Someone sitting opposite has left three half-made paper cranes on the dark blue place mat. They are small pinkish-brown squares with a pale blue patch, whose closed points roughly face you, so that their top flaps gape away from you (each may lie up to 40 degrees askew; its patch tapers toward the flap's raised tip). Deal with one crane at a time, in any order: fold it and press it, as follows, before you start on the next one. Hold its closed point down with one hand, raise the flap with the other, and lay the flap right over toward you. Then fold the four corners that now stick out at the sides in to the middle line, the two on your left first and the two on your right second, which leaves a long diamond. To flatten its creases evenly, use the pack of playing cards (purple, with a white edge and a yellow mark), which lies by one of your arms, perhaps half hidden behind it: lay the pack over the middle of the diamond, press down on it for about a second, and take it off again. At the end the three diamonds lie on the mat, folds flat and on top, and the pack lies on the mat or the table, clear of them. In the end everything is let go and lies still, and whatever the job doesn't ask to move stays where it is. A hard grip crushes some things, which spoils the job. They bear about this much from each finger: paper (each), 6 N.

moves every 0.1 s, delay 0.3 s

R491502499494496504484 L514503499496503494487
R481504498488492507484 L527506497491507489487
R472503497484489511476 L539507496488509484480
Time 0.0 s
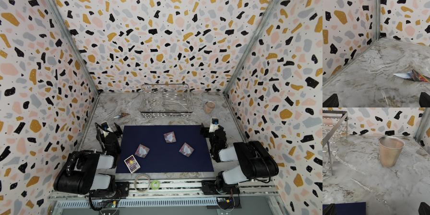C550 R584692377507525597600494494094 L416683363450513586586499550093

R468506496481488513484 L541514494485509483487
R473515494481490510492 L529524493483506487492
R472522491479490510484 L528530490481505488486
R470521490479490510484 L532526490482505487487
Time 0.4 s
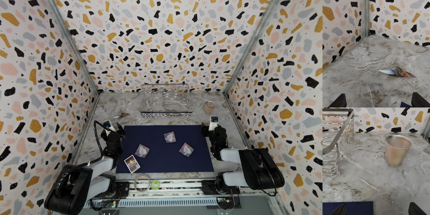C550 R579689378498532595600500502063 L427680364462521590591488541069

R472513492483491510492 L531515492487505488493
R470508493485491510484 L534512493488505487487
R469508492484491510484 L535513492488504487487
R470508493485491510492 L534512493489504488492
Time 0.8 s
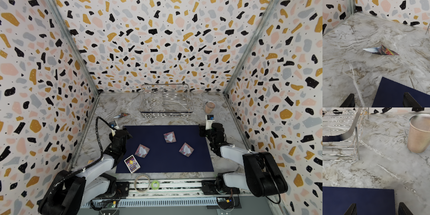C550 R572694376487548587599508510047 L436686362472538588592485536055

R469509493484491510484 L537513493488505487486
R469513492482491510484 L536514492487505487487
R469512491483491510492 L536513493488505487493
R468511491483491510484 L539512493489505487487
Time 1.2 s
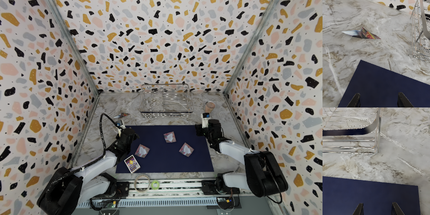C550 R563695375474557578596519518025 L449689361485551585592476530037

R468511491483491510484 L540513493488505487487
R469510492483491510500 L539511494489505487492
R469510491483491510500 L540510495489505487489
R469510490482490510500 L542510494489506486489
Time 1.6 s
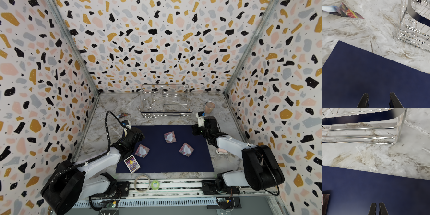C550 R555697374464565567593529523002 L460692359497560580591468527021

R470509490483490510500 L540510494489506487495
R470510490482490510500 L542509494489506486496
R470510488482489511500 L543509494488506486500
R472509488483490510500 L540508495490506487500
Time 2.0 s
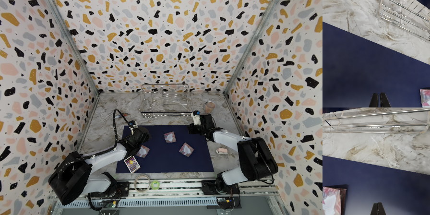C550 R547700374453570554588540526000 L473696358511568573588459524004

R473509487482489511500 L542508495489507486500
R473509487481489511500 L544508495489508485500
R476507489483490510500 L540504497491507486500
R483505488487493507500 L540502498491507485500
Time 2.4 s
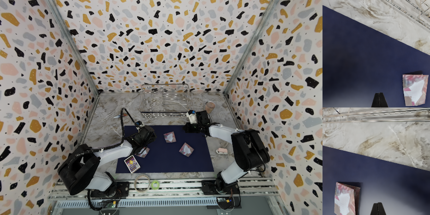C550 R539702373442572539582551527000 L485699357525573564584451523000

R490503487491495504500 L538500498492506485500
R494501488493497503500 L537500499492506486500
R495501490495498502500 L531499498494505488500
R495501492495498502500 L526498499495505489500
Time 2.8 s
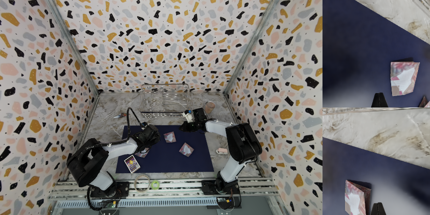C550 R534704373435571526576559527000 L496702355538576553579444524000

R495501493496498502500 L522498500496504490500
R496501494496498501500 L520498501497504491500
R498502496 L518498502497504492500
R499502497 L517497502498503493500
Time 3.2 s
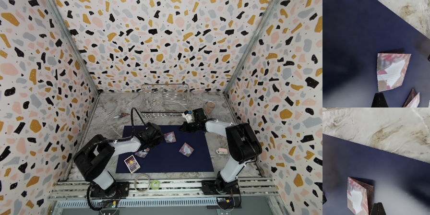C550 R533704371434571523575561526000 L504704354549575544574437524000

R500502498 L517497503498503493500
L516497503498503493500
L514498503498502494500
L511497503499501496500
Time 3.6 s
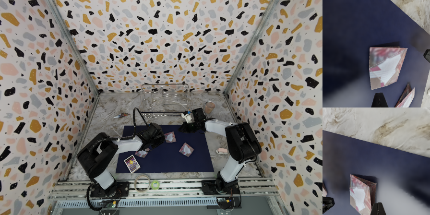C550 R533704370433571520574562525000 L508705353554574540572435524000

L508496503500500497500
L506496504
L505497504
L505497504
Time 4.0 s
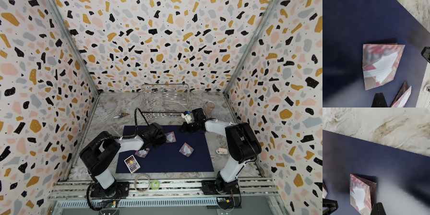C550 R532704370433571520574562525000 L510705353557573537570433525000

L505497503
L504497503
L502498502
L501499502
hold
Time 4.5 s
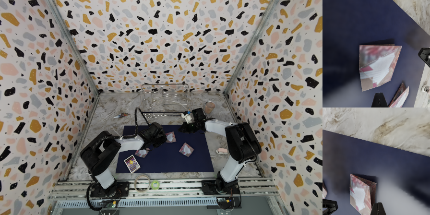C550 R532704370433571520574562525000 L511704354558572537569432525000

hold
hold
hold
R498503500501501500500 L501504499
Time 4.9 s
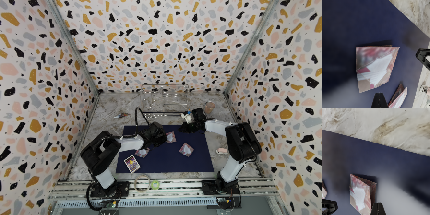C550 R532704370433571520574562525000 L512704354559572538568431525000

R495507499 L503507498501500499500
R493511497 L503511497
R495513496 L501513495
R497512497 L498515493
R499508500502501499500 L496514493
R499507501 L496514494499499502500
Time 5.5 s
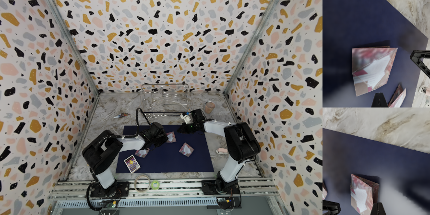C550 R530705369432571519573563525000 L513705355560570538567430524000

R498508500 L496514495
R498510499 L495515495499498503500
R499510499 L494515495499498503500
R501506501 L494512496499498503500
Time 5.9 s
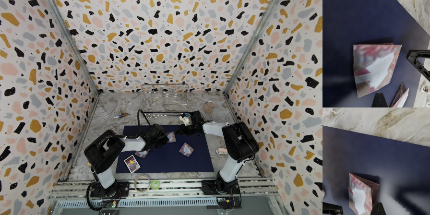C550 R529708368432571519573563526000 L514707354561570538567429523000

R502503502 L493510496
R502502503 L493509497
R502502502 L493509496
R503503501 L493509496
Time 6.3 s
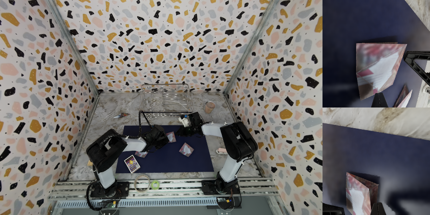C550 R528710367432571519573563525000 L514709353560570538567430524000

R502502501 L493509496
R502501501 L494508497
L496505498
L498502499
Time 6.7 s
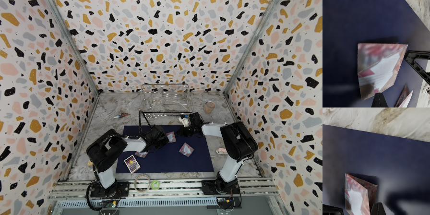C550 R528710367432571520574563525000 L514710353560570538567430524000

hold
hold
hold
R497499500 L501501500501500499500
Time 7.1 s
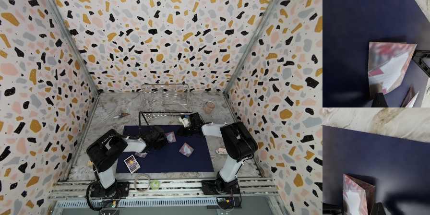C550 R529710367433571521574562526000 L513711352558572538568431525000

R495499501499501500500 L501502501
R491499500 L500505500
R488499500 L499506499
R488497500 L499506498
R489495500499500500500 L498508497
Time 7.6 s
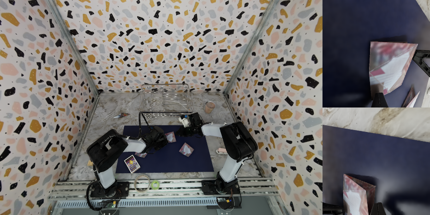C550 R528711367433572521574562525000 L513712352558572539568431525000

R491491501 L497510496
R492487502 L496512495498501502500
R491481499 L496510496497501503500
R490476496499501500500 L496509496497501503500
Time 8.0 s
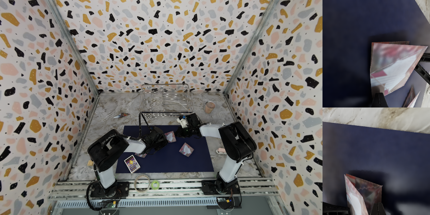C550 R525711365433572519574562525000 L513712352560569540567429524000

R489471493 L495510495497501503500
R488466492502502501500 L495512495497501503500
R487468490502502501500 L495511495496501504500
R487472488502502501500 L495511494496501504500
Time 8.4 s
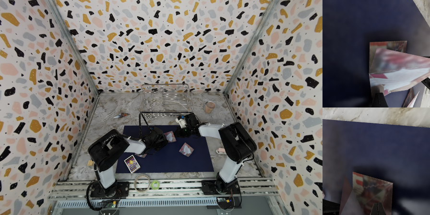C550 R523709364434573518575562523000 L513712353560569541566428523000

R488480486 L495510494496501504500
R490485485501502500500 L495508495496501504500
R492491485 L495508495495501505500
R494493486500501500500 L494508494494501506500
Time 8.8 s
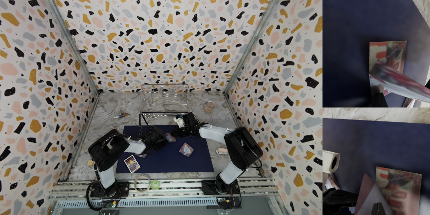C550 R517700360433571520574562526000 L513712353561568541566428523000

R495493491 L493499494494502506500
R495493494 L493490493495502505500
R495492495502501501500 L481484487496504504500
R495492495503501502500 L472479483498506502500
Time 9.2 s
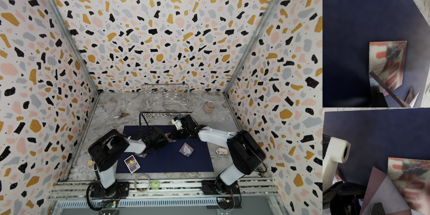C550 R515700354434572519575562525000 L513712353560570540567429524000

R493492495504502503500 L462479491500505500500
R491493495505502503500 L456486498500505499500
R492491498504502503500 L468493500499505500500
R490494499505501503500 L477496506499504500500
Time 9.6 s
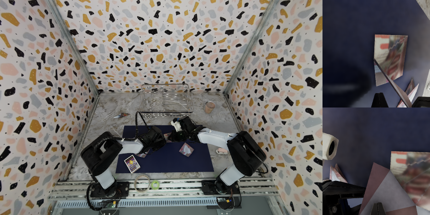C550 R514701352434573519575562524000 L506707350559572537568431524000

R488496497505501504500 L485494512500503500500
R488504494505500504500 L489493506501501499500
R488510493504500504500 L491492501501499499500
R492514499504500503500 L496492491
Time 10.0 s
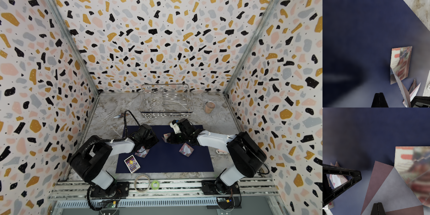C550 R511702349434572520575562525000 L496707352558572537569432525000

R494519503503500502500 L496492485
R498519507 L496494481500503499500
R501517509502500501500 L497495480500504500500
R502511511502501501500 L498496486499511503500
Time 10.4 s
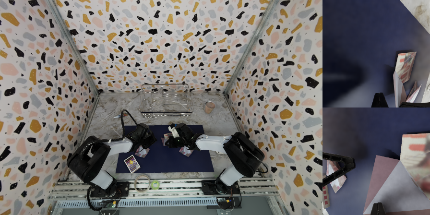C550 R509707346432571520573562526000 L493707352557572539568432526000

R502509510502502501500 L499496492498519506500
R501509499 L500496498498525508500
R500509488499503498500 L501495502498528508500
R501512477497502496500 L499498499497529509500
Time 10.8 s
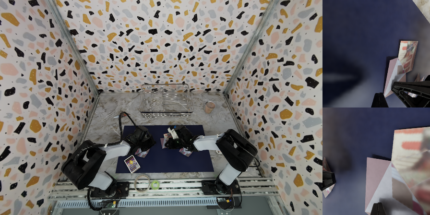C550 R509712347432570520573563527000 L492707348558573536571433523000

R503515469495501494500 L498501494496530509500
R504503474494500494500 L498501492495528508500
R507493482494501494500 L499500492495525507500
R507486490495502495500 L498500491495521506500
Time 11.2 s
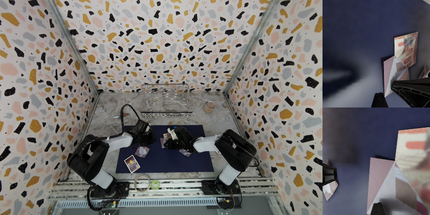C550 R507712345430568523572564528000 L493705351558578522579440506000

R504483496497502497500 L498499491496516504500
R500482502497508501500 L498499493495518505500
R498484505496515504500 L499499495495521506500
R499485505495520505500 L501498498495525507500
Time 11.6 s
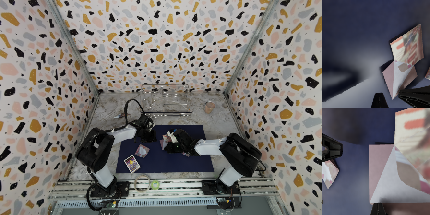C550 R508711339433572520574562525000 L494706352555583509584446490000

R501486505494523506500 L500498495495527508500
R503488506493524506500 L499499491494528509500
R503488507494525506500 L498500489493528509500
R503488508494525506500 L497500487493528510500
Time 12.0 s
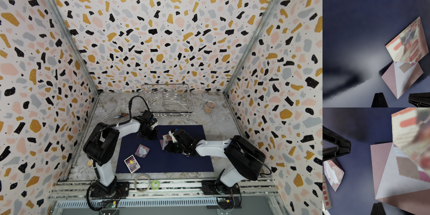C550 R508708339435572523576564513000 L495707354549587498584452475000

R504488508494525507500 L496500486492528511500
R504490508494526507500 L494499485493521509500
R505493508494526507500 L492498484493513506500
R504495507494526506500 L490497483493507504500
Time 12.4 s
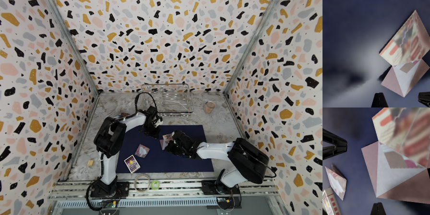C550 R509707339439573531574567491000 L497707357540590486579458455000

R504495508494526506500 L492497486494504503500
R504494508494526507500 L494496489495503502500
R504495508494526506500 L495496491495502501500
R504495508496520504500 L496496493496501501500
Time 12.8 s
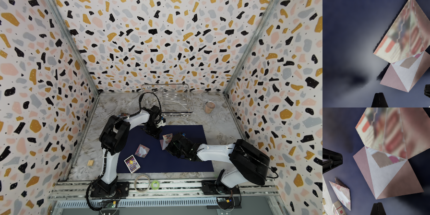C550 R510707339444573538567568469000 L497708355534592480574461446000

R503495507499514503500 L498497495497501500500
R502494508501508501500 L500498496
R501494507501505501500 L501499497
R500494506502503500500 L501500498
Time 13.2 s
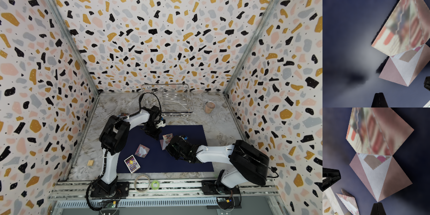C550 R511708340449574544556568452000 L496707354532592477574461445000

R500494505502503500500 L502500499
R500494505
R499494504
R498495502
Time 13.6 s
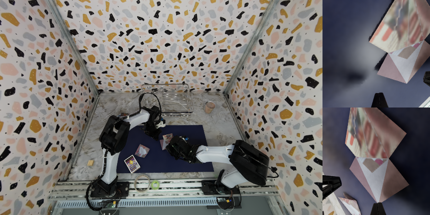C550 R511708340450574546553568449000 L496707353532592475573460445000

R498496501
R499498500
hold
hold
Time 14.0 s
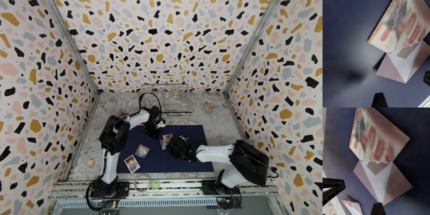C550 R511707342451573548552568449000 L496707353532591475573459445000

hold
R498502508500497501500 L498503507500497500500
R497506515500494501500 L497505512500495500500
R496508518501492501500 L497507515500495501500
R495509514500493501500 L497505514500495500500
R496511506500494501500 L499504511501496500500
R497510502500496501500 L500504507
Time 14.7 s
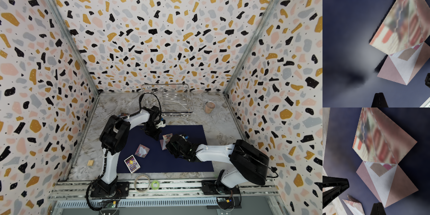C550 R511707345450573547553569450000 L496708354532591475574459447000

R499511502 L501504505
R503513500 L501506503
R505515497 L500507502
R508517495 L500508501
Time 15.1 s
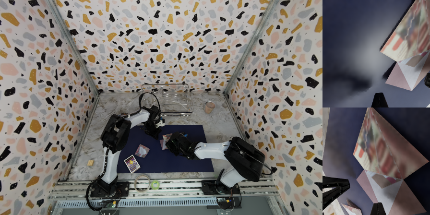C550 R511708346449572546554569452000 L496709356533591476575459448000

R507516495 L500507500
R505514496 L500507499
R503512497 L501507498
R503512497 L500506498
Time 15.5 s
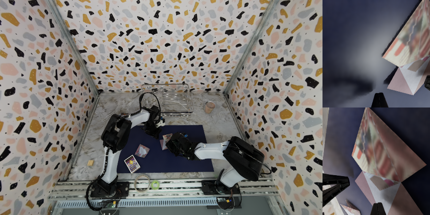C550 R511709346448572547554570453000 L496710357534591477575459448000

R504512497 L499506498
R504513497497499499500 L498505497
R504511497 L498504497
R502506499 L498504497
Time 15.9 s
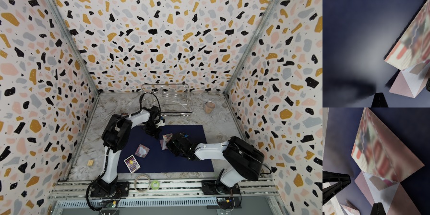C550 R511709346448571547554570453000 L496711357534591478575459448000

L499503498
L499503498
R501502499 L499503498
R501502499 L499502499
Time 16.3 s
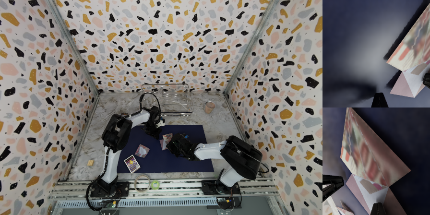C550 R512712345448572545554569452000 L496712357534591477576459449000

R501502499
R501502499
R501502499
R501502499
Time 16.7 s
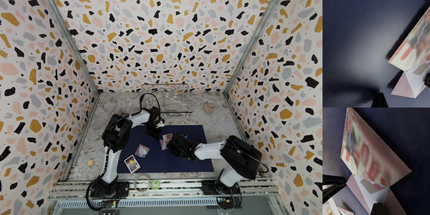C550 R512712345447572545554569452000 L496712356533591477576459450000

R501502499
R501501499
L504502501
L508504501
L510504499
L511502499
L510501496
L508500495
L506497494499500501500
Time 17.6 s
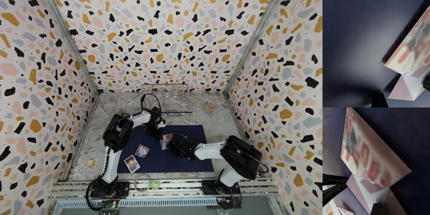C550 R512712345447572545554569452000 L498713356533591476576459450000

L506493492
L507490493
L507487496
L508487498500500498500
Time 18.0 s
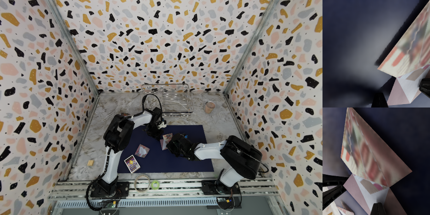C550 R512712345447572545554569452000 L499713355533592476577460450000

L510486501501499497500
L514489500501499497500
L518489500501499497500
L520491499501499496500
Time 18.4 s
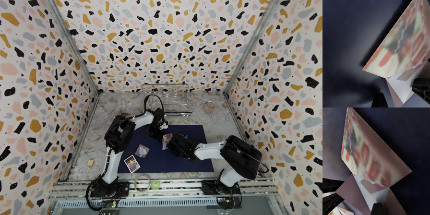C550 R512712345447572545554569452000 L501712353532592475576460450000

L520494498501499496500
L517499498501500496500
L514502499501500497500
L508506501
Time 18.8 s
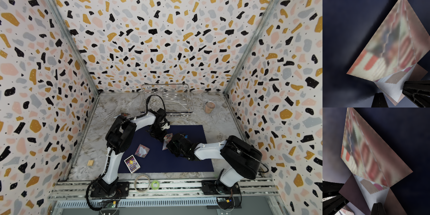C550 R512712345447572545554569452000 L505711352532592475577460450000

L504509501
L500510501
L497512499
L496512500
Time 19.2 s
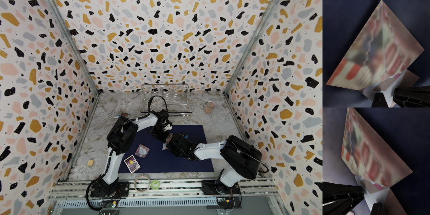C550 R512712345448572545554569452000 L508712351534591476575459449000

L496512499
L491499497499502504500
L486487495499504507500
L482488507503510511500
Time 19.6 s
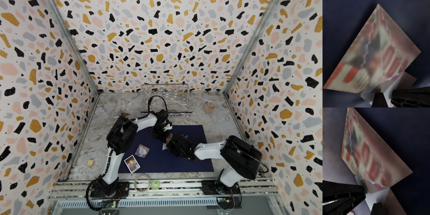C550 R512712345448572545554569452000 L509712351536590475574456450000

L480490520508516513500
L484494533510518511500
L483499533509517511500
L483500525506513509500
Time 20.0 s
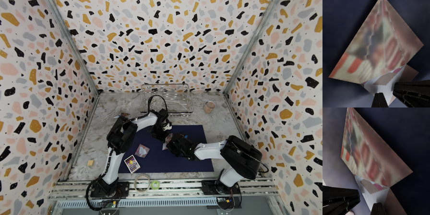C550 R512712345448572545554569452000 L507710352531592475575460446000

L484498522505511508500
L487496520505509507500
L491496521506508505500
L491496518505507505500
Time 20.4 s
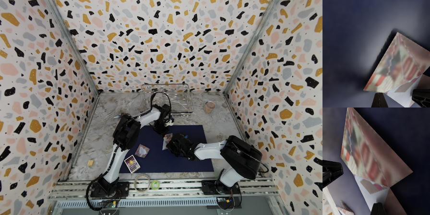C550 R512712345448572545554569452000 L506710361520596480569472433000

L491500511503505503500
L493502506501502502500
L494504502
L495506501
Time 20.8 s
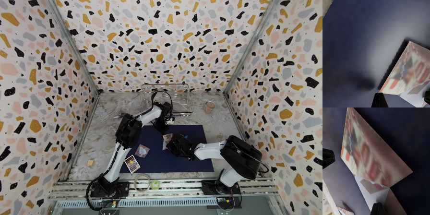C550 R512712345448572545554569452000 L505710366514598483564478426000

L496509500
L497509500
L498507500
L498504501
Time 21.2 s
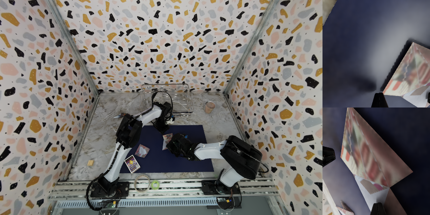C550 R512712345448572545554569452000 L505711366514598483564478426000

L498503501
L498502502
L498501501
L497501501
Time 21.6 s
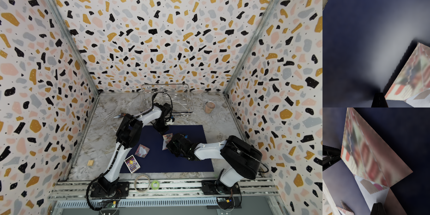C550 R512712345448572545554569452000 L505712366514598483564478426000

L497501501
L497501501
hold
hold
hold
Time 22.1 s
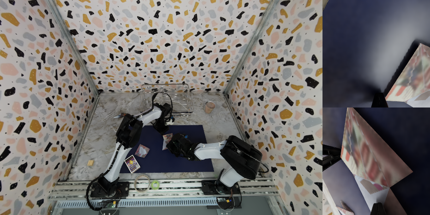C550 R512712345448572545554569452000 L504713366513598483564479426000

L501500499
L503501497
L505501495
L505501494
L505500492
L505499490
L505496491
L506494491
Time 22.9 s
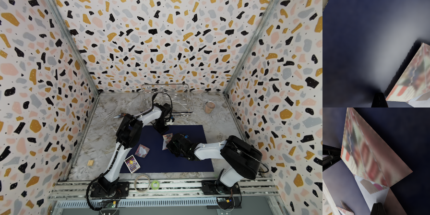C550 R512712345448572545554569452000 L504713366513598484564479426000

L505490492497498498500
L505488493496496497500
L505488493496496497500
L505485493494494495500
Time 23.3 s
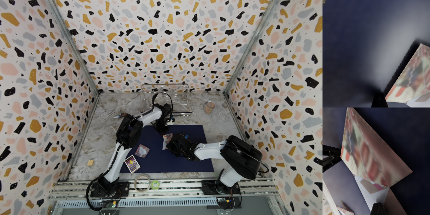C550 R512712345448572545554569452000 L505713366512598485564480426000

L505482493493492493500
L506482492493493493500
L506482492494495493500
L506483492496497495500
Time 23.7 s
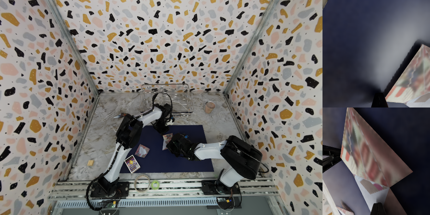C550 R512712345448572545554569452000 L505713366513598484567480428000

L507484492496498495500
L507484492497499495500
L506484492497499495500
L506484493497499496500
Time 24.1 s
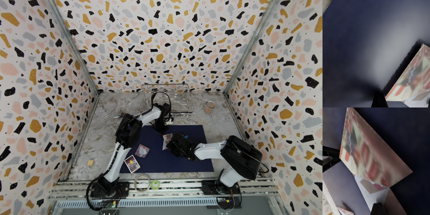C550 R512712345448572545554569452000 L504713365515597482569477432000

L505486494498500497500
L505489495499500497500
L504494497
L502500500
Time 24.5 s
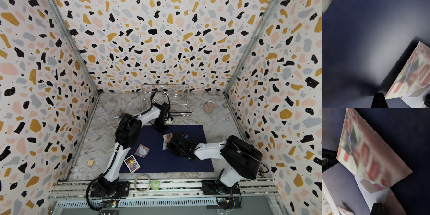C550 R512712345448572545554569452000 L504711365518597481570474433000

L498504504
L496504507503500502500
L496504507503500502500
L496504507503500502500
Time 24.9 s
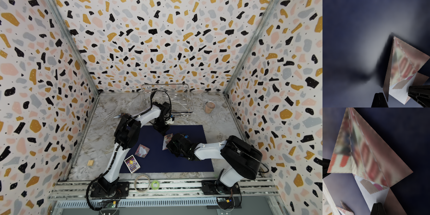C550 R512712345448572545554569452000 L507708362522595477568469434000

L497504506503500502500
L498503504
L498503503
L499502501
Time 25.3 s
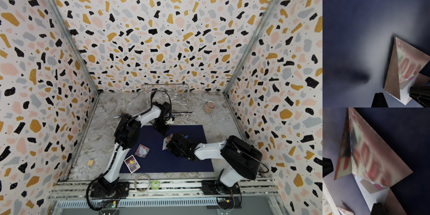C550 R512712345448572545554569452000 L507708363520596479568471433000

hold
hold
hold
hold
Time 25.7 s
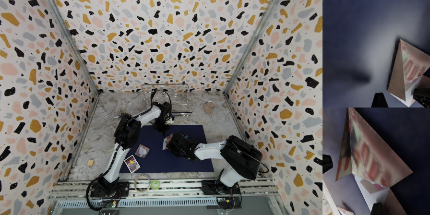C550 R512712345448572545554569452000 L506708364520596480569472433000

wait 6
R499498501501500501500 L507502496496495495500
R497496503502500502500 L516502492493490490500
R497496503 L516502489492488489500
R497496502 L515498489493487489500
R497496502 L515493493496489491500
R498496502 L517490494498491491500
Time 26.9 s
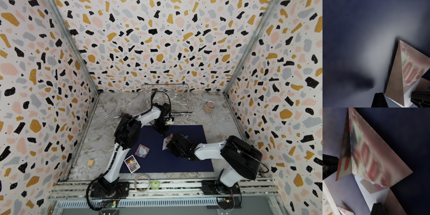C550 R512712345447572545554569452000 L508711361524594476572466439000

R498496503 L518493493499496493500
R498496503 L517497493499499494500
R498496502 L515499493499501494500
R498497502 L513501492498502495500
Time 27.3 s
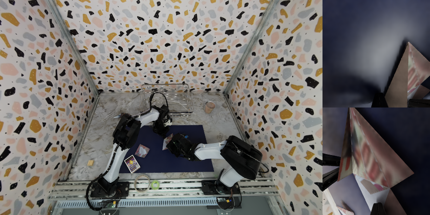C550 R512712345447572545554569452000 L508713360529593477577463448000

R498497502 L513502491498502495500
R498497502 L512504491497502495500
R498497502 L511504491497502496500
R498497502 L511504491497502496500
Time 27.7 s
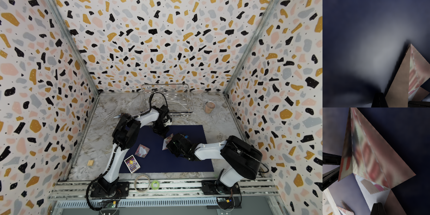C550 R512712345447572545554570452000 L508713360530593477577462448000

R495493505504500504500 L511491490497501496500
R491488507507500507500 L511479490496501495500
R492488507507500507500 L510477488495496490500
R492488508506500506500 L511474487494492485500
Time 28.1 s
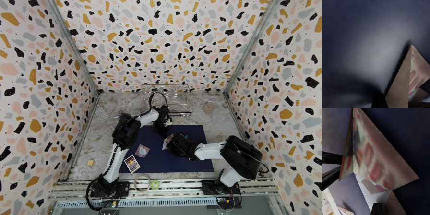C550 R512712345447572546554570453000 L509713360531592477576461448000

R492489508505500505500 L505475485493489482500
R491489507504500504500 L502476486493488482500
R491489507504500504500 L499482489494487482500
R492489507504500504500 L499486491495486482500
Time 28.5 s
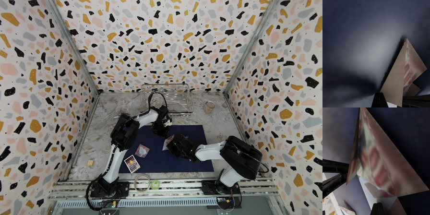C550 R512712345446569547552572454000 L509710357537589474576455453000

R493489507504500504500 L501490491496486482500
R493489506503500504500 L503491494496486481500
R493490505503499503500 L507489501499491484500
R494492504502499503500 L510486507501495488500
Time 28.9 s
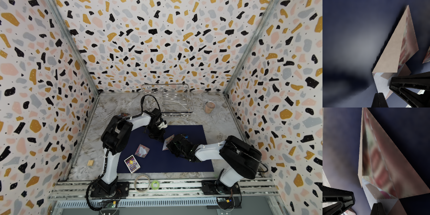C550 R512712346446569548551573454000 L504709349552581473576441471000

R495493503502499502500 L512485510503498491500
R496494502 L511486507503499493500
R501494495498498498500 L509487505503500494500
R506492489495496494500 L508487504503500494500
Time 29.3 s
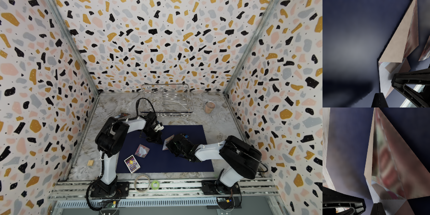C550 R511710347444566550550575456000 L504710348561575475573434480000

R515493483491491488500 L506489503502500495500
R521495479487487484500 L504492502502500497500
R527499480486486482500 L502497501
R531503481485487482500
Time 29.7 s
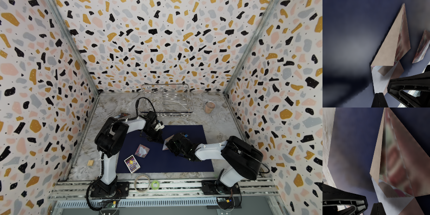C550 R511707346445568548553573457000 L506707349564573477570432479000

R527507480487490485500
R524507480488491487500
R521506481489491489500
R520503484490492490500
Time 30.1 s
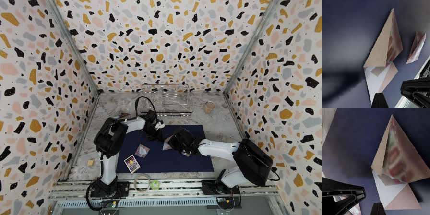C550 R516704346450578537566562458000 L506707349565572478569431478000

R517501486492494492500
R515503486491494492500
R515506486491494491500
R515507487490493490500
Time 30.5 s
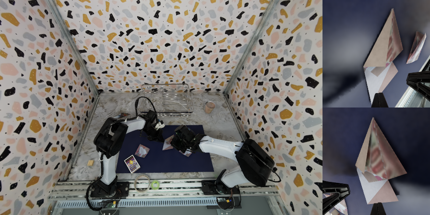C550 R520705344455584530573554459000 L506707349565572478569431478000

R514510486490494490500
R513511486490496492500
R512510486492497494500
R510508488493499496500
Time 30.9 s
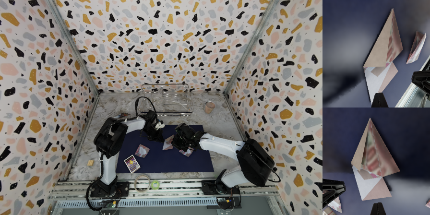C550 R522704343459588525579548462000 L506707349565572478569431478000

R508506489494499497500
R507506490494500497500
R506505491495500498500
R504504494496500499500
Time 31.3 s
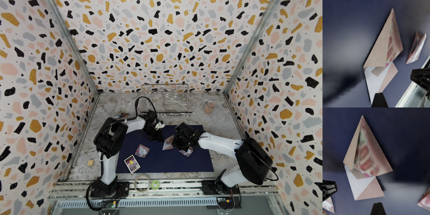C550 R523705342462590521582543463000 L506707349565572478569431478000

R503503497
R501502498
hold
hold
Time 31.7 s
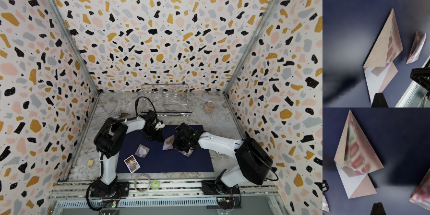C550 R525706340463591518583541461000 L506707349565572478569431478000

hold
R494497503504506504500 L500499504503507504500
R488494507507513508500 L500498509506513509500
R483492511510519513500 L500497516509518512500
R478487515513522516500 L499502516509520515500
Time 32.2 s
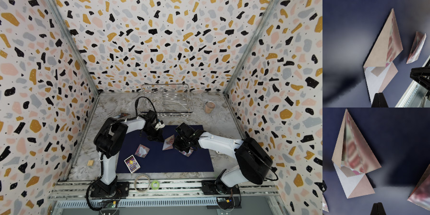C550 R525706340463592517582540460000 L506706349565573477569431478000

R475485519515522517500 L492510511507522519500
R474487521516522518500 L489514509506522521500
R476491519516522517500 L487515510507523521500
R480495516514521516500 L486516509507523521500
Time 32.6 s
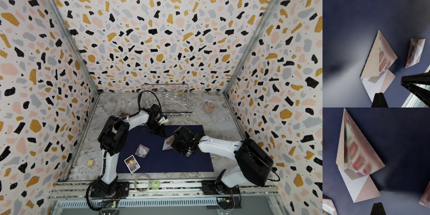C550 R521708340460588526573548452000 L509702357556580479570441460000

R485495515511517513500 L486515504503517517500
R491493514509513509500 L487515503503515515500
R495490513507509507500 L488515502502514514500
R496491510506506505500 L492514505502513513500
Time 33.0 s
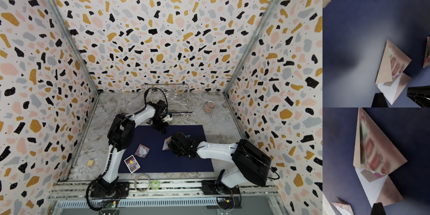C550 R515709342455578543557562446000 L509702364537591480567459438000

R498494507505504504500 L494514504502511511500
R499495505504503503500 L494514502501511511500
R499497503503502502500 L493514502502511511500
R499497502 L495513505503512512500
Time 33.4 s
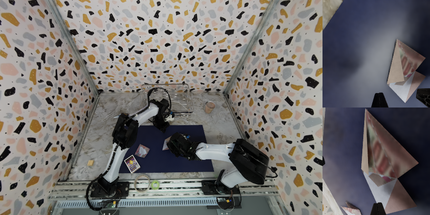C550 R513707344454575548551566445000 L508703366527594481564468430000

R499497501 L495513504502511511500
L494513501500508509500
L492513498498505507500
L492512497497502506500
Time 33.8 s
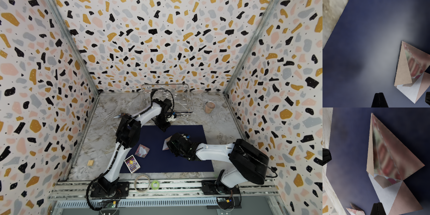C550 R513706346454573551549569446000 L508704368518597485557477421000

L494512497497502505500
L495512497497501504500
L495511498497501504500
L496510498497501503500
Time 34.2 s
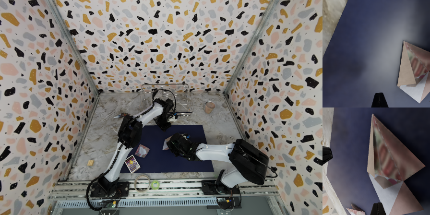C550 R513706346454573551549569446000 L508704368515598485555479419000

L497506498498501502500
L499501499
hold
hold
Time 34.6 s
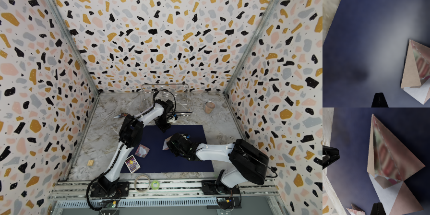C550 R513706346454573551549569446000 L507707368512598483555479419000

hold
hold
hold
hold
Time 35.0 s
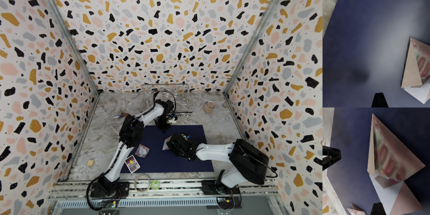C550 R513706346454572551548569446000 L507707368511598482555479419000

hold
L500504499
L501508499
L501511499501499500500
L500512498
L499512498
L499510499
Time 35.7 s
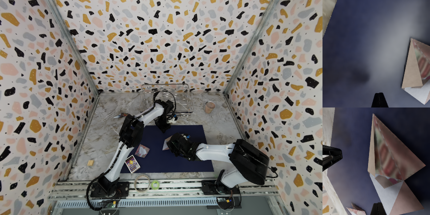C550 R513706346454573551549569446000 L507708368511598482555479419000

L500507499501498499500
L501502501
L502499502
L502499502
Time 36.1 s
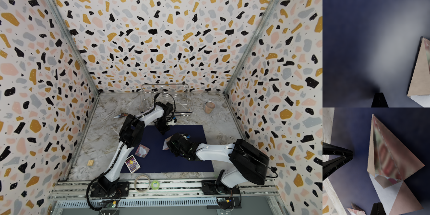C550 R513706346454573551549569446000 L506713366510598481555478419000

L502499501
L502499501
L502499501
L501499501
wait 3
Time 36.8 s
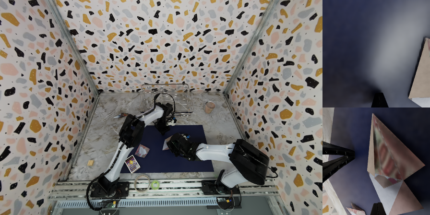C550 R513706346454573551549569446000 L506713366510598481556479420000

hold
hold
hold
L504500500
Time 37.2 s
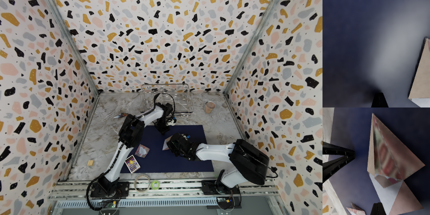C550 R513706345454573551549569446000 L506713366510598482557479420000

L507501499
L508501498
L509501496
L509501495
L507501494
L505501494
L503501493
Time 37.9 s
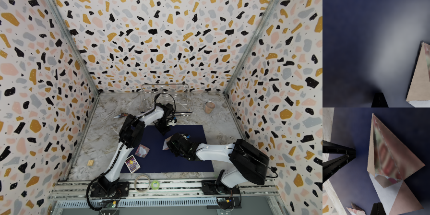C550 R513706345454573551549569446000 L507713366511598483557479420000

L503501491
L503500489
L503497491
L502494492
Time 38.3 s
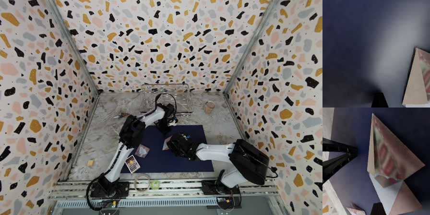C550 R513706345454573551549569446000 L509713366512598484557480420000

L501491494496499500500
L500488495495496498500
L499488496495497498500
L499487497495495497500
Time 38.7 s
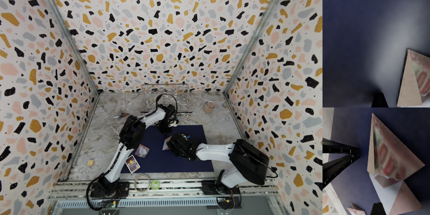C550 R513706345454573551549569446000 L510713364512598483556480420000

L497485498494493497500
L497485500495493497500
L497486501497495498500
L498486501498497498500
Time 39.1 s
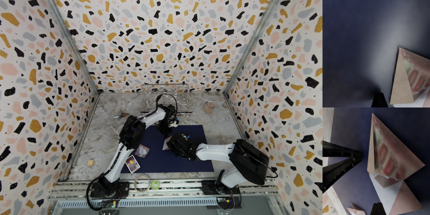C550 R513706345454573551549569446000 L510712362514597480558476422000

L499487500
L499487500
L498487501
L498488502
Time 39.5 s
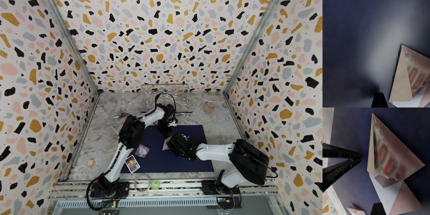C550 R513706345454573551549569446000 L510712362516596478561472426000

L499491502
L499495501
hold
L500502499
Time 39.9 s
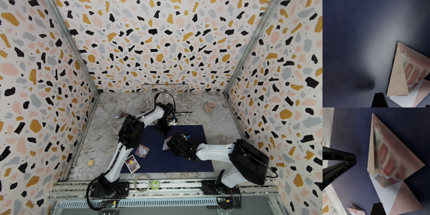C550 R513706345454573551549569446000 L510709363517596477561472426000

L500502500
L501502500
hold
hold
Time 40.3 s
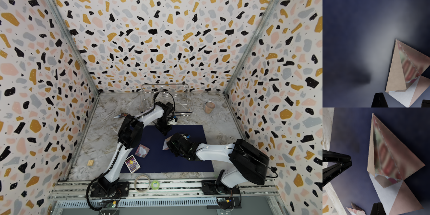C550 R513706345454573551549569446000 L509708363518596477562471427000

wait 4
R499498501501501501500 L507502496497494496500
R498496502502501501500 L514503492494488491500
R498497502 L514504487492486491500
R499497503 L512502485492486491500
R499496504 L512499490495489493500
R499497504 L512498492497491493500
R500497504 L511502495499495496500
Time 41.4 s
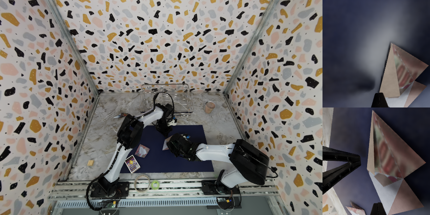C550 R513706345454573551549569447000 L512710360524593473566464434000

R500497504 L508507494499498498500
R500497504 L505508496
R499497504 L502510495
R499498503 L500511495
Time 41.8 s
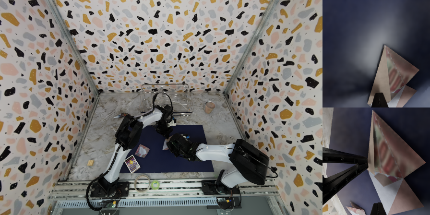C550 R513706345454573551549569447000 L514710358531591473570459441000

R500499502 L498511496
L499510496
L498509495
R497496503503500503500 L499497494498500501500
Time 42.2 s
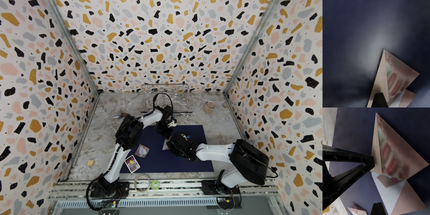C550 R513705346454572552548570447000 L514712358532591473569458441000

R494491506506500506500 L499485494497499500500
R495493506506500506500 L499482493495495495500
R498496503504500503500 L500480493494491489500
R499498501 L496483489492488487500
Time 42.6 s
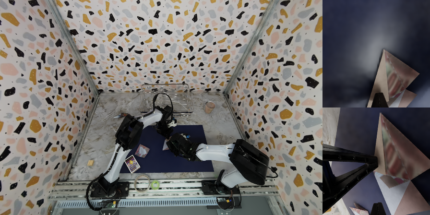C550 R512704346453570553547572448000 L514711358532591473569458441000

L491487489492486486500
L490494489492485486500
L492498488492486486500
R501502499 L494500489492486485500
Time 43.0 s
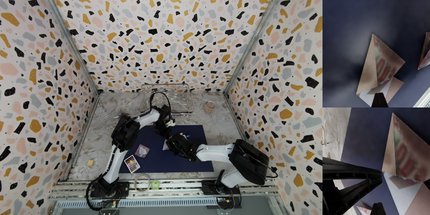C550 R511703348450566557544575451000 L512706353542585470570448452000

R501502499 L496501491493486484500
R501502499 L500500496495490488500
L504497501498494491500
L508495505501497493500
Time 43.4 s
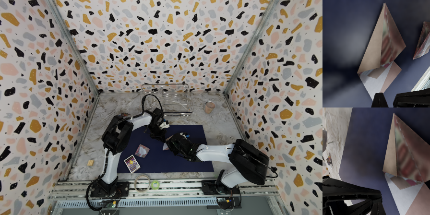C550 R511703348450566557543576451000 L508707349553579469571438465000

L505497502501499495500
R503496495497498497500 L503498500500499497500
R505492490495496495500 L501498498
R510494485491491491500 L500499498
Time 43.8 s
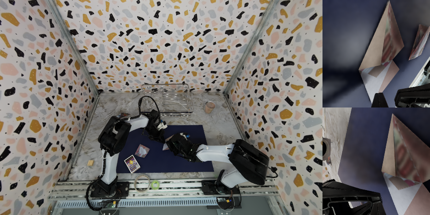C550 R511703348450566557544575451000 L508707349561574471568433472000

R512498483488487488500
R517505482485485485500
R523511482484486484500
R520511483487489487500
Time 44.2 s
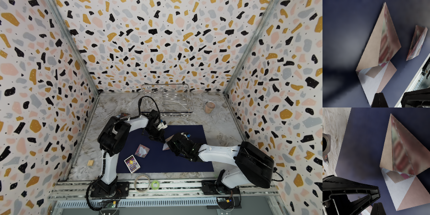C550 R513701345451569553549572452000 L508707348562573471567431472000

R517509483488490489500
R514507486489491491500
R512504490490492492500
R510502492492494493500
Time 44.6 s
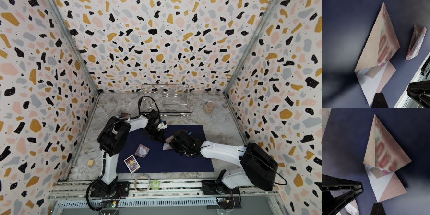C550 R519703341456581538565558451000 L508707348563572471567431472000

R508504491491494493500
R509506491490494493500
R509507492490494492500
R510510492489494491500
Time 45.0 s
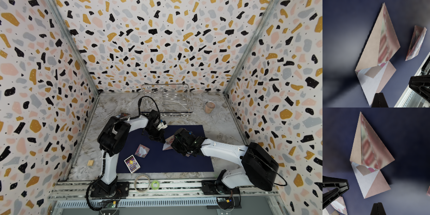C550 R521704339459586532572551453000 L508707348563572471567431472000

R508509491490495493500
R507507493492497495500
R505505494494498497500
R503504495494499498500
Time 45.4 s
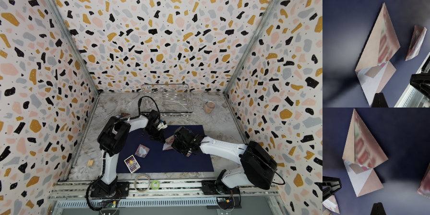C550 R523705339462589526577546455000 L508707348563572471567431472000

R503503496494500498500
R503503496494501498500
R502503497496501498500
R502502497497501499500
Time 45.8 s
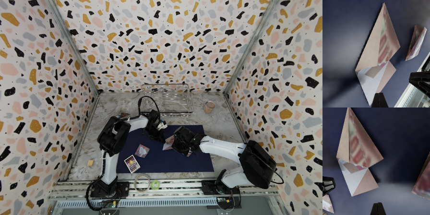C550 R524706338464590523579543456000 L508707348563572471567431472000

R501501498
hold
hold
hold
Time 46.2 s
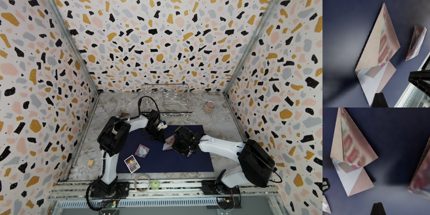C550 R524706337465592520579540454000 L508707348563572471567431472000

hold
hold
R501506502 L502506500500501500500
R501511504 L503510499
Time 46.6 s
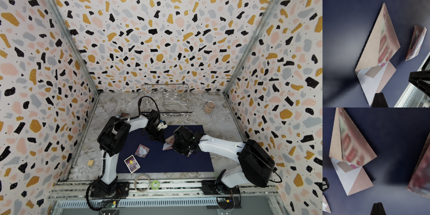C550 R524706337465592520579540454000 L508707348563572471567431472000

R501512504501501501500 L504512499501502499500
R501512503 L503515499
R501511500 L502516500
R501510500 L502517500500502500500
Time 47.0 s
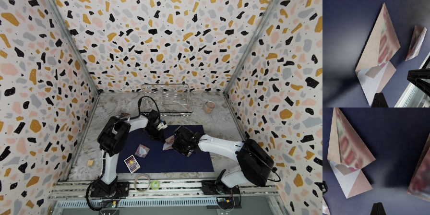C550 R524708338466592520579539452000 L508707348563572472567431472000

R501509500 L500517501
R501508500 L498519501
R501507500 L496519502
R501507499 L497517502
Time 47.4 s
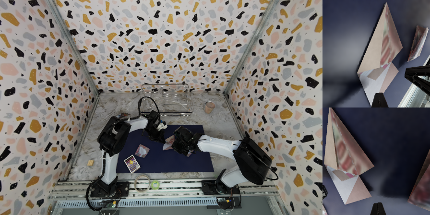C550 R524709338465592520578540452000 L508708348563572472566431471000

R502506499 L498515501
R502506498 L500513500
R502505498 L501513499
R502505498 L500513499
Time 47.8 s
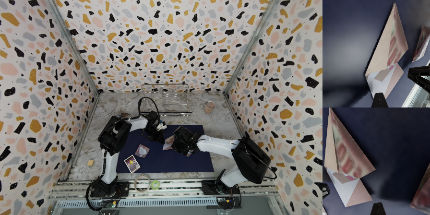C550 R524710339465591521578541452000 L507710349563572472566431471000

R502504498 L500513499
R501503499 L500511499
L501506499
L500505499
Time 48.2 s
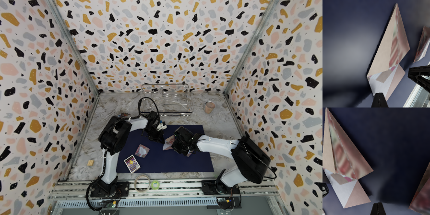C550 R524711339465591520578541452000 L507712349563573472566431471000

L499505499
L499505500
L499505499
L498505500
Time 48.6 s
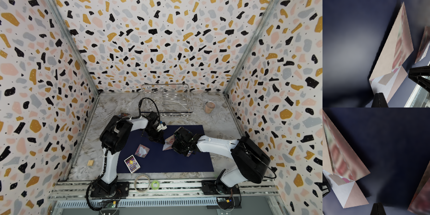C550 R524711339465591521578541453000 L508712349564571471565430471000

L498505500
L498504500
L498504500
L498504500
L498504500
R498502503 L500502499
R496504506500499500500 L501500499
R495504507
R493500509500500500500
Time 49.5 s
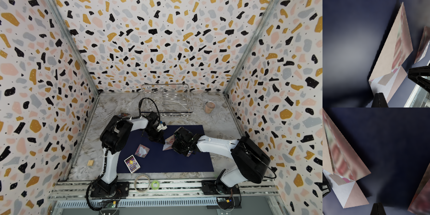C550 R524712339465591521578541453000 L508712349564571471564429471000

R493499506
R492499504
R493495503
R492492502500500499500
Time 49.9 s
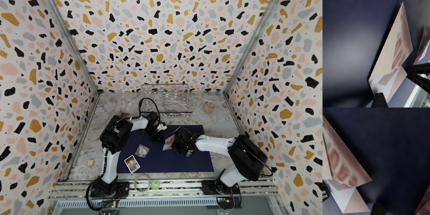C550 R523713340465592520579540453000 L508712349564571471565429471000

R493489504
R492486506
R490487508501500501500
R489489509502500502500
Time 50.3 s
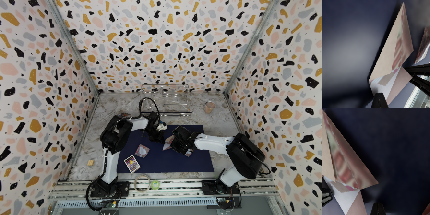C550 R523712341466592519579539453000 L508712349564571471565430471000

R488493511
R486495513
R483495514
R481495514502500502500
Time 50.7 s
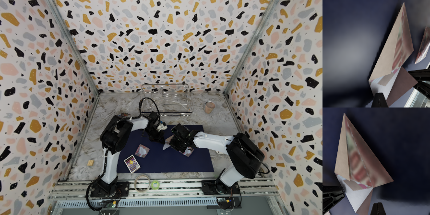C550 R521710343465592520579540453000 L508712349563572471566430471000

R482496512503500503500
R483498511503500503500
R488502507503501503500
R491505504502501502500
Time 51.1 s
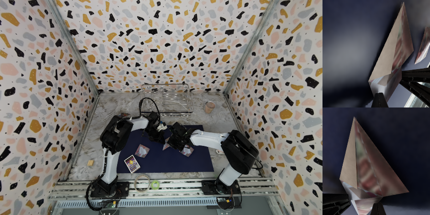C550 R518711346466592519579539453000 L508712349563572471566430471000

R495507500
R499510496499500499500
R501509494
R502509493498500498500
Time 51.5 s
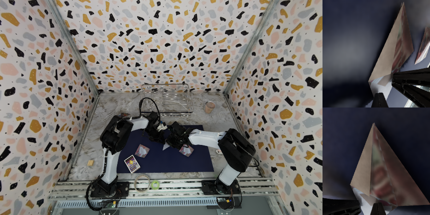C550 R515712349463590522577543454000 L508712349563572471566430471000

R506499488496498495500
R511488483494496493500
R522489484493489489500
R530489487493483486500
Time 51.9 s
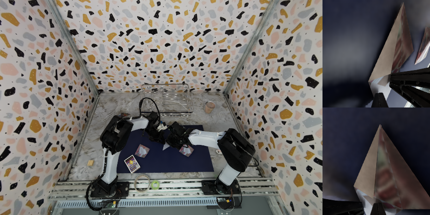C550 R514712349462590523577544454000 L508712349563572471566430471000

R534489495494481487500
R535489501496484489500
R526490501497487492500
R521492499497488493500
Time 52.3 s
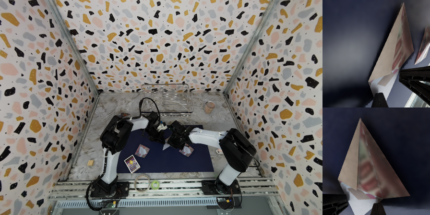C550 R520711346469594514585534459000 L508712349563572471566430471000

R517491501497490494500
R516491504498491494500
R512494503498493495500
R505499500498496496500
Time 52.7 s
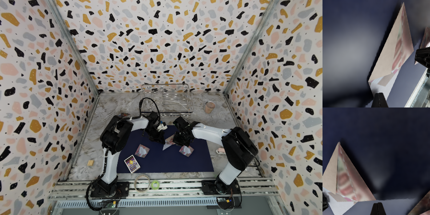C550 R529710348476597508591525468000 L508712349563572471566430471000

R500503498498498498500
R498503500
R497503500
R496504501
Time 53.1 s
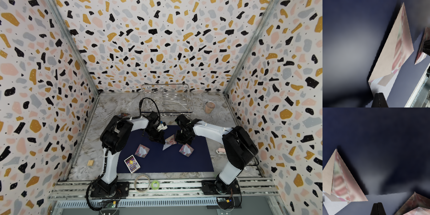C550 R532710349479598506594522473000 L508712349563572471566430471000

R495504501
R494504501
R496502500
R497500499
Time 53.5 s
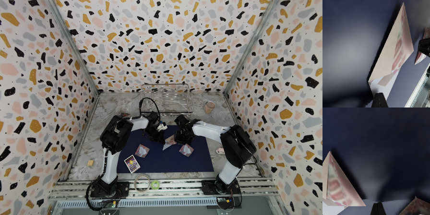C550 R532711349480598505594521473000 L508712349563572471566430471000

R498499499
R498499499
R498499499
R498499499
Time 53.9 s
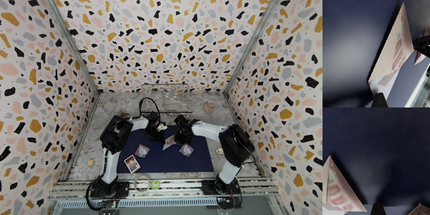C550 R532712350479598505594521473000 L508712349563572471566430471000

R498499499
hold
hold
hold
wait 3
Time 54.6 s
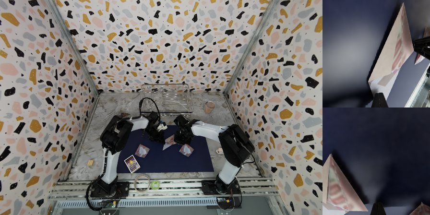C550 R531712349479598505594521473000 L508712349563572471566430471000

hold
hold
hold
R498501501
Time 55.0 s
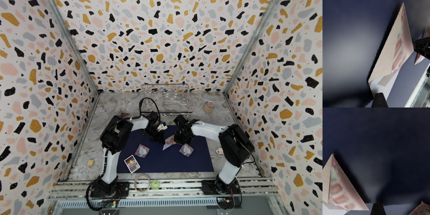C550 R531712349480598505594521473000 L508712349563572471566430471000

R496503502500499500500
R494502503
R493502503
R493500502
R492499502
R490498503
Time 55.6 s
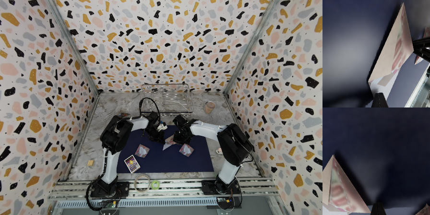C550 R530713350480598504594520473000 L508712349563572471566430471000

R489497503
R489494504
R489492504501499503500
R489489504502501506500
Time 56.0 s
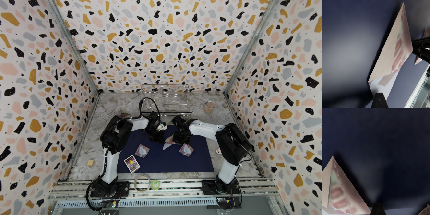C550 R530713350483599504595517473000 L508712349563572471566430471000

R489487504503503508500
R489489504504503508500
R489486504505505510500
R489483504506507513500
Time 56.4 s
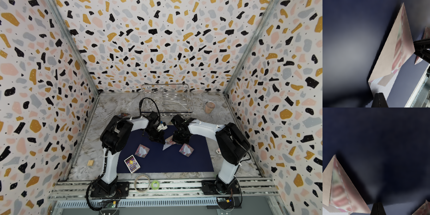C550 R530712350485599503595516472000 L508712349563572471566430471000

R489484504506506512500
R489487504505504510500
R491491504503502508500
R495494502502501506500
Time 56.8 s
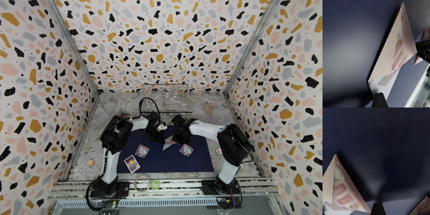C550 R529710350481598506592520467000 L508712349563572471566430471000

R497495500502500505500
R498495500502500504500
R499495500501500503500
R498495501
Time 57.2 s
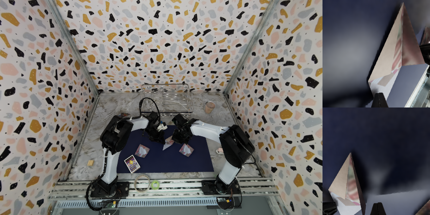C550 R527709351477597508591525466000 L508712349563572471566430471000

R499498501
hold
hold
hold
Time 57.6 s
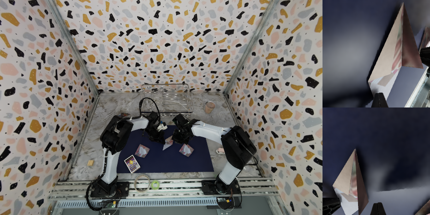C550 R527708350474596509590527466000 L508712349563572471566430471000

hold
R493500502502506504500 L501498499499499499500
R486501504504513508500 L504496499498499498500
R482501507506516511500 L503496499
R479499511507516512500 L503496499
R480499513507512510500 L503496499
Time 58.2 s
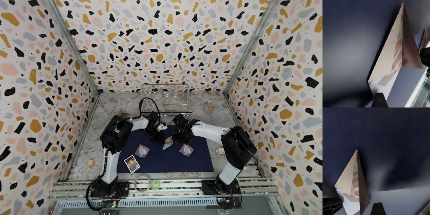C550 R526708351473596510589529464000 L508712349563572471566430471000

R482499514506509508500 L503496499
R486502513505505505500 L503496499
R491508510503502502500 L503497499
R496513506 L503497499
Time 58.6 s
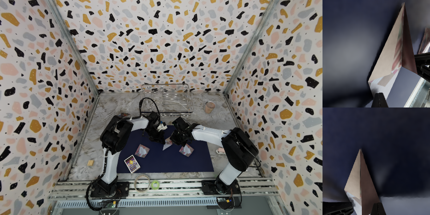C550 R521709352465592519579540454000 L508712349563572471566430472000

R499517502 L503497499
R502518500499501497500 L503497499
R504518499499501497500 L502497499
R503514500 L502497499
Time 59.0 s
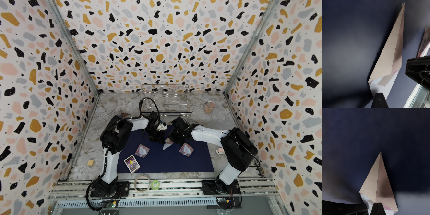C550 R519709354462590522577544454000 L508712349563572471566430473000

R502513500 L502497499
R502500497498498497500 L506493498498501494500
R502489493497495497500 L509489496496501490500
R506484495500488499500 L509489497497500491500
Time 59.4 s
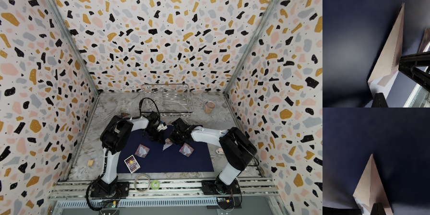C550 R519711353462590521577543453000 L508712349563572471566430473000

R509478500503481503500 L507490500498500493500
R513477501505476506500 L505491502499500494500
R519479501505474506500 L505491504500500495500
R521482497504471505500 L504492504500500495500
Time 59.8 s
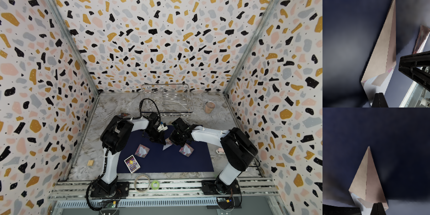C550 R520708351461590518581543459000 L510711347566568468563427475000

R521484492504469505500 L504492505501500496500
R523485491504468506500 L504493504501500496500
R524483492504468507500 L503494504
R526484494505468508500 L502495504
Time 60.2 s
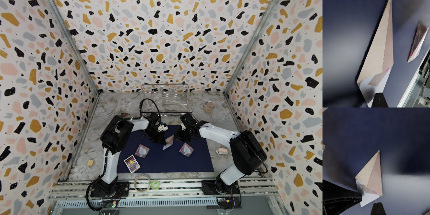C550 R527702353453587514584549476000 L510711347567567468562426475000

R526486494505467508500 L502496503
R527492492505467508500 L501497503
R527497490503467508500 L500498503
R528503487502467508500 L499489501
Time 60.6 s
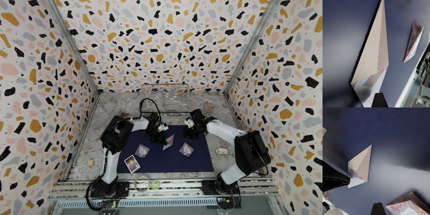C550 R537698353447584505584554499000 L511710347568565467560424475000

R528505486501466508500 L498480500500500501500
R527505486501466508500 L492482502502500506500
R524504487501468509500 L487485504505500510500
R516502487500475508500 L485490503506500510500
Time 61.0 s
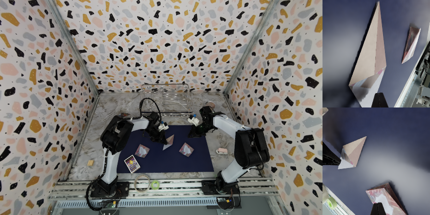C550 R548697354442582495578557525000 L511709347569565468560424475000

R513502486498479508500 L487494502505499508500
R511502488497482507500 L489496501503499506500
R511503492496485506500 L491496501503499504500
R509503492495488505500 L492495501503499504500
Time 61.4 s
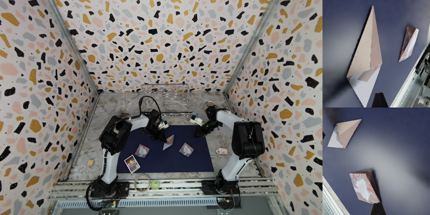C550 R556699354442580484567558547000 L510706348566569469563427473000

R508503490495489505500 L493495501503499503500
R508503490494489504500 L493495501503499503500
R509503490494489504500 L494495501502500502500
R510504490494489503500 L495498499
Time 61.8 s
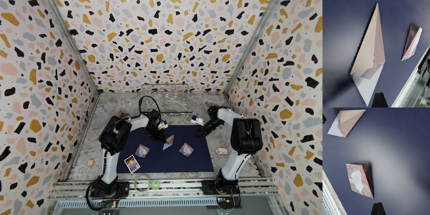C550 R560699354441578478556559558000 L509706348564571469565429473000

R510504489494489503500 L497502498
R507503488493492502500 L499502498
R504502488492495502500
R502501488492497501500
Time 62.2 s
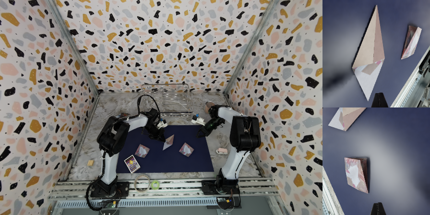C550 R562700355441577475550559563000 L508704349563572471566431471000

R502501489491498501500
R502502489491498501500
R502502490491499501500
R502502490492499501500
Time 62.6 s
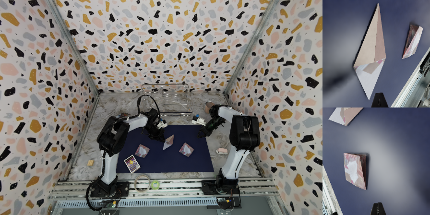C550 R563700355442577473547559566000 L508704349563572471566431471000

R501500492494500500500
R500498495497500500500
R500498498
hold
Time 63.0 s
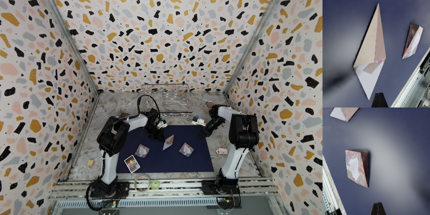C550 R563701353442574467546563562000 L508704349563572471566431471000

hold
hold
hold
L493495495499493505514
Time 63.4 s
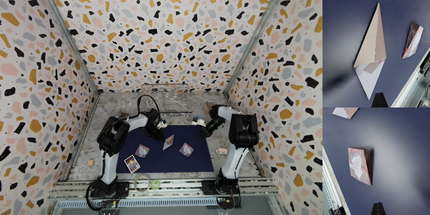C550 R563701352442574466546564561000 L508704349563572471566431471000

L485489489499487510514
L476482485499481515525
L473475488501478516515
L469480486500476518522
L464489482498475519515
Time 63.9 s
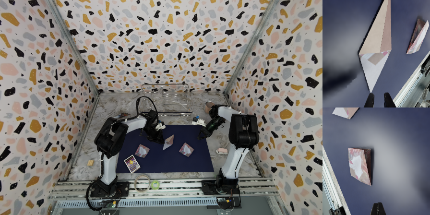C550 R563701352442574466546564561000 L504704345560575472572434477016

L459498478496475520522
L457501478496475520515
L468502486497480516508
L468502486498480516515
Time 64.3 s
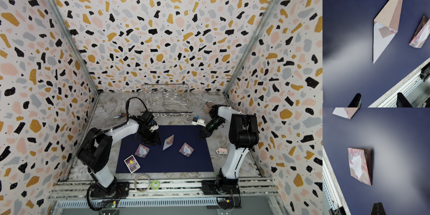C550 R563701352442574466546564561000 L494696338552584486585447494047

L466503484498480517514
L470504485498483514508
L467502484498482515515
L464503483498480516515
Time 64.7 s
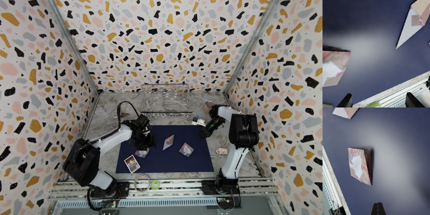C550 R563701352442574466546564561000 L485696333543590492590458509065

L469504485498483514508
L467504483498481516500
L464505482498479517500
L461510479498477520500
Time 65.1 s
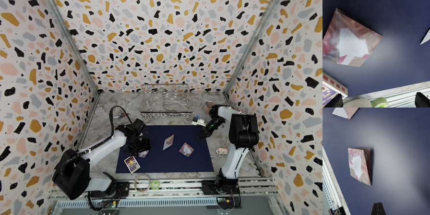C550 R563701352442574466546564562000 L477696326533594496592469524083

L462511481498477519500
L469511486498480517500
L473511491499481516500
L477511493499483514500
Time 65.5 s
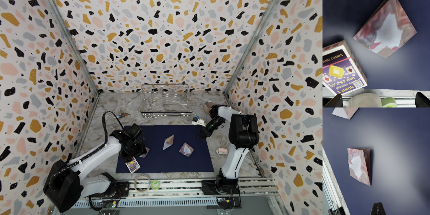C550 R564701352442574467546564562000 L467697319519598499589483541083

L479510494500484513500
L481509495500486512500
L484506497501489511500
L487507499501492508500
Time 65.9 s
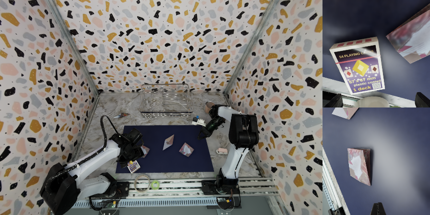C550 R564701352442574467546564562000 L462700316509600499584493554083

L490508500500494507500
L491510501500496505500
L494510503501497504500
L494508503501497504500
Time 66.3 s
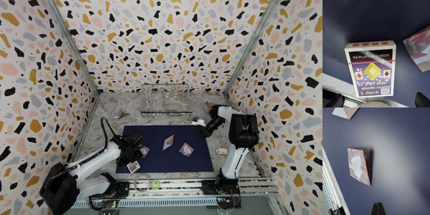C550 R564701352442574467546564562000 L460702314504600499581497559083

L495506503501498504500
L495503504501498504500
L495503503501498505500
L495503503501498505500
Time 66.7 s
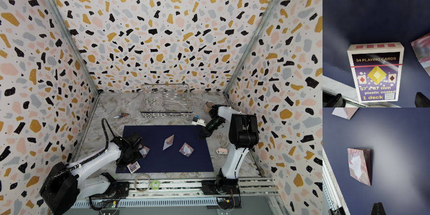C550 R564701352442574467546564562000 L459704314504600499580497560083

L494503503501497505500
L495502503501498504500
L497501502
L498500501
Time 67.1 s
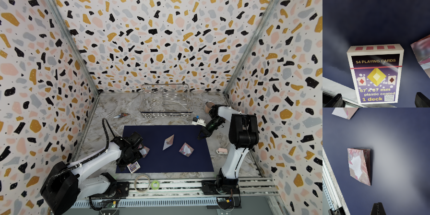C550 R564701352442574467546564562000 L459705314503600499580498560083

hold
hold
hold
hold
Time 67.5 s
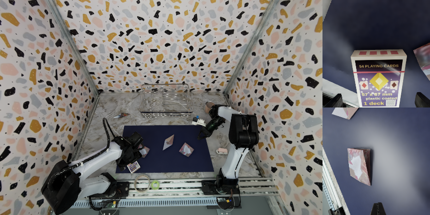C550 R564701352442574467546564562000 L458705315500600500579500561083

L506507503502499498500
L511515506504499496500
L507522503502499497500
L502524499500500499500
L500517498
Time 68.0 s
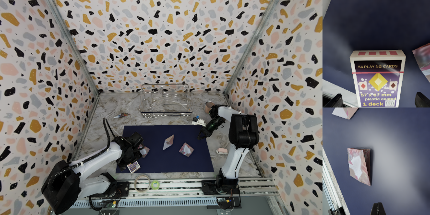C550 R564701352442574467546564562000 L458706315500600501579499562083

L500510498499500500500
L501504500500500499490
L501501500500500499490
L501500500500500499480
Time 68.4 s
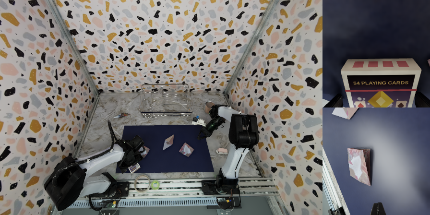C550 R564701352442574467546564562000 L458712314500600500579500562083

L501500500500500499486
L501500500500500499460
L500500499500500499460
L500500499500500500460
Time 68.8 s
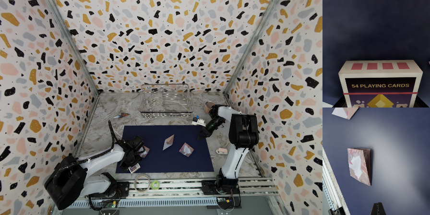C550 R564701352442574467546564562000 L458713314500600500579500562064

L500500499500500500460
L500500499500500500460
L498497497498500500490
L496494494497500501490
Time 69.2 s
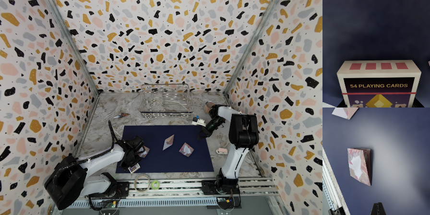C550 R564701352442574467546564562000 L458713314500600500579500562060

L497482495
L500470498499500500490
L510464506
L517464512501500498490
L512477507
L506489501
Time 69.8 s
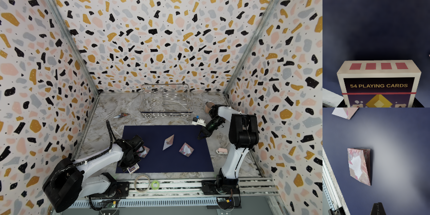C550 R564701352442574467546564562000 L458708314499600500579501562060

L500496497497500501490
L500497497
L502497499
L502497499
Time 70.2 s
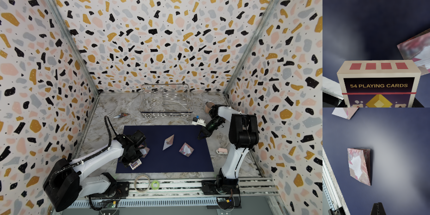C550 R564701352442574467546564562000 L461702316500600501579499562060

L503497500
L503497501
L502498501
hold
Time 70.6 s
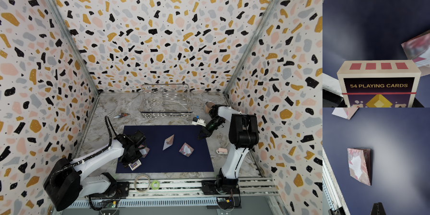C550 R564701352442574467546564562000 L461702316500600500579500562060

hold
hold
L510499507500508500490
L520499513500516500490
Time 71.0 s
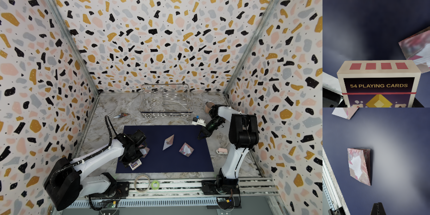C550 R564701352442574467546564562000 L462701316500600500579500562060

L530499520501523500490
L535499524502526499490
L537499527502528498490
L539498528502528498490
L528499521502521498490
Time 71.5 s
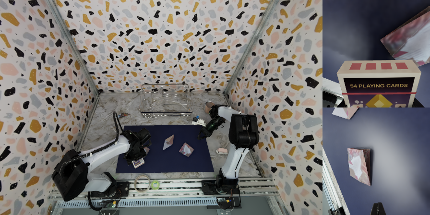C550 R564701352442574467546564562000 L469701320499600498588502547060

L528499520502521498490
L529499520502522499490
L526500518501519499490
L528500519501520499490
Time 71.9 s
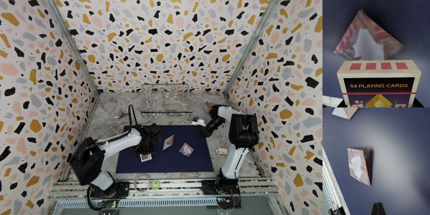C550 R564701352442574467546564562000 L479700327499600498596501528060

L528500520501522500490
L526499518501519500490
L528500519501521500490
L528500519500522501490
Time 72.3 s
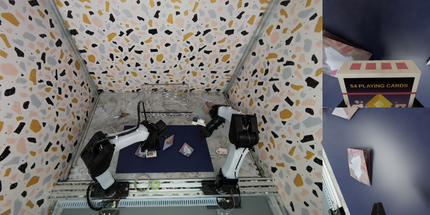C550 R564701352442574467546564562000 L488700333500600499599500510060

L523500517500519501490
L525501518500521500490
L525500517500523501490
L521500514500519501490
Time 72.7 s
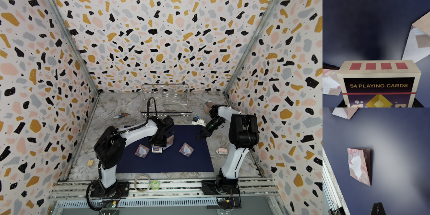C550 R564701352442574467546564562000 L498700340501600500600499491060

L524502515500522501490
L522504514500523501490
L518503513500519501490
L512512509500521501490
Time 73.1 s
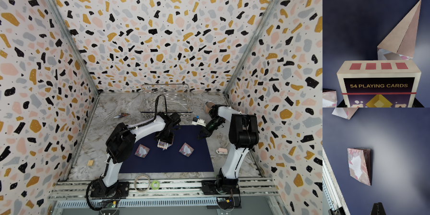C550 R564701352442574467546564562000 L508700347501600500596499471060

L506518505500522501490
L505518504500520501490
L505518505501514500490
L504516505502508499490
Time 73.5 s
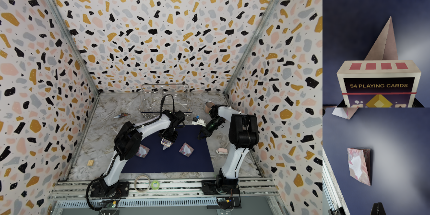C550 R564701352442574467546564562000 L513702350500600499589500455060

L504512505502504498490
L502514503501503499490
L500515502
L500516501
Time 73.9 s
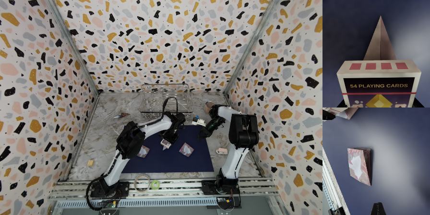C550 R564701352442574467546564562000 L513706350499600498583500445060

L499517501
L500516501
L500517501
L500514502
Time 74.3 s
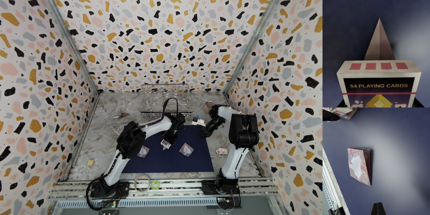C550 R564701352442574467546564562000 L513708350499600498583500444060

L500512502
L500509501
L500508501
L499508501
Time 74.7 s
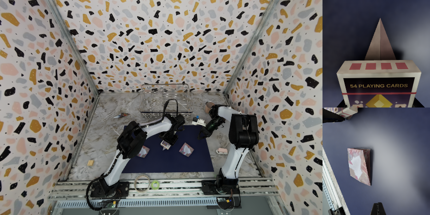C550 R564701352442574467546564562000 L513710350499600498583500444060

L499507501
L499506500
L499506500
L499506500
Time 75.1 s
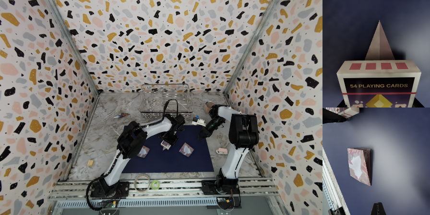C550 R564701352442574467546564562000 L514711351500600499582500443060

L499506500
L499506500
L499506500
L499506500
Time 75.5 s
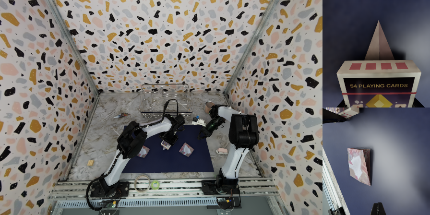C550 R564701352442574467546564562000 L514711351500600499582500443060

L499506500
L499506500
L499506500
L499507500
L499509499
L499509499
L499509500
L499498500
L499488500
L499488500
L501489501
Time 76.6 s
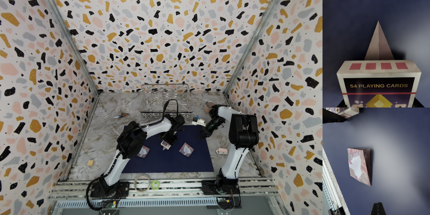C550 R564701352442574467546564562000 L514711351500600499582499443060

L501490501
L502490501
L502490502
L502490502
L500485501500497500490
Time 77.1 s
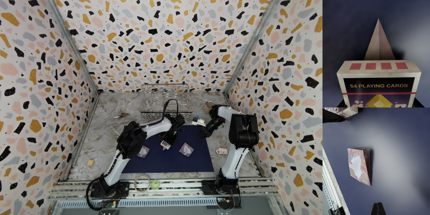C550 R564701352442574467546564562000 L513711350500600499582500442060

L497482498499495502490
L496478489500487501490
L497475482501480500490
L495479469501476499490
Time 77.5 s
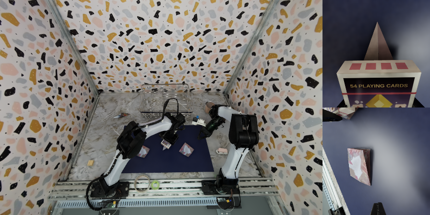C550 R564701352442574467546564562000 L514708351500600499582500443060

L493479459502474498490
L494482466503478497490
L496486468503477496490
L497491468504475495490
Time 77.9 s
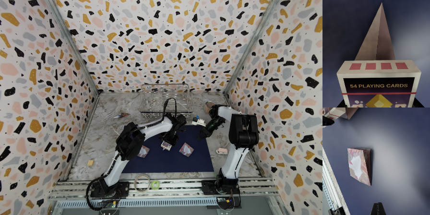C550 R564701352442574467546564562000 L512704343497600497591501458060

L496493470503477496490
L497495466503476495490
L502498465504475494490
L501500472503478494490
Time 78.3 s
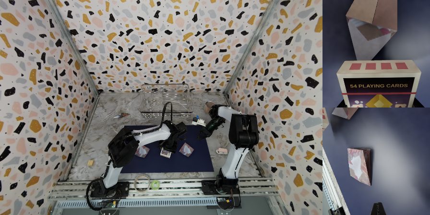C550 R564701352442574467546564562000 L510703330497600498597502476060

L501511484503479495490
L502521494502480495490
L498522499502486497490
L498517499501494499490
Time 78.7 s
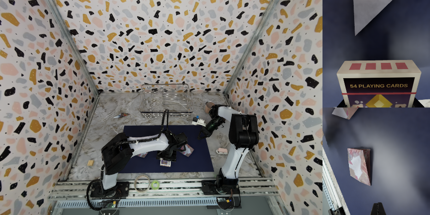C550 R564701352442574467546564562000 L510705319499600499600501492060

L501511500501497499490
L500511501
L496512499
L494513498
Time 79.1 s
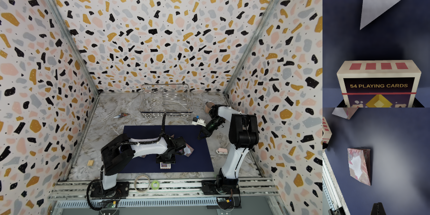C550 R564701352442574467546564562000 L509710319500600500600500501060

L495509498500498502524
L496507499500498501524
L497505500500498501522
L497505500
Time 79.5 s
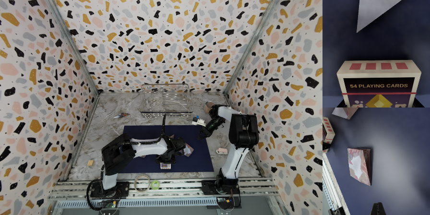C550 R564701352442574467546564562000 L509712319501600500600499501061

L496505499
L496505499
L492496497499499503500
L489485496498499505500
L495474499500498502500
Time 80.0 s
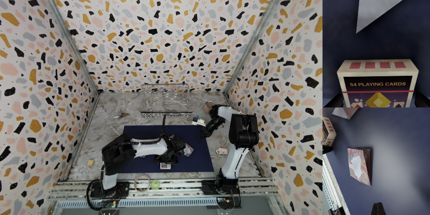C550 R564701352442574467546564562000 L509713319501600500600499502083

L503464504502497499500
L516467507507494491483
L523472508510491485483
L528478509513488482472
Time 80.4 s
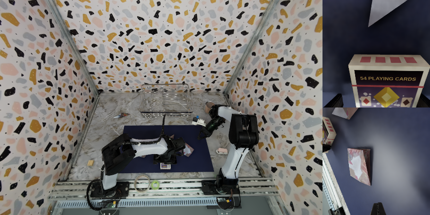C550 R564701352442574467546564562000 L508710318498600498600502503083

L534482510514486480481
R485499502 L537484513514485480471
R470498503500502500500 L540483515515485479481
R470497504 L532482515513487482490
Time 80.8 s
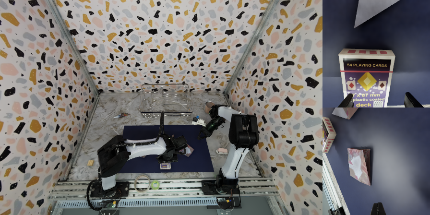C550 R564701352442574467546564562000 L514705319509599507599490512049

R465506502501501501500 L534482515513487481482
R466515502501501502500 L538481516514486479482
R474515502 L543482517516485477477
R483510505501502502500 L544483516516485477487
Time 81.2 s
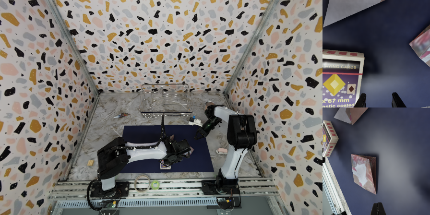C550 R557701352443575466546563562000 L522705321520596518595477521026

R491505508501502503500 L535486515513488481500
R494503506500502503500 L530493516511488483500
R495503505500502503500 L525497514510489485500
R495503505 L524499513510490486500
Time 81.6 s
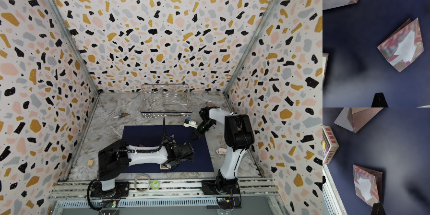C550 R551704351444576466546563562000 L534702323534588533585456528000

R496503503 L521496511509492488500
R497503502 L519495509508493489500
R498503500 L516494509508494489500
R499503500 L514496508508494490500
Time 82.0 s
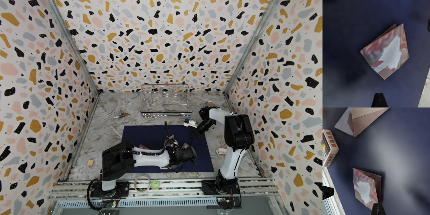C550 R550703352442575467546563562000 L539704325539582542579447532000

L513498507507494491500
L514498506507495491500
L513496507507495491500
L510494507506496493500
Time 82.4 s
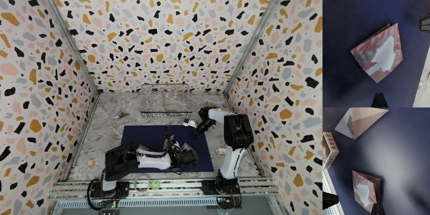C550 R550704352441574467546564561000 L541706326541578547574441533000

L509492507505497494500
L507491506504498495500
L506491506504498495500
L506492505503499496500
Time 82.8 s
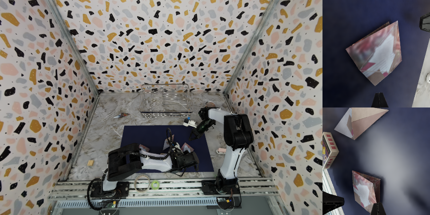C550 R550704352441574467546564561000 L543707326543575550571438533000

L505493505503499496500
L504494504503499497500
L503495503502499498500
L502497501
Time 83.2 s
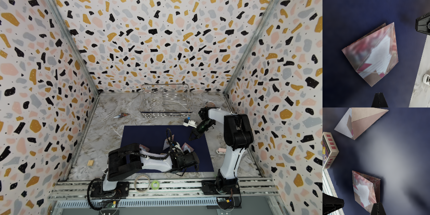C550 R550704352441574467546564561000 L544706327544573552569436533000

hold
hold
hold
hold
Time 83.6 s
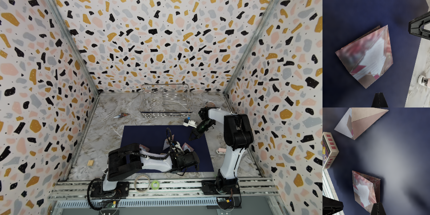C550 R550704352441574467546564561000 L544705328544572554568434532000

hold
R500504499 L502503501
R499507499 L503506502500501499500
R499510498 L503509502
R499512497 L503510502
R499512496 L502511501
R499509497 L500510500
R499509497 L499510500
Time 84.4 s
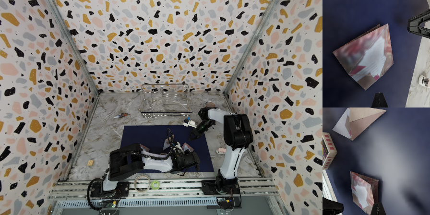C550 R550706352441574467546564562000 L545706328545571554567433532000

R498509496 L499511500
R498510496 L499511500
R498507496 L498510499
R498505497 L498507499
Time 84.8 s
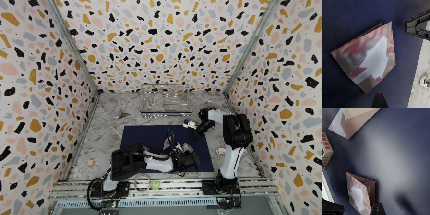C550 R550708352441574467546564562000 L546709328546570554566432532000

R498503497 L498504499
R498503497 L499504499
R498503496 L498504499
R499503496 L498505499
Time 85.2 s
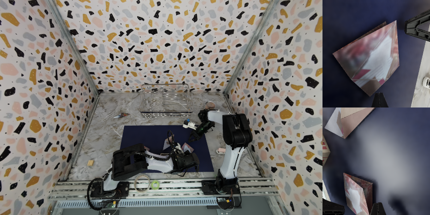C550 R550709351441574468547564561000 L546710328546571554566432532000

R499502497 L498504499
L499503499
hold
hold
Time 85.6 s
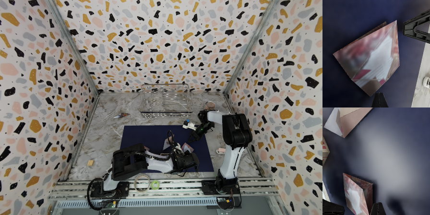C550 R549710351441574467546564561000 L546710328546571554567433532000

hold
hold
hold
hold
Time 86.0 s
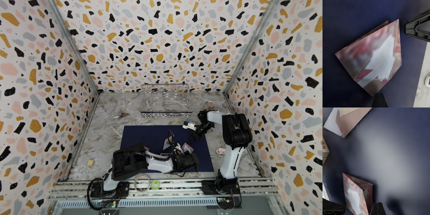C550 R549710351441574467546564561000 L546711328546571553567433531000

R496500498500501500500 L500502501
R492500497 L501504501
R491499494 L501506500
R491496493 L500507499
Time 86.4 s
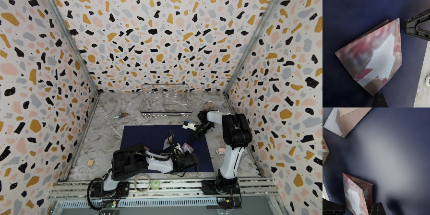C550 R549710350441574467547564561000 L546711328546571553568433531000

R492492493 L500506498
R493487495502501500500 L499508496
R493482496 L498510496
R494480495 L496512495
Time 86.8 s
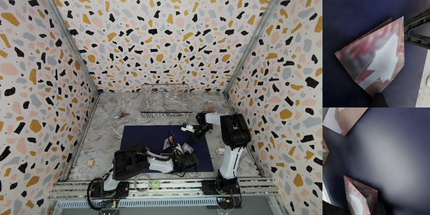C550 R547712347442573465547566559000 L546712328546571553567433531000

R497476491 L495510496499500503500
R498472487 L494508497499500504500
R500471484 L494509496499499504500
R501471482 L494511495499500504500
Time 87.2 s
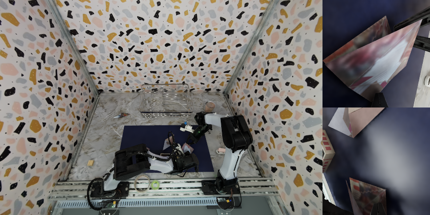C550 R545709345442574466547564560000 L547712328548569554565431531000

R502475479 L494510495499500505500
R503478478 L493510497499500505500
R502482477501500501500 L493508497499500505500
R502485479 L493507497499500505500
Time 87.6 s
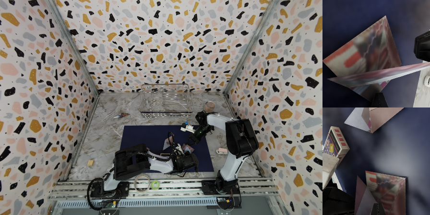C550 R545703341442574467547564561000 L547712328548569554565431531000

R502489481 L492506497499500506500
R501491485 L491506497499500506500
R501493488 L489496498499499506500
R500494490 L487487498499498507500
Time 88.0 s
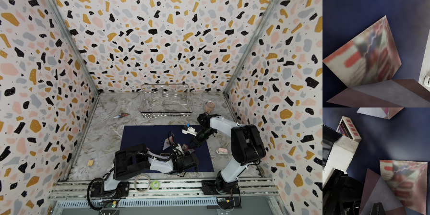C550 R546699335442574467547564561000 L547712328548569554565431531000

R501495491 L481481487499498505500
R500495492 L476475476500497503500
R500498492503500501500 L469475471500498500500
R500500492504500501500 L465477470501500498500
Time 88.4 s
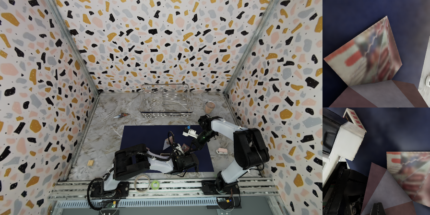C550 R546699330442574466547565560000 L546712328546571553567433531000

R500499495505500501500 L472482483
R500503495506500502500 L474486496501498499500
R499507495506500502500 L478487503501499499500
R500514493506500502500 L480490503497505502500
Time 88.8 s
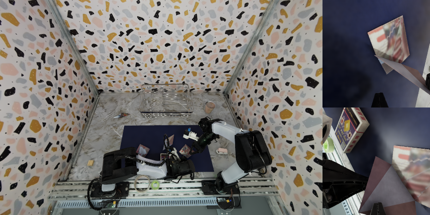C550 R547700326442574465547565559000 L537709318546573551570435530000

R499518495506500502500 L487489503493512504500
R499519500505500501500 L496489503490518506500
R498519504504500501500 L498492501489521508500
R498515506 L502492499488523508500
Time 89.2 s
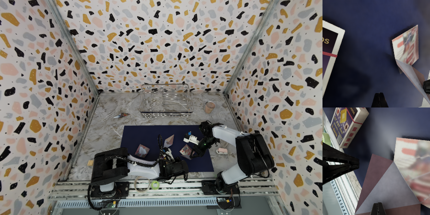C550 R547704322442574466547565560000 L530708318545575549572437530000

R500512503501500500500 L505490498488523507500
R499498505 L504493497488523508500
R499488507501501500500 L502498496489521509500
R498483507 L499502494490518509500
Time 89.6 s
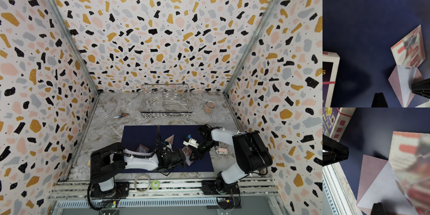C550 R547710321442574466547564560000 L529708321546583533580446525000

R499483508500509500500 L498502494489519509500
R500485507498517501500 L499500496488520509500
R501487505496523501500 L499497497491516507500
R502490504494526500500 L497497495494510505500
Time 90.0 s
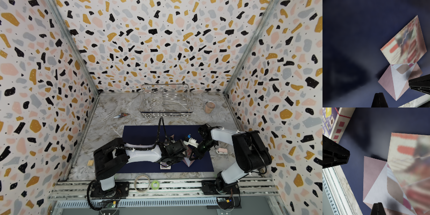C550 R547708322442574466548565559000 L530707322544589514588454513000

R502492507494527500500 L495497490496506503500
R501491510495528500500 L497497492497504502500
R502493511496528501500 L499496495498502501500
R502495512496528501500 L499495496
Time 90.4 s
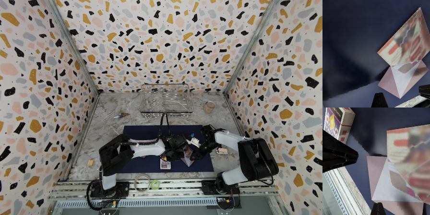C550 R547706320436573475560567543000 L530708323541591504591459505000

R502498512496528501500 L500495498
R502499512496528500500 L501495499
R502499513496529500500 L502496500
R502498515497529500500 L501497500
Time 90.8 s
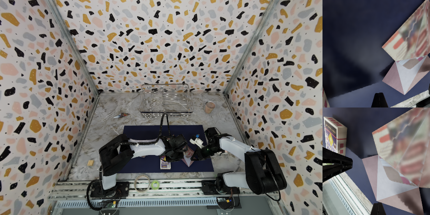C550 R548705320432572485569569523000 L530708322539592502592461505000

R502498515499521500500 L501497500
R502498515501514500500 L501498500
R502498515503508499500 L501498500
R502498513504505499500 L501498500
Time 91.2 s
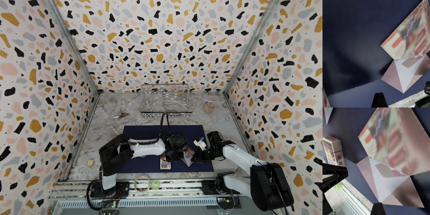C550 R548706320430572498572570497000 L530707322539592501592461505000

R503498512505503499500 L501498500
R503498511506502499500 L501498500
R503498510506501498500 L501498501
R502499508504501498500
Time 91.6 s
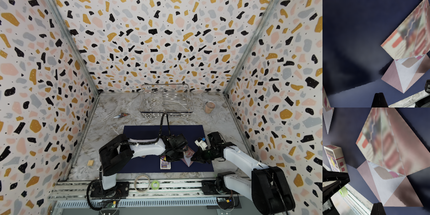C550 R548706321430571500571570492000 L530707322539592501592461505000

R502499505503501499500 L501498501
R501499503
R500499502
hold
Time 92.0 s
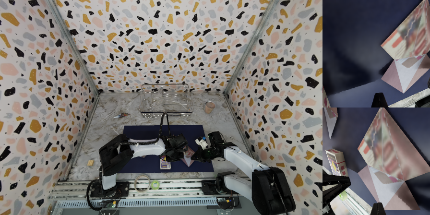C550 R548706323431572504572570494000 L530707322539592501592461505000

hold
hold
hold
R498503502499507500500 L498500501500507500500
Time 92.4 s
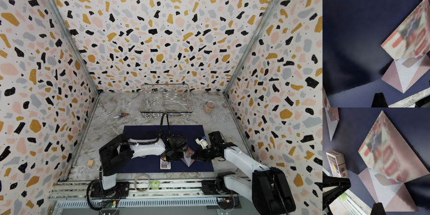C550 R549706323431572505572569494000 L530707322539592501592461505000

R496506505499514500500 L496501502500513500500
R495510501500516500500 L494503504500516500500
R493511498500514500500 L491506507499515501500
R495507501500511500500 L491508504499511502500
R498507503500507500500 L494512501499508502500
R501508505500504500500 L496517498498505503500
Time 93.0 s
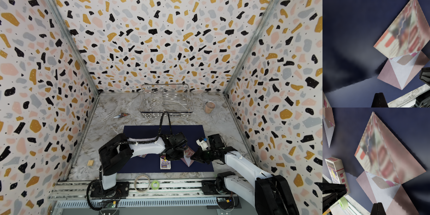C550 R548708323432572512571569487000 L530706323541591499591459496000

R501508502 L496518499498503503500
R503508501 L496519499498502503500
R504507500 L497521500498501503500
R505507500 L497522500497501503500
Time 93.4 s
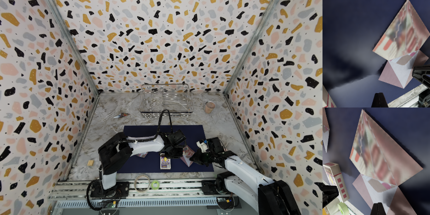C550 R547710322433572516570569481000 L529705324542591497590458489000

R503506499 L498523500497501503500
R501503499 L498522500497501503500
R500503499 L497520500498501503500
R500503498 L497517500498501503500
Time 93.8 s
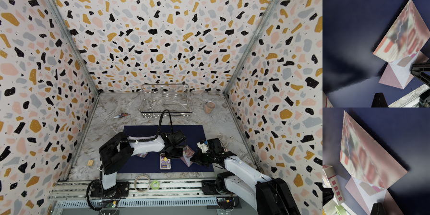C550 R548712322433573517570569480000 L530706324542591497590458489000

R500503498 L497516500498501503500
R500503498 L496516500498501503500
R501503498 L496516500498501503500
R501503497 L496513500498500503500
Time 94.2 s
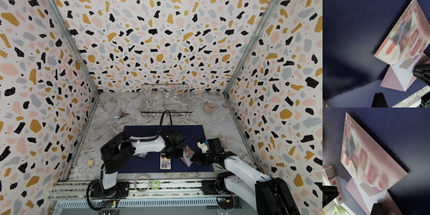C550 R548712323433572517570569481000 L530708325542591496590458489000

R501503497 L497508500
R501503497 L498504500
R501502497 L499502500
R501502497
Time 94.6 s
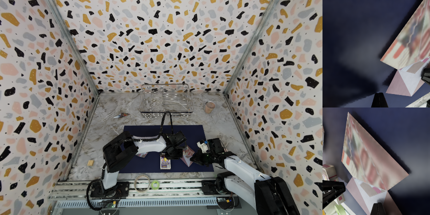C550 R548712323432571517569570483000 L529711324539592495591460489000

R501502497 L498502500
R502502497 L499501499
R502502498
R502502498
R501502497
R501502498
R501502498
R502502498
R501502498 L501504501500500500500
R500501498 L504507503501499499500
R500501498 L504507502
L504505501500499500500
L504503499
L505503498
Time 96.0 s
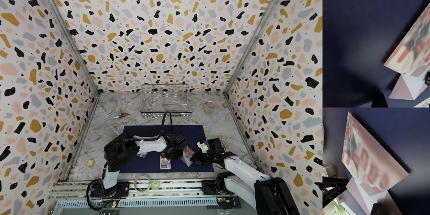C550 R548712323432571517569570483000 L530713325539592495591460490000

L507502497
L508501496
L507498496499500502500
L506494495
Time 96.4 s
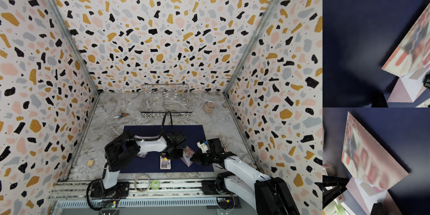C550 R548712323432571517569570483000 L531713325540591495591460490000

L507491496
L507488497
L509488500501499499500
L509491501
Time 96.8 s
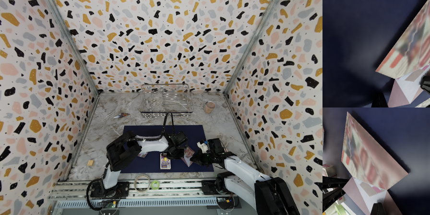C550 R548712323432571517569570483000 L532713325539592494591460490000

L508494500
L509494501
L510495502500499499500
L510496502
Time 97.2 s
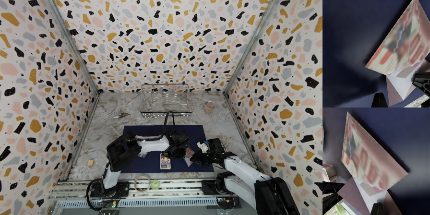C550 R548712323432571517569570482000 L534711325540592494591460490000

L511496502
L512496502
L516496501
L518497499501500498500
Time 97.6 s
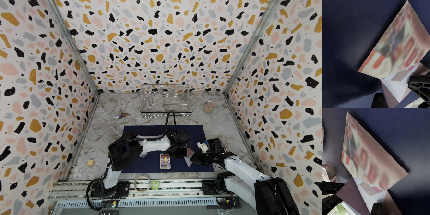C550 R548712323432571517569570482000 L536711326540592494591460491000

L518499499
L517501499502500497500
L513504500502500497500
L508508500
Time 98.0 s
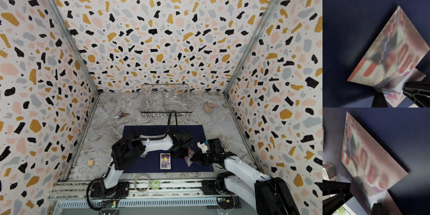C550 R548712323432571517569570482000 L538711326540592494591460491000

L503510499501499500500
L499512497
L497512497
L496512496499499503500
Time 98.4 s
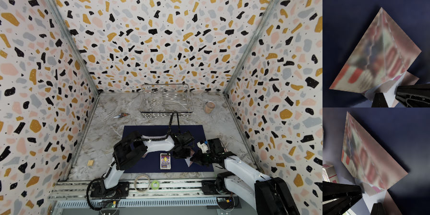C550 R548712323432572517569570482000 L542712326542590495590457489000

L489501494499501506500
L483490492498503509500
L474491499500510513500
L468491508502517516500
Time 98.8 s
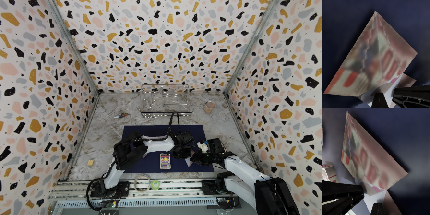C550 R548712323432572517569570482000 L543712326544590495589456490000

L469492519504518515500
L470495528505516514500
L474500521504512512500
L477501516503511511500
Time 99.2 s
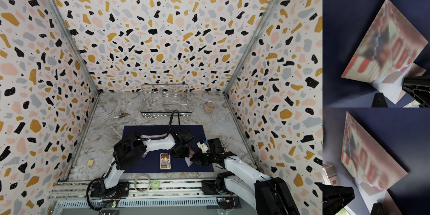C550 R548712323432572517569570482000 L538710326535593491591464481000

L483499513503510509500
L487497515503509508500
L489496513503507507500
L492500508502504505500
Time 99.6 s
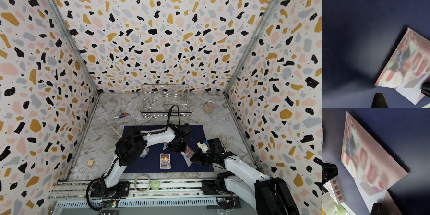C550 R548712323432572517569570482000 L532710333525596491592474470000

L495503503501502503500
L498505501
L499506501
L500508500
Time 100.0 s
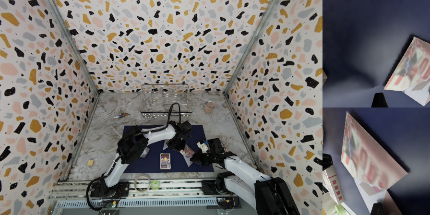C550 R548712323432572517569570482000 L530710337520598491591478465000

L501507500
L501506499
L500505499
L499504498
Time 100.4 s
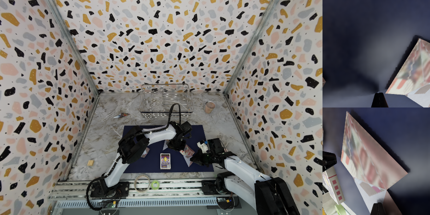C550 R548712323432572517569570482000 L530711337520598491591478465000

L499503498
L498503498
L498503498
L498503499
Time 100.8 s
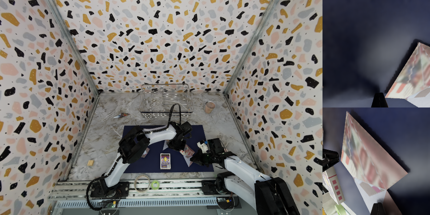C550 R548712323432572517569570482000 L531712337520598491591478464000

L498502499
L499502499
hold
hold
hold
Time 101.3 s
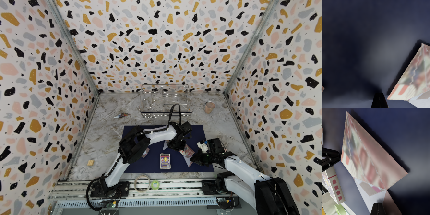C550 R548712323432572517569570482000 L530712337519598492591479464000

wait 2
L501501498
L503502497500499500500
L505502496
L506502496
L507501496
L509501496
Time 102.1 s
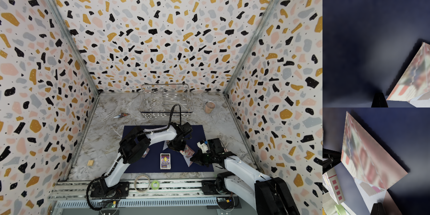C550 R548712323432572517569570482000 L531713337519598492591480464000

L510500495
L510500496
L509497497
L509493497
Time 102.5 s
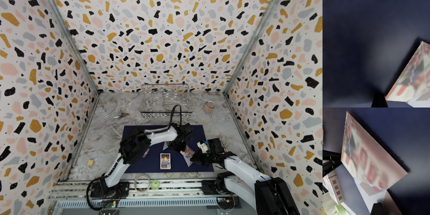C550 R548712323432572517569570482000 L531713336518598493592481465000

L509493497
L509490497498498496500
L510487497497496494500
L510487498497497494500
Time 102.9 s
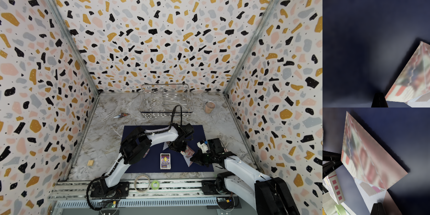C550 R548712323432572517569570482000 L531713336516598493592482465000

L510485498497495491500
L510482498497493489500
L510482497497494489500
L511482496497497490500
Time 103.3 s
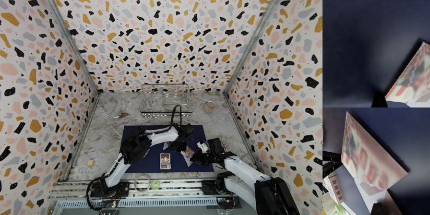C550 R548712323432572517569570482000 L531713336516598493593483468000

L511482497498498491500
L511482497498499491500
L511482497498500491500
L511482498498500492500
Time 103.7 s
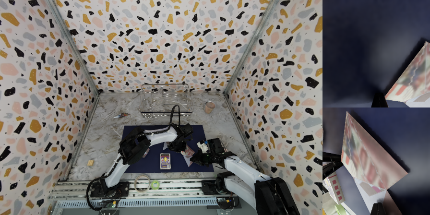C550 R548712323432572517569570482000 L531713335519598493594480473000

L511483498499501492500
L511484499500501493500
L510488501501501494500
L508494501501501496500
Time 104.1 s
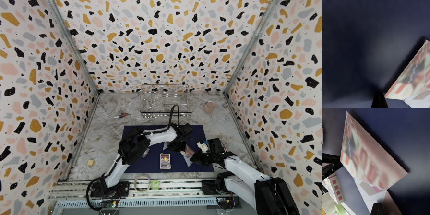C550 R548712323432572517569570482000 L531712335521597491594477475000

L503501502
L497504503502499503500
L494505503502499504500
L494504503501499504500
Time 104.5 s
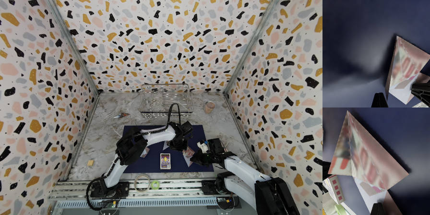C550 R548712323432572517569570482000 L535708334529595490592469474000

L494504503501499504500
L495504502501499503500
L496504501
L497504500
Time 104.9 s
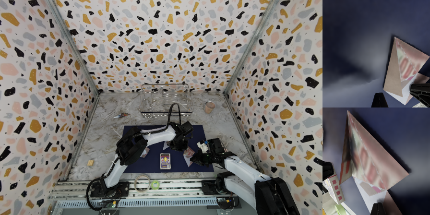C550 R548712323432572517569570482000 L535707335529595491592470474000

L497504499
L498503499
L498503499
L499503499
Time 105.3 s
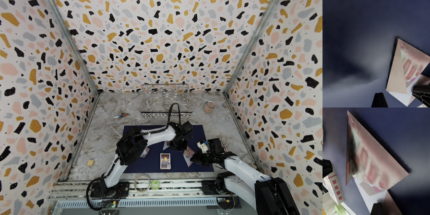C550 R548712323432572517569570482000 L534708335527596492592472474000

L499503499
L499503499
L499503499
L499503499
L499503499
R498498500501500501500 L505502499499498497500
R496497501501500503500 L511502498498495494500
R497497500 L512502497498494493500
R497497501 L512500496498494493500
R497496502 L513497496499494492500
R497497502 L515494497499494491500
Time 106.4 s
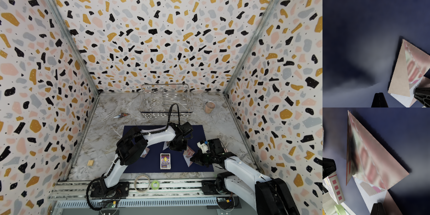C550 R548712323432571518569570483000 L534709335528596492593471478000

R497496502 L517491499500494490500
R497496502 L518488500501493489500
R497497502 L520488501501493489500
R497497502 L521488500501494489500
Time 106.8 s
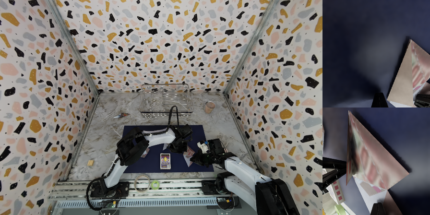C550 R548712323432571518569570483000 L535712333531595491593468483000

R498497502 L520492500501497491500
R498497502 L520495500502499491500
R498497502 L518498499502501492500
R499497502 L516500499501502493500
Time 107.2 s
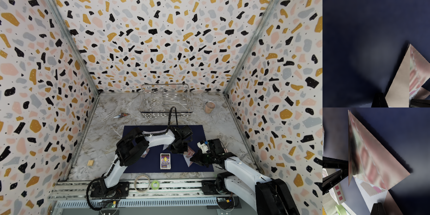C550 R548712322432571518569570482000 L537713333535594494593465491000

R499497503 L512502498501502494500
R499497503 L509504498500502495500
R499497503 L508504497500502496500
R499497503 L507504497500502497500
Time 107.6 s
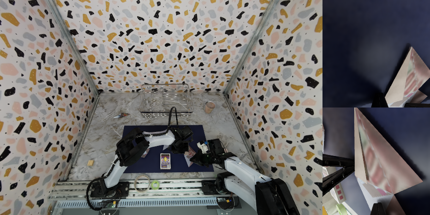C550 R548712322431571517568571482000 L539713334537593495592462491000

R495493504502500504500 L507492497500501496500
R491489505503500509500 L508479497499500496500
R492490504503500508500 L510476495500495490500
R493491504503499507500 L512472493501491483500
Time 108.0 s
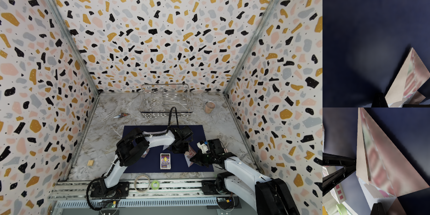C550 R548712322431571517568571482000 L540713334538592495592461491000

R495491505504499505500 L510470490502488479500
R496491506504500504500 L511468488503487478500
R496492505503500504500 L515470489503487476500
R496493505503500503500 L516474489504487476500
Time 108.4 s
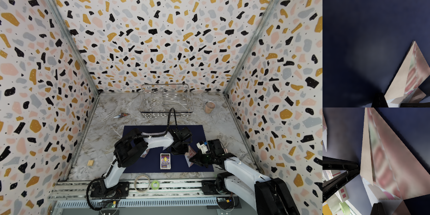C550 R547711322429568517565573481000 L538713331542591496591458496000

R497494504503500503500 L515479491504486476500
R498496503 L515480494505485476500
R499497502 L518476501505489479500
L518476505504493484500
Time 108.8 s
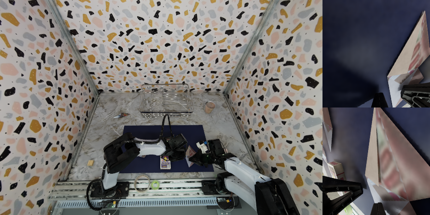C550 R546710322427566518564575482000 L536712324553585501585447507000

L517476509504496488500
L514478508504498490500
R503495494498498497500 L512480507504499492500
R505489487496497495500 L511481506504499492500
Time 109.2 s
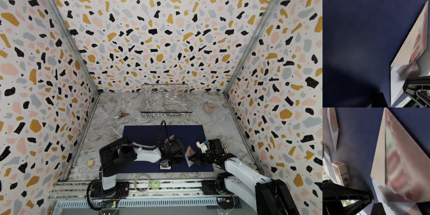C550 R545709323426565519563576484000 L537712321562578507577438515000

R513487490497492489500 L509483505504500493500
R519489496499488483500 L507485504503500495500
R527495499498486479500 L503491502502500497500
R531502496496486477500 L501497500
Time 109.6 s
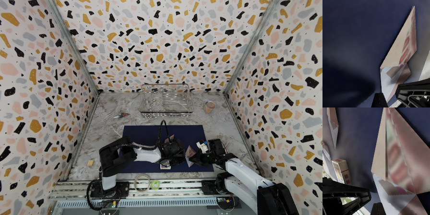C550 R546707322426566517564575484000 L539710322565576510574435515000

R526504493496489481500
R523504492497489483500
R522505493497491484500 L499502500
R521504496497492485500 L499502500
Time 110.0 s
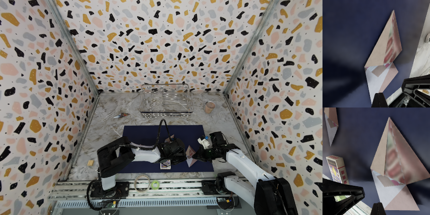C550 R552704324437577509577564492000 L541706323568573512571431513000

R519503498498493487500
R517504497498493487500
R516506496497493487500
R516507496497493486500
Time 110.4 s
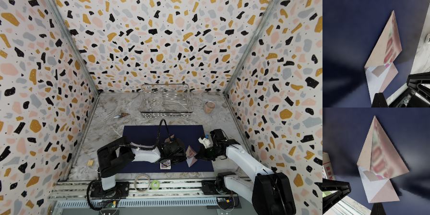C550 R556705323444583505583556497000 L541706323568573512571431513000

R515506496497493486500
R512504496497495489500
R509502496497496492500
R507501496497497494500
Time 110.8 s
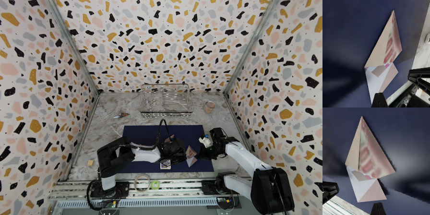C550 R559706324452588502588548501000 L541706323568573512571431513000

R506500496497497495500
R506499496498498495500
R505499496498498496500
R504499496498498497500
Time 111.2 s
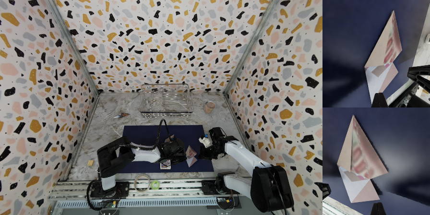C550 R560707324456590500590544503000 L541707323568573512571431513000

R503500497498499498500
R502500498
hold
hold
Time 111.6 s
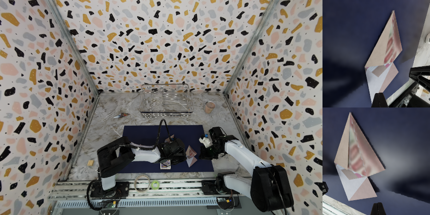C550 R561707323458591499591542504000 L541707323568573512571431513000

hold
hold
hold
R501504498500505500500 L505505498500505500500
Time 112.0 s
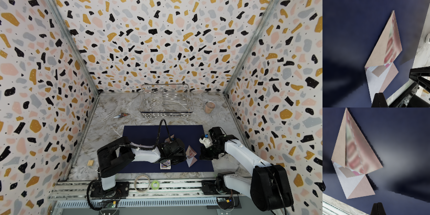C550 R562707323459591497591541504000 L541707323568573512571431513000

R503508495501509500500 L510509497500510500500
R504510493501512500500 L514511496499513500500
R504510493500510500500 L514507498500510499500
R502509498500507500500 L510502502500506498500
R500509501500504500500 L506501505500502498500
R500510500 L504503506
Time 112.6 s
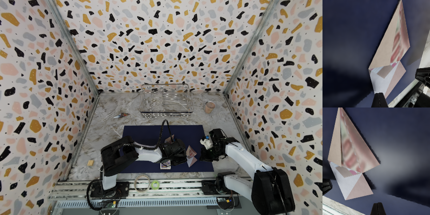C550 R562708321459591500591541500000 L542710321567574506574433508000

R500510499 L502505507
R500509499 L501504506
R499508500 L498506505
R499507499 L497507503
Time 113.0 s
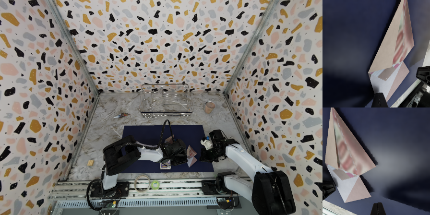C550 R562709321459591502591541497000 L542712321567574504574433505000

R500506498 L498506503
R500506498 L498506502
R501506497 L498506502
R501506497 L498506503
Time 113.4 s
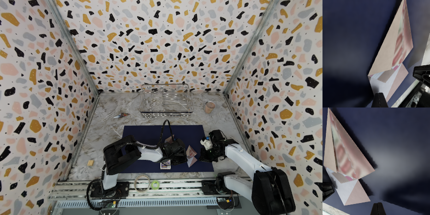C550 R562710322459591502591541497000 L543712322569572504572431505000

R501505497 L498506503
R500502500 L498506502
L498506501
L497506501
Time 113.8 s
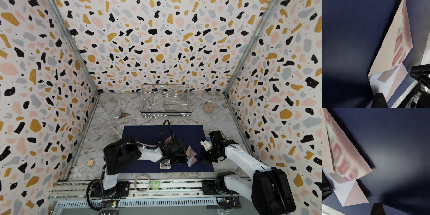C550 R562711321459591502591541496000 L543712322569572504572431504000

L497506500
L497506500
L496505500499498503500
L496505500499499503500
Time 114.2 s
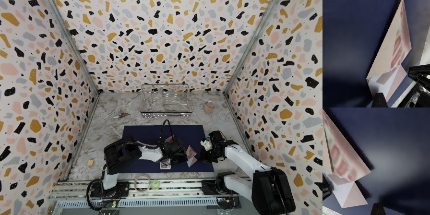C550 R562712321459591503591541495000 L543712322570571504571430504000

L496505500499499503500
R497502504500502500500 L499502500499499503500
R493505509501504501500 L502500500
R492505507500503500500
R492503504
R493500501500501500500
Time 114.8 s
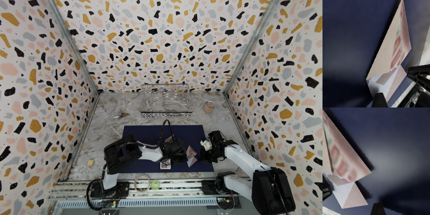C550 R561712322459591502591541494000 L543712322570572504571430505000

R492498498499500500500
R492495497
R494492497
R495489501
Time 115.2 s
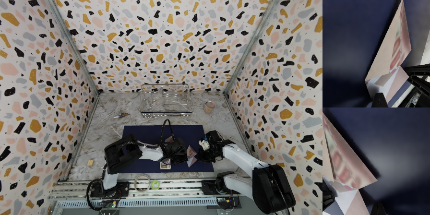C550 R559713322460592502592540493000 L543712322569572503572431505000

R494486504501501501500
R491486509503502502500
R489487512503502503500
R487490513503502503500
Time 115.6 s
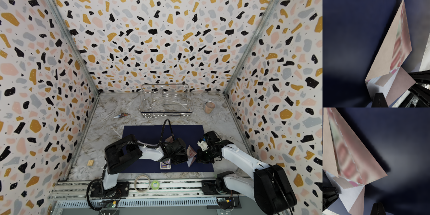C550 R557712321460592500592540493000 L543712322568573504573431506000

R484492516504502503500
R481495515504502503500
R481496514504501503500
R484498514504501503500
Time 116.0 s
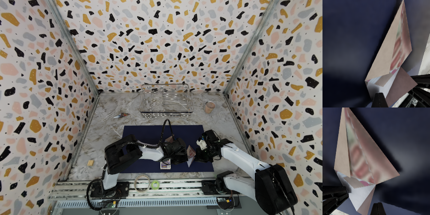C550 R555711322460592500591540493000 L544712322568573504573432506000

R486500514505500503500
R491503511505500502500
R494506508504500502500
R499508503502500501500
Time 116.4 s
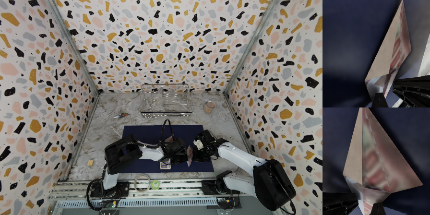C550 R550712323459591500591541493000 L544712323568573504573431506000

R503510499500501500500
R504510498
R505509497498501498500
R510498491497498495500
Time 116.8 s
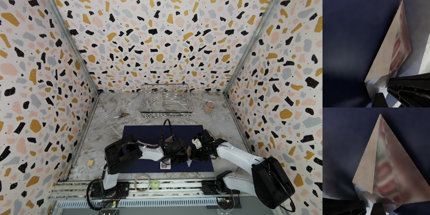C550 R548712325456590503590544496000 L544712323568573505573432506000

R514486487495496493500
R523486496498490489500
R527488509502484487500
R532493520503483486500
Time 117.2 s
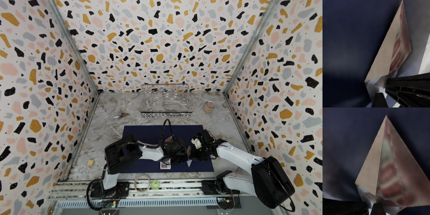C550 R548712324456590502590544496000 L544712323568573505573432506000

R533498520502483486500
R527498514501486489500
R522497513502487491500
R518496512501489492500
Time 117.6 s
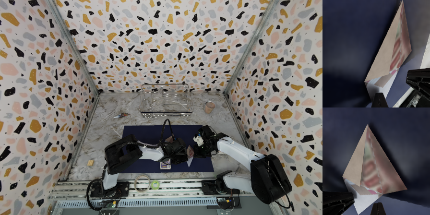C550 R555709327467594498594533505000 L544712323568573505573432506000

R517496513501491493500
R514496511501493494500
R508500506501496497500
R503502503
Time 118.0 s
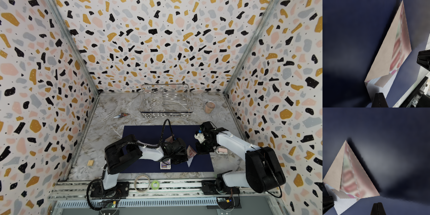C550 R562709332477597495596524517000 L544712323568573505573432506000

R501503502
R500505500
R500507499
R499508498
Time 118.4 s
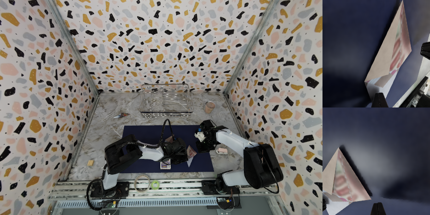C550 R563710333479598496596521520000 L544712323568573505573432506000

R499507498
R499504500
R500502500
hold
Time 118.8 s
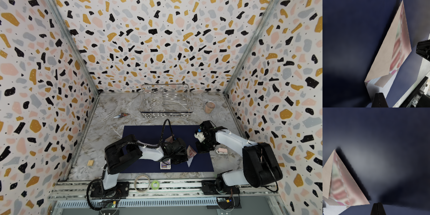C550 R563711333479598496596521520000 L544712323568573505573432506000

hold
hold
hold
R498503500
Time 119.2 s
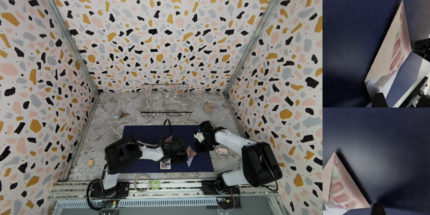C550 R563712334479598496596521520000 L544712323568573504573432506000

R495504501499501500500 L499500500
R493503500
R493501500
R493500499
R491500499
R490499498
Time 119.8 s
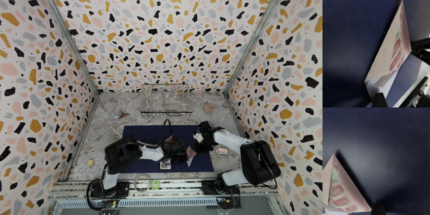C550 R562713333480598495596521519000 L544712323568573505573432506000

R489498497
R488495497499499504500
R488493497499499504500
R489490498498501507500
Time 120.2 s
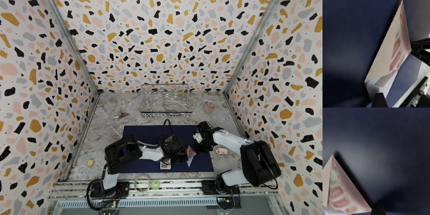C550 R562713333483598496597517519000 L544712323568573504573431506000

R488487498498503510500
R488487499498503510500
R488484499499505512500
R487482499499507514500
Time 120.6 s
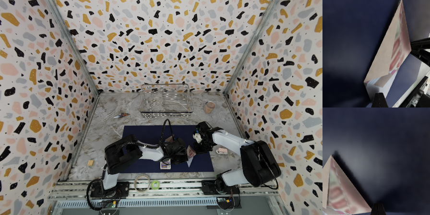C550 R561713333485599497597516519000 L544712323568573504573431506000

R487483499499506513500
R487486498499504512500
R488490498498502509500
R489491499499501508500
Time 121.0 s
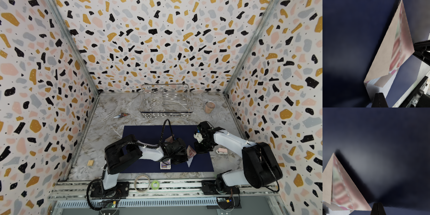C550 R561711333481598497597519514000 L544712323568573504573431506000

R490491499499501508500
R490491499499500508500
R491492500499500507500
R493493501500500505500
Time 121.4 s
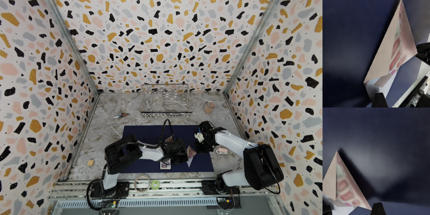C550 R561711333478598497597522511000 L544712323568573504573431506000

R498496503
R502498503
R503500503
R504501502
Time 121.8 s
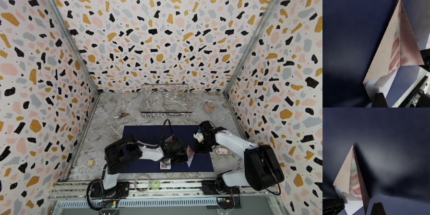C550 R558709332470595495595530510000 L543712322568573504573431506000

R503501502
R503501501
R503501501
R503501501
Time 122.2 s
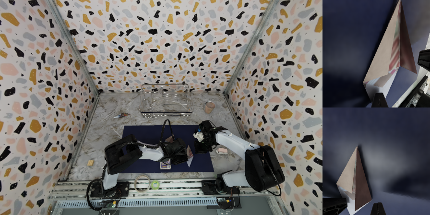C550 R557708332470595495595530511000 L543712322568573504573431506000

R502501501
hold
hold
hold
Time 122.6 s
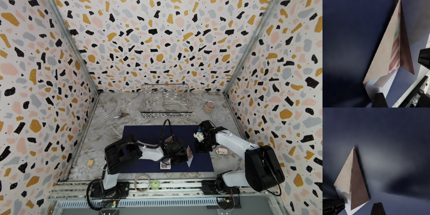C550 R558708332471596496595529511000 L543712322568573504573431506000

hold
R490500501500505506500 L502498500500499498500
R481500503500511512500 L503497500500499497500
R478501501500513514500 L503497500
R480503497500513513500 L503497501
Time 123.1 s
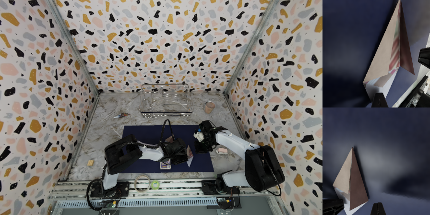C550 R558708332472596496595529510000 L543712322568573504573431506000

R481504497500510511500 L503497501
R482505499500508510500 L503497501
R484507500500504507500 L503497501
R487510499500501505500 L503497501
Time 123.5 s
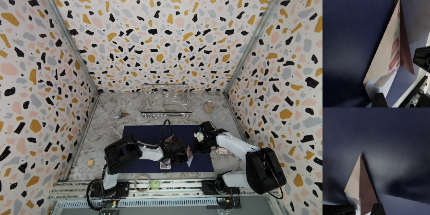C550 R554709333463593501593537500000 L543712322569572504572431506000

R491511498500499503500 L503497502
R495513496 L503497502
R497513495498499502500 L502497501
R499512494497499502500 L502497501
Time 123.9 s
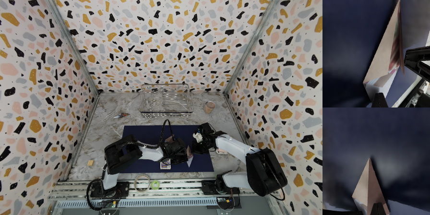C550 R551710333459591504591541496000 L543712322569572504572431506000

R498510494497499502500 L502497501
R498509494497499502500 L502497501
R499498489496498501500 L506493501502501495500
R501486485495497501500 L510489501502501490500
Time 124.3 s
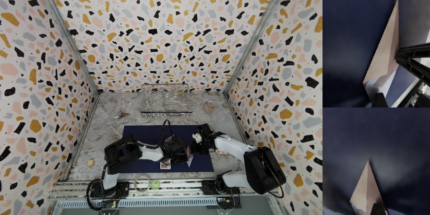C550 R551712333459591504591541496000 L544712322569572504571430507000

R511479491496498501500 L510489502502501491500
R517476499 L510489502501501492500
R520479505499500502500 L509489502501501494500
R513488500499498502500 L509489501501501494500
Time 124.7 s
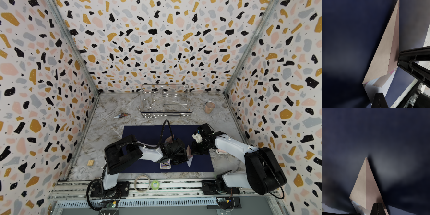C550 R551710332460592502591540496000 L544712322571570505570429507000

R504495494498496502500 L510489501501501495500
R498498493498496503500 L510489501501501495500
R497498495499497503500 L509489502502501495500
R497498497500498503500 L509490503502500495500
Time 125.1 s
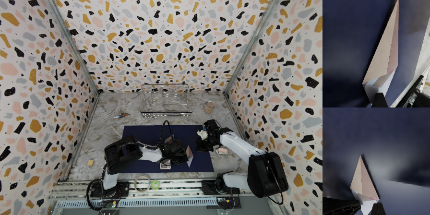C550 R557704335460592503592540494000 L544712322572569505569428507000

R497497498500499503500 L508490504502500495500
R497498499 L507491504502500496500
R498499499 L505494503
L504495502
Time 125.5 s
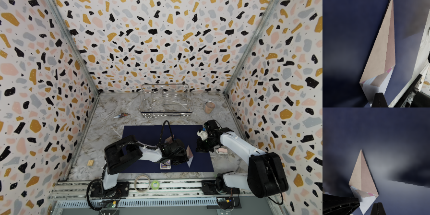C550 R557704333459591501591541496000 L545711322574568505567426507000

L503496502
L503497502
L501491501
L499487500500500501500
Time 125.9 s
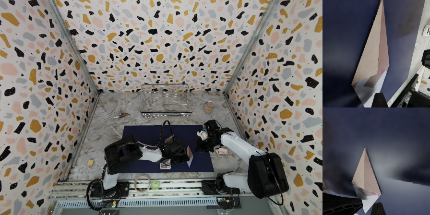C550 R557703333458591501591542496000 L545710323575566505566425506000

L497485499
L496485498
L493487498500500504500
L490491499500500506500
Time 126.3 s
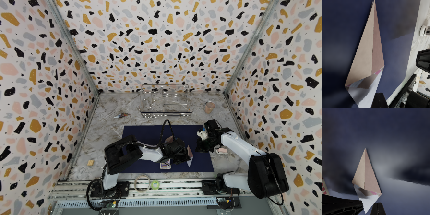C550 R557703333458591501591542496000 L546708323575566505566425506000

L487494500500499507500
L485495499500500507500
L484495500500499508500
L486495501501499507500
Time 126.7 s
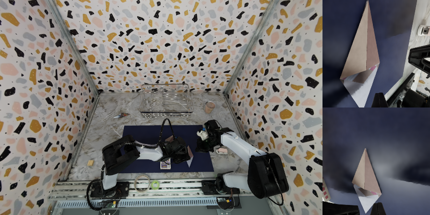C550 R557703333458591501591542496000 L546706323574567504567426507000

L489495502502499505500
L491495503502499503500
L492495503502499503500
L493495503
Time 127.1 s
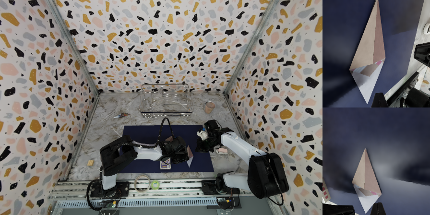C550 R557703333458591501591542496000 L544706322570571503571430508000

L494495503
L496494503
L497497502
L498499502
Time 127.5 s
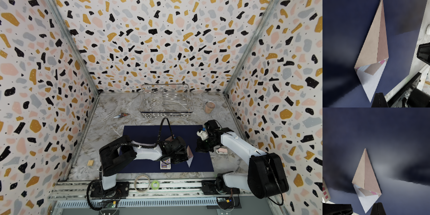C550 R557703333458591501591542496000 L542706322568573504572432507000

L499501501
L499501501
hold
hold
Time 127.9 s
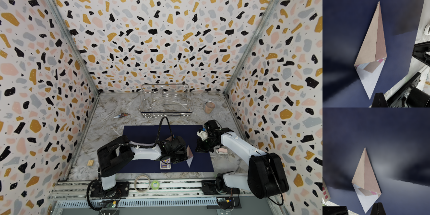C550 R557703333458591501591542496000 L541705322568573505573432507000

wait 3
R492494497498504493521 L486498499502507500500
R483488493497508486521 L471497499504514500500
R485488494497508488515 L472498497503513500500
R479486497499507489522 L467501497502511502500
R476489498500507490521 L466504496500510502500
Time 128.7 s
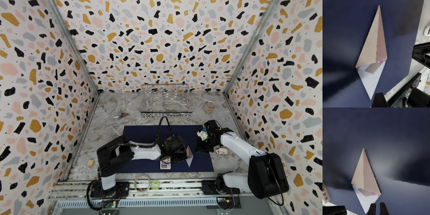C550 R556703332460592501592540495013 L540704323568573505573432504000

R470489496501504490511 L463506497499508503500
R466492495500504489521 L458504500500508503500
R466496495500505488521 L458504498500509502500
R466498494500505488511 L458505496500510502500
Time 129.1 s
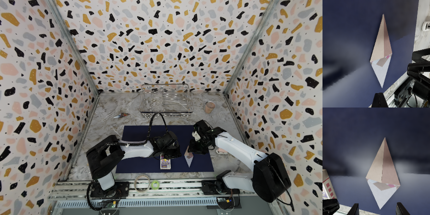C550 R547700330469595501595531494042 L530701326569572503572431496000

R466499493500504488522 L456507496500511502500
R466499493500504488522 L456508495500512502500
R466500493500502488511 L456508494499512502500
R465502492501501489500 L455508493499512502500
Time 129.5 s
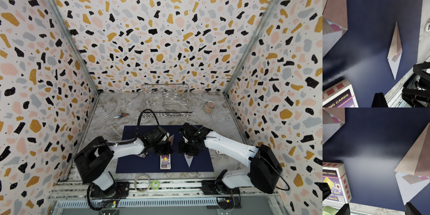C550 R533698325479598500598521495073 L516699331569572503572432490000

R466504491501500489500 L455509492499512502500
R467505491501499489500 L456509491499512502500
R470510493501498489500 L456510491499512501500
R473514494501498489500 L457511492499512501500
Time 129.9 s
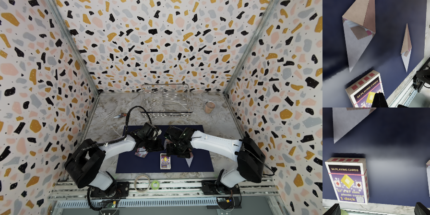C550 R521698322487599499599513497084 L504698334568573503572433484000

R477517495501498489500 L458511491498512500500
R487516497501499492500 L459512491498512500500
R496515499501500494500 L461511492498512500500
R502512501502500496500 L466511493498511499500
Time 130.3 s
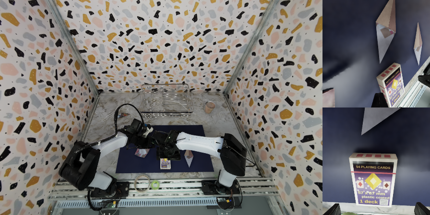C550 R508702319495600498600505502084 L487699339567574503573435477000

R503510501502500496500 L468510496497509499500
R504510501501500495500 L472509498497507498500
R504509501501500495500 L476508499496505498500
R504508501501500495500 L484507496495505497500
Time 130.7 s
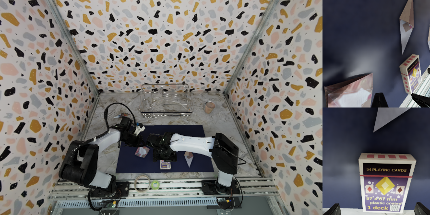C550 R507705318496600498600504502084 L474701341565576503573438471000

R503507500501500496500 L489506494494504497500
R503507501501500496500 L491506493494504497500
R503506501501500497500 L492505493494503497500
R502503500 L494505493494502497500
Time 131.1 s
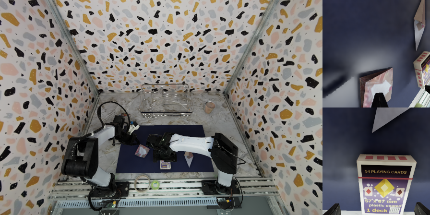C550 R507705318497600498600503502084 L466702345564576503573440468000

L496505492493502496500
L496506492493502496500
L496506492493502496500
L497505492493501496500
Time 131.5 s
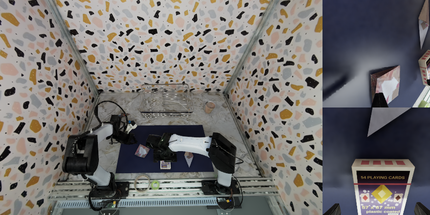C550 R508707319500600499600500502084 L462703346564577504573441466000

L500504491493501497500
L502504491493501496500
L504505490492501496500
L504505490492501496500
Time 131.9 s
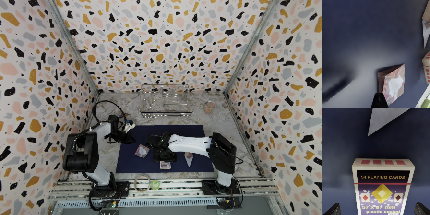C550 R508707319500600499600500502084 L459703347564577505573441466000

L505504489492501496500
L505504489492501496500
L505503491493500497500
L504501494495500497500
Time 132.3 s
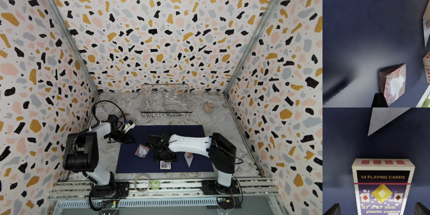C550 R508707319500600499600500502084 L459703347564577504573441465000

L503499497
L502499498
hold
hold
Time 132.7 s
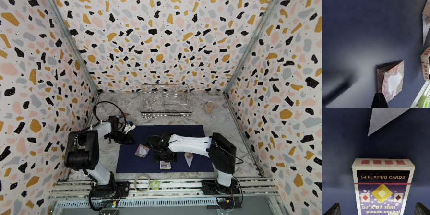C550 R508707319500600499600500502084 L460704345566575499571437469000

hold
hold
R501499500
R502498501
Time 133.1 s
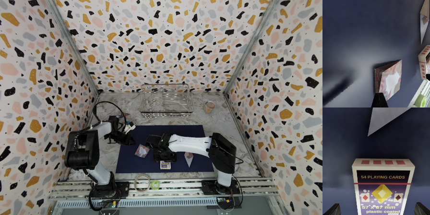C550 R508707319500600499600500502084 L460704345567574498570436469000

R501503502501500501500
R499507502
R500514502
R500518502
R501517501
R502514501500500499500
R501509501500500499490
R501506501500500499490
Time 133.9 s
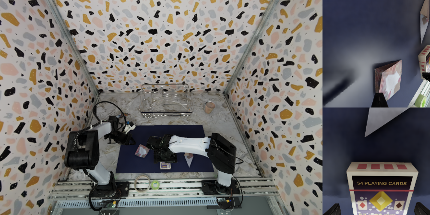C550 R508710319499600499600501502084 L460704345567574498570436469000

R502505501500500498481
R503504501500500498486
R503504501500500498460
R502504501500500498460
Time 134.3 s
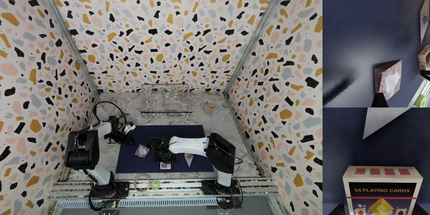C550 R508712319499600499600501502071 L460704345567574498570436469000

R502504501500500498460
R502504501500500499460
R502504501500500499460
R504501500499500498490
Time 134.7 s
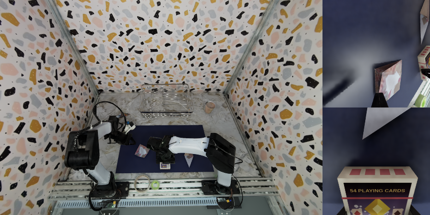C550 R508712319499600500600501502060 L460704345567574498570436469000

R507498498499500496490
R505486499499500497490
R503474500
R508467503500500500490
R512463506
R512470504
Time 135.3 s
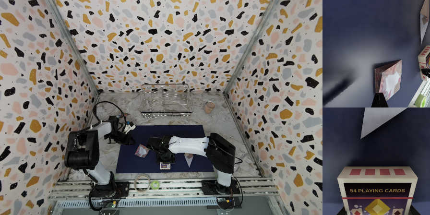C550 R509711318501600499600499502060 L460704345567574498570436469000

R508474504
R503481503501500503490
R501484502501499503490
R499485503502500504490
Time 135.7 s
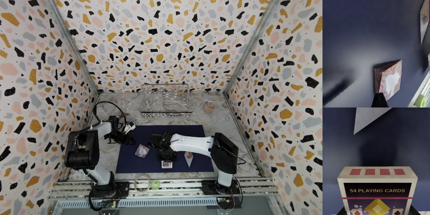C550 R511706319503600498600497502060 L460704345567574498570436469000

R499485503502500504490
R498486503502500504490
R499490503
R499495502
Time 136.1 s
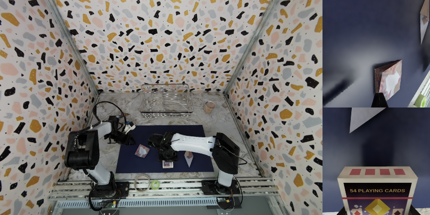C550 R512704319503600498600497502060 L460704345567574498570436469000

hold
hold
hold
R513499503
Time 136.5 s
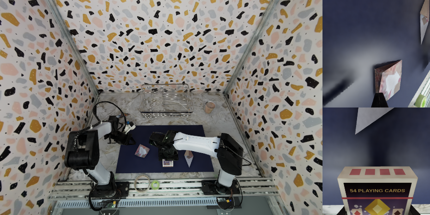C550 R512701319500600499600500502060 L460704345567574498570436469000

R528498507500499500490
R532499507
R537500506
R539503504499499499490
R545504503499500498490
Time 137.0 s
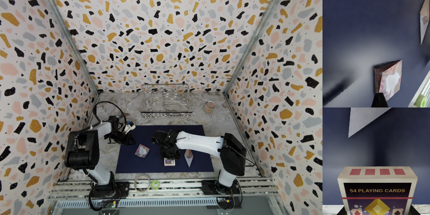C550 R516700321499600500600501502060 L460704345567574498570436469000

R532504503
R530504504500500499490
R534506506500501500490
R541507507499503500490
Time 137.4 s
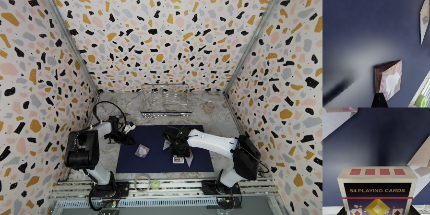C550 R530698324499600500600501499060 L460704345567574498570436469000

R536513507500504500490
R526519503499503500490
R520525500498503499490
R511520501
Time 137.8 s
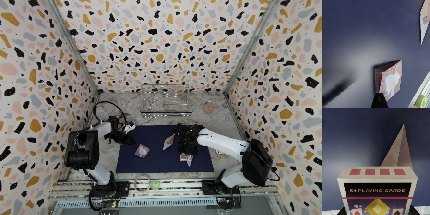C550 R540698327498600501600502494060 L460704345567574498570436469000

R504517501
R500517500
R500516498499500500490
R501516497
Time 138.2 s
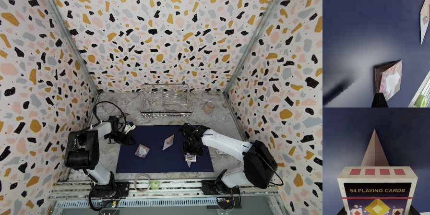C550 R547703328500600500600500490060 L460704345567574498570436469000

R500516498
R501518497
R501519496
R501520497
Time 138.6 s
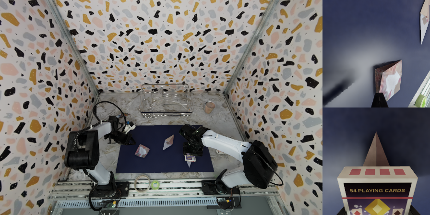C550 R547705328499600501600502491060 L460704345567574498570436469000

R501520497497501498490
R501518496497501498490
R501515497
R502512496
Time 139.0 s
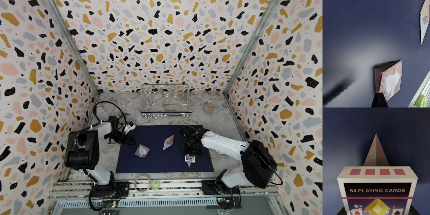C550 R547708328499600501600502491060 L460704345567574498570436469000

R502512496
R503512495497500498490
R503512495497500498490
R502509495
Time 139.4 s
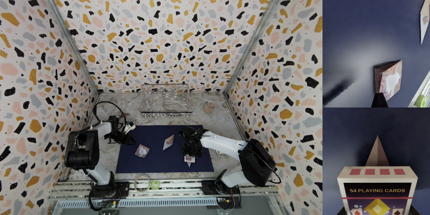C550 R547708328498600501600502491060 L460704345567574498570436469000

R501506497
R501506497
R501506497
R501505497
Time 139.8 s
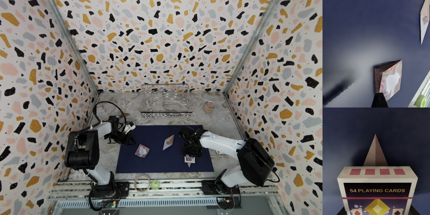C550 R547710328499600500600501491060 L460704345567574498570436469000

R501505497
R501505497
R501505497
R501505497
R501505497
R501505497
R501507497
R501509497
R501509497
R501509497
R501498498
R501488497
R501488497
R500489499
R498490501
R497490502
R496490502
R496490502
R499484500500501501490
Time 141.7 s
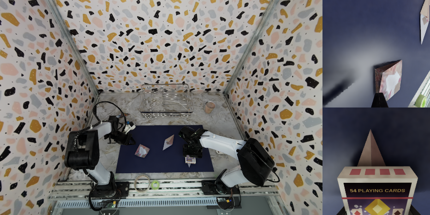C550 R548710327501600498600499491060 L460704345567574498570436469000

R503480496499503499490
R493476495499504500490
R482474495500505501490
R469481496501504501490
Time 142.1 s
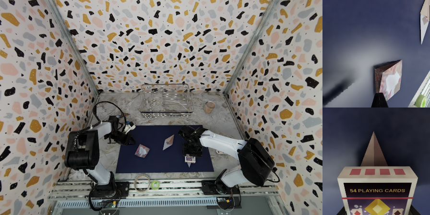C550 R548707327501600498600499490060 L460704345567574498570436469000

R461490494501504501490
R465499494499504500490
R464505495499503501490
R461506497501502502490
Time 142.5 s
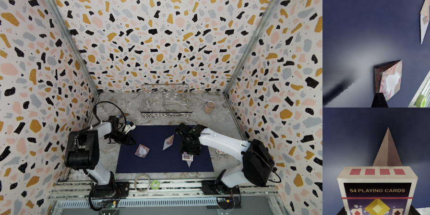C550 R539699327499600501599501488060 L460704345567574498570436469000

R460505498501501503490
R468517499501499503490
R477527501501499503490
R488528499
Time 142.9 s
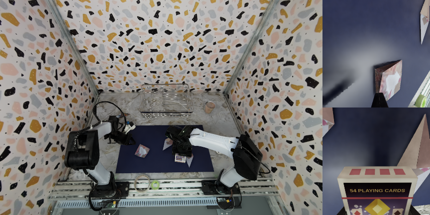C550 R530701325501600500599499488060 L460704345567574498570436469000

R496525496499499500490
R499518496
R499515497
R500513497
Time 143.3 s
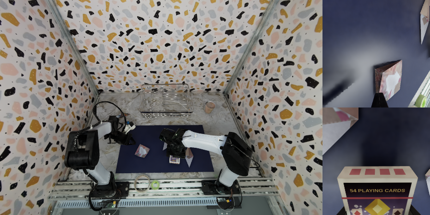C550 R524707325500600500599500489060 L460704345567574498570436469000

R502512496499500499490
R502510496499500499525
R501508496499500499525
R501507496499499499522
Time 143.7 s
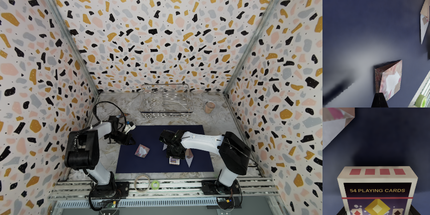C550 R523710325500600500599500489060 L460704345567574498570436469000

R502507496
R502507496
R502507496
R506498493498500497500
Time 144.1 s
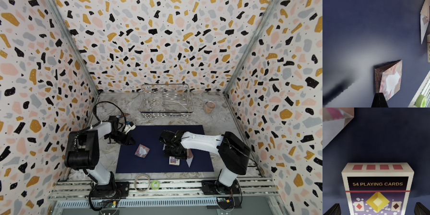C550 R523710325499600500599501489084 L460704345567574498570436469000

R509487492497500496500
R503474497499501499500
R495464503501503502500
R480467506506506511482
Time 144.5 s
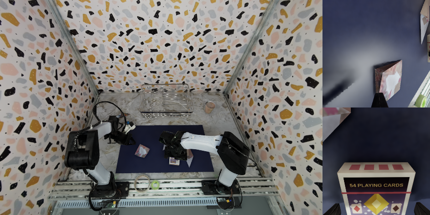C550 R524711324501600499599499489084 L460704345567574498570436469000

R470474506510509516482
R462481505512512520473
R454486507513515522482
R450487510513516523472
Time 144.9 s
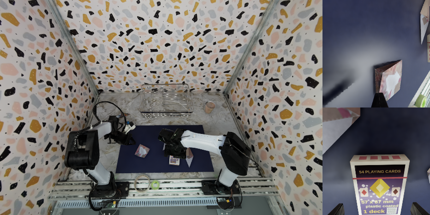C550 R522705325499600501599501486071 L460704345567574498570436469000

R447485513515517524481
R460485513512513519491
R460486513512513518482
R457486514513514519482
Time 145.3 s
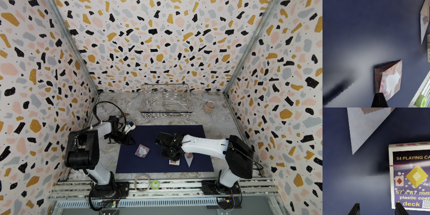C550 R508703324481597512595522476031 L460704345567574498570436469000

R464489513511512516490
R460492512512512517487
R459493515512513518488
R464493515511512516500
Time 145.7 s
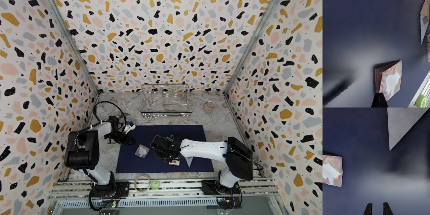C550 R497701324468592523587538470013 L460704345567574498570436469000

R466495512511510516500
R469496511510510515500
R471497510510509514500
R476496509508508512500
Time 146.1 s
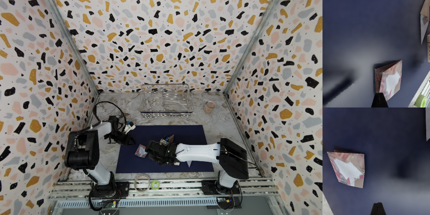C550 R489702325461587531581548466000 L460704345567574498570436469000

R480495510508507512500
R483494510508506511500
R484495509507506510500
R484496507507505509500
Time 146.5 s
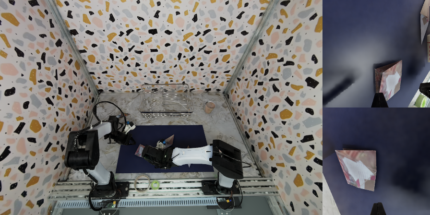C550 R482704325456582538574556464000 L460704345567574498570436469000

R485495507507505509500
R486495507507505509500
R487495507506505508500
R489493508505504507500
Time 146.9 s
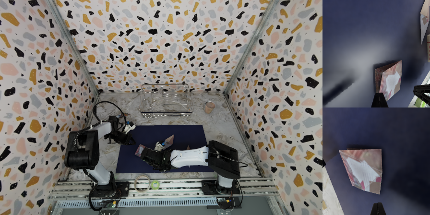C550 R479706325453578542570561463000 L460704345567574498570436469000

R492491508505503506500
R493490508504503505500
R494490507504503505500
R495491507504502504500
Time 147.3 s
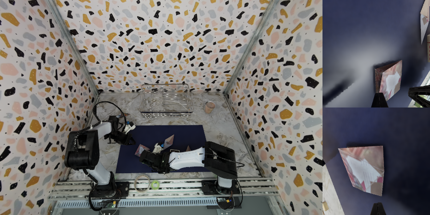C550 R477708325452576544567564463000 L460704345567574498570436469000

R495491507504502504500
R495492506503502504500
R497494504503501503500
R498496502
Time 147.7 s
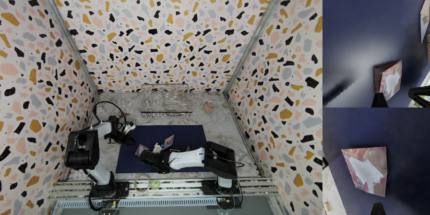C550 R477707325451574546566566463000 L460704345567574498570436469000

R499498501
hold
hold
hold
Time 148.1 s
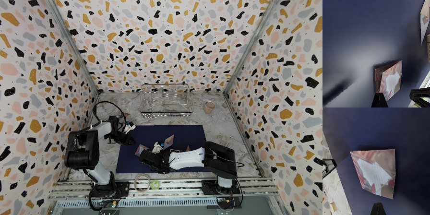C550 R476705327450572549563569464000 L460704345567574498570436469000

hold
R499503499 L501504500501500500500
R497505500 L502509501
R497508500 L503512499
R497511500 L503514497
R497512500 L503512496
R498509500 L503509498
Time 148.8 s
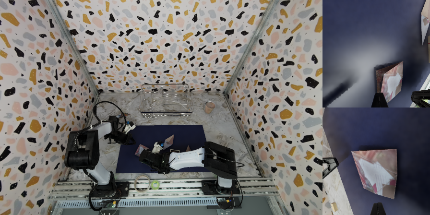C550 R475705327449571549563569464000 L460705346567574499571436469000

R499509500 L502509498
R499509500 L503510498
R499511500 L503511496
R500510499 L503508497
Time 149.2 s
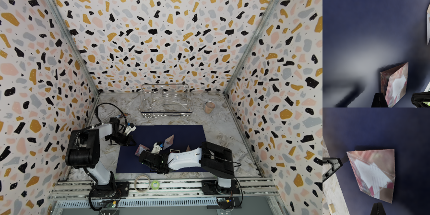C550 R475708327449571549563569464000 L460708345567574500571436469000

R500507499 L502505498
R500504500 L501503499
R499503500 L501502498
R500503500 L501502497
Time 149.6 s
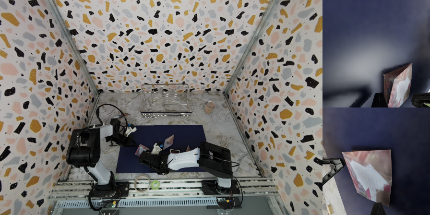C550 R474709327449571549563569464000 L461710344567574499571436469000

R500504500 L501502497
R500503500 L501502497
R500503500 L501501498
hold
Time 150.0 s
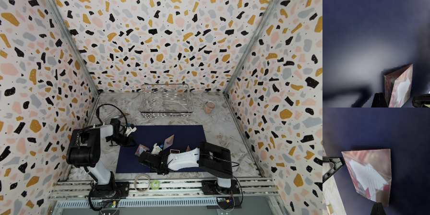C550 R474710327449571549563569465000 L461711344567574500571437469000

hold
hold
R498501500 L504500501499498500500
R497503500500500501500 L508500501
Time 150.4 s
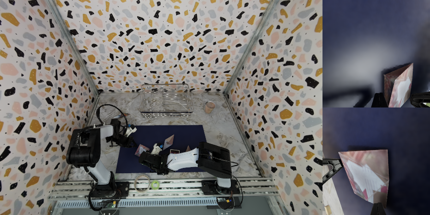C550 R475710327450571549563569465000 L461711344567574499571436469000

R498505499 L511500499
R499505498 L511498497
R500505497 L510495496
R502507497 L509491497501499500500
R503509497499501499500 L508485498
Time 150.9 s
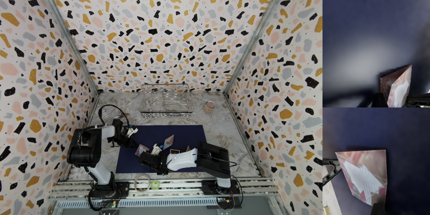C550 R474712327449571549563569465000 L464712342567575497571436472000

R505511497 L507483497500499500500
R505509498499501497500 L507479493
R506507498498500497500 L506476490
R506508498498500497500 L506475487
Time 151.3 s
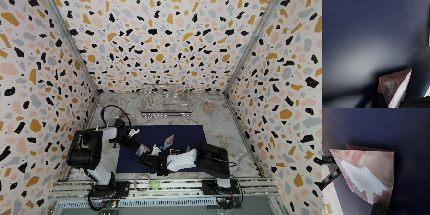C550 R473712326448570549562571466000 L467710341567575498571436471000

R506510497498500497500 L506475485
R506510497498500497500 L506479482
R507509498498500497500 L507482480
R507507498498500496500 L506487479500499501500
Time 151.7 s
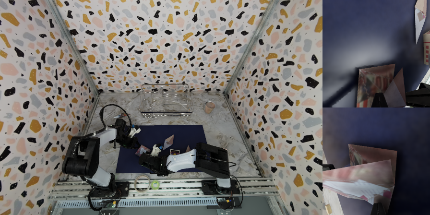C550 R473712326448569549562571466000 L469704339567575499571436471000

R506506499498500496500 L506489481
R507505499498500496500 L505493484
R508505500497500495500 L504495487
R509495500497501495500 L502498490501499501500
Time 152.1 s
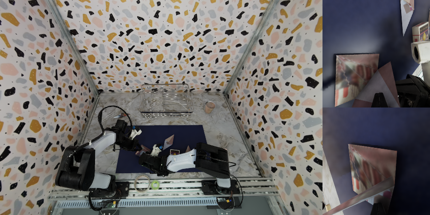C550 R473712326448569549562571466000 L472699332567574498571436471000

R510486500497501495500 L501498493
R520480491498500496500 L502498496503499500500
R529474485498500499500 L502498497503498500500
R538474486499499502500 L504500497504498500500
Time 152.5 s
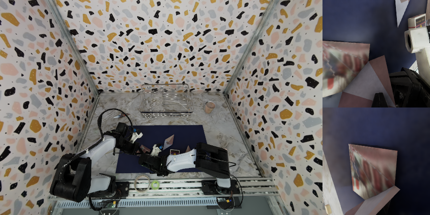C550 R473712326449570549563570466000 L473699327567575497571435472000

R542477490499498503500 L504501497505498500500
R528483495499499503500 L503500500505498500500
R517487501499496503500 L504502500506498500500
R509488506498494503500 L506505499507498499500
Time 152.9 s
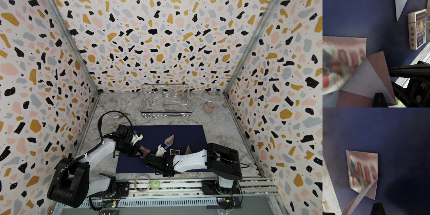C550 R484708323451573548565567465000 L474700324567575496571435472000

R506490505497486503500 L507512497507499499500
R498488503496480505500 L507516499507500499500
R486487497496474506500 L504518505507500499500
R480487492495471506500 L502519509506500499500
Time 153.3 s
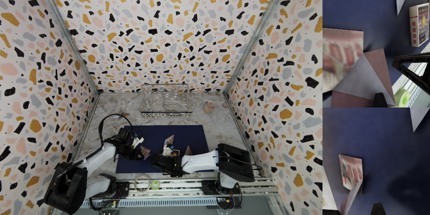C550 R491708323451574546567566467000 L476703320567575497571436472000

R477488491495471506500 L499516508504500500500
R475488492495472506500 L498512505502500501500
R472488494496473506500 L496497505501499502500
R472489494496473506500 L494487505500497503500
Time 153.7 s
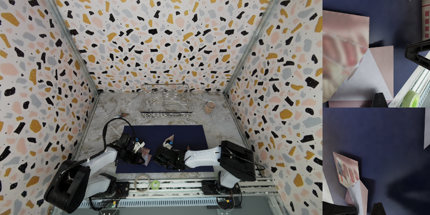C550 R492708324443576532573564477000 L477710317566575496571435472000

R474489494495473506500 L488485505498490507500
R477490495495473505500 L484485508498483510500
R479491494495473504500 L480487506497479512500
R481491493495472504500 L477490503495478513500
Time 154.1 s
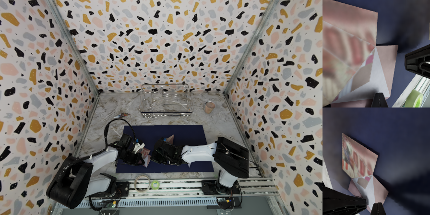C550 R485708323435575512575566493000 L475710317565576495573436475000

R487491492495479503500 L475491503494478512500
R494491492496486503500 L475492504495478511500
R498491493497492503500 L481494505497483509500
R498491495497495503500 L484495505498485508500
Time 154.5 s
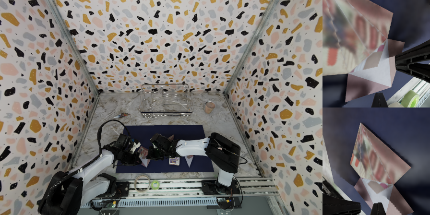C550 R480708324433575498574567506000 L471708316558582502581443489000

R497491497497496503500 L485496505498487508500
R497491498497497503500 L486496506499487507500
R497491499498498502500 L488495507500489506500
R497492500 L488495508500488506500
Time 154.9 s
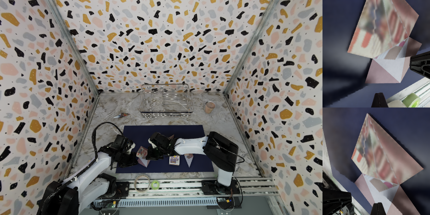C550 R479708322434574492574567511000 L466708315550586505586449505000

R498494500 L488495507500487506500
R499496501 L488495507500486507500
R500497501 L490495508501489506500
R499497502 L492495508501492505500
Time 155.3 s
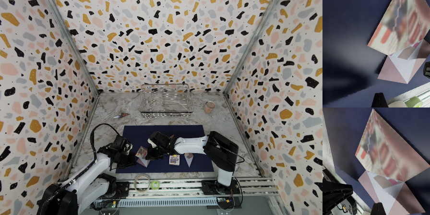C550 R479706322433573488572568511000 L463709314544590506588456517000

R499497501 L495494508502495503500
R499497501 L497493508503497502500
R499498501 L498492509504498501500
R500498501 L498492509504498501500
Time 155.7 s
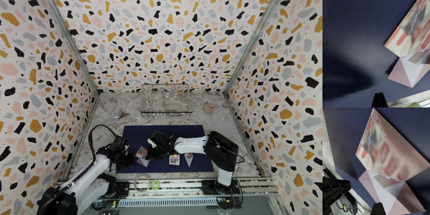C550 R479706322433573488572568511000 L461709314540591508588459525000

R500498501 L499493507503499501500
L499496504
L499499502
hold
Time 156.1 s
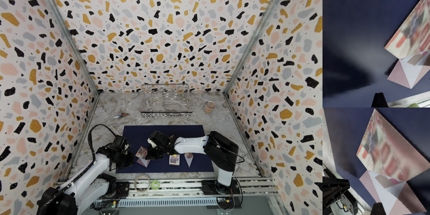C550 R479706322433573488572568511000 L460708316539592510588460526000

hold
R498504501501503501500 L501506501501502499500
R497508501501505501500 L502511502501504499500
R497509501501505501500 L502511502501504499500
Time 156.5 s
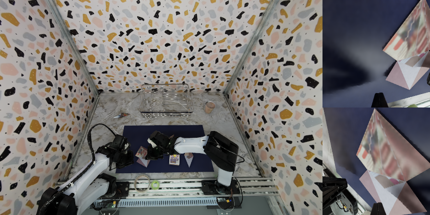C550 R479706322433573488572568511000 L460707316538592510588460526000

R500514498500504500500 L502513500501503499500
R503516498 L502512499
R504518497499501499500 L502511499
R506519497 L503509500
R507519496 L503509500499502499500
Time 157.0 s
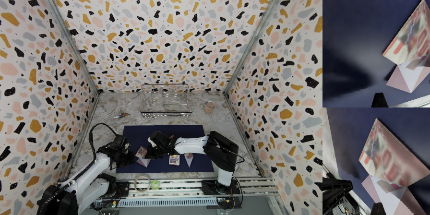C550 R478706323431572492571569509000 L460709317538592511589460524000

R508521495 L503508499
R507519495 L502508498
R504516497 L503506498
R503514497 L502505498
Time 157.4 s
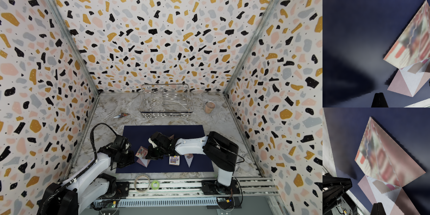C550 R479708323431572492571570509000 L460710318539592511589460524000

R503514497 L502505497
R504514497 L502505496
R504514497 L501505496
R504514497498500497500 L502503498
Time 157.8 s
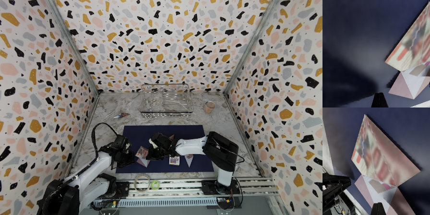C550 R479709323431572492571570509000 L461711318538592510589460524000

R503511497 L501501499
R501506498
R500502499
hold
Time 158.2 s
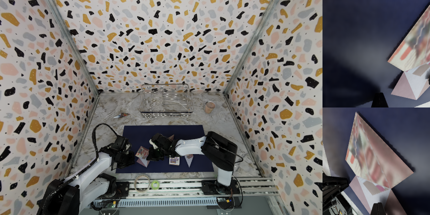C550 R480711322431572492572569509000 L461712317539592510589460523000

hold
hold
hold
hold
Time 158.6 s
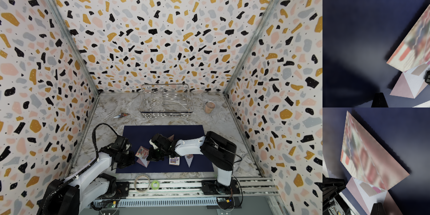C550 R480712322432573492572569508000 L461712317540591510588459523000

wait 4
L504502505501499500500
L507503509502498500500
L509503509
L507503507500498501500
R500500500 L500500500500500500500
L500500500
hold
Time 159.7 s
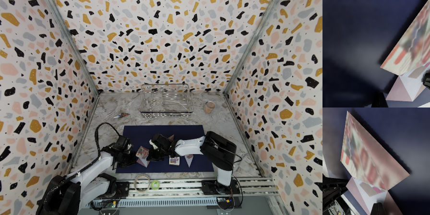C550 R480712322432572492572569508000 L463713318540591509589459521000

hold
hold
R494494500500500505500 L496495497
R488488499499500509500 L493489494498501501500
R489488499500500509500 L491485493498500501500
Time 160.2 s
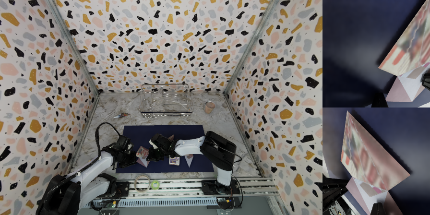C550 R480712322432572491572569508000 L463713318540591509589459521000

R491489499501499508500 L492481496
R493489500501499507500 L494482498501499500500
R493489501502499506500 L497487499
R494490501502499506500 L498491499
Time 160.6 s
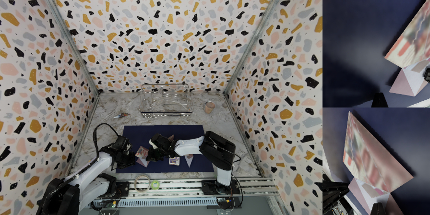C550 R479712322430571491571570506000 L461711316539592507589460522000

R494490501502499506500 L499493502
R495491501502499505500 L500493504
R496492501501499504500 L501493505
R497493501501500503500 L501492506
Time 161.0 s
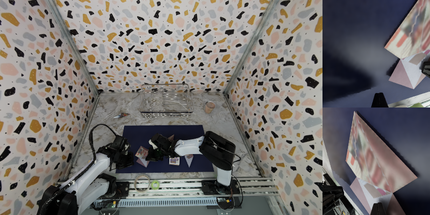C550 R478711322429570491570572506000 L460709315539592507589461522000

R498494501 L501493505
R499496500 L500496503
R500496500
R500496500
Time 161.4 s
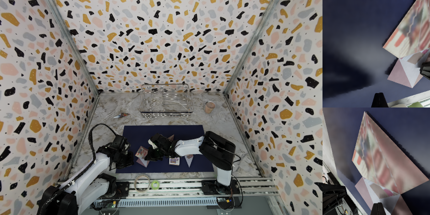C550 R477710322427567491567574507000 L460708315539592508589460522000

R500497501
R500496501
R501493501
R503491501
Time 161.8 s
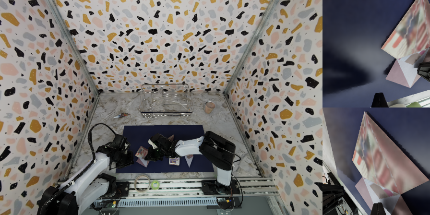C550 R477710322427567491567574507000 L460707316539592508589460523000

R504491501
R506494500
R507499499499499497500
R508502498499500492500
R509503498500500488500
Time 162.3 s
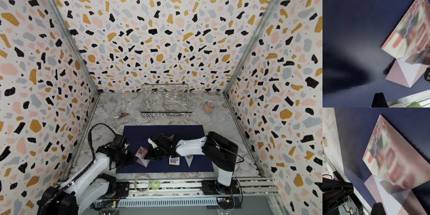C550 R477706322425565492565576508000 L460707316539592508589460522000

R506502500501500490500
R503499502502500493500
R503500502502500496500
R502501502502500497500
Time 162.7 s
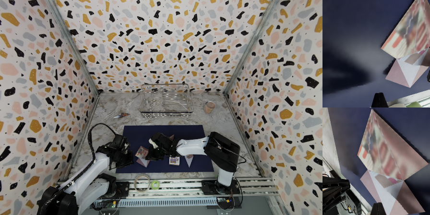C550 R479706322429570491570571506000 L460707316539592508589460522000

R500499502502500498500
R500499502
R499498502
R498497501
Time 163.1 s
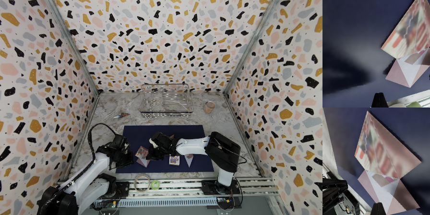C550 R480707322431572491571570506000 L460707316539592508589460522000

R498498501
hold
hold
hold
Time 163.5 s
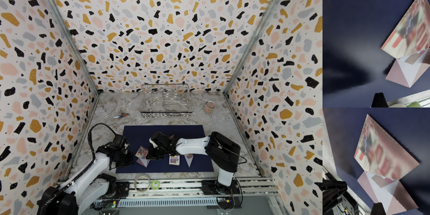C550 R480706323432573492572569507000 L460707316539592508589460522000

hold
R496505498 L500506502
R493509497 L501510504501501500500
R492510497 L501511504
R495513500 L501513501
R498517502 L500513498
R501520503 L500513497
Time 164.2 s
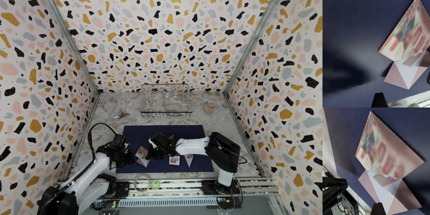C550 R479706322432573492572569508000 L460707317540591510589459521000

R504521502 L500511497
R507523501498502498500 L501511496
R510524500498502497500 L501510496
R510524499498501497500 L500509496
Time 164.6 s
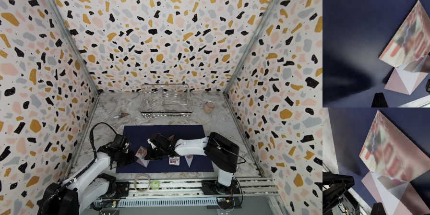C550 R477706322430571493571570510000 L461709318540591511589459521000

R508521500498501497500 L500508495
R506519500498501498500 L499508495
R505518500498501498500 L499508494497499501500
R506519500498501497500 L499508494497499501500
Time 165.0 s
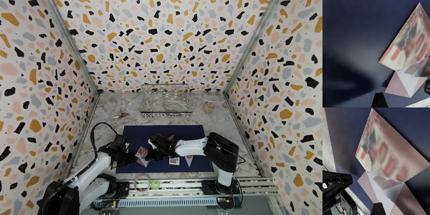C550 R478708321430571493571570510000 L461710319540591512589458520000

R506519499498501497500 L499506495
R506517499498501497500 L500504497
R504509501
R501502502
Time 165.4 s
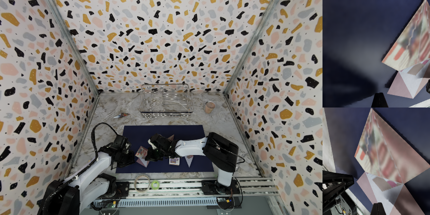C550 R478709321430571493571570510000 L461711318540591510589459521000

R502502501
R502502501
R502502501
R502502500
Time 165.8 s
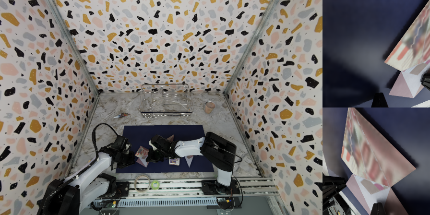C550 R479712321431572492572569509000 L461712317540591510589459522000

R501502500
R501502499
R501502499
R501502499
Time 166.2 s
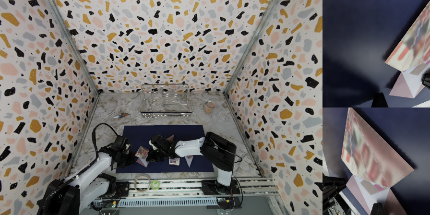C550 R479712321431572492572569509000 L461712317539591510589459522000

R501502499
R501502499 L503502505501499500500
R501502499 L507504510503498499500
R501502499 L508504508501499500500
R501502499 L507502506
R501502499 L506501501499499501500
L506500499
L506497498498500501500
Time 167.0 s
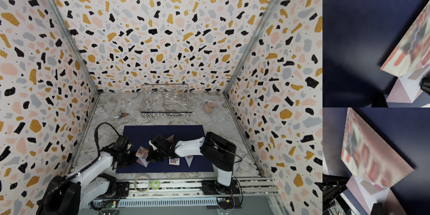C550 R479712321431572493572569508000 L463713319540591510589459522000

R501501499 L505493498
R501501499 L505490501
L505487504500499499500
L508487508
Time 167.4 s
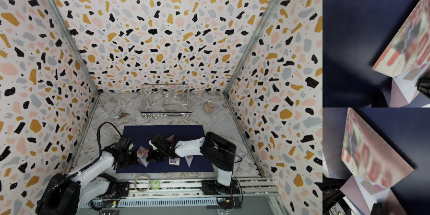C550 R479712321431572493572569508000 L465713318539591510589460522000

L511488511502498497500
L514491513503498497500
L516493516503498497500
L518494517503499497500
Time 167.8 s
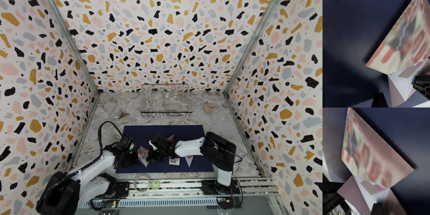C550 R479712321431572493572569508000 L466711318539592508589460522000

L519493517504499497500
L517495515505499497500
L516497515506500496500
L514500515506500496500
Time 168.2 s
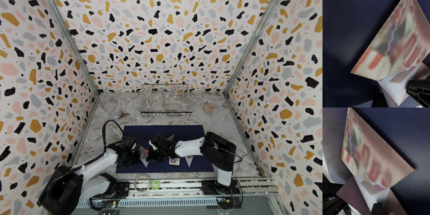C550 R479712321431572493572569508000 L469712319539592507589461523000

L513503514506501495500
L512504512505501495500
L509507509504501496500
R500500500 L500500500500500500500
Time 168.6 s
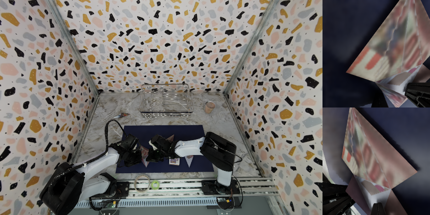C550 R479712321431572492572569508000 L470713319537592507589462524000

L500500500
hold
hold
R494494500500500505500 L505495501500500497500
R488488499499500509500 L509489502501500493500
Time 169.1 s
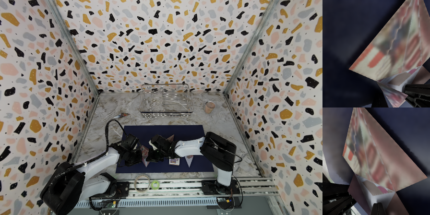C550 R479712321431572492572569508000 L471713320538592507589462524000

R488488499500500509500 L509489502501500494500
R489489500500500509500 L508490502501500494500
R490489501501499508500 L507492502501500495500
R491489501501499507500 L506493503501500496500
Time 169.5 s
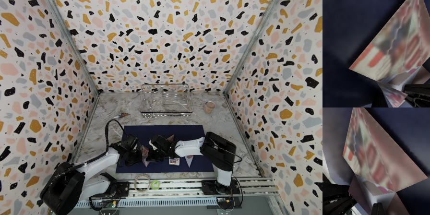C550 R479712321431572492571570507000 L471712320539592507589460524000

R491489501502499507500 L505493503501500497500
R491489501502499507500 L505493503502500497500
R492489502502499506500 L504494503502500497500
R492489502502499506500 L503495503
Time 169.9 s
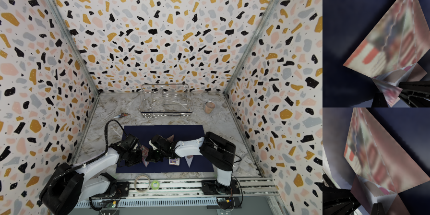C550 R479712321430571492571571506000 L472712319540591507588459524000

R493490502501499505500 L502497502
R495492501501500504500 L501498502
R497494501 L501498502
R498496501 L501499502
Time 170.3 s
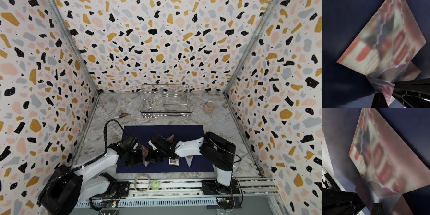C550 R477711321427568492568573507000 L473711320543590508587457524000

R499497501 L501499502
R500497500
R503492501 L495495496498502501500
R506486502 L490491490497503503500
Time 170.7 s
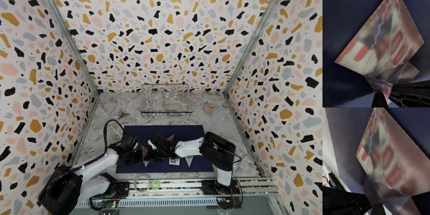C550 R477710321426567492567574507000 L473710320543590508587456523000

R508486502501500496500 L481489488498504503500
R508487502501499493500 L475491487499503504500
R507491504501499491500 L474495487499502504500
R505493505501499493500 L482499487497503504500
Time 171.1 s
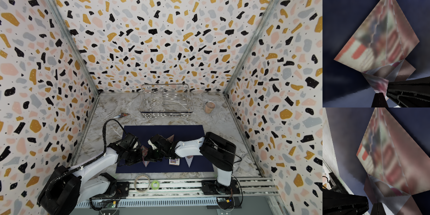C550 R477709321426567492567574507000 L472708320543590508587456522000

R505494505502500495500 L484503488497503503500
R505496504502501496500 L486506489497503503500
R503495505502501498500 L486506491498502502500
R502493506 L487507490498502502500
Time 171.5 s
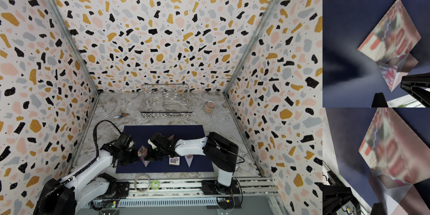C550 R478707321431571490571570507000 L466705319541591510588458522000

R500492506 L487509488497501502500
R499492505 L487511487497501503500
R499494503 L487512486496501503500
L490511487496502503500
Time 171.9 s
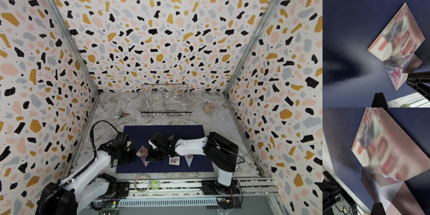C550 R479708321432573490573568507000 L463705319541590512588457522000

L492510488496502502500
L494509488496502502500
L495509488496501502500
L495508488496501502500
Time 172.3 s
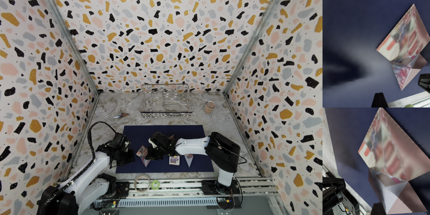C550 R479706322432573492572569508000 L461705319540591512588458522000

L495508488496501502500
L496507490496501502500
L497504494
L499502498
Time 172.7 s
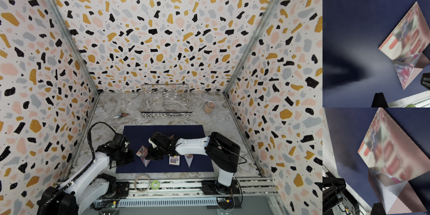C550 R479706322432573492572569508000 L461706318540591511588459521000

hold
hold
hold
R498506502500506500500 L505501505501501499500
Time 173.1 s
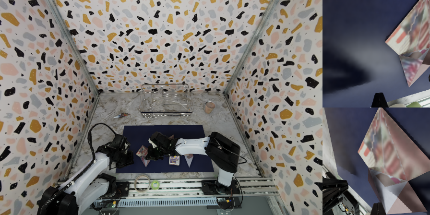C550 R479706322432573492572569508000 L460707316539592509589460522000

R496510503501512501500 L509502509502503499500
R496511503501512501500 L510501510502503499500
R500514500500508500500 L512501511502503499500
R500514497499503500500 L513499513503503498500
R501515496 L513498514503503498500
R502516496 L512496514504502498500
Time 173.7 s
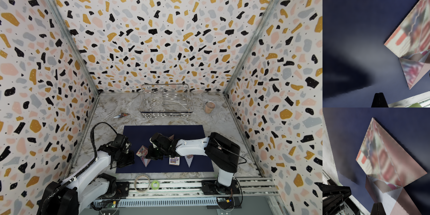C550 R479707324431572499572569502000 L461709316539592506590461520000

R504517495 L512495514504502498500
R506518495499500497500 L513494515505502497500
R507520495498500497500 L514494516504502497500
R507519495498500497500 L513494515504502497500
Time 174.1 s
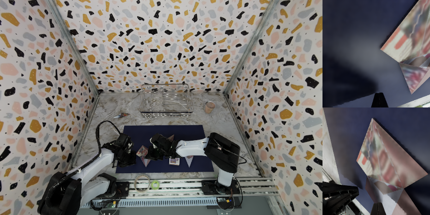C550 R478707324429571500571571502000 L463711317538592503591462517000

R505517496 L511493513504501497500
R504516495 L509493511504501497500
R503515496 L508493510503500498500
R503515496 L508493509503500498500
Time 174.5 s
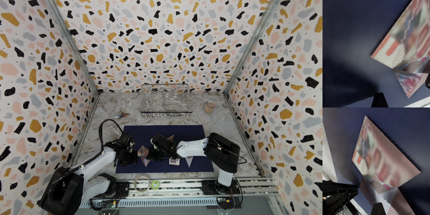C550 R480709323430571499571570501000 L465711318539592503591461515000

R503515496 L507493509503500498500
R503515496 L506494508502500498500
R503514496 L503496505
R502509497 L502498502
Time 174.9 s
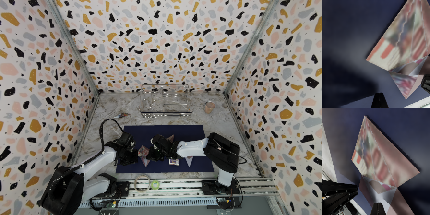C550 R480709323430571499571570501000 L466710320540592504591460514000

R500503499
R501503499
R502503499
R502502499
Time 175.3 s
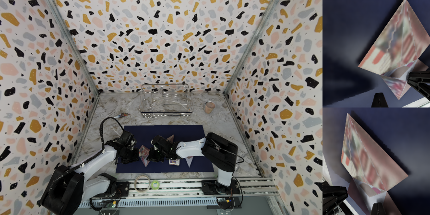C550 R480712323431572499572569501000 L467709321540591505590459513000

R502502499
R502502499
R502502499
R502502499
R502502499
R502502499
R502502499 L504500502501499500500
R502502499 L508500505
R502502499 L510501506
R501502499 L510501508
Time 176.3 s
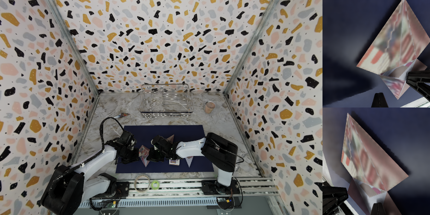C550 R480712323431572499572570501000 L467709321541591505590459514000

R501502499 L509501507
R501502499 L508501507502499500500
R501502499 L506502506
R502502499 L505503505
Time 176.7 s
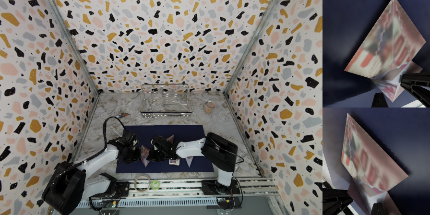C550 R480712323431572499572569501000 L470710322541591504590459514000

R501502499 L506503504
R501502499 L505504504
R501502499 L503505504
R501502499 L501504504
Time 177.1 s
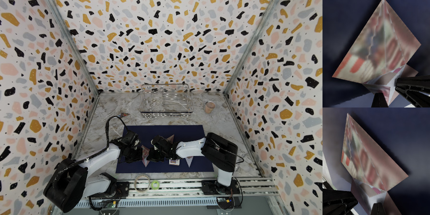C550 R480712323431572499572569501000 L472710322542591504590458513000

R501502499 L499503503
R501502499 L499503502
R501501499 L498503501
R501501499 L498503501
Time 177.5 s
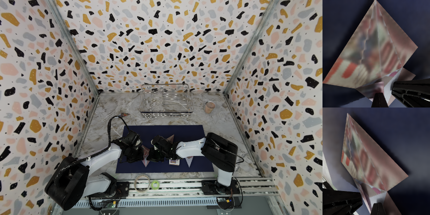C550 R480712323431572499572569501000 L474711323542591504590458513000

R501502499 L498503500
L498503499
L498503498
L498503498
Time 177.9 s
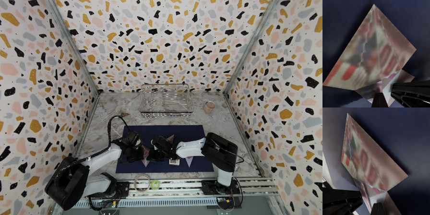C550 R480712323431572499572569501000 L474711324542591506590458513000

L498502498
hold
hold
hold
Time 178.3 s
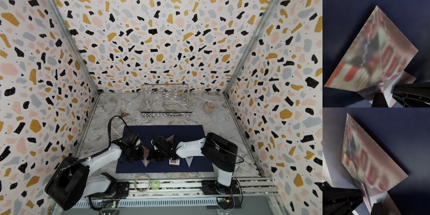C550 R480712323431572499572569501000 L474711324541591506590458514000

hold
L500501500
L501503501501501499500
L501505500
L501505500
L499507499500501500500
L497510497
L497510496
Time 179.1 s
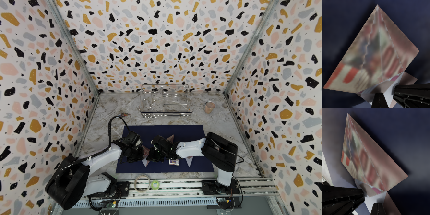C550 R480712323431572499572569501000 L474712324542591506590458513000

L495510495498500502500
L494510494497500503500
L494510494497500504500
L489499490496503506500
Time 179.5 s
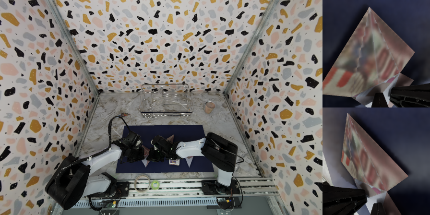C550 R480712323431572499572569501000 L475712324544589507589455512000

L485488485495505508500
L477488493497511512500
L472489506500516513500
L468493518502517513500
L467497518501517514500
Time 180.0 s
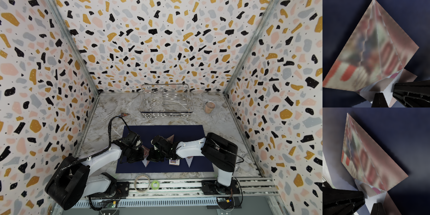C550 R480712323431572499572569501000 L473711322541591504590459511000

L474498512500515511500
L479496510500514509500
L482496510500511508500
L483496511500509507500
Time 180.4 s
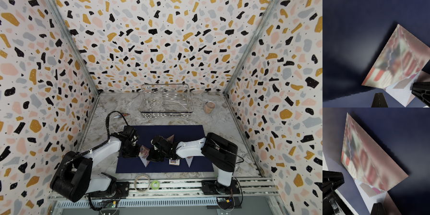C550 R480712323431572499572569501000 L464710327530595500595470500000

L486496510501507506500
L492498506501505504500
L498501503500503502500
L500502502
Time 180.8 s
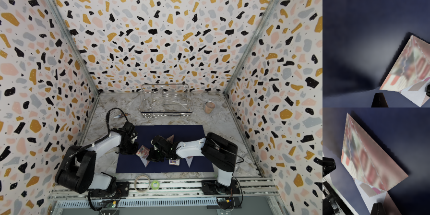C550 R480712323431572499572569501000 L460710331523597498597477491000

L501503501
L502504501
L503504501
L503505499
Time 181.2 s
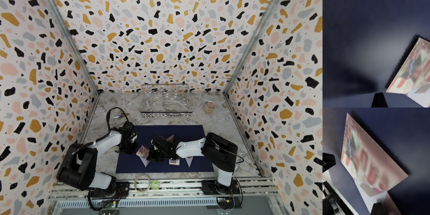C550 R480712323431572499572569501000 L459711331521598496597479489000

L502504498
L500502499
hold
hold
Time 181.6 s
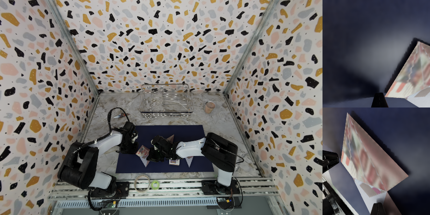C550 R480712323431572499572569501000 L460712332521598497597478488000

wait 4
L500501499
R501501500 L500503499500499501500
L502502498
L504502498
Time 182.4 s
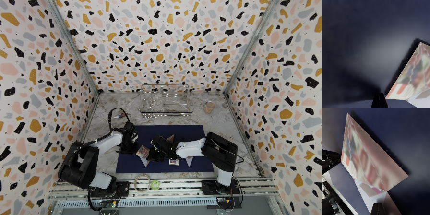C550 R480712323431572499572569501000 L459712332521598497597479489000

L505501498
L506501499
L506501499
L507501499
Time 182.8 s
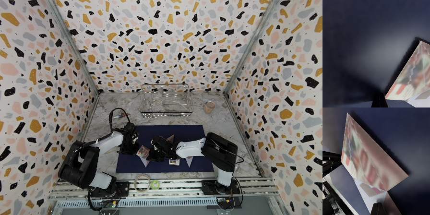C550 R480712323431572499572569501000 L460713331520598497597480489000

L508500499
L510500499
L510497498499501496500
L510494499499501496500
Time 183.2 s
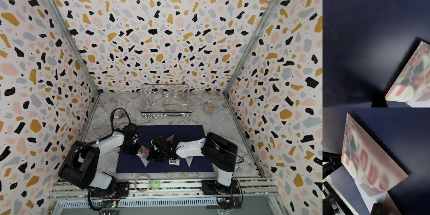C550 R480712323431572499572569501000 L460713331517599497598483490000

L510491499499499493500
L510488499499497491500
L511488500499497491500
L512485500499495489500
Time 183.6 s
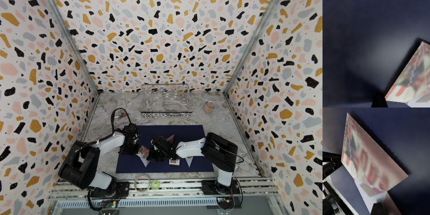C550 R480712323431572499572569501000 L460713331516599498598484490000

L512483500500493487500
L512484500500494488500
L512487500500497489500
L510492500500499492500
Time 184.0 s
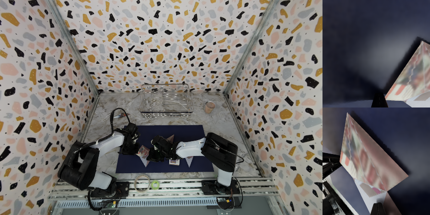C550 R480712323431572499572569501000 L460712331518598498598482494000

L510493500500499493500
L510493500500500493500
L509493500500500493500
L509494501500500493500
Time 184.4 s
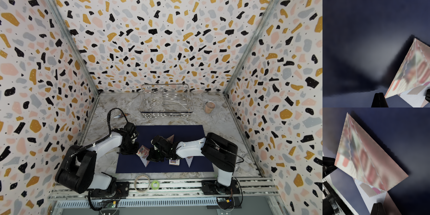C550 R480712323431572499572569501000 L461710330522598498598478498000

L509495501500501494500
L507497501500501496500
L503498502
L498500504502500502500
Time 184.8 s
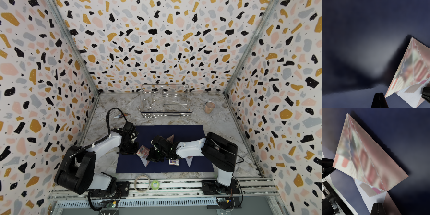C550 R480712323431572499572569501000 L462709330525597498597475499000

L495500505502500504500
L495500504502500504500
L495501503502500504500
L495502501501500503500
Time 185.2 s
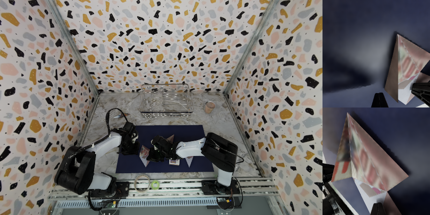C550 R480712323431572499572569501000 L464708330531595497595469499000

L496502500
L498501500
hold
hold
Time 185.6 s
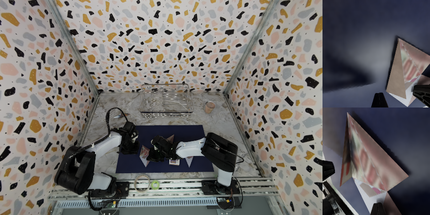C550 R480712323431572499572569501000 L463708331528596498596472498000

hold
R499499500500500501500 L508501499500494495500
R496497500500500502500 L515502499500488490500
R496497500 L519503499500485487500
R496497500 L521502498500485486500
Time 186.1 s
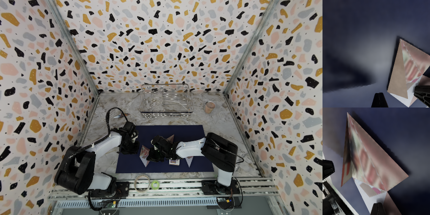C550 R480712323431572499572569501000 L463708331528596499596472499000

R497497500 L521502501500488488500
R497497500 L519502503501490490500
R497497500 L515505503501494494500
R497498500 L511507501500497496500
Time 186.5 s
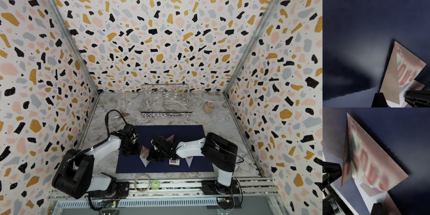C550 R480712323431572499572569500000 L467709331537593504592463511000

R497497500 L508507500
R497497500 L504509498499500498500
R497498500 L502511496
R497498500 L501511495
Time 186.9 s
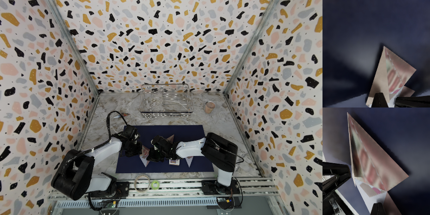C550 R480712323431572499572569500000 L470710332540591508590459513000

R497498500 L501510496497500499500
R497498500 L500512495497500499500
R497498501 L500511495496500499500
R497498501 L500511494496500499500
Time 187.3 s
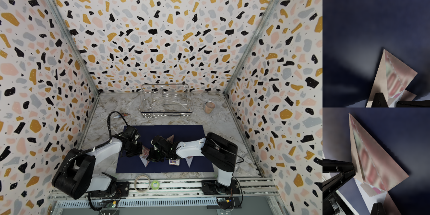C550 R480712323430572499572570500000 L471711332540591508590459513000

R493494501501500506500 L500499492495500499500
R489489501501500511500 L500487489494500499500
R489489501501500510500 L503483486496496494500
R490489501502499509500 L505481485500492488500
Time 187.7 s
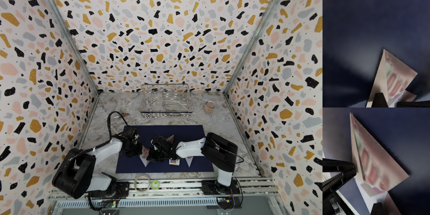C550 R480712323430572499572570500000 L471711332541591508590459514000

R491490501502499507500 L506486480501489485500
R492490502502499506500 L505495474500488484500
R492490502502499506500 L506501476500488484500
R492490502502499505500 L507504479501488484500
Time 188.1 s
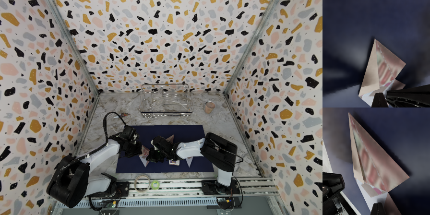C550 R479712323427569499569573499000 L471706328547588512586452517000

R493490502502499505500 L508503489501492488500
R493490502502500504500 L508500496500495491500
R494490502502500504500 L508496503500498494500
R494491502501500504500 L506499502499499496500
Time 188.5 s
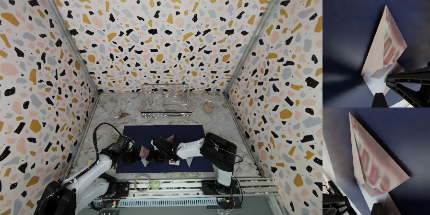C550 R479712323427568499568573499000 L471707321554582519578443524000

R495491503501500504500 L505500501499500497500
R495491503502500504500 L504500500500500497500
R501487500501498500500 L504500500
R507484497500497496500 L502500499
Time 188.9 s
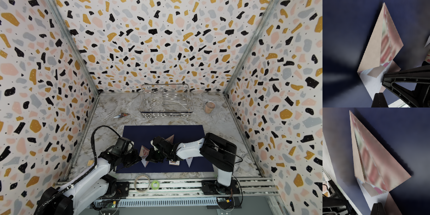C550 R479712322426568498568574499000 L472706321557579522575439527000

R514483498501492490500
R520481501503488485500
R522479506505485484500
R525480509505486484500
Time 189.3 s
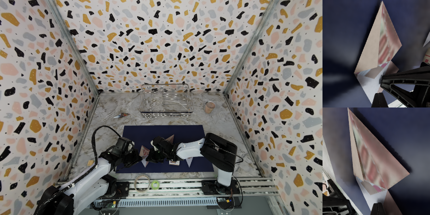C550 R480712321428570497570572500000 L473707321558578521573438527000

R525485507504489487500
R524488505503490487500
R521489504503490489500
R517486507503491490500
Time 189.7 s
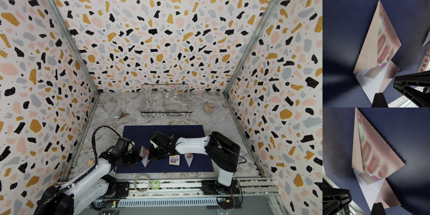C550 R484708323441580491579560512000 L473707321559578521573438527000

R514488508503493492500
R515494507503494490500
R516500506503493489500
R516503507503493487500
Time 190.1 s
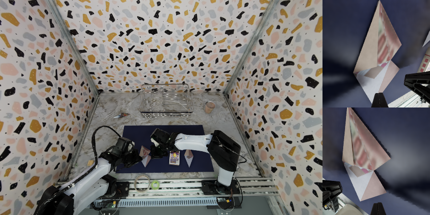C550 R488707324448585488583553519000 L473707321559578521573438527000

R515504507503494488500
R513502506502496491500
R511499505501498494500
R509497505501499496500
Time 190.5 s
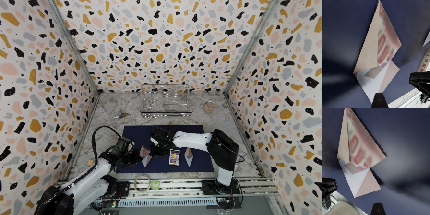C550 R490707325457589486585545527000 L473707321559578521573438527000

R506496506501500497500
R505496506501500497500
R504497505
R503499503
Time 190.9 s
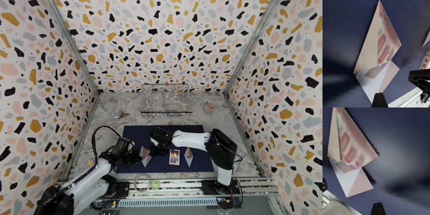C550 R492708324460591486586542529000 L473707321559578521573438527000

R503501500
hold
hold
hold
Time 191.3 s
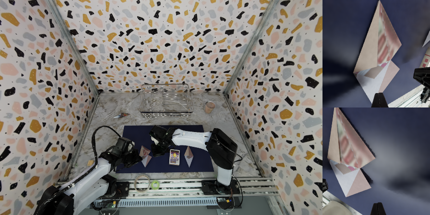C550 R493707326462592487587540529000 L473707321559578521573438527000

hold
R496504501500501501500 L502506501
R494509502 L504510502501501499500
R493509502 L504509504
R493508502 L503507505
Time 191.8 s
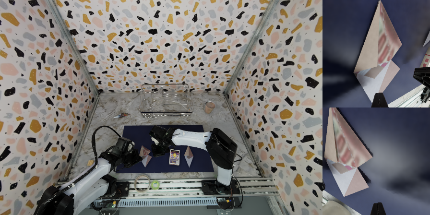C550 R493707326463592486587540529000 L473707321559578521574438527000

R494504502 L503503506503501498500
R494503501501502502500 L502503505503501498500
R494503501 L502501504
R495504500 L501501503
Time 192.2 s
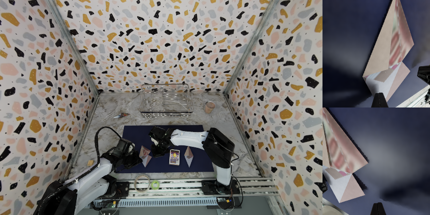C550 R493710326464592486588539529000 L472711320558579519574439528000

R496504499 L498503502
R496504499 L495505501
R496503499 L495505500
R496502499 L496505500
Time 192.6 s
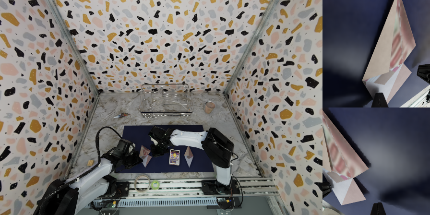C550 R492710327463592487587539528000 L473712320559578520574438525000

R496502498 L496505500
R496501498 L496505500499498502500
R497501499 L496505500499498502500
R498501499 L496505500499498502500
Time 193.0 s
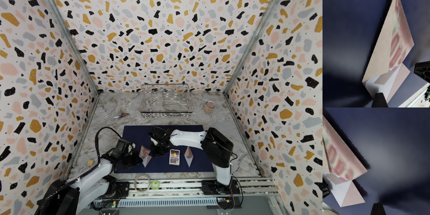C550 R492711327463592487588539528000 L473712320561576520573435524000

L496505500499498502500
R500502499 L496505500499498502500
R501502498 L496505500499498503500
R501502498 L496505499499498503500
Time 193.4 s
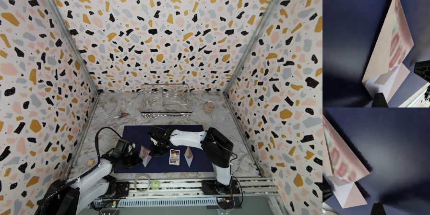C550 R491711327462592488587540527000 L473712320562576520572435524000

R502502498 L496505499499498503500
R502502498 L496505499499498503500
R501502498 L496504499499498503500
R501501499 L496505499499498503500
L496504499499498503500
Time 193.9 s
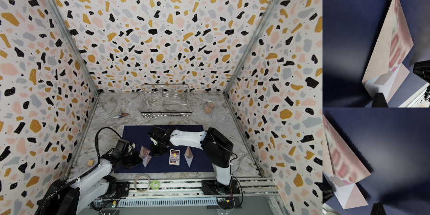C550 R491711327461591488587540527000 L473712320562576520572435524000

L496504499499499503500
L496504499499499503500
R497502499500499501500 L498502500499499503500
R493505498 L500501500499499503500
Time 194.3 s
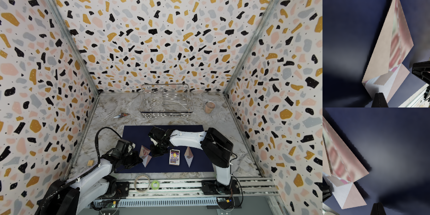C550 R491711327462592487588540527000 L473712320562576520572435524000

R492505498 L499501501499499503500
R493504498 L499501501499498503500
R493500499 L498501501499499503500
R492500499 L498501501
R491500498500500499500 L498501501
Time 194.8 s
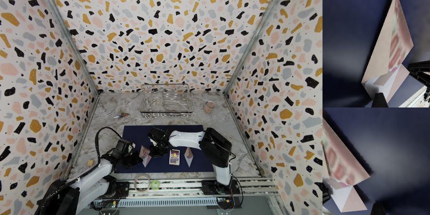C550 R490713327462591487587540528000 L473712320562576521572435524000

R490499496 L498501501
R491495496 L498501501
R491491495
R489488495
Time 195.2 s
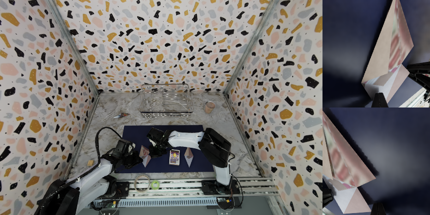C550 R489713326462592488587540528000 L473712320561576521572435525000

R487485496
R484485498499499503500
R484487500499499504500
R487491499498499503500
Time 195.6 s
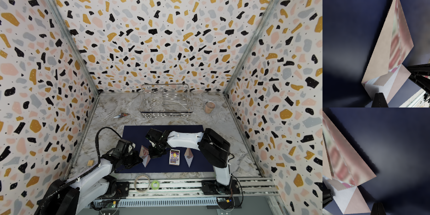C550 R489712326465593488589537528000 L473712320561576521572435525000

R491494499497500502500 L498501501
R490494499498500502500 L498501501
R489493499498500502500
R487493499
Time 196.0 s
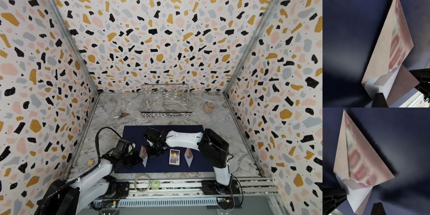C550 R485710326463592489588539528000 L473712320561576521572435525000

R486493499
R484495498
R483496497498500503500
R483498496499500503500
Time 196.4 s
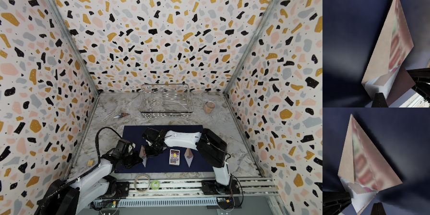C550 R482710326462592488587540528000 L473712320561576521572435525000

R484500497499499504500
R487502499500499504500
R490506500500499503500
R495508499
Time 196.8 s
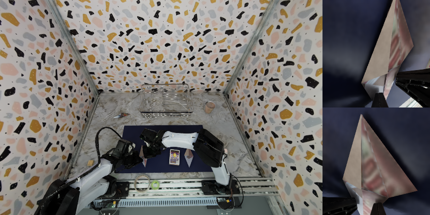C550 R479712325462592488587540528000 L473712320561576521572435525000

R499510498499500500500
R501510497
R503509497
R509498495498498495500
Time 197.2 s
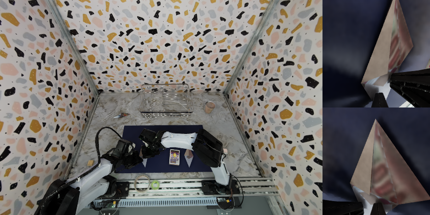C550 R477712325459590488586543529000 L473712321561576521572435525000

R515487493498496493500
R523488502500490488500
R527489513503483486500
R524490526506482487500
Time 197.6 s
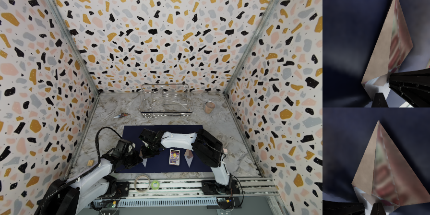C550 R478712325460591487586542529000 L473712321561576521572435525000

R525496532506484488500
R525500525504488489500
R521499521503489490500
R515497517503490492500
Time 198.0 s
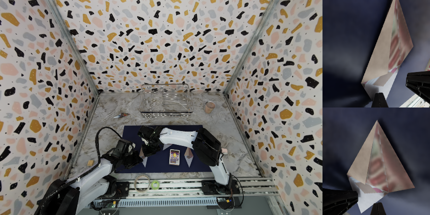C550 R481708328470594486585533541000 L473712321561576521572435525000

R511495518503491493500
R511496515502493494500
R508499509501496496500
R505502504500498497500
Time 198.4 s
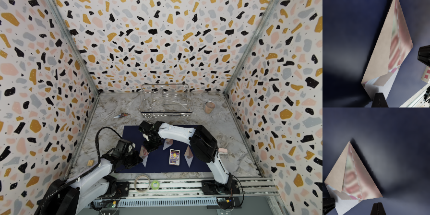C550 R486709335479597488583524550000 L473712321561576521572435525000

R503503502
R502505501
R501505500
R499504500
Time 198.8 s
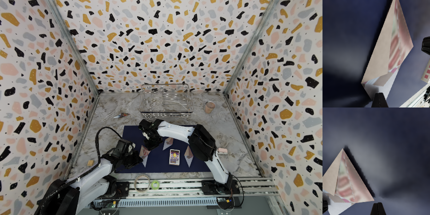C550 R486710338482598488582521554000 L473712321561576521572435525000

R499504500
R500503500
R501502500
R502501500
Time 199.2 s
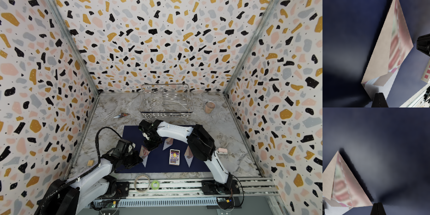C550 R486711338483598488582521554000 L473712321561576521572435525000

R502500500
R502500500
R502500500
R502500500
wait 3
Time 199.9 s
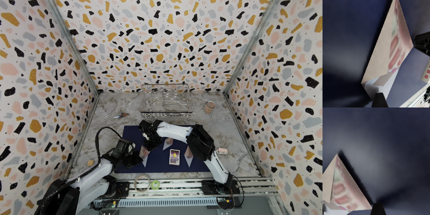C550 R486712338483598488582521554000 L473712321561576521572435525000

hold
hold
hold
R499499501
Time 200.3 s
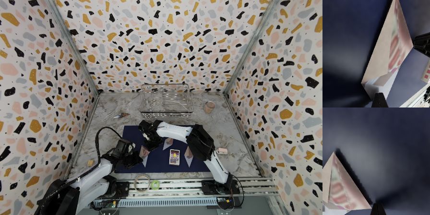C550 R487712338484598488582521554000 L473712321561576521572435525000

R496500501500501501500
R493502502
R492502500
R493502499
R495501497
R494500495
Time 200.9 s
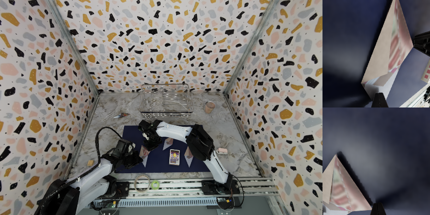C550 R485713338483598488582521554000 L473712321561576521572435525000

R493499494
R493498493
R492495493
R492492493
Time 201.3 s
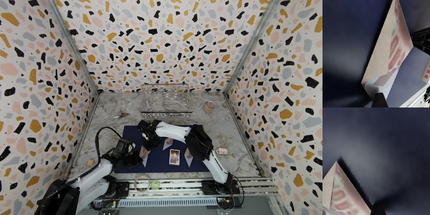C550 R485713339484598489582519553000 L473712321561576521572435525000

R492492493
R493492493497502504500
R494491493496505506500
R494492493496504506500
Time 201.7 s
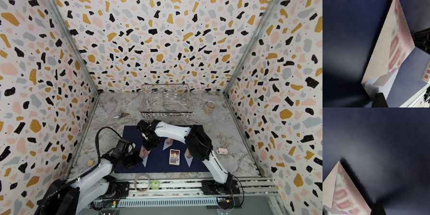C550 R485712339485598490583518553000 L473712321561576521572435525000

R495490491495506508500
R495485490494508510500
R495483490494507510500
R493481491495504509500
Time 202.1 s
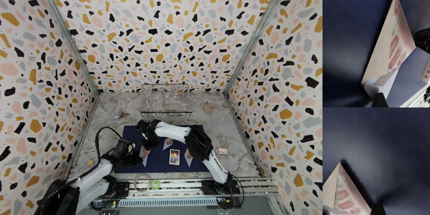C550 R485712339485598490584518551000 L473712321561576521572435525000

R492482491496502508500
R493483492497501507500
R493483492497501507500
R493483492497501507500
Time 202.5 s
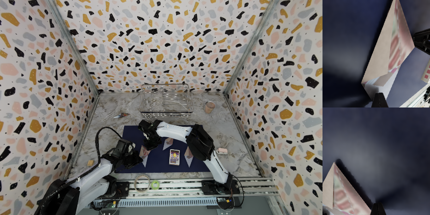C550 R485712339482598489586521546000 L473712321561576521572435525000

R493484492497500507500
R494489493497500505500
R498497498
R501503502
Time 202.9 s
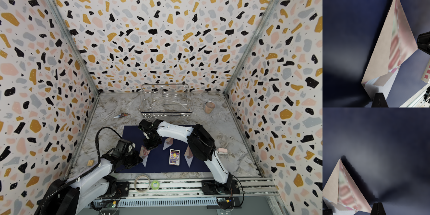C550 R484709337477596487586527544000 L473712321561576521572435525000

R503504504502500498500
R503505504503500498500
R503504504502500498500
R502504504
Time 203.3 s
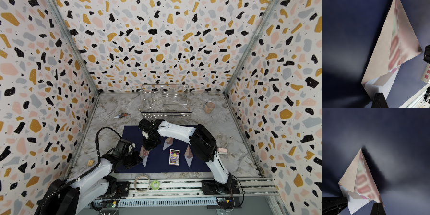C550 R483707336474595484585531544000 L473712321561576521572435525000

R501502503
R501502502
R500501502
hold
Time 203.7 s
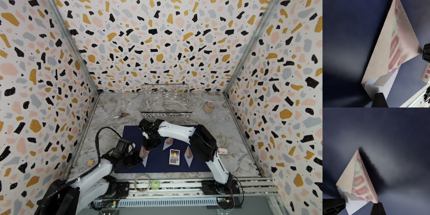C550 R483707336475596485585529544000 L473712321561576521572435525000

hold
hold
R500503505500504505500 L501499500499499501500
R500505510500508510500 L503497501500499500500
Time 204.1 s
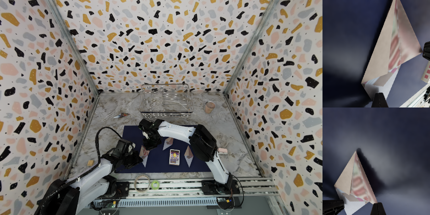C550 R483708336475596486585528544000 L473712321561576521572435525000

R505510505498509508500 L503497501
R507507502497508506500 L503497501
R499498500499506504500 L502498500
R497498495499504501500 L502498500
R495496493 L502497500
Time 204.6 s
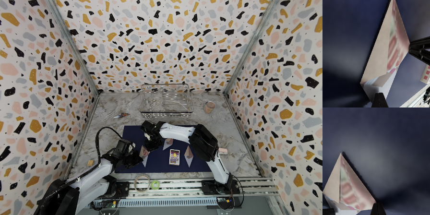C550 R485712336472595486586531540000 L473712321561576522572435525000

R494493493 L502498499
R493492493 L502498500
R492490493500500501500 L502498500
R492490495 L502497499
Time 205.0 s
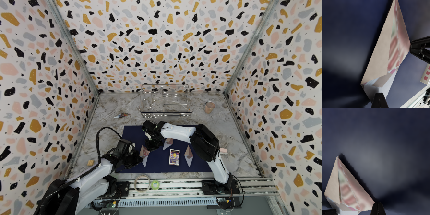C550 R485712336471595486588532536000 L473712321561577522572436526000

R491490497500501502500 L502497499
R489492498499504504500 L502497500
R489496496498506505500 L501497500
R487497496498507507500 L501497500
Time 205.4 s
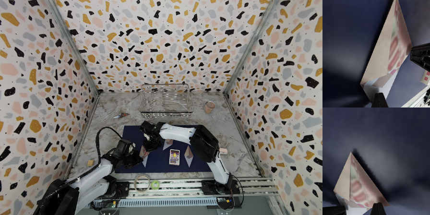C550 R482710335469594487587533537000 L473712321560577522572436526000

R487497495497508508500 L502497500
R487498494497507508500 L502498500
R485497494497507509500 L501498501
R485498495498504508500 L501498501
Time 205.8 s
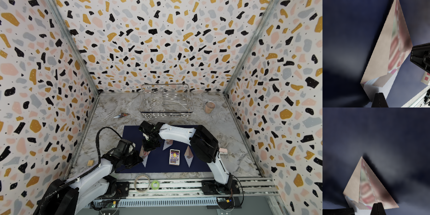C550 R480710335467594488588535532000 L473712321560577522573436526000

R488500495499502506500 L501498501
R491501496499501504500 L502498500
R495504497499500503500 L502498500
R499507497 L502498500
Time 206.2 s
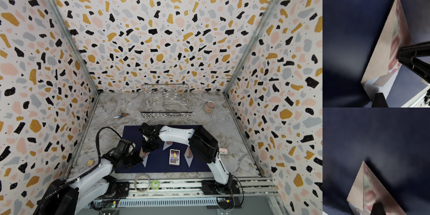C550 R477711334462592488588540527000 L473712321560577521573437526000

R501509497 L502498501
R501508496 L502498501
R500506497 L501499501
R502494495497500500500 L505495502502500495500
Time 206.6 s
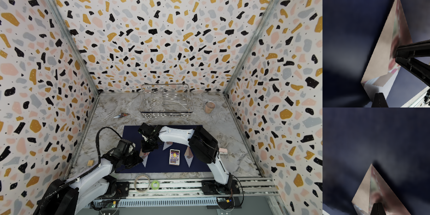C550 R476712334461591489587541527000 L473712321560577521573437526000

R505483494497501499500 L510490504504500490500
R517475496497503499500 L509491504503500491500
R528468498498505501500 L507495503503500493500
R523470499500505503500 L504497504502499496500
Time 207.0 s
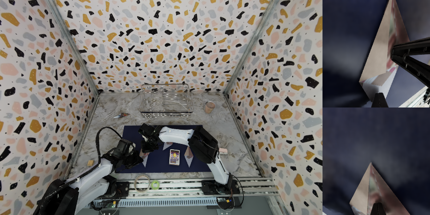C550 R476712334461591489587540527000 L474711320561576521572436526000

R529471501499506503500 L502499503502498497500
R532475502499506502500 L501499503501498497500
R535481500498506500500 L501500503501498498500
R538478500498505500500 L501499503
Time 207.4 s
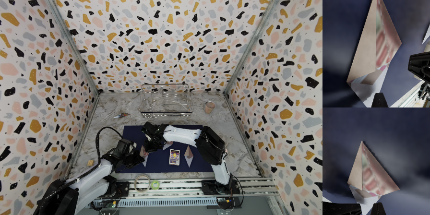C550 R482705332462592489588540524000 L476710321565573521569432524000

R539476500499505501500 L501499502
R540477499499504501500
R543480498499504501500
R543483499499503502500
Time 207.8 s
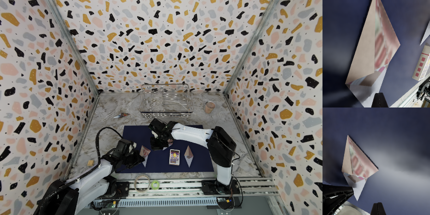C550 R492699334461592491590540519000 L476710321566572522568431524000

R544486498499502502500
R545490498499502502500
R545493497499501502500
R546496496499501502500
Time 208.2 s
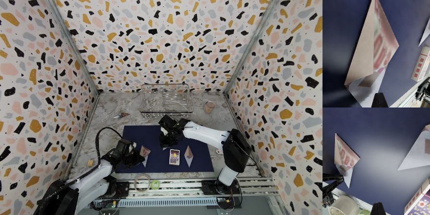C550 R505693335460592494591540513000 L476709321566572523567430525000

R532498495
R531499495499500502500
R534500495498500502500
R543501495498501502500
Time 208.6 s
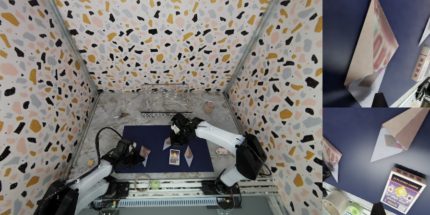C550 R521691337460592497591540508000 L476709321566571523567430525000

R532499495
R530500494499499502500 L498495499
R533502494499499502500 L498489497499501501500
R540504494498501502500 L498484496
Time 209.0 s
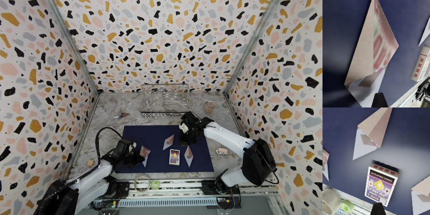C550 R531691338460591498591540505000 L476709321566572523567430525000

R545504495499502502520 L493486498497502505500
R543504494499501503520 L487490498497502508500
R538505493499500503514 L483496498497502510500
R536505494499502503521 L486500496497502509500
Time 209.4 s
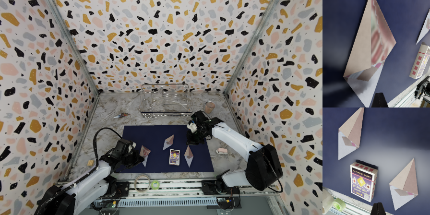C550 R543691339460591500591540502003 L476707321566572523568430524000

R532505495499502503520 L492500496498502506500
R529504495498503503511 L496499498499502503500
R519504494498502503500 L498497500
R514504493498501503520 L499496502
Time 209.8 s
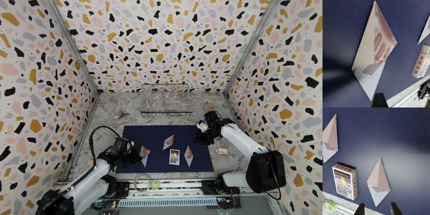C550 R557692341460591503591541496035 L472705321561576521572436525000

R511504492498501503520 L500495502
R511504493498502503511 L500496502
R509504493497502503500 L500498501
R507504492497501503500
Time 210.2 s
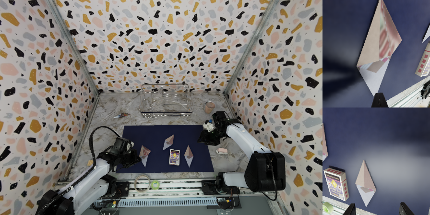C550 R566693342460591506591540491060 L471705320560578520574437525000

R506504492497501503500
R505504493497501503500
R505504493497501504500
R503504493497501504500
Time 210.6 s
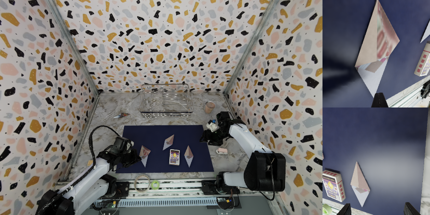C550 R570693343460592508591540489060 L471705320560578520574437524000

R500504493497501504500
R497504493497500504500
R496504492497500504500
R496504492497500504500
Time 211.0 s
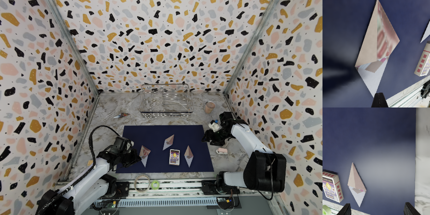C550 R572693343461591509591540487060 L471705320560578520574437524000

R496505492497500504500
R496504494497500503500
R497502496
R499500499
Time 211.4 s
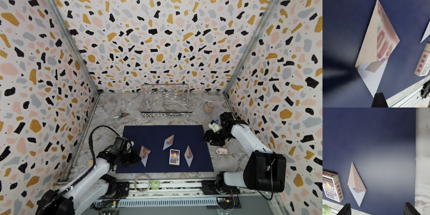C550 R572694342459591508590541487060 L471705320560578520574437524000

R499501499
hold
hold
hold
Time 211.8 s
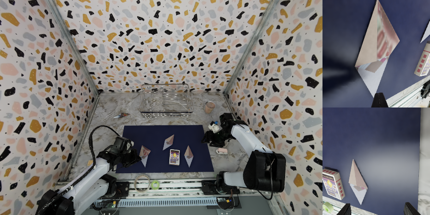C550 R571694341458590506589543486060 L471705320560578520574437524000

R487502504501499497490 L503504501
R474504507501498495490 L505508502
R462504507502494494484 L505507502
R460504507502493494490 L503507501
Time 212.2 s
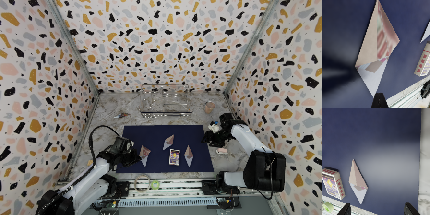C550 R571694341457590506589543486058 L471705320560578520574437524000

R468503508503495494495 L501506499
R468502510504495494489 L500506498
R465499513506495495489 L499507497
R463498515506495495495 L499507496
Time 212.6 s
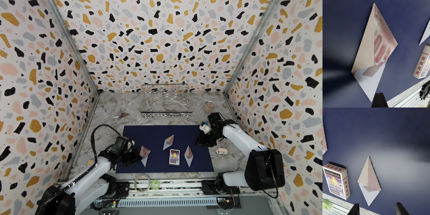C550 R559696339460592500591540496041 L472705322560577520573437524000

R461498515507495496490 L499507496
R460498515507495496490 L499505497
R459498514507494496494 L500502499
R456498514507493496489
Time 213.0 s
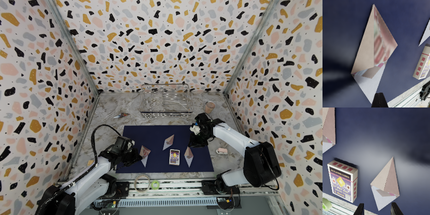C550 R547698338464593495593536505028 L473706322560577520573437524000

R455499513507493496490
R456500512506493497495
R456502511506493497490
R455503511506493497490
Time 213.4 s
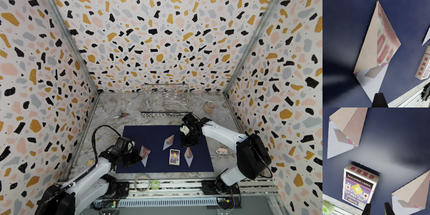C550 R532699338469595491593532517011 L472707321560578520574437525000

R456503510506493497500
R455503510506492497500
R456503509506491496500
R461502508505492496500
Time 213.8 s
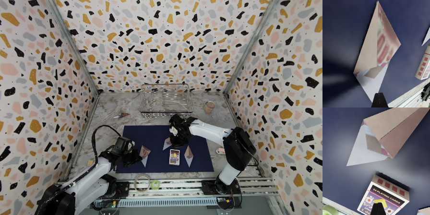C550 R519702337473596488592529528000 L472707321560578520574437525000

R462503506505491496500
R466502505504492496500
R468502505504492497500
R477501504504494497500
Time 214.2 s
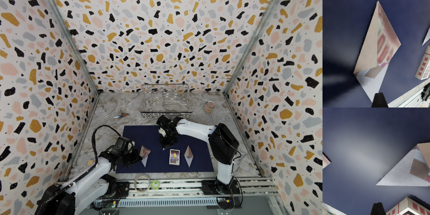C550 R505704338477596487589526538000 L472707321560578520574437525000

R482500504504495498500
R484499505505495498500
R483499506505495498500
R484499505505495498500
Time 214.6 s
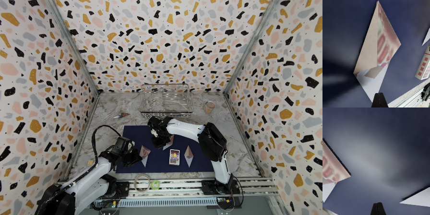C550 R497706338480597485587525544000 L472707321560578520574437525000

R486499504504496499500
R488499504504497499500
R489499505504497499500
R488499505505497499500
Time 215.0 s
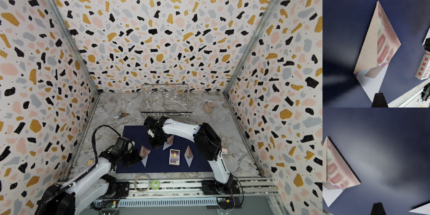C550 R493707338481597485585524547000 L472707321560578520574437525000

R488499504505497499500
R491498504504498499500
R494497504504498499500
R496497505504499499500
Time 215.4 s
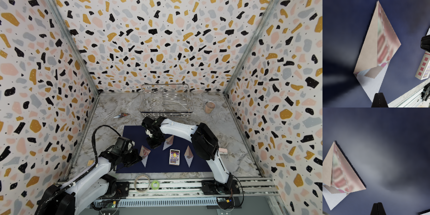C550 R490707339482597485584523550000 L472707321560578520574437525000

R497497505504499499500
R496497505504499500500
R496498505504499500500
R496498504504499500500
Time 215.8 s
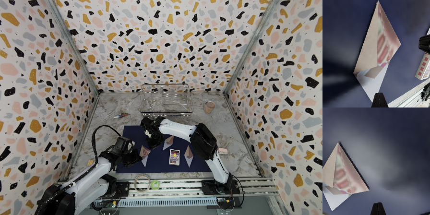C550 R489707338483597485583523550000 L472707321560578520574437525000

R497499503
R498500502
R499500501
hold
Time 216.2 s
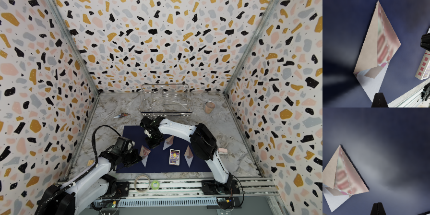C550 R489707339483598487583521551000 L472707321560578520574437525000

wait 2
R497507500 L502506501500499500500
R496512499 L504510502501498500500
R497513498 L504510503
R499513497 L502507505502498499500
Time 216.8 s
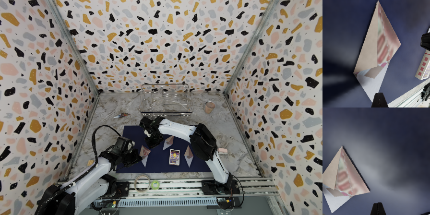C550 R488707339483598488583521552000 L473707321560578520574437525000

R501511496 L501504507503498499500
R502510496 L500505506503499499500
R503509496 L500504505
R503508496 L497503504
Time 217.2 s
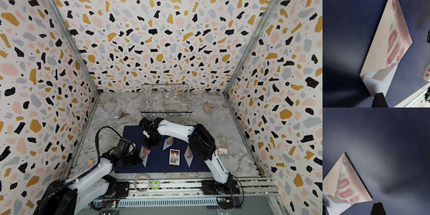C550 R486709340482598489582521553000 L473711320559579518574438526000

R503508496 L495505502
R503508496 L492507500
R504508496 L492507500
R504507496 L493507499
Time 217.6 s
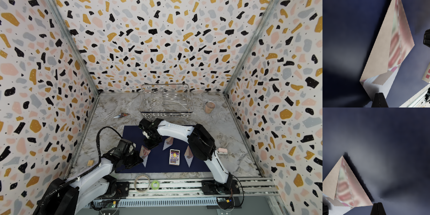C550 R486710339481598489582522553000 L474712320560577520573437525000

R505506497 L493507499500499504500
R504506497 L493507499500498504500
R504506497 L493507499500498504500
R504505497 L493507500500498504500
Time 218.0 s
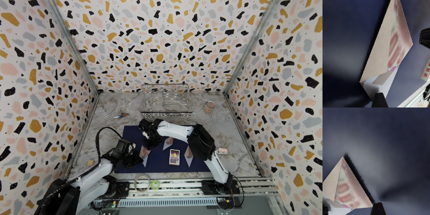C550 R486710339481598489582522554000 L474712320563576520572434524000

R503503497 L493507499499498504500
R501501499 L493506499499499504500
L493506499499499504500
L493506499499498504500
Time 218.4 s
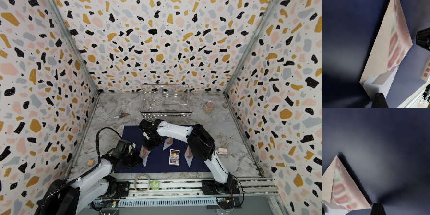C550 R487712339482598488582521553000 L474712320563575520571434524000

L494506499499498504500
L494506499498498504500
L494506499498498503500
L494506499498498503500
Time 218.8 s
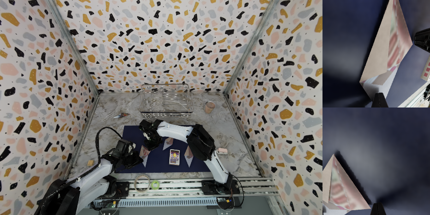C550 R487712338483598488583521552000 L473712320563575520572434523000

L494506499498498504500
L494506499498498504500
L494506499498498503500
L494506499498498503500
R497501499 L498503500498498504500
R495504498 L501499501498499504500
R494503497 L501499501498498503500
R493501497 L500500501499498503500
R492500497
R492500497
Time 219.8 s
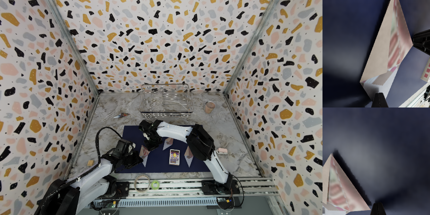C550 R487713338484598488583520552000 L473712320561576520573436524000

R491499496
R490498495
R490495495
R490492495499499503500
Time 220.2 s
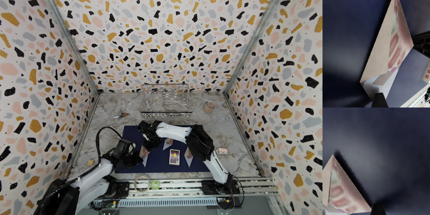C550 R486713338485598489583519552000 L473712321561577521573436524000

R490492495499499503500
R489489495498501505500
R489488495497503507500
R489488495497503507500
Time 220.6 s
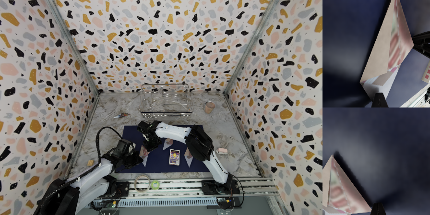C550 R486713338486598489584517552000 L473712321561577521573436525000

R489486495496505510500
R490483495495507512500
R489482495495505512500
R489481495496503511500
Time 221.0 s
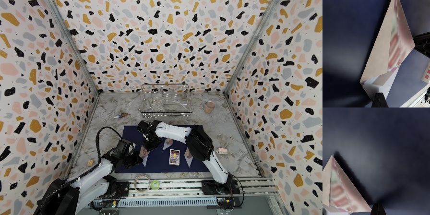C550 R486713338486598489585517549000 L473712321561577521573436525000

R489481495498501509500
R489481495498501509500
R489481495498500509500
R489481495498500509500
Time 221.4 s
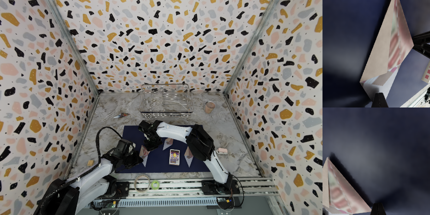C550 R486713338483598488587521544000 L473712321561577521573436525000

R489482495499499508500
R490486495499499507500
R492493496499499505500
R498502499
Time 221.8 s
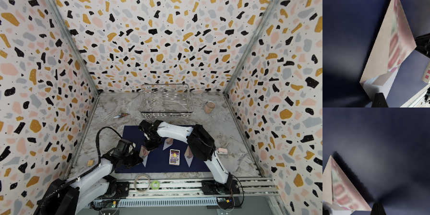C550 R486711337481597488587523543000 L473712321561577521573436525000

R507507501501501496500
R510507504501501495500
R510507504501501495500
R508505504502501496500
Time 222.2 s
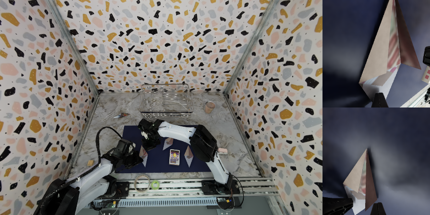C550 R481706335471595485584532544000 L473712321561577521573436525000

R506505502501501496500
R505504501501500497500
R503503501
R502502501
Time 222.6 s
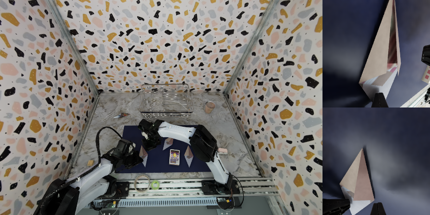C550 R482707336473595486584530544000 L473712321561577521573436525000

hold
hold
hold
hold
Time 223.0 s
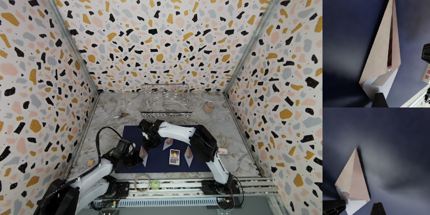C550 R483708336475596487585528544000 L473712321561577521573436525000

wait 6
R494501498498503503500 L502498501499499500500
R488501497498506506500 L503497501500499498500
R488502495497507507500 L503497501
R489501495497507507500 L503497501
R488497496497507508500 L504497501
R485492497498507509500 L504497501
R483490497499508510500 L503497501
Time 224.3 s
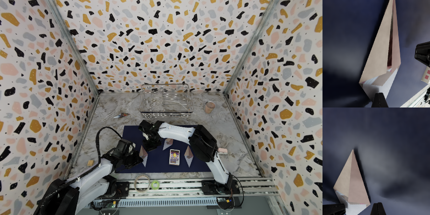C550 R483710335473595486586530541000 L473712321561577521573436525000

R482487497499508510500 L503497501
R481487497499508511500 L503497501
R479487497499508511500 L503497501
R480490496500505510500 L503497501
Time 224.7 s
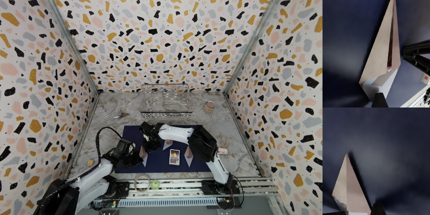C550 R481713334470594485588534534000 L473712321560577521572436526000

R480494496500502508500 L503497500
R482496496501500508500 L503497500
R484499496501499507500 L503498500
R488501496500499506500 L503498499
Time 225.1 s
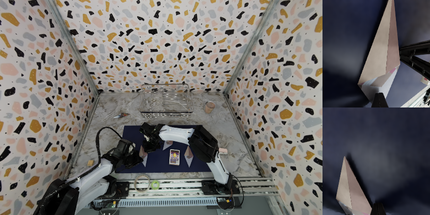C550 R480713334466593486589537528000 L473712321560577522572436526000

R491503496499499505500 L502498499
R492503495499500504500 L502498499
R493502495499500503500 L502498500
R497492494 L506494501501501495500
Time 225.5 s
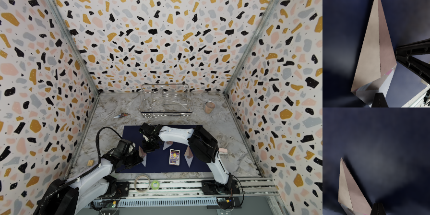C550 R478713334463592488588539528000 L473712321560577522572436526000

R500481492498500500500 L511490503503501490500
R512473494498503501500 L510490503503501491500
R524465496498506502500 L508491503502501493500
R520467499500505503500 L506492503502501495500
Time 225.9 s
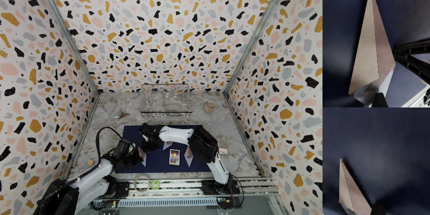C550 R477713334462592488587540528000 L474712321561576522572435526000

R523464501500506504500 L505492504502501496500
R527467505500507504500 L505492504502500496500
R532473503499507502500 L505492504502500496500
R534470503500507502500 L504493504502500497500
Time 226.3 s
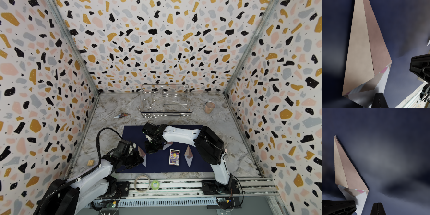C550 R483707332464592487588539526000 L475711320564574521570433525000

R534468503501506503500 L503495504
R535470502500505503500 L501497503
R538473503500505503500 L501498502
R540476503501504503500 L500498502
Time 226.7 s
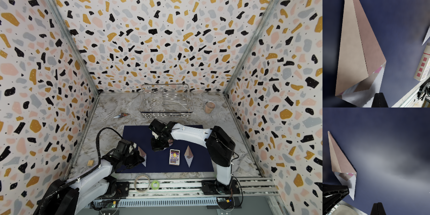C550 R495700333463592489590539520000 L476710321566572522568431524000

R541480501501504503500 L500499502
R542483501501503503500 L500499502
R542486502501503504500
R544489502501503503500 L500498501
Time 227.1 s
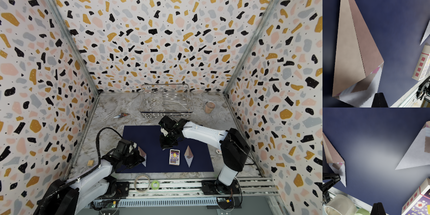C550 R508695334462592492591539514000 L476710321566572522567430524000

R529491500501501503500 L500498501
R528492499501500503500
R531493499501500503500
R541495499500502503500
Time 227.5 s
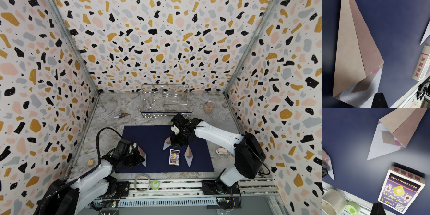C550 R522692336461592494591539509000 L476710321566572522567430524000

R531493500501502503500
R529494499502501503500 L499495498
R531496498501500503500 L498489497499500502500
R538498498501501503500 L497485496498500502500
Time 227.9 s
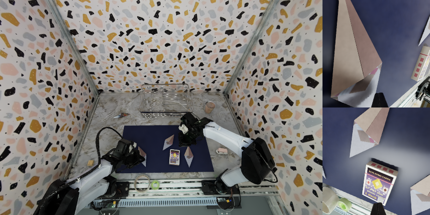C550 R532692337460592495592540506000 L476709321566571522567430524000

R543498501501503503520 L490491495496500506500
R542498500502503503520 L482500493494499510500
R537499499502502503515 L478506493494499512500
R536499499501503502521 L483507492495500510500
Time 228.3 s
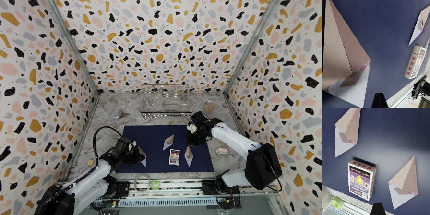C550 R543693338460591498591540502003 L477704322567570524567429523000

R532500499501503502520 L489508492497501507500
R529500499501504502510 L493507493497501505500
R520499498501502503500 L495506495498500504500
R516498498501502503520 L496505497499500503500
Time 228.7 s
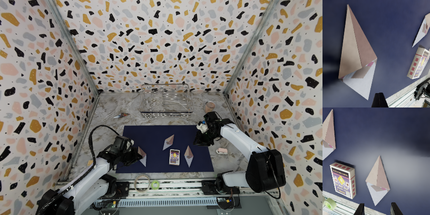C550 R557693340459591501591541496035 L472703322562576522571435526000

R512497498501502503520 L496504498
R511498498500503503511 L497503498
R509498498500502502500 L498503498
R507498498500502502500 L499502499
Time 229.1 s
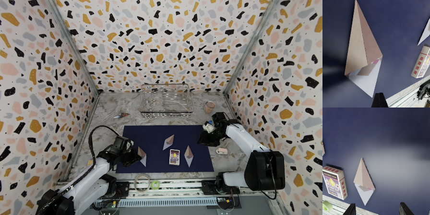C550 R565694341460591504591541491054 L472704321560577521572436527000

R507499497500502502500
R507499498500502502500
R507499498500502503500
R505499497499502503500
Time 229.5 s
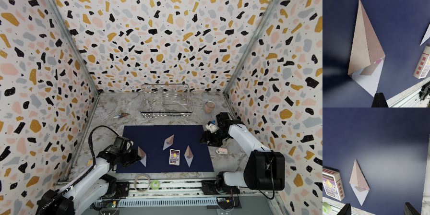C550 R569694341460591505591541489060 L471705321559578521573438527000

R502499497
R499499497
R497499497
R497499497
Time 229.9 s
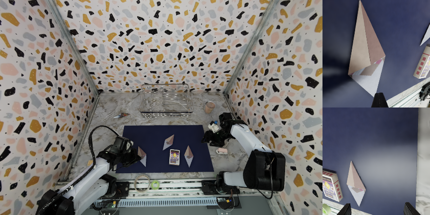C550 R572694342460591507590541487060 L471705321559578521573438527000

R497499497
R497499497
R498499498
R499500498
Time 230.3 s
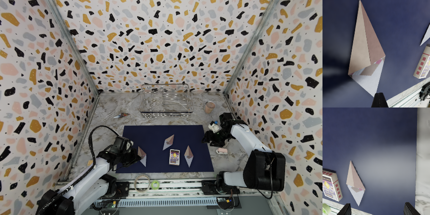C550 R572694341459591506590541487060 L471705321559578521573438527000

hold
hold
hold
hold
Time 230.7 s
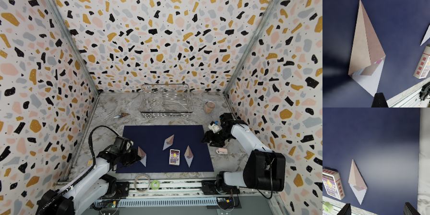C550 R571694341457590506589543486060 L471705321559578521573438527000

hold
L511492501499503508521
L521484503498506515521
L533478507499508520537
L535480513500504521522
L525488510500500518512
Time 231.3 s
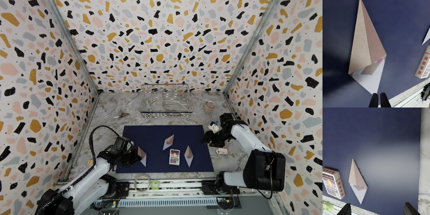C550 R571694341457590506589543486060 L473704320557580518576440525012

L523495507499500517522
L526495507499502516521
L533496507499504516512
L537497505499506516522
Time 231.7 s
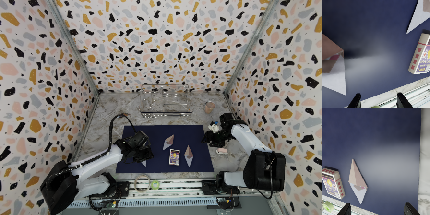C550 R571694341457590506589543486060 L486699321544589510588455514046

L536498504499506517522
L532499504499505518512
L530502503499506519500
L528504503499506520500
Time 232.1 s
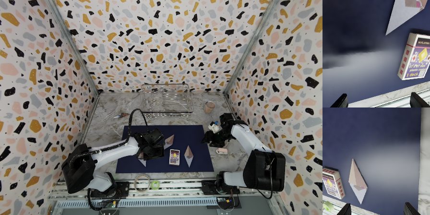C550 R571694341457590506589543486060 L500698323532595505594468507077

L522505502499506519500
L516509501499506518500
L508510500499505516500
L505511501500505515500
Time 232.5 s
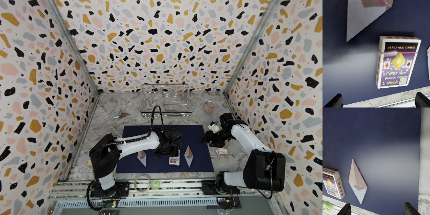C550 R571694341457590506589543486060 L517699325517598501598483497083

L502509501500504513500
L501507501500504511500
L499505500500503510500
L496504500500502509500
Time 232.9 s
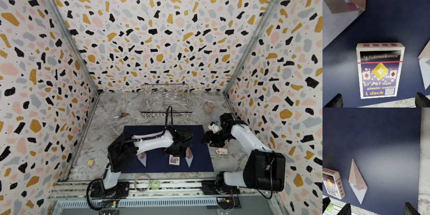C550 R571694341457590506589543486060 L523702326508600500599492492083

L494506500500501508500
L492508500500501506500
L492510500501501506500
L493511500501501505500
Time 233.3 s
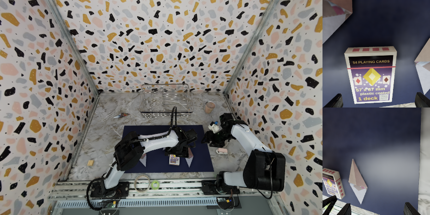C550 R571694341457590506589543486060 L525703326505600499599495490083

L493511500501500505500
L492510500500500505500
L492508500500500505500
L492508499500500506500
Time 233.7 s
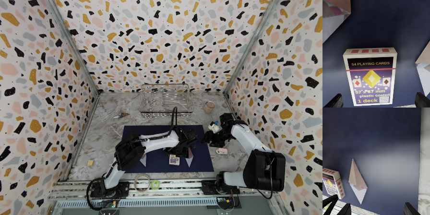C550 R571694341457590506589543486060 L525704326504600499599496489083

L492507499500500506500
L492507499500500506500
L493505499500500505500
L494502499500500504500
L496499499
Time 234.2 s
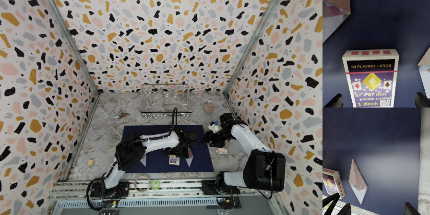C550 R571694341457590506589543486060 L525706326503600499599497489083

L498499500
hold
L501499501
L502498501
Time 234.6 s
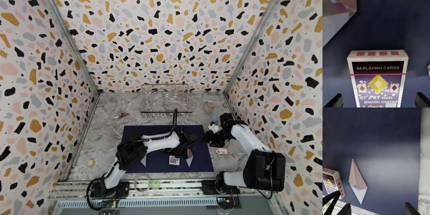C550 R571694341457590506589543486060 L523707326499600499599501489083

L502498501
L502498501
hold
hold
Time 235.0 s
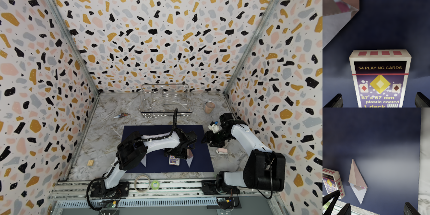C550 R571694341457590506589543486060 L523707326499600499599501489083

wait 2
L502506500501500498500
L505510501502500496500
L502518500501500497500
L499522499500500499500
L499518499
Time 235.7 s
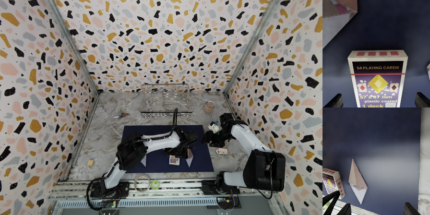C550 R571694341457590506589543486060 L524707326500600500599500489083

L498514499500500500500
L498509499500500500490
L498506499500500501490
L499504499500500501480
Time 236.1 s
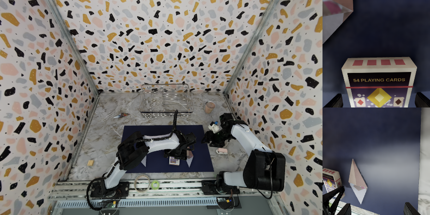C550 R571694341457590506589543486060 L523711326500600500599500489083

L499504499500500500486
L499503499500500500460
L499503499500500500460
L499503499500500500460
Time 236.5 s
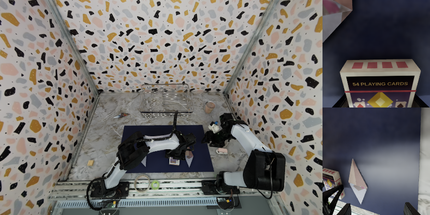C550 R571694341457590506589543486060 L523712326500600499599500489064

L499503499500500500460
L499503499500500500460
L497500498500500501490
L494497497499500502490
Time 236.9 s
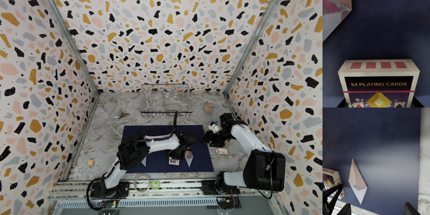C550 R571694341457590506589543486060 L523712325500600499599500489060

L495485497
L496473498
L490465499500500501490
L487459502
L489464502501500497490
L493469502502500497490
L495478503501500497490
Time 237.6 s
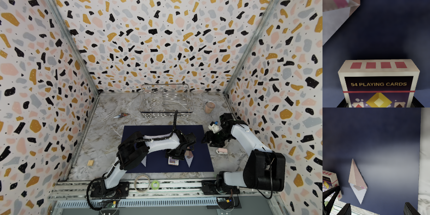C550 R571694341457590506589543486060 L521709324496600498599503489060

L496484503
L496486503
L497486503
L498486503
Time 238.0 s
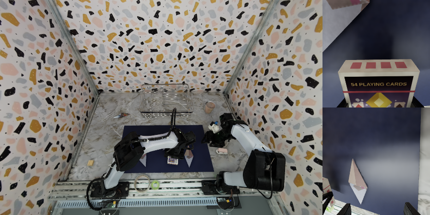C550 R571694341457590506589543486060 L520705324498600499599502488060

L499489502
L501493500
L502498500
L502500500
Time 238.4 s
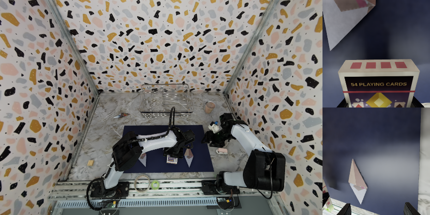C550 R571694341457590506589543486060 L519703325498600499599501489060

L503500500
L503500500
L503500500
L503500500
L502500500
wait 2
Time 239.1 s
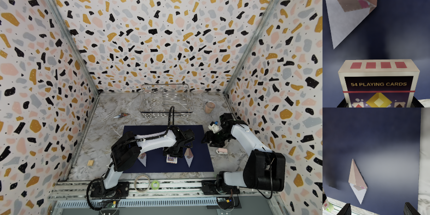C550 R571694341457590506589543486060 L519701325499600499599501488060

hold
L486501502501492499490
L471500504501485498490
L471500503501485498490
L468496504501486498490
L468497503502488498490
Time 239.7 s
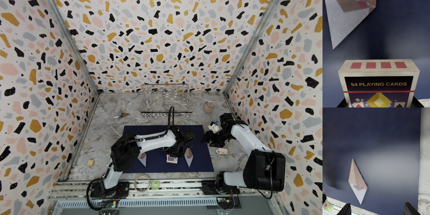C550 R571694341457590506589543486060 L518702325500600499600500490060

L459501501501488500490
L466501501500490501490
L467501502500491500490
L465502501500491500490
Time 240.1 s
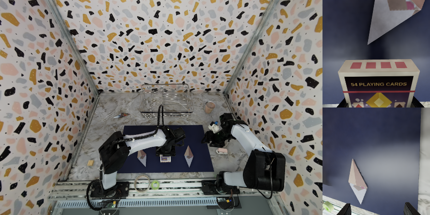C550 R571694341457590506589543486060 L506700325501600500600499503060

L455503499500489501490
L464501500500491501490
L465501501501490500490
L462504502501488500490
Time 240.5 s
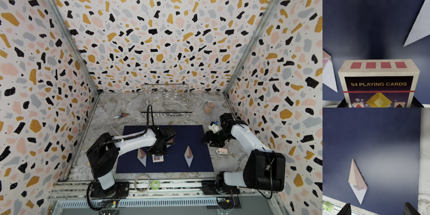C550 R571694341457590506589543486060 L495700326501600500599499513060

L456506501500486501490
L461513501500485501490
L471519500500487501490
L477524499500488501490
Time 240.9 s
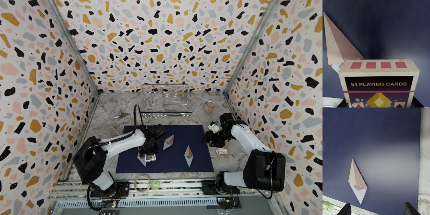C550 R571694341457590506589543486060 L481699326502600500597498526060

L485518500500491501490
L492515501501494500490
L496515501501497500490
L496514499
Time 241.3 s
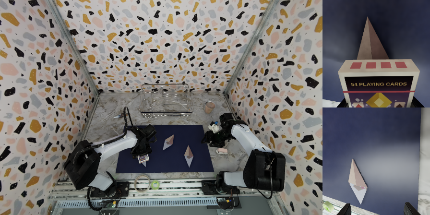C550 R571694341457590506589543486060 L473704326501600499593500537060

L496514498
L496514499
L496515498
L495516498499498503490
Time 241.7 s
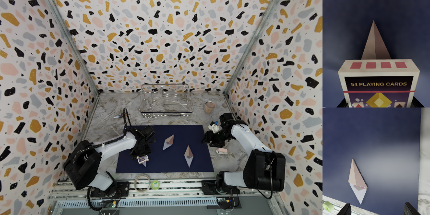C550 R571694341457590506589543486060 L472706326502600500592498538060

L495517498498498503490
L495519497498498503490
L494517496498498503490
L494514496498498503490
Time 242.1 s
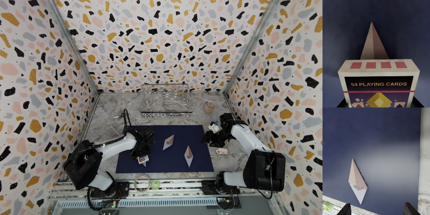C550 R571694341457590506589543486060 L473708327503600501592497538060

L495511497499498503490
L495510497499498503490
L494510496498499503490
L494510496498499503490
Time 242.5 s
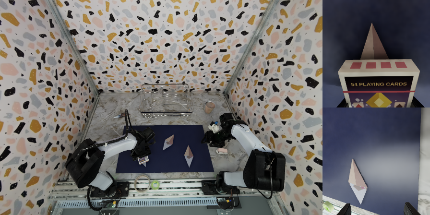C550 R571694341457590506589543486060 L473710326502600501592497538060

L494508496498499503490
L495507497499499503490
L494507497498499503490
L494507497498499503490
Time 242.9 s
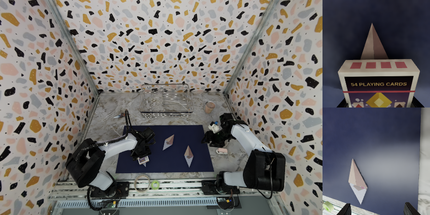C550 R571694341457590506589543486060 L473710326502600501592498539060

L494507496498500503490
L494507496498500503490
L494507496498500503490
L494507496498500503490
L494507496498500503490
L494507496498500503490
L494507496498500503490
L494509496498500503490
L494510496498500503490
L494510496498500503490
L494510496498500503490
L494500496498500503490
L494489496498500503490
L494489496498500503490
L495490497
L499490501
L501490503
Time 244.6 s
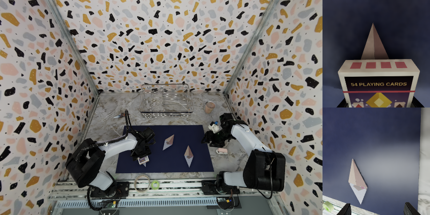C550 R571694341457590506589543486060 L472710326501600500592499539060

L502490504
L502491505
L501485502
L498480499500500500490
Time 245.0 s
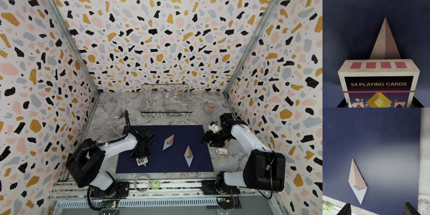C550 R571694341457590506589543486060 L471710325499600498592502539060

L503481509
L508484520501501500490
L513492532
L515499536
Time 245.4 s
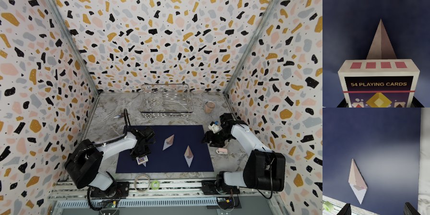C550 R571694341457590506589543486060 L471706326499600499592501539060

L510502525
L511502527
L512502529
L511502527499502500490
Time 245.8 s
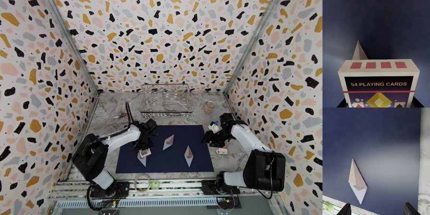C550 R571694341457590506589543486060 L476703336500600500591500541060

L512504530
L513504530500501500490
L513504528
L511512524501501499490
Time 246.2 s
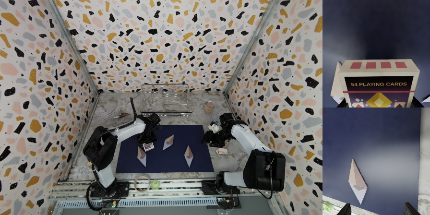C550 R571694341457590506589543486060 L480703345500600500591500541060

L508519519
L505522513
L504520510
L503514506
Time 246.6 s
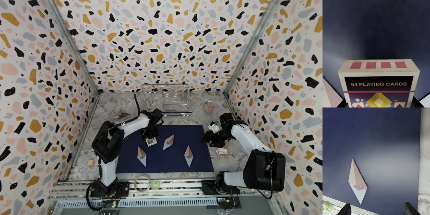C550 R571694341457590506589543486060 L484704353500600500591500542060

L501513503
L499514499499501500490
L497514498
L498512498498501501524
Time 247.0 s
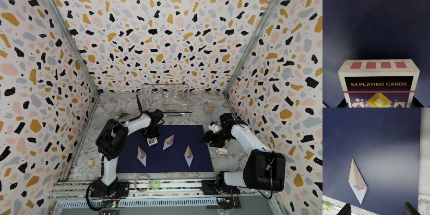C550 R571694341457590506589543486060 L485709356500600501591499542060

L498510498499501500524
L498509498499501500522
L498509498
L498509498
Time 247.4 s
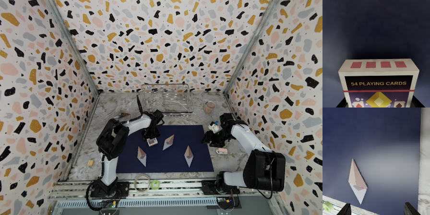C550 R571694341457590506589543486060 L485710356500600500591500542082

L498508498
L496498495497501502500
L494487492496501503500
L495475493496501502500
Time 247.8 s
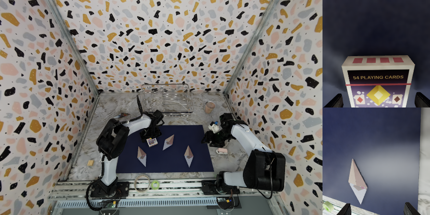C550 R571694341457590506589543486060 L485711356500600501591500542083

L498466497
L501458501500501499500
L502453501502501498500
L501452500
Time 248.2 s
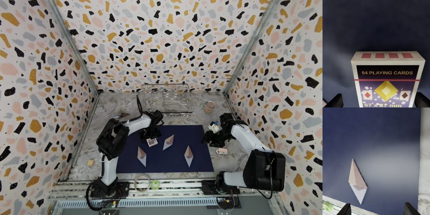C550 R571694341457590506589543486060 L484708354498600497591503541083

L501452500502500498500
L500463498
L498476496
L497484494
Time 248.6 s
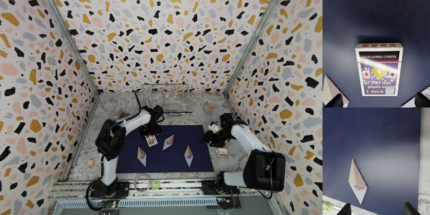C550 R571694341457590506589543486060 L485699356499600498591502541083

L498486496
L500486498
L501486499
L501487500502500498500
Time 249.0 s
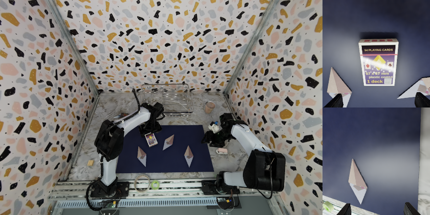C550 R571694341457590506589543486060 L485695356498600498591503541083

L501490500
L501495500
hold
L501502500
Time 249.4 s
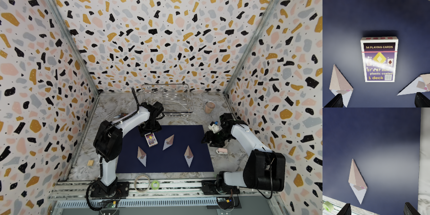C550 R571694341457590506589543486060 L484692356499600499591501541083

L501502500
L501502500
L501502500
L501502500
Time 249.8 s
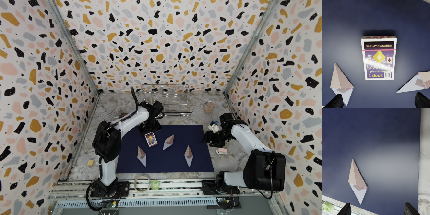C550 R571694341457590506589543486060 L484691355499600500591501541083

L501502500
L501502500
L500502500
L500502500
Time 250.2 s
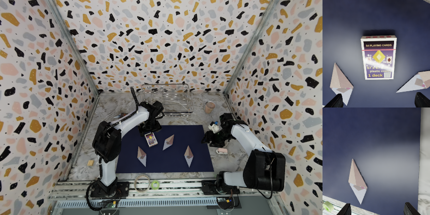C550 R571694341457590506589543486060 L484691355500600499591501541083

L500502500
L500502500
L500502500
L500502500
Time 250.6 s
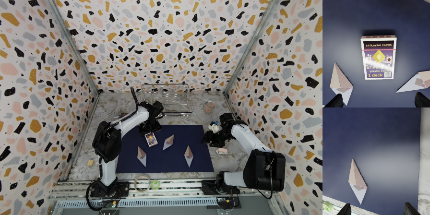C550 R571694341457590506589543486060 L484691355500600499591500541083

L500502500
hold
L500502500
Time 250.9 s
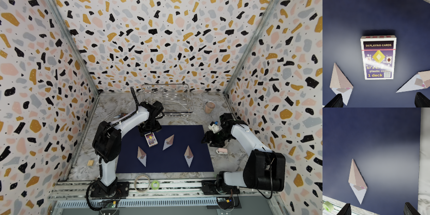C550 R571694341457590506589543486060 L485691355500600499591500541083

done
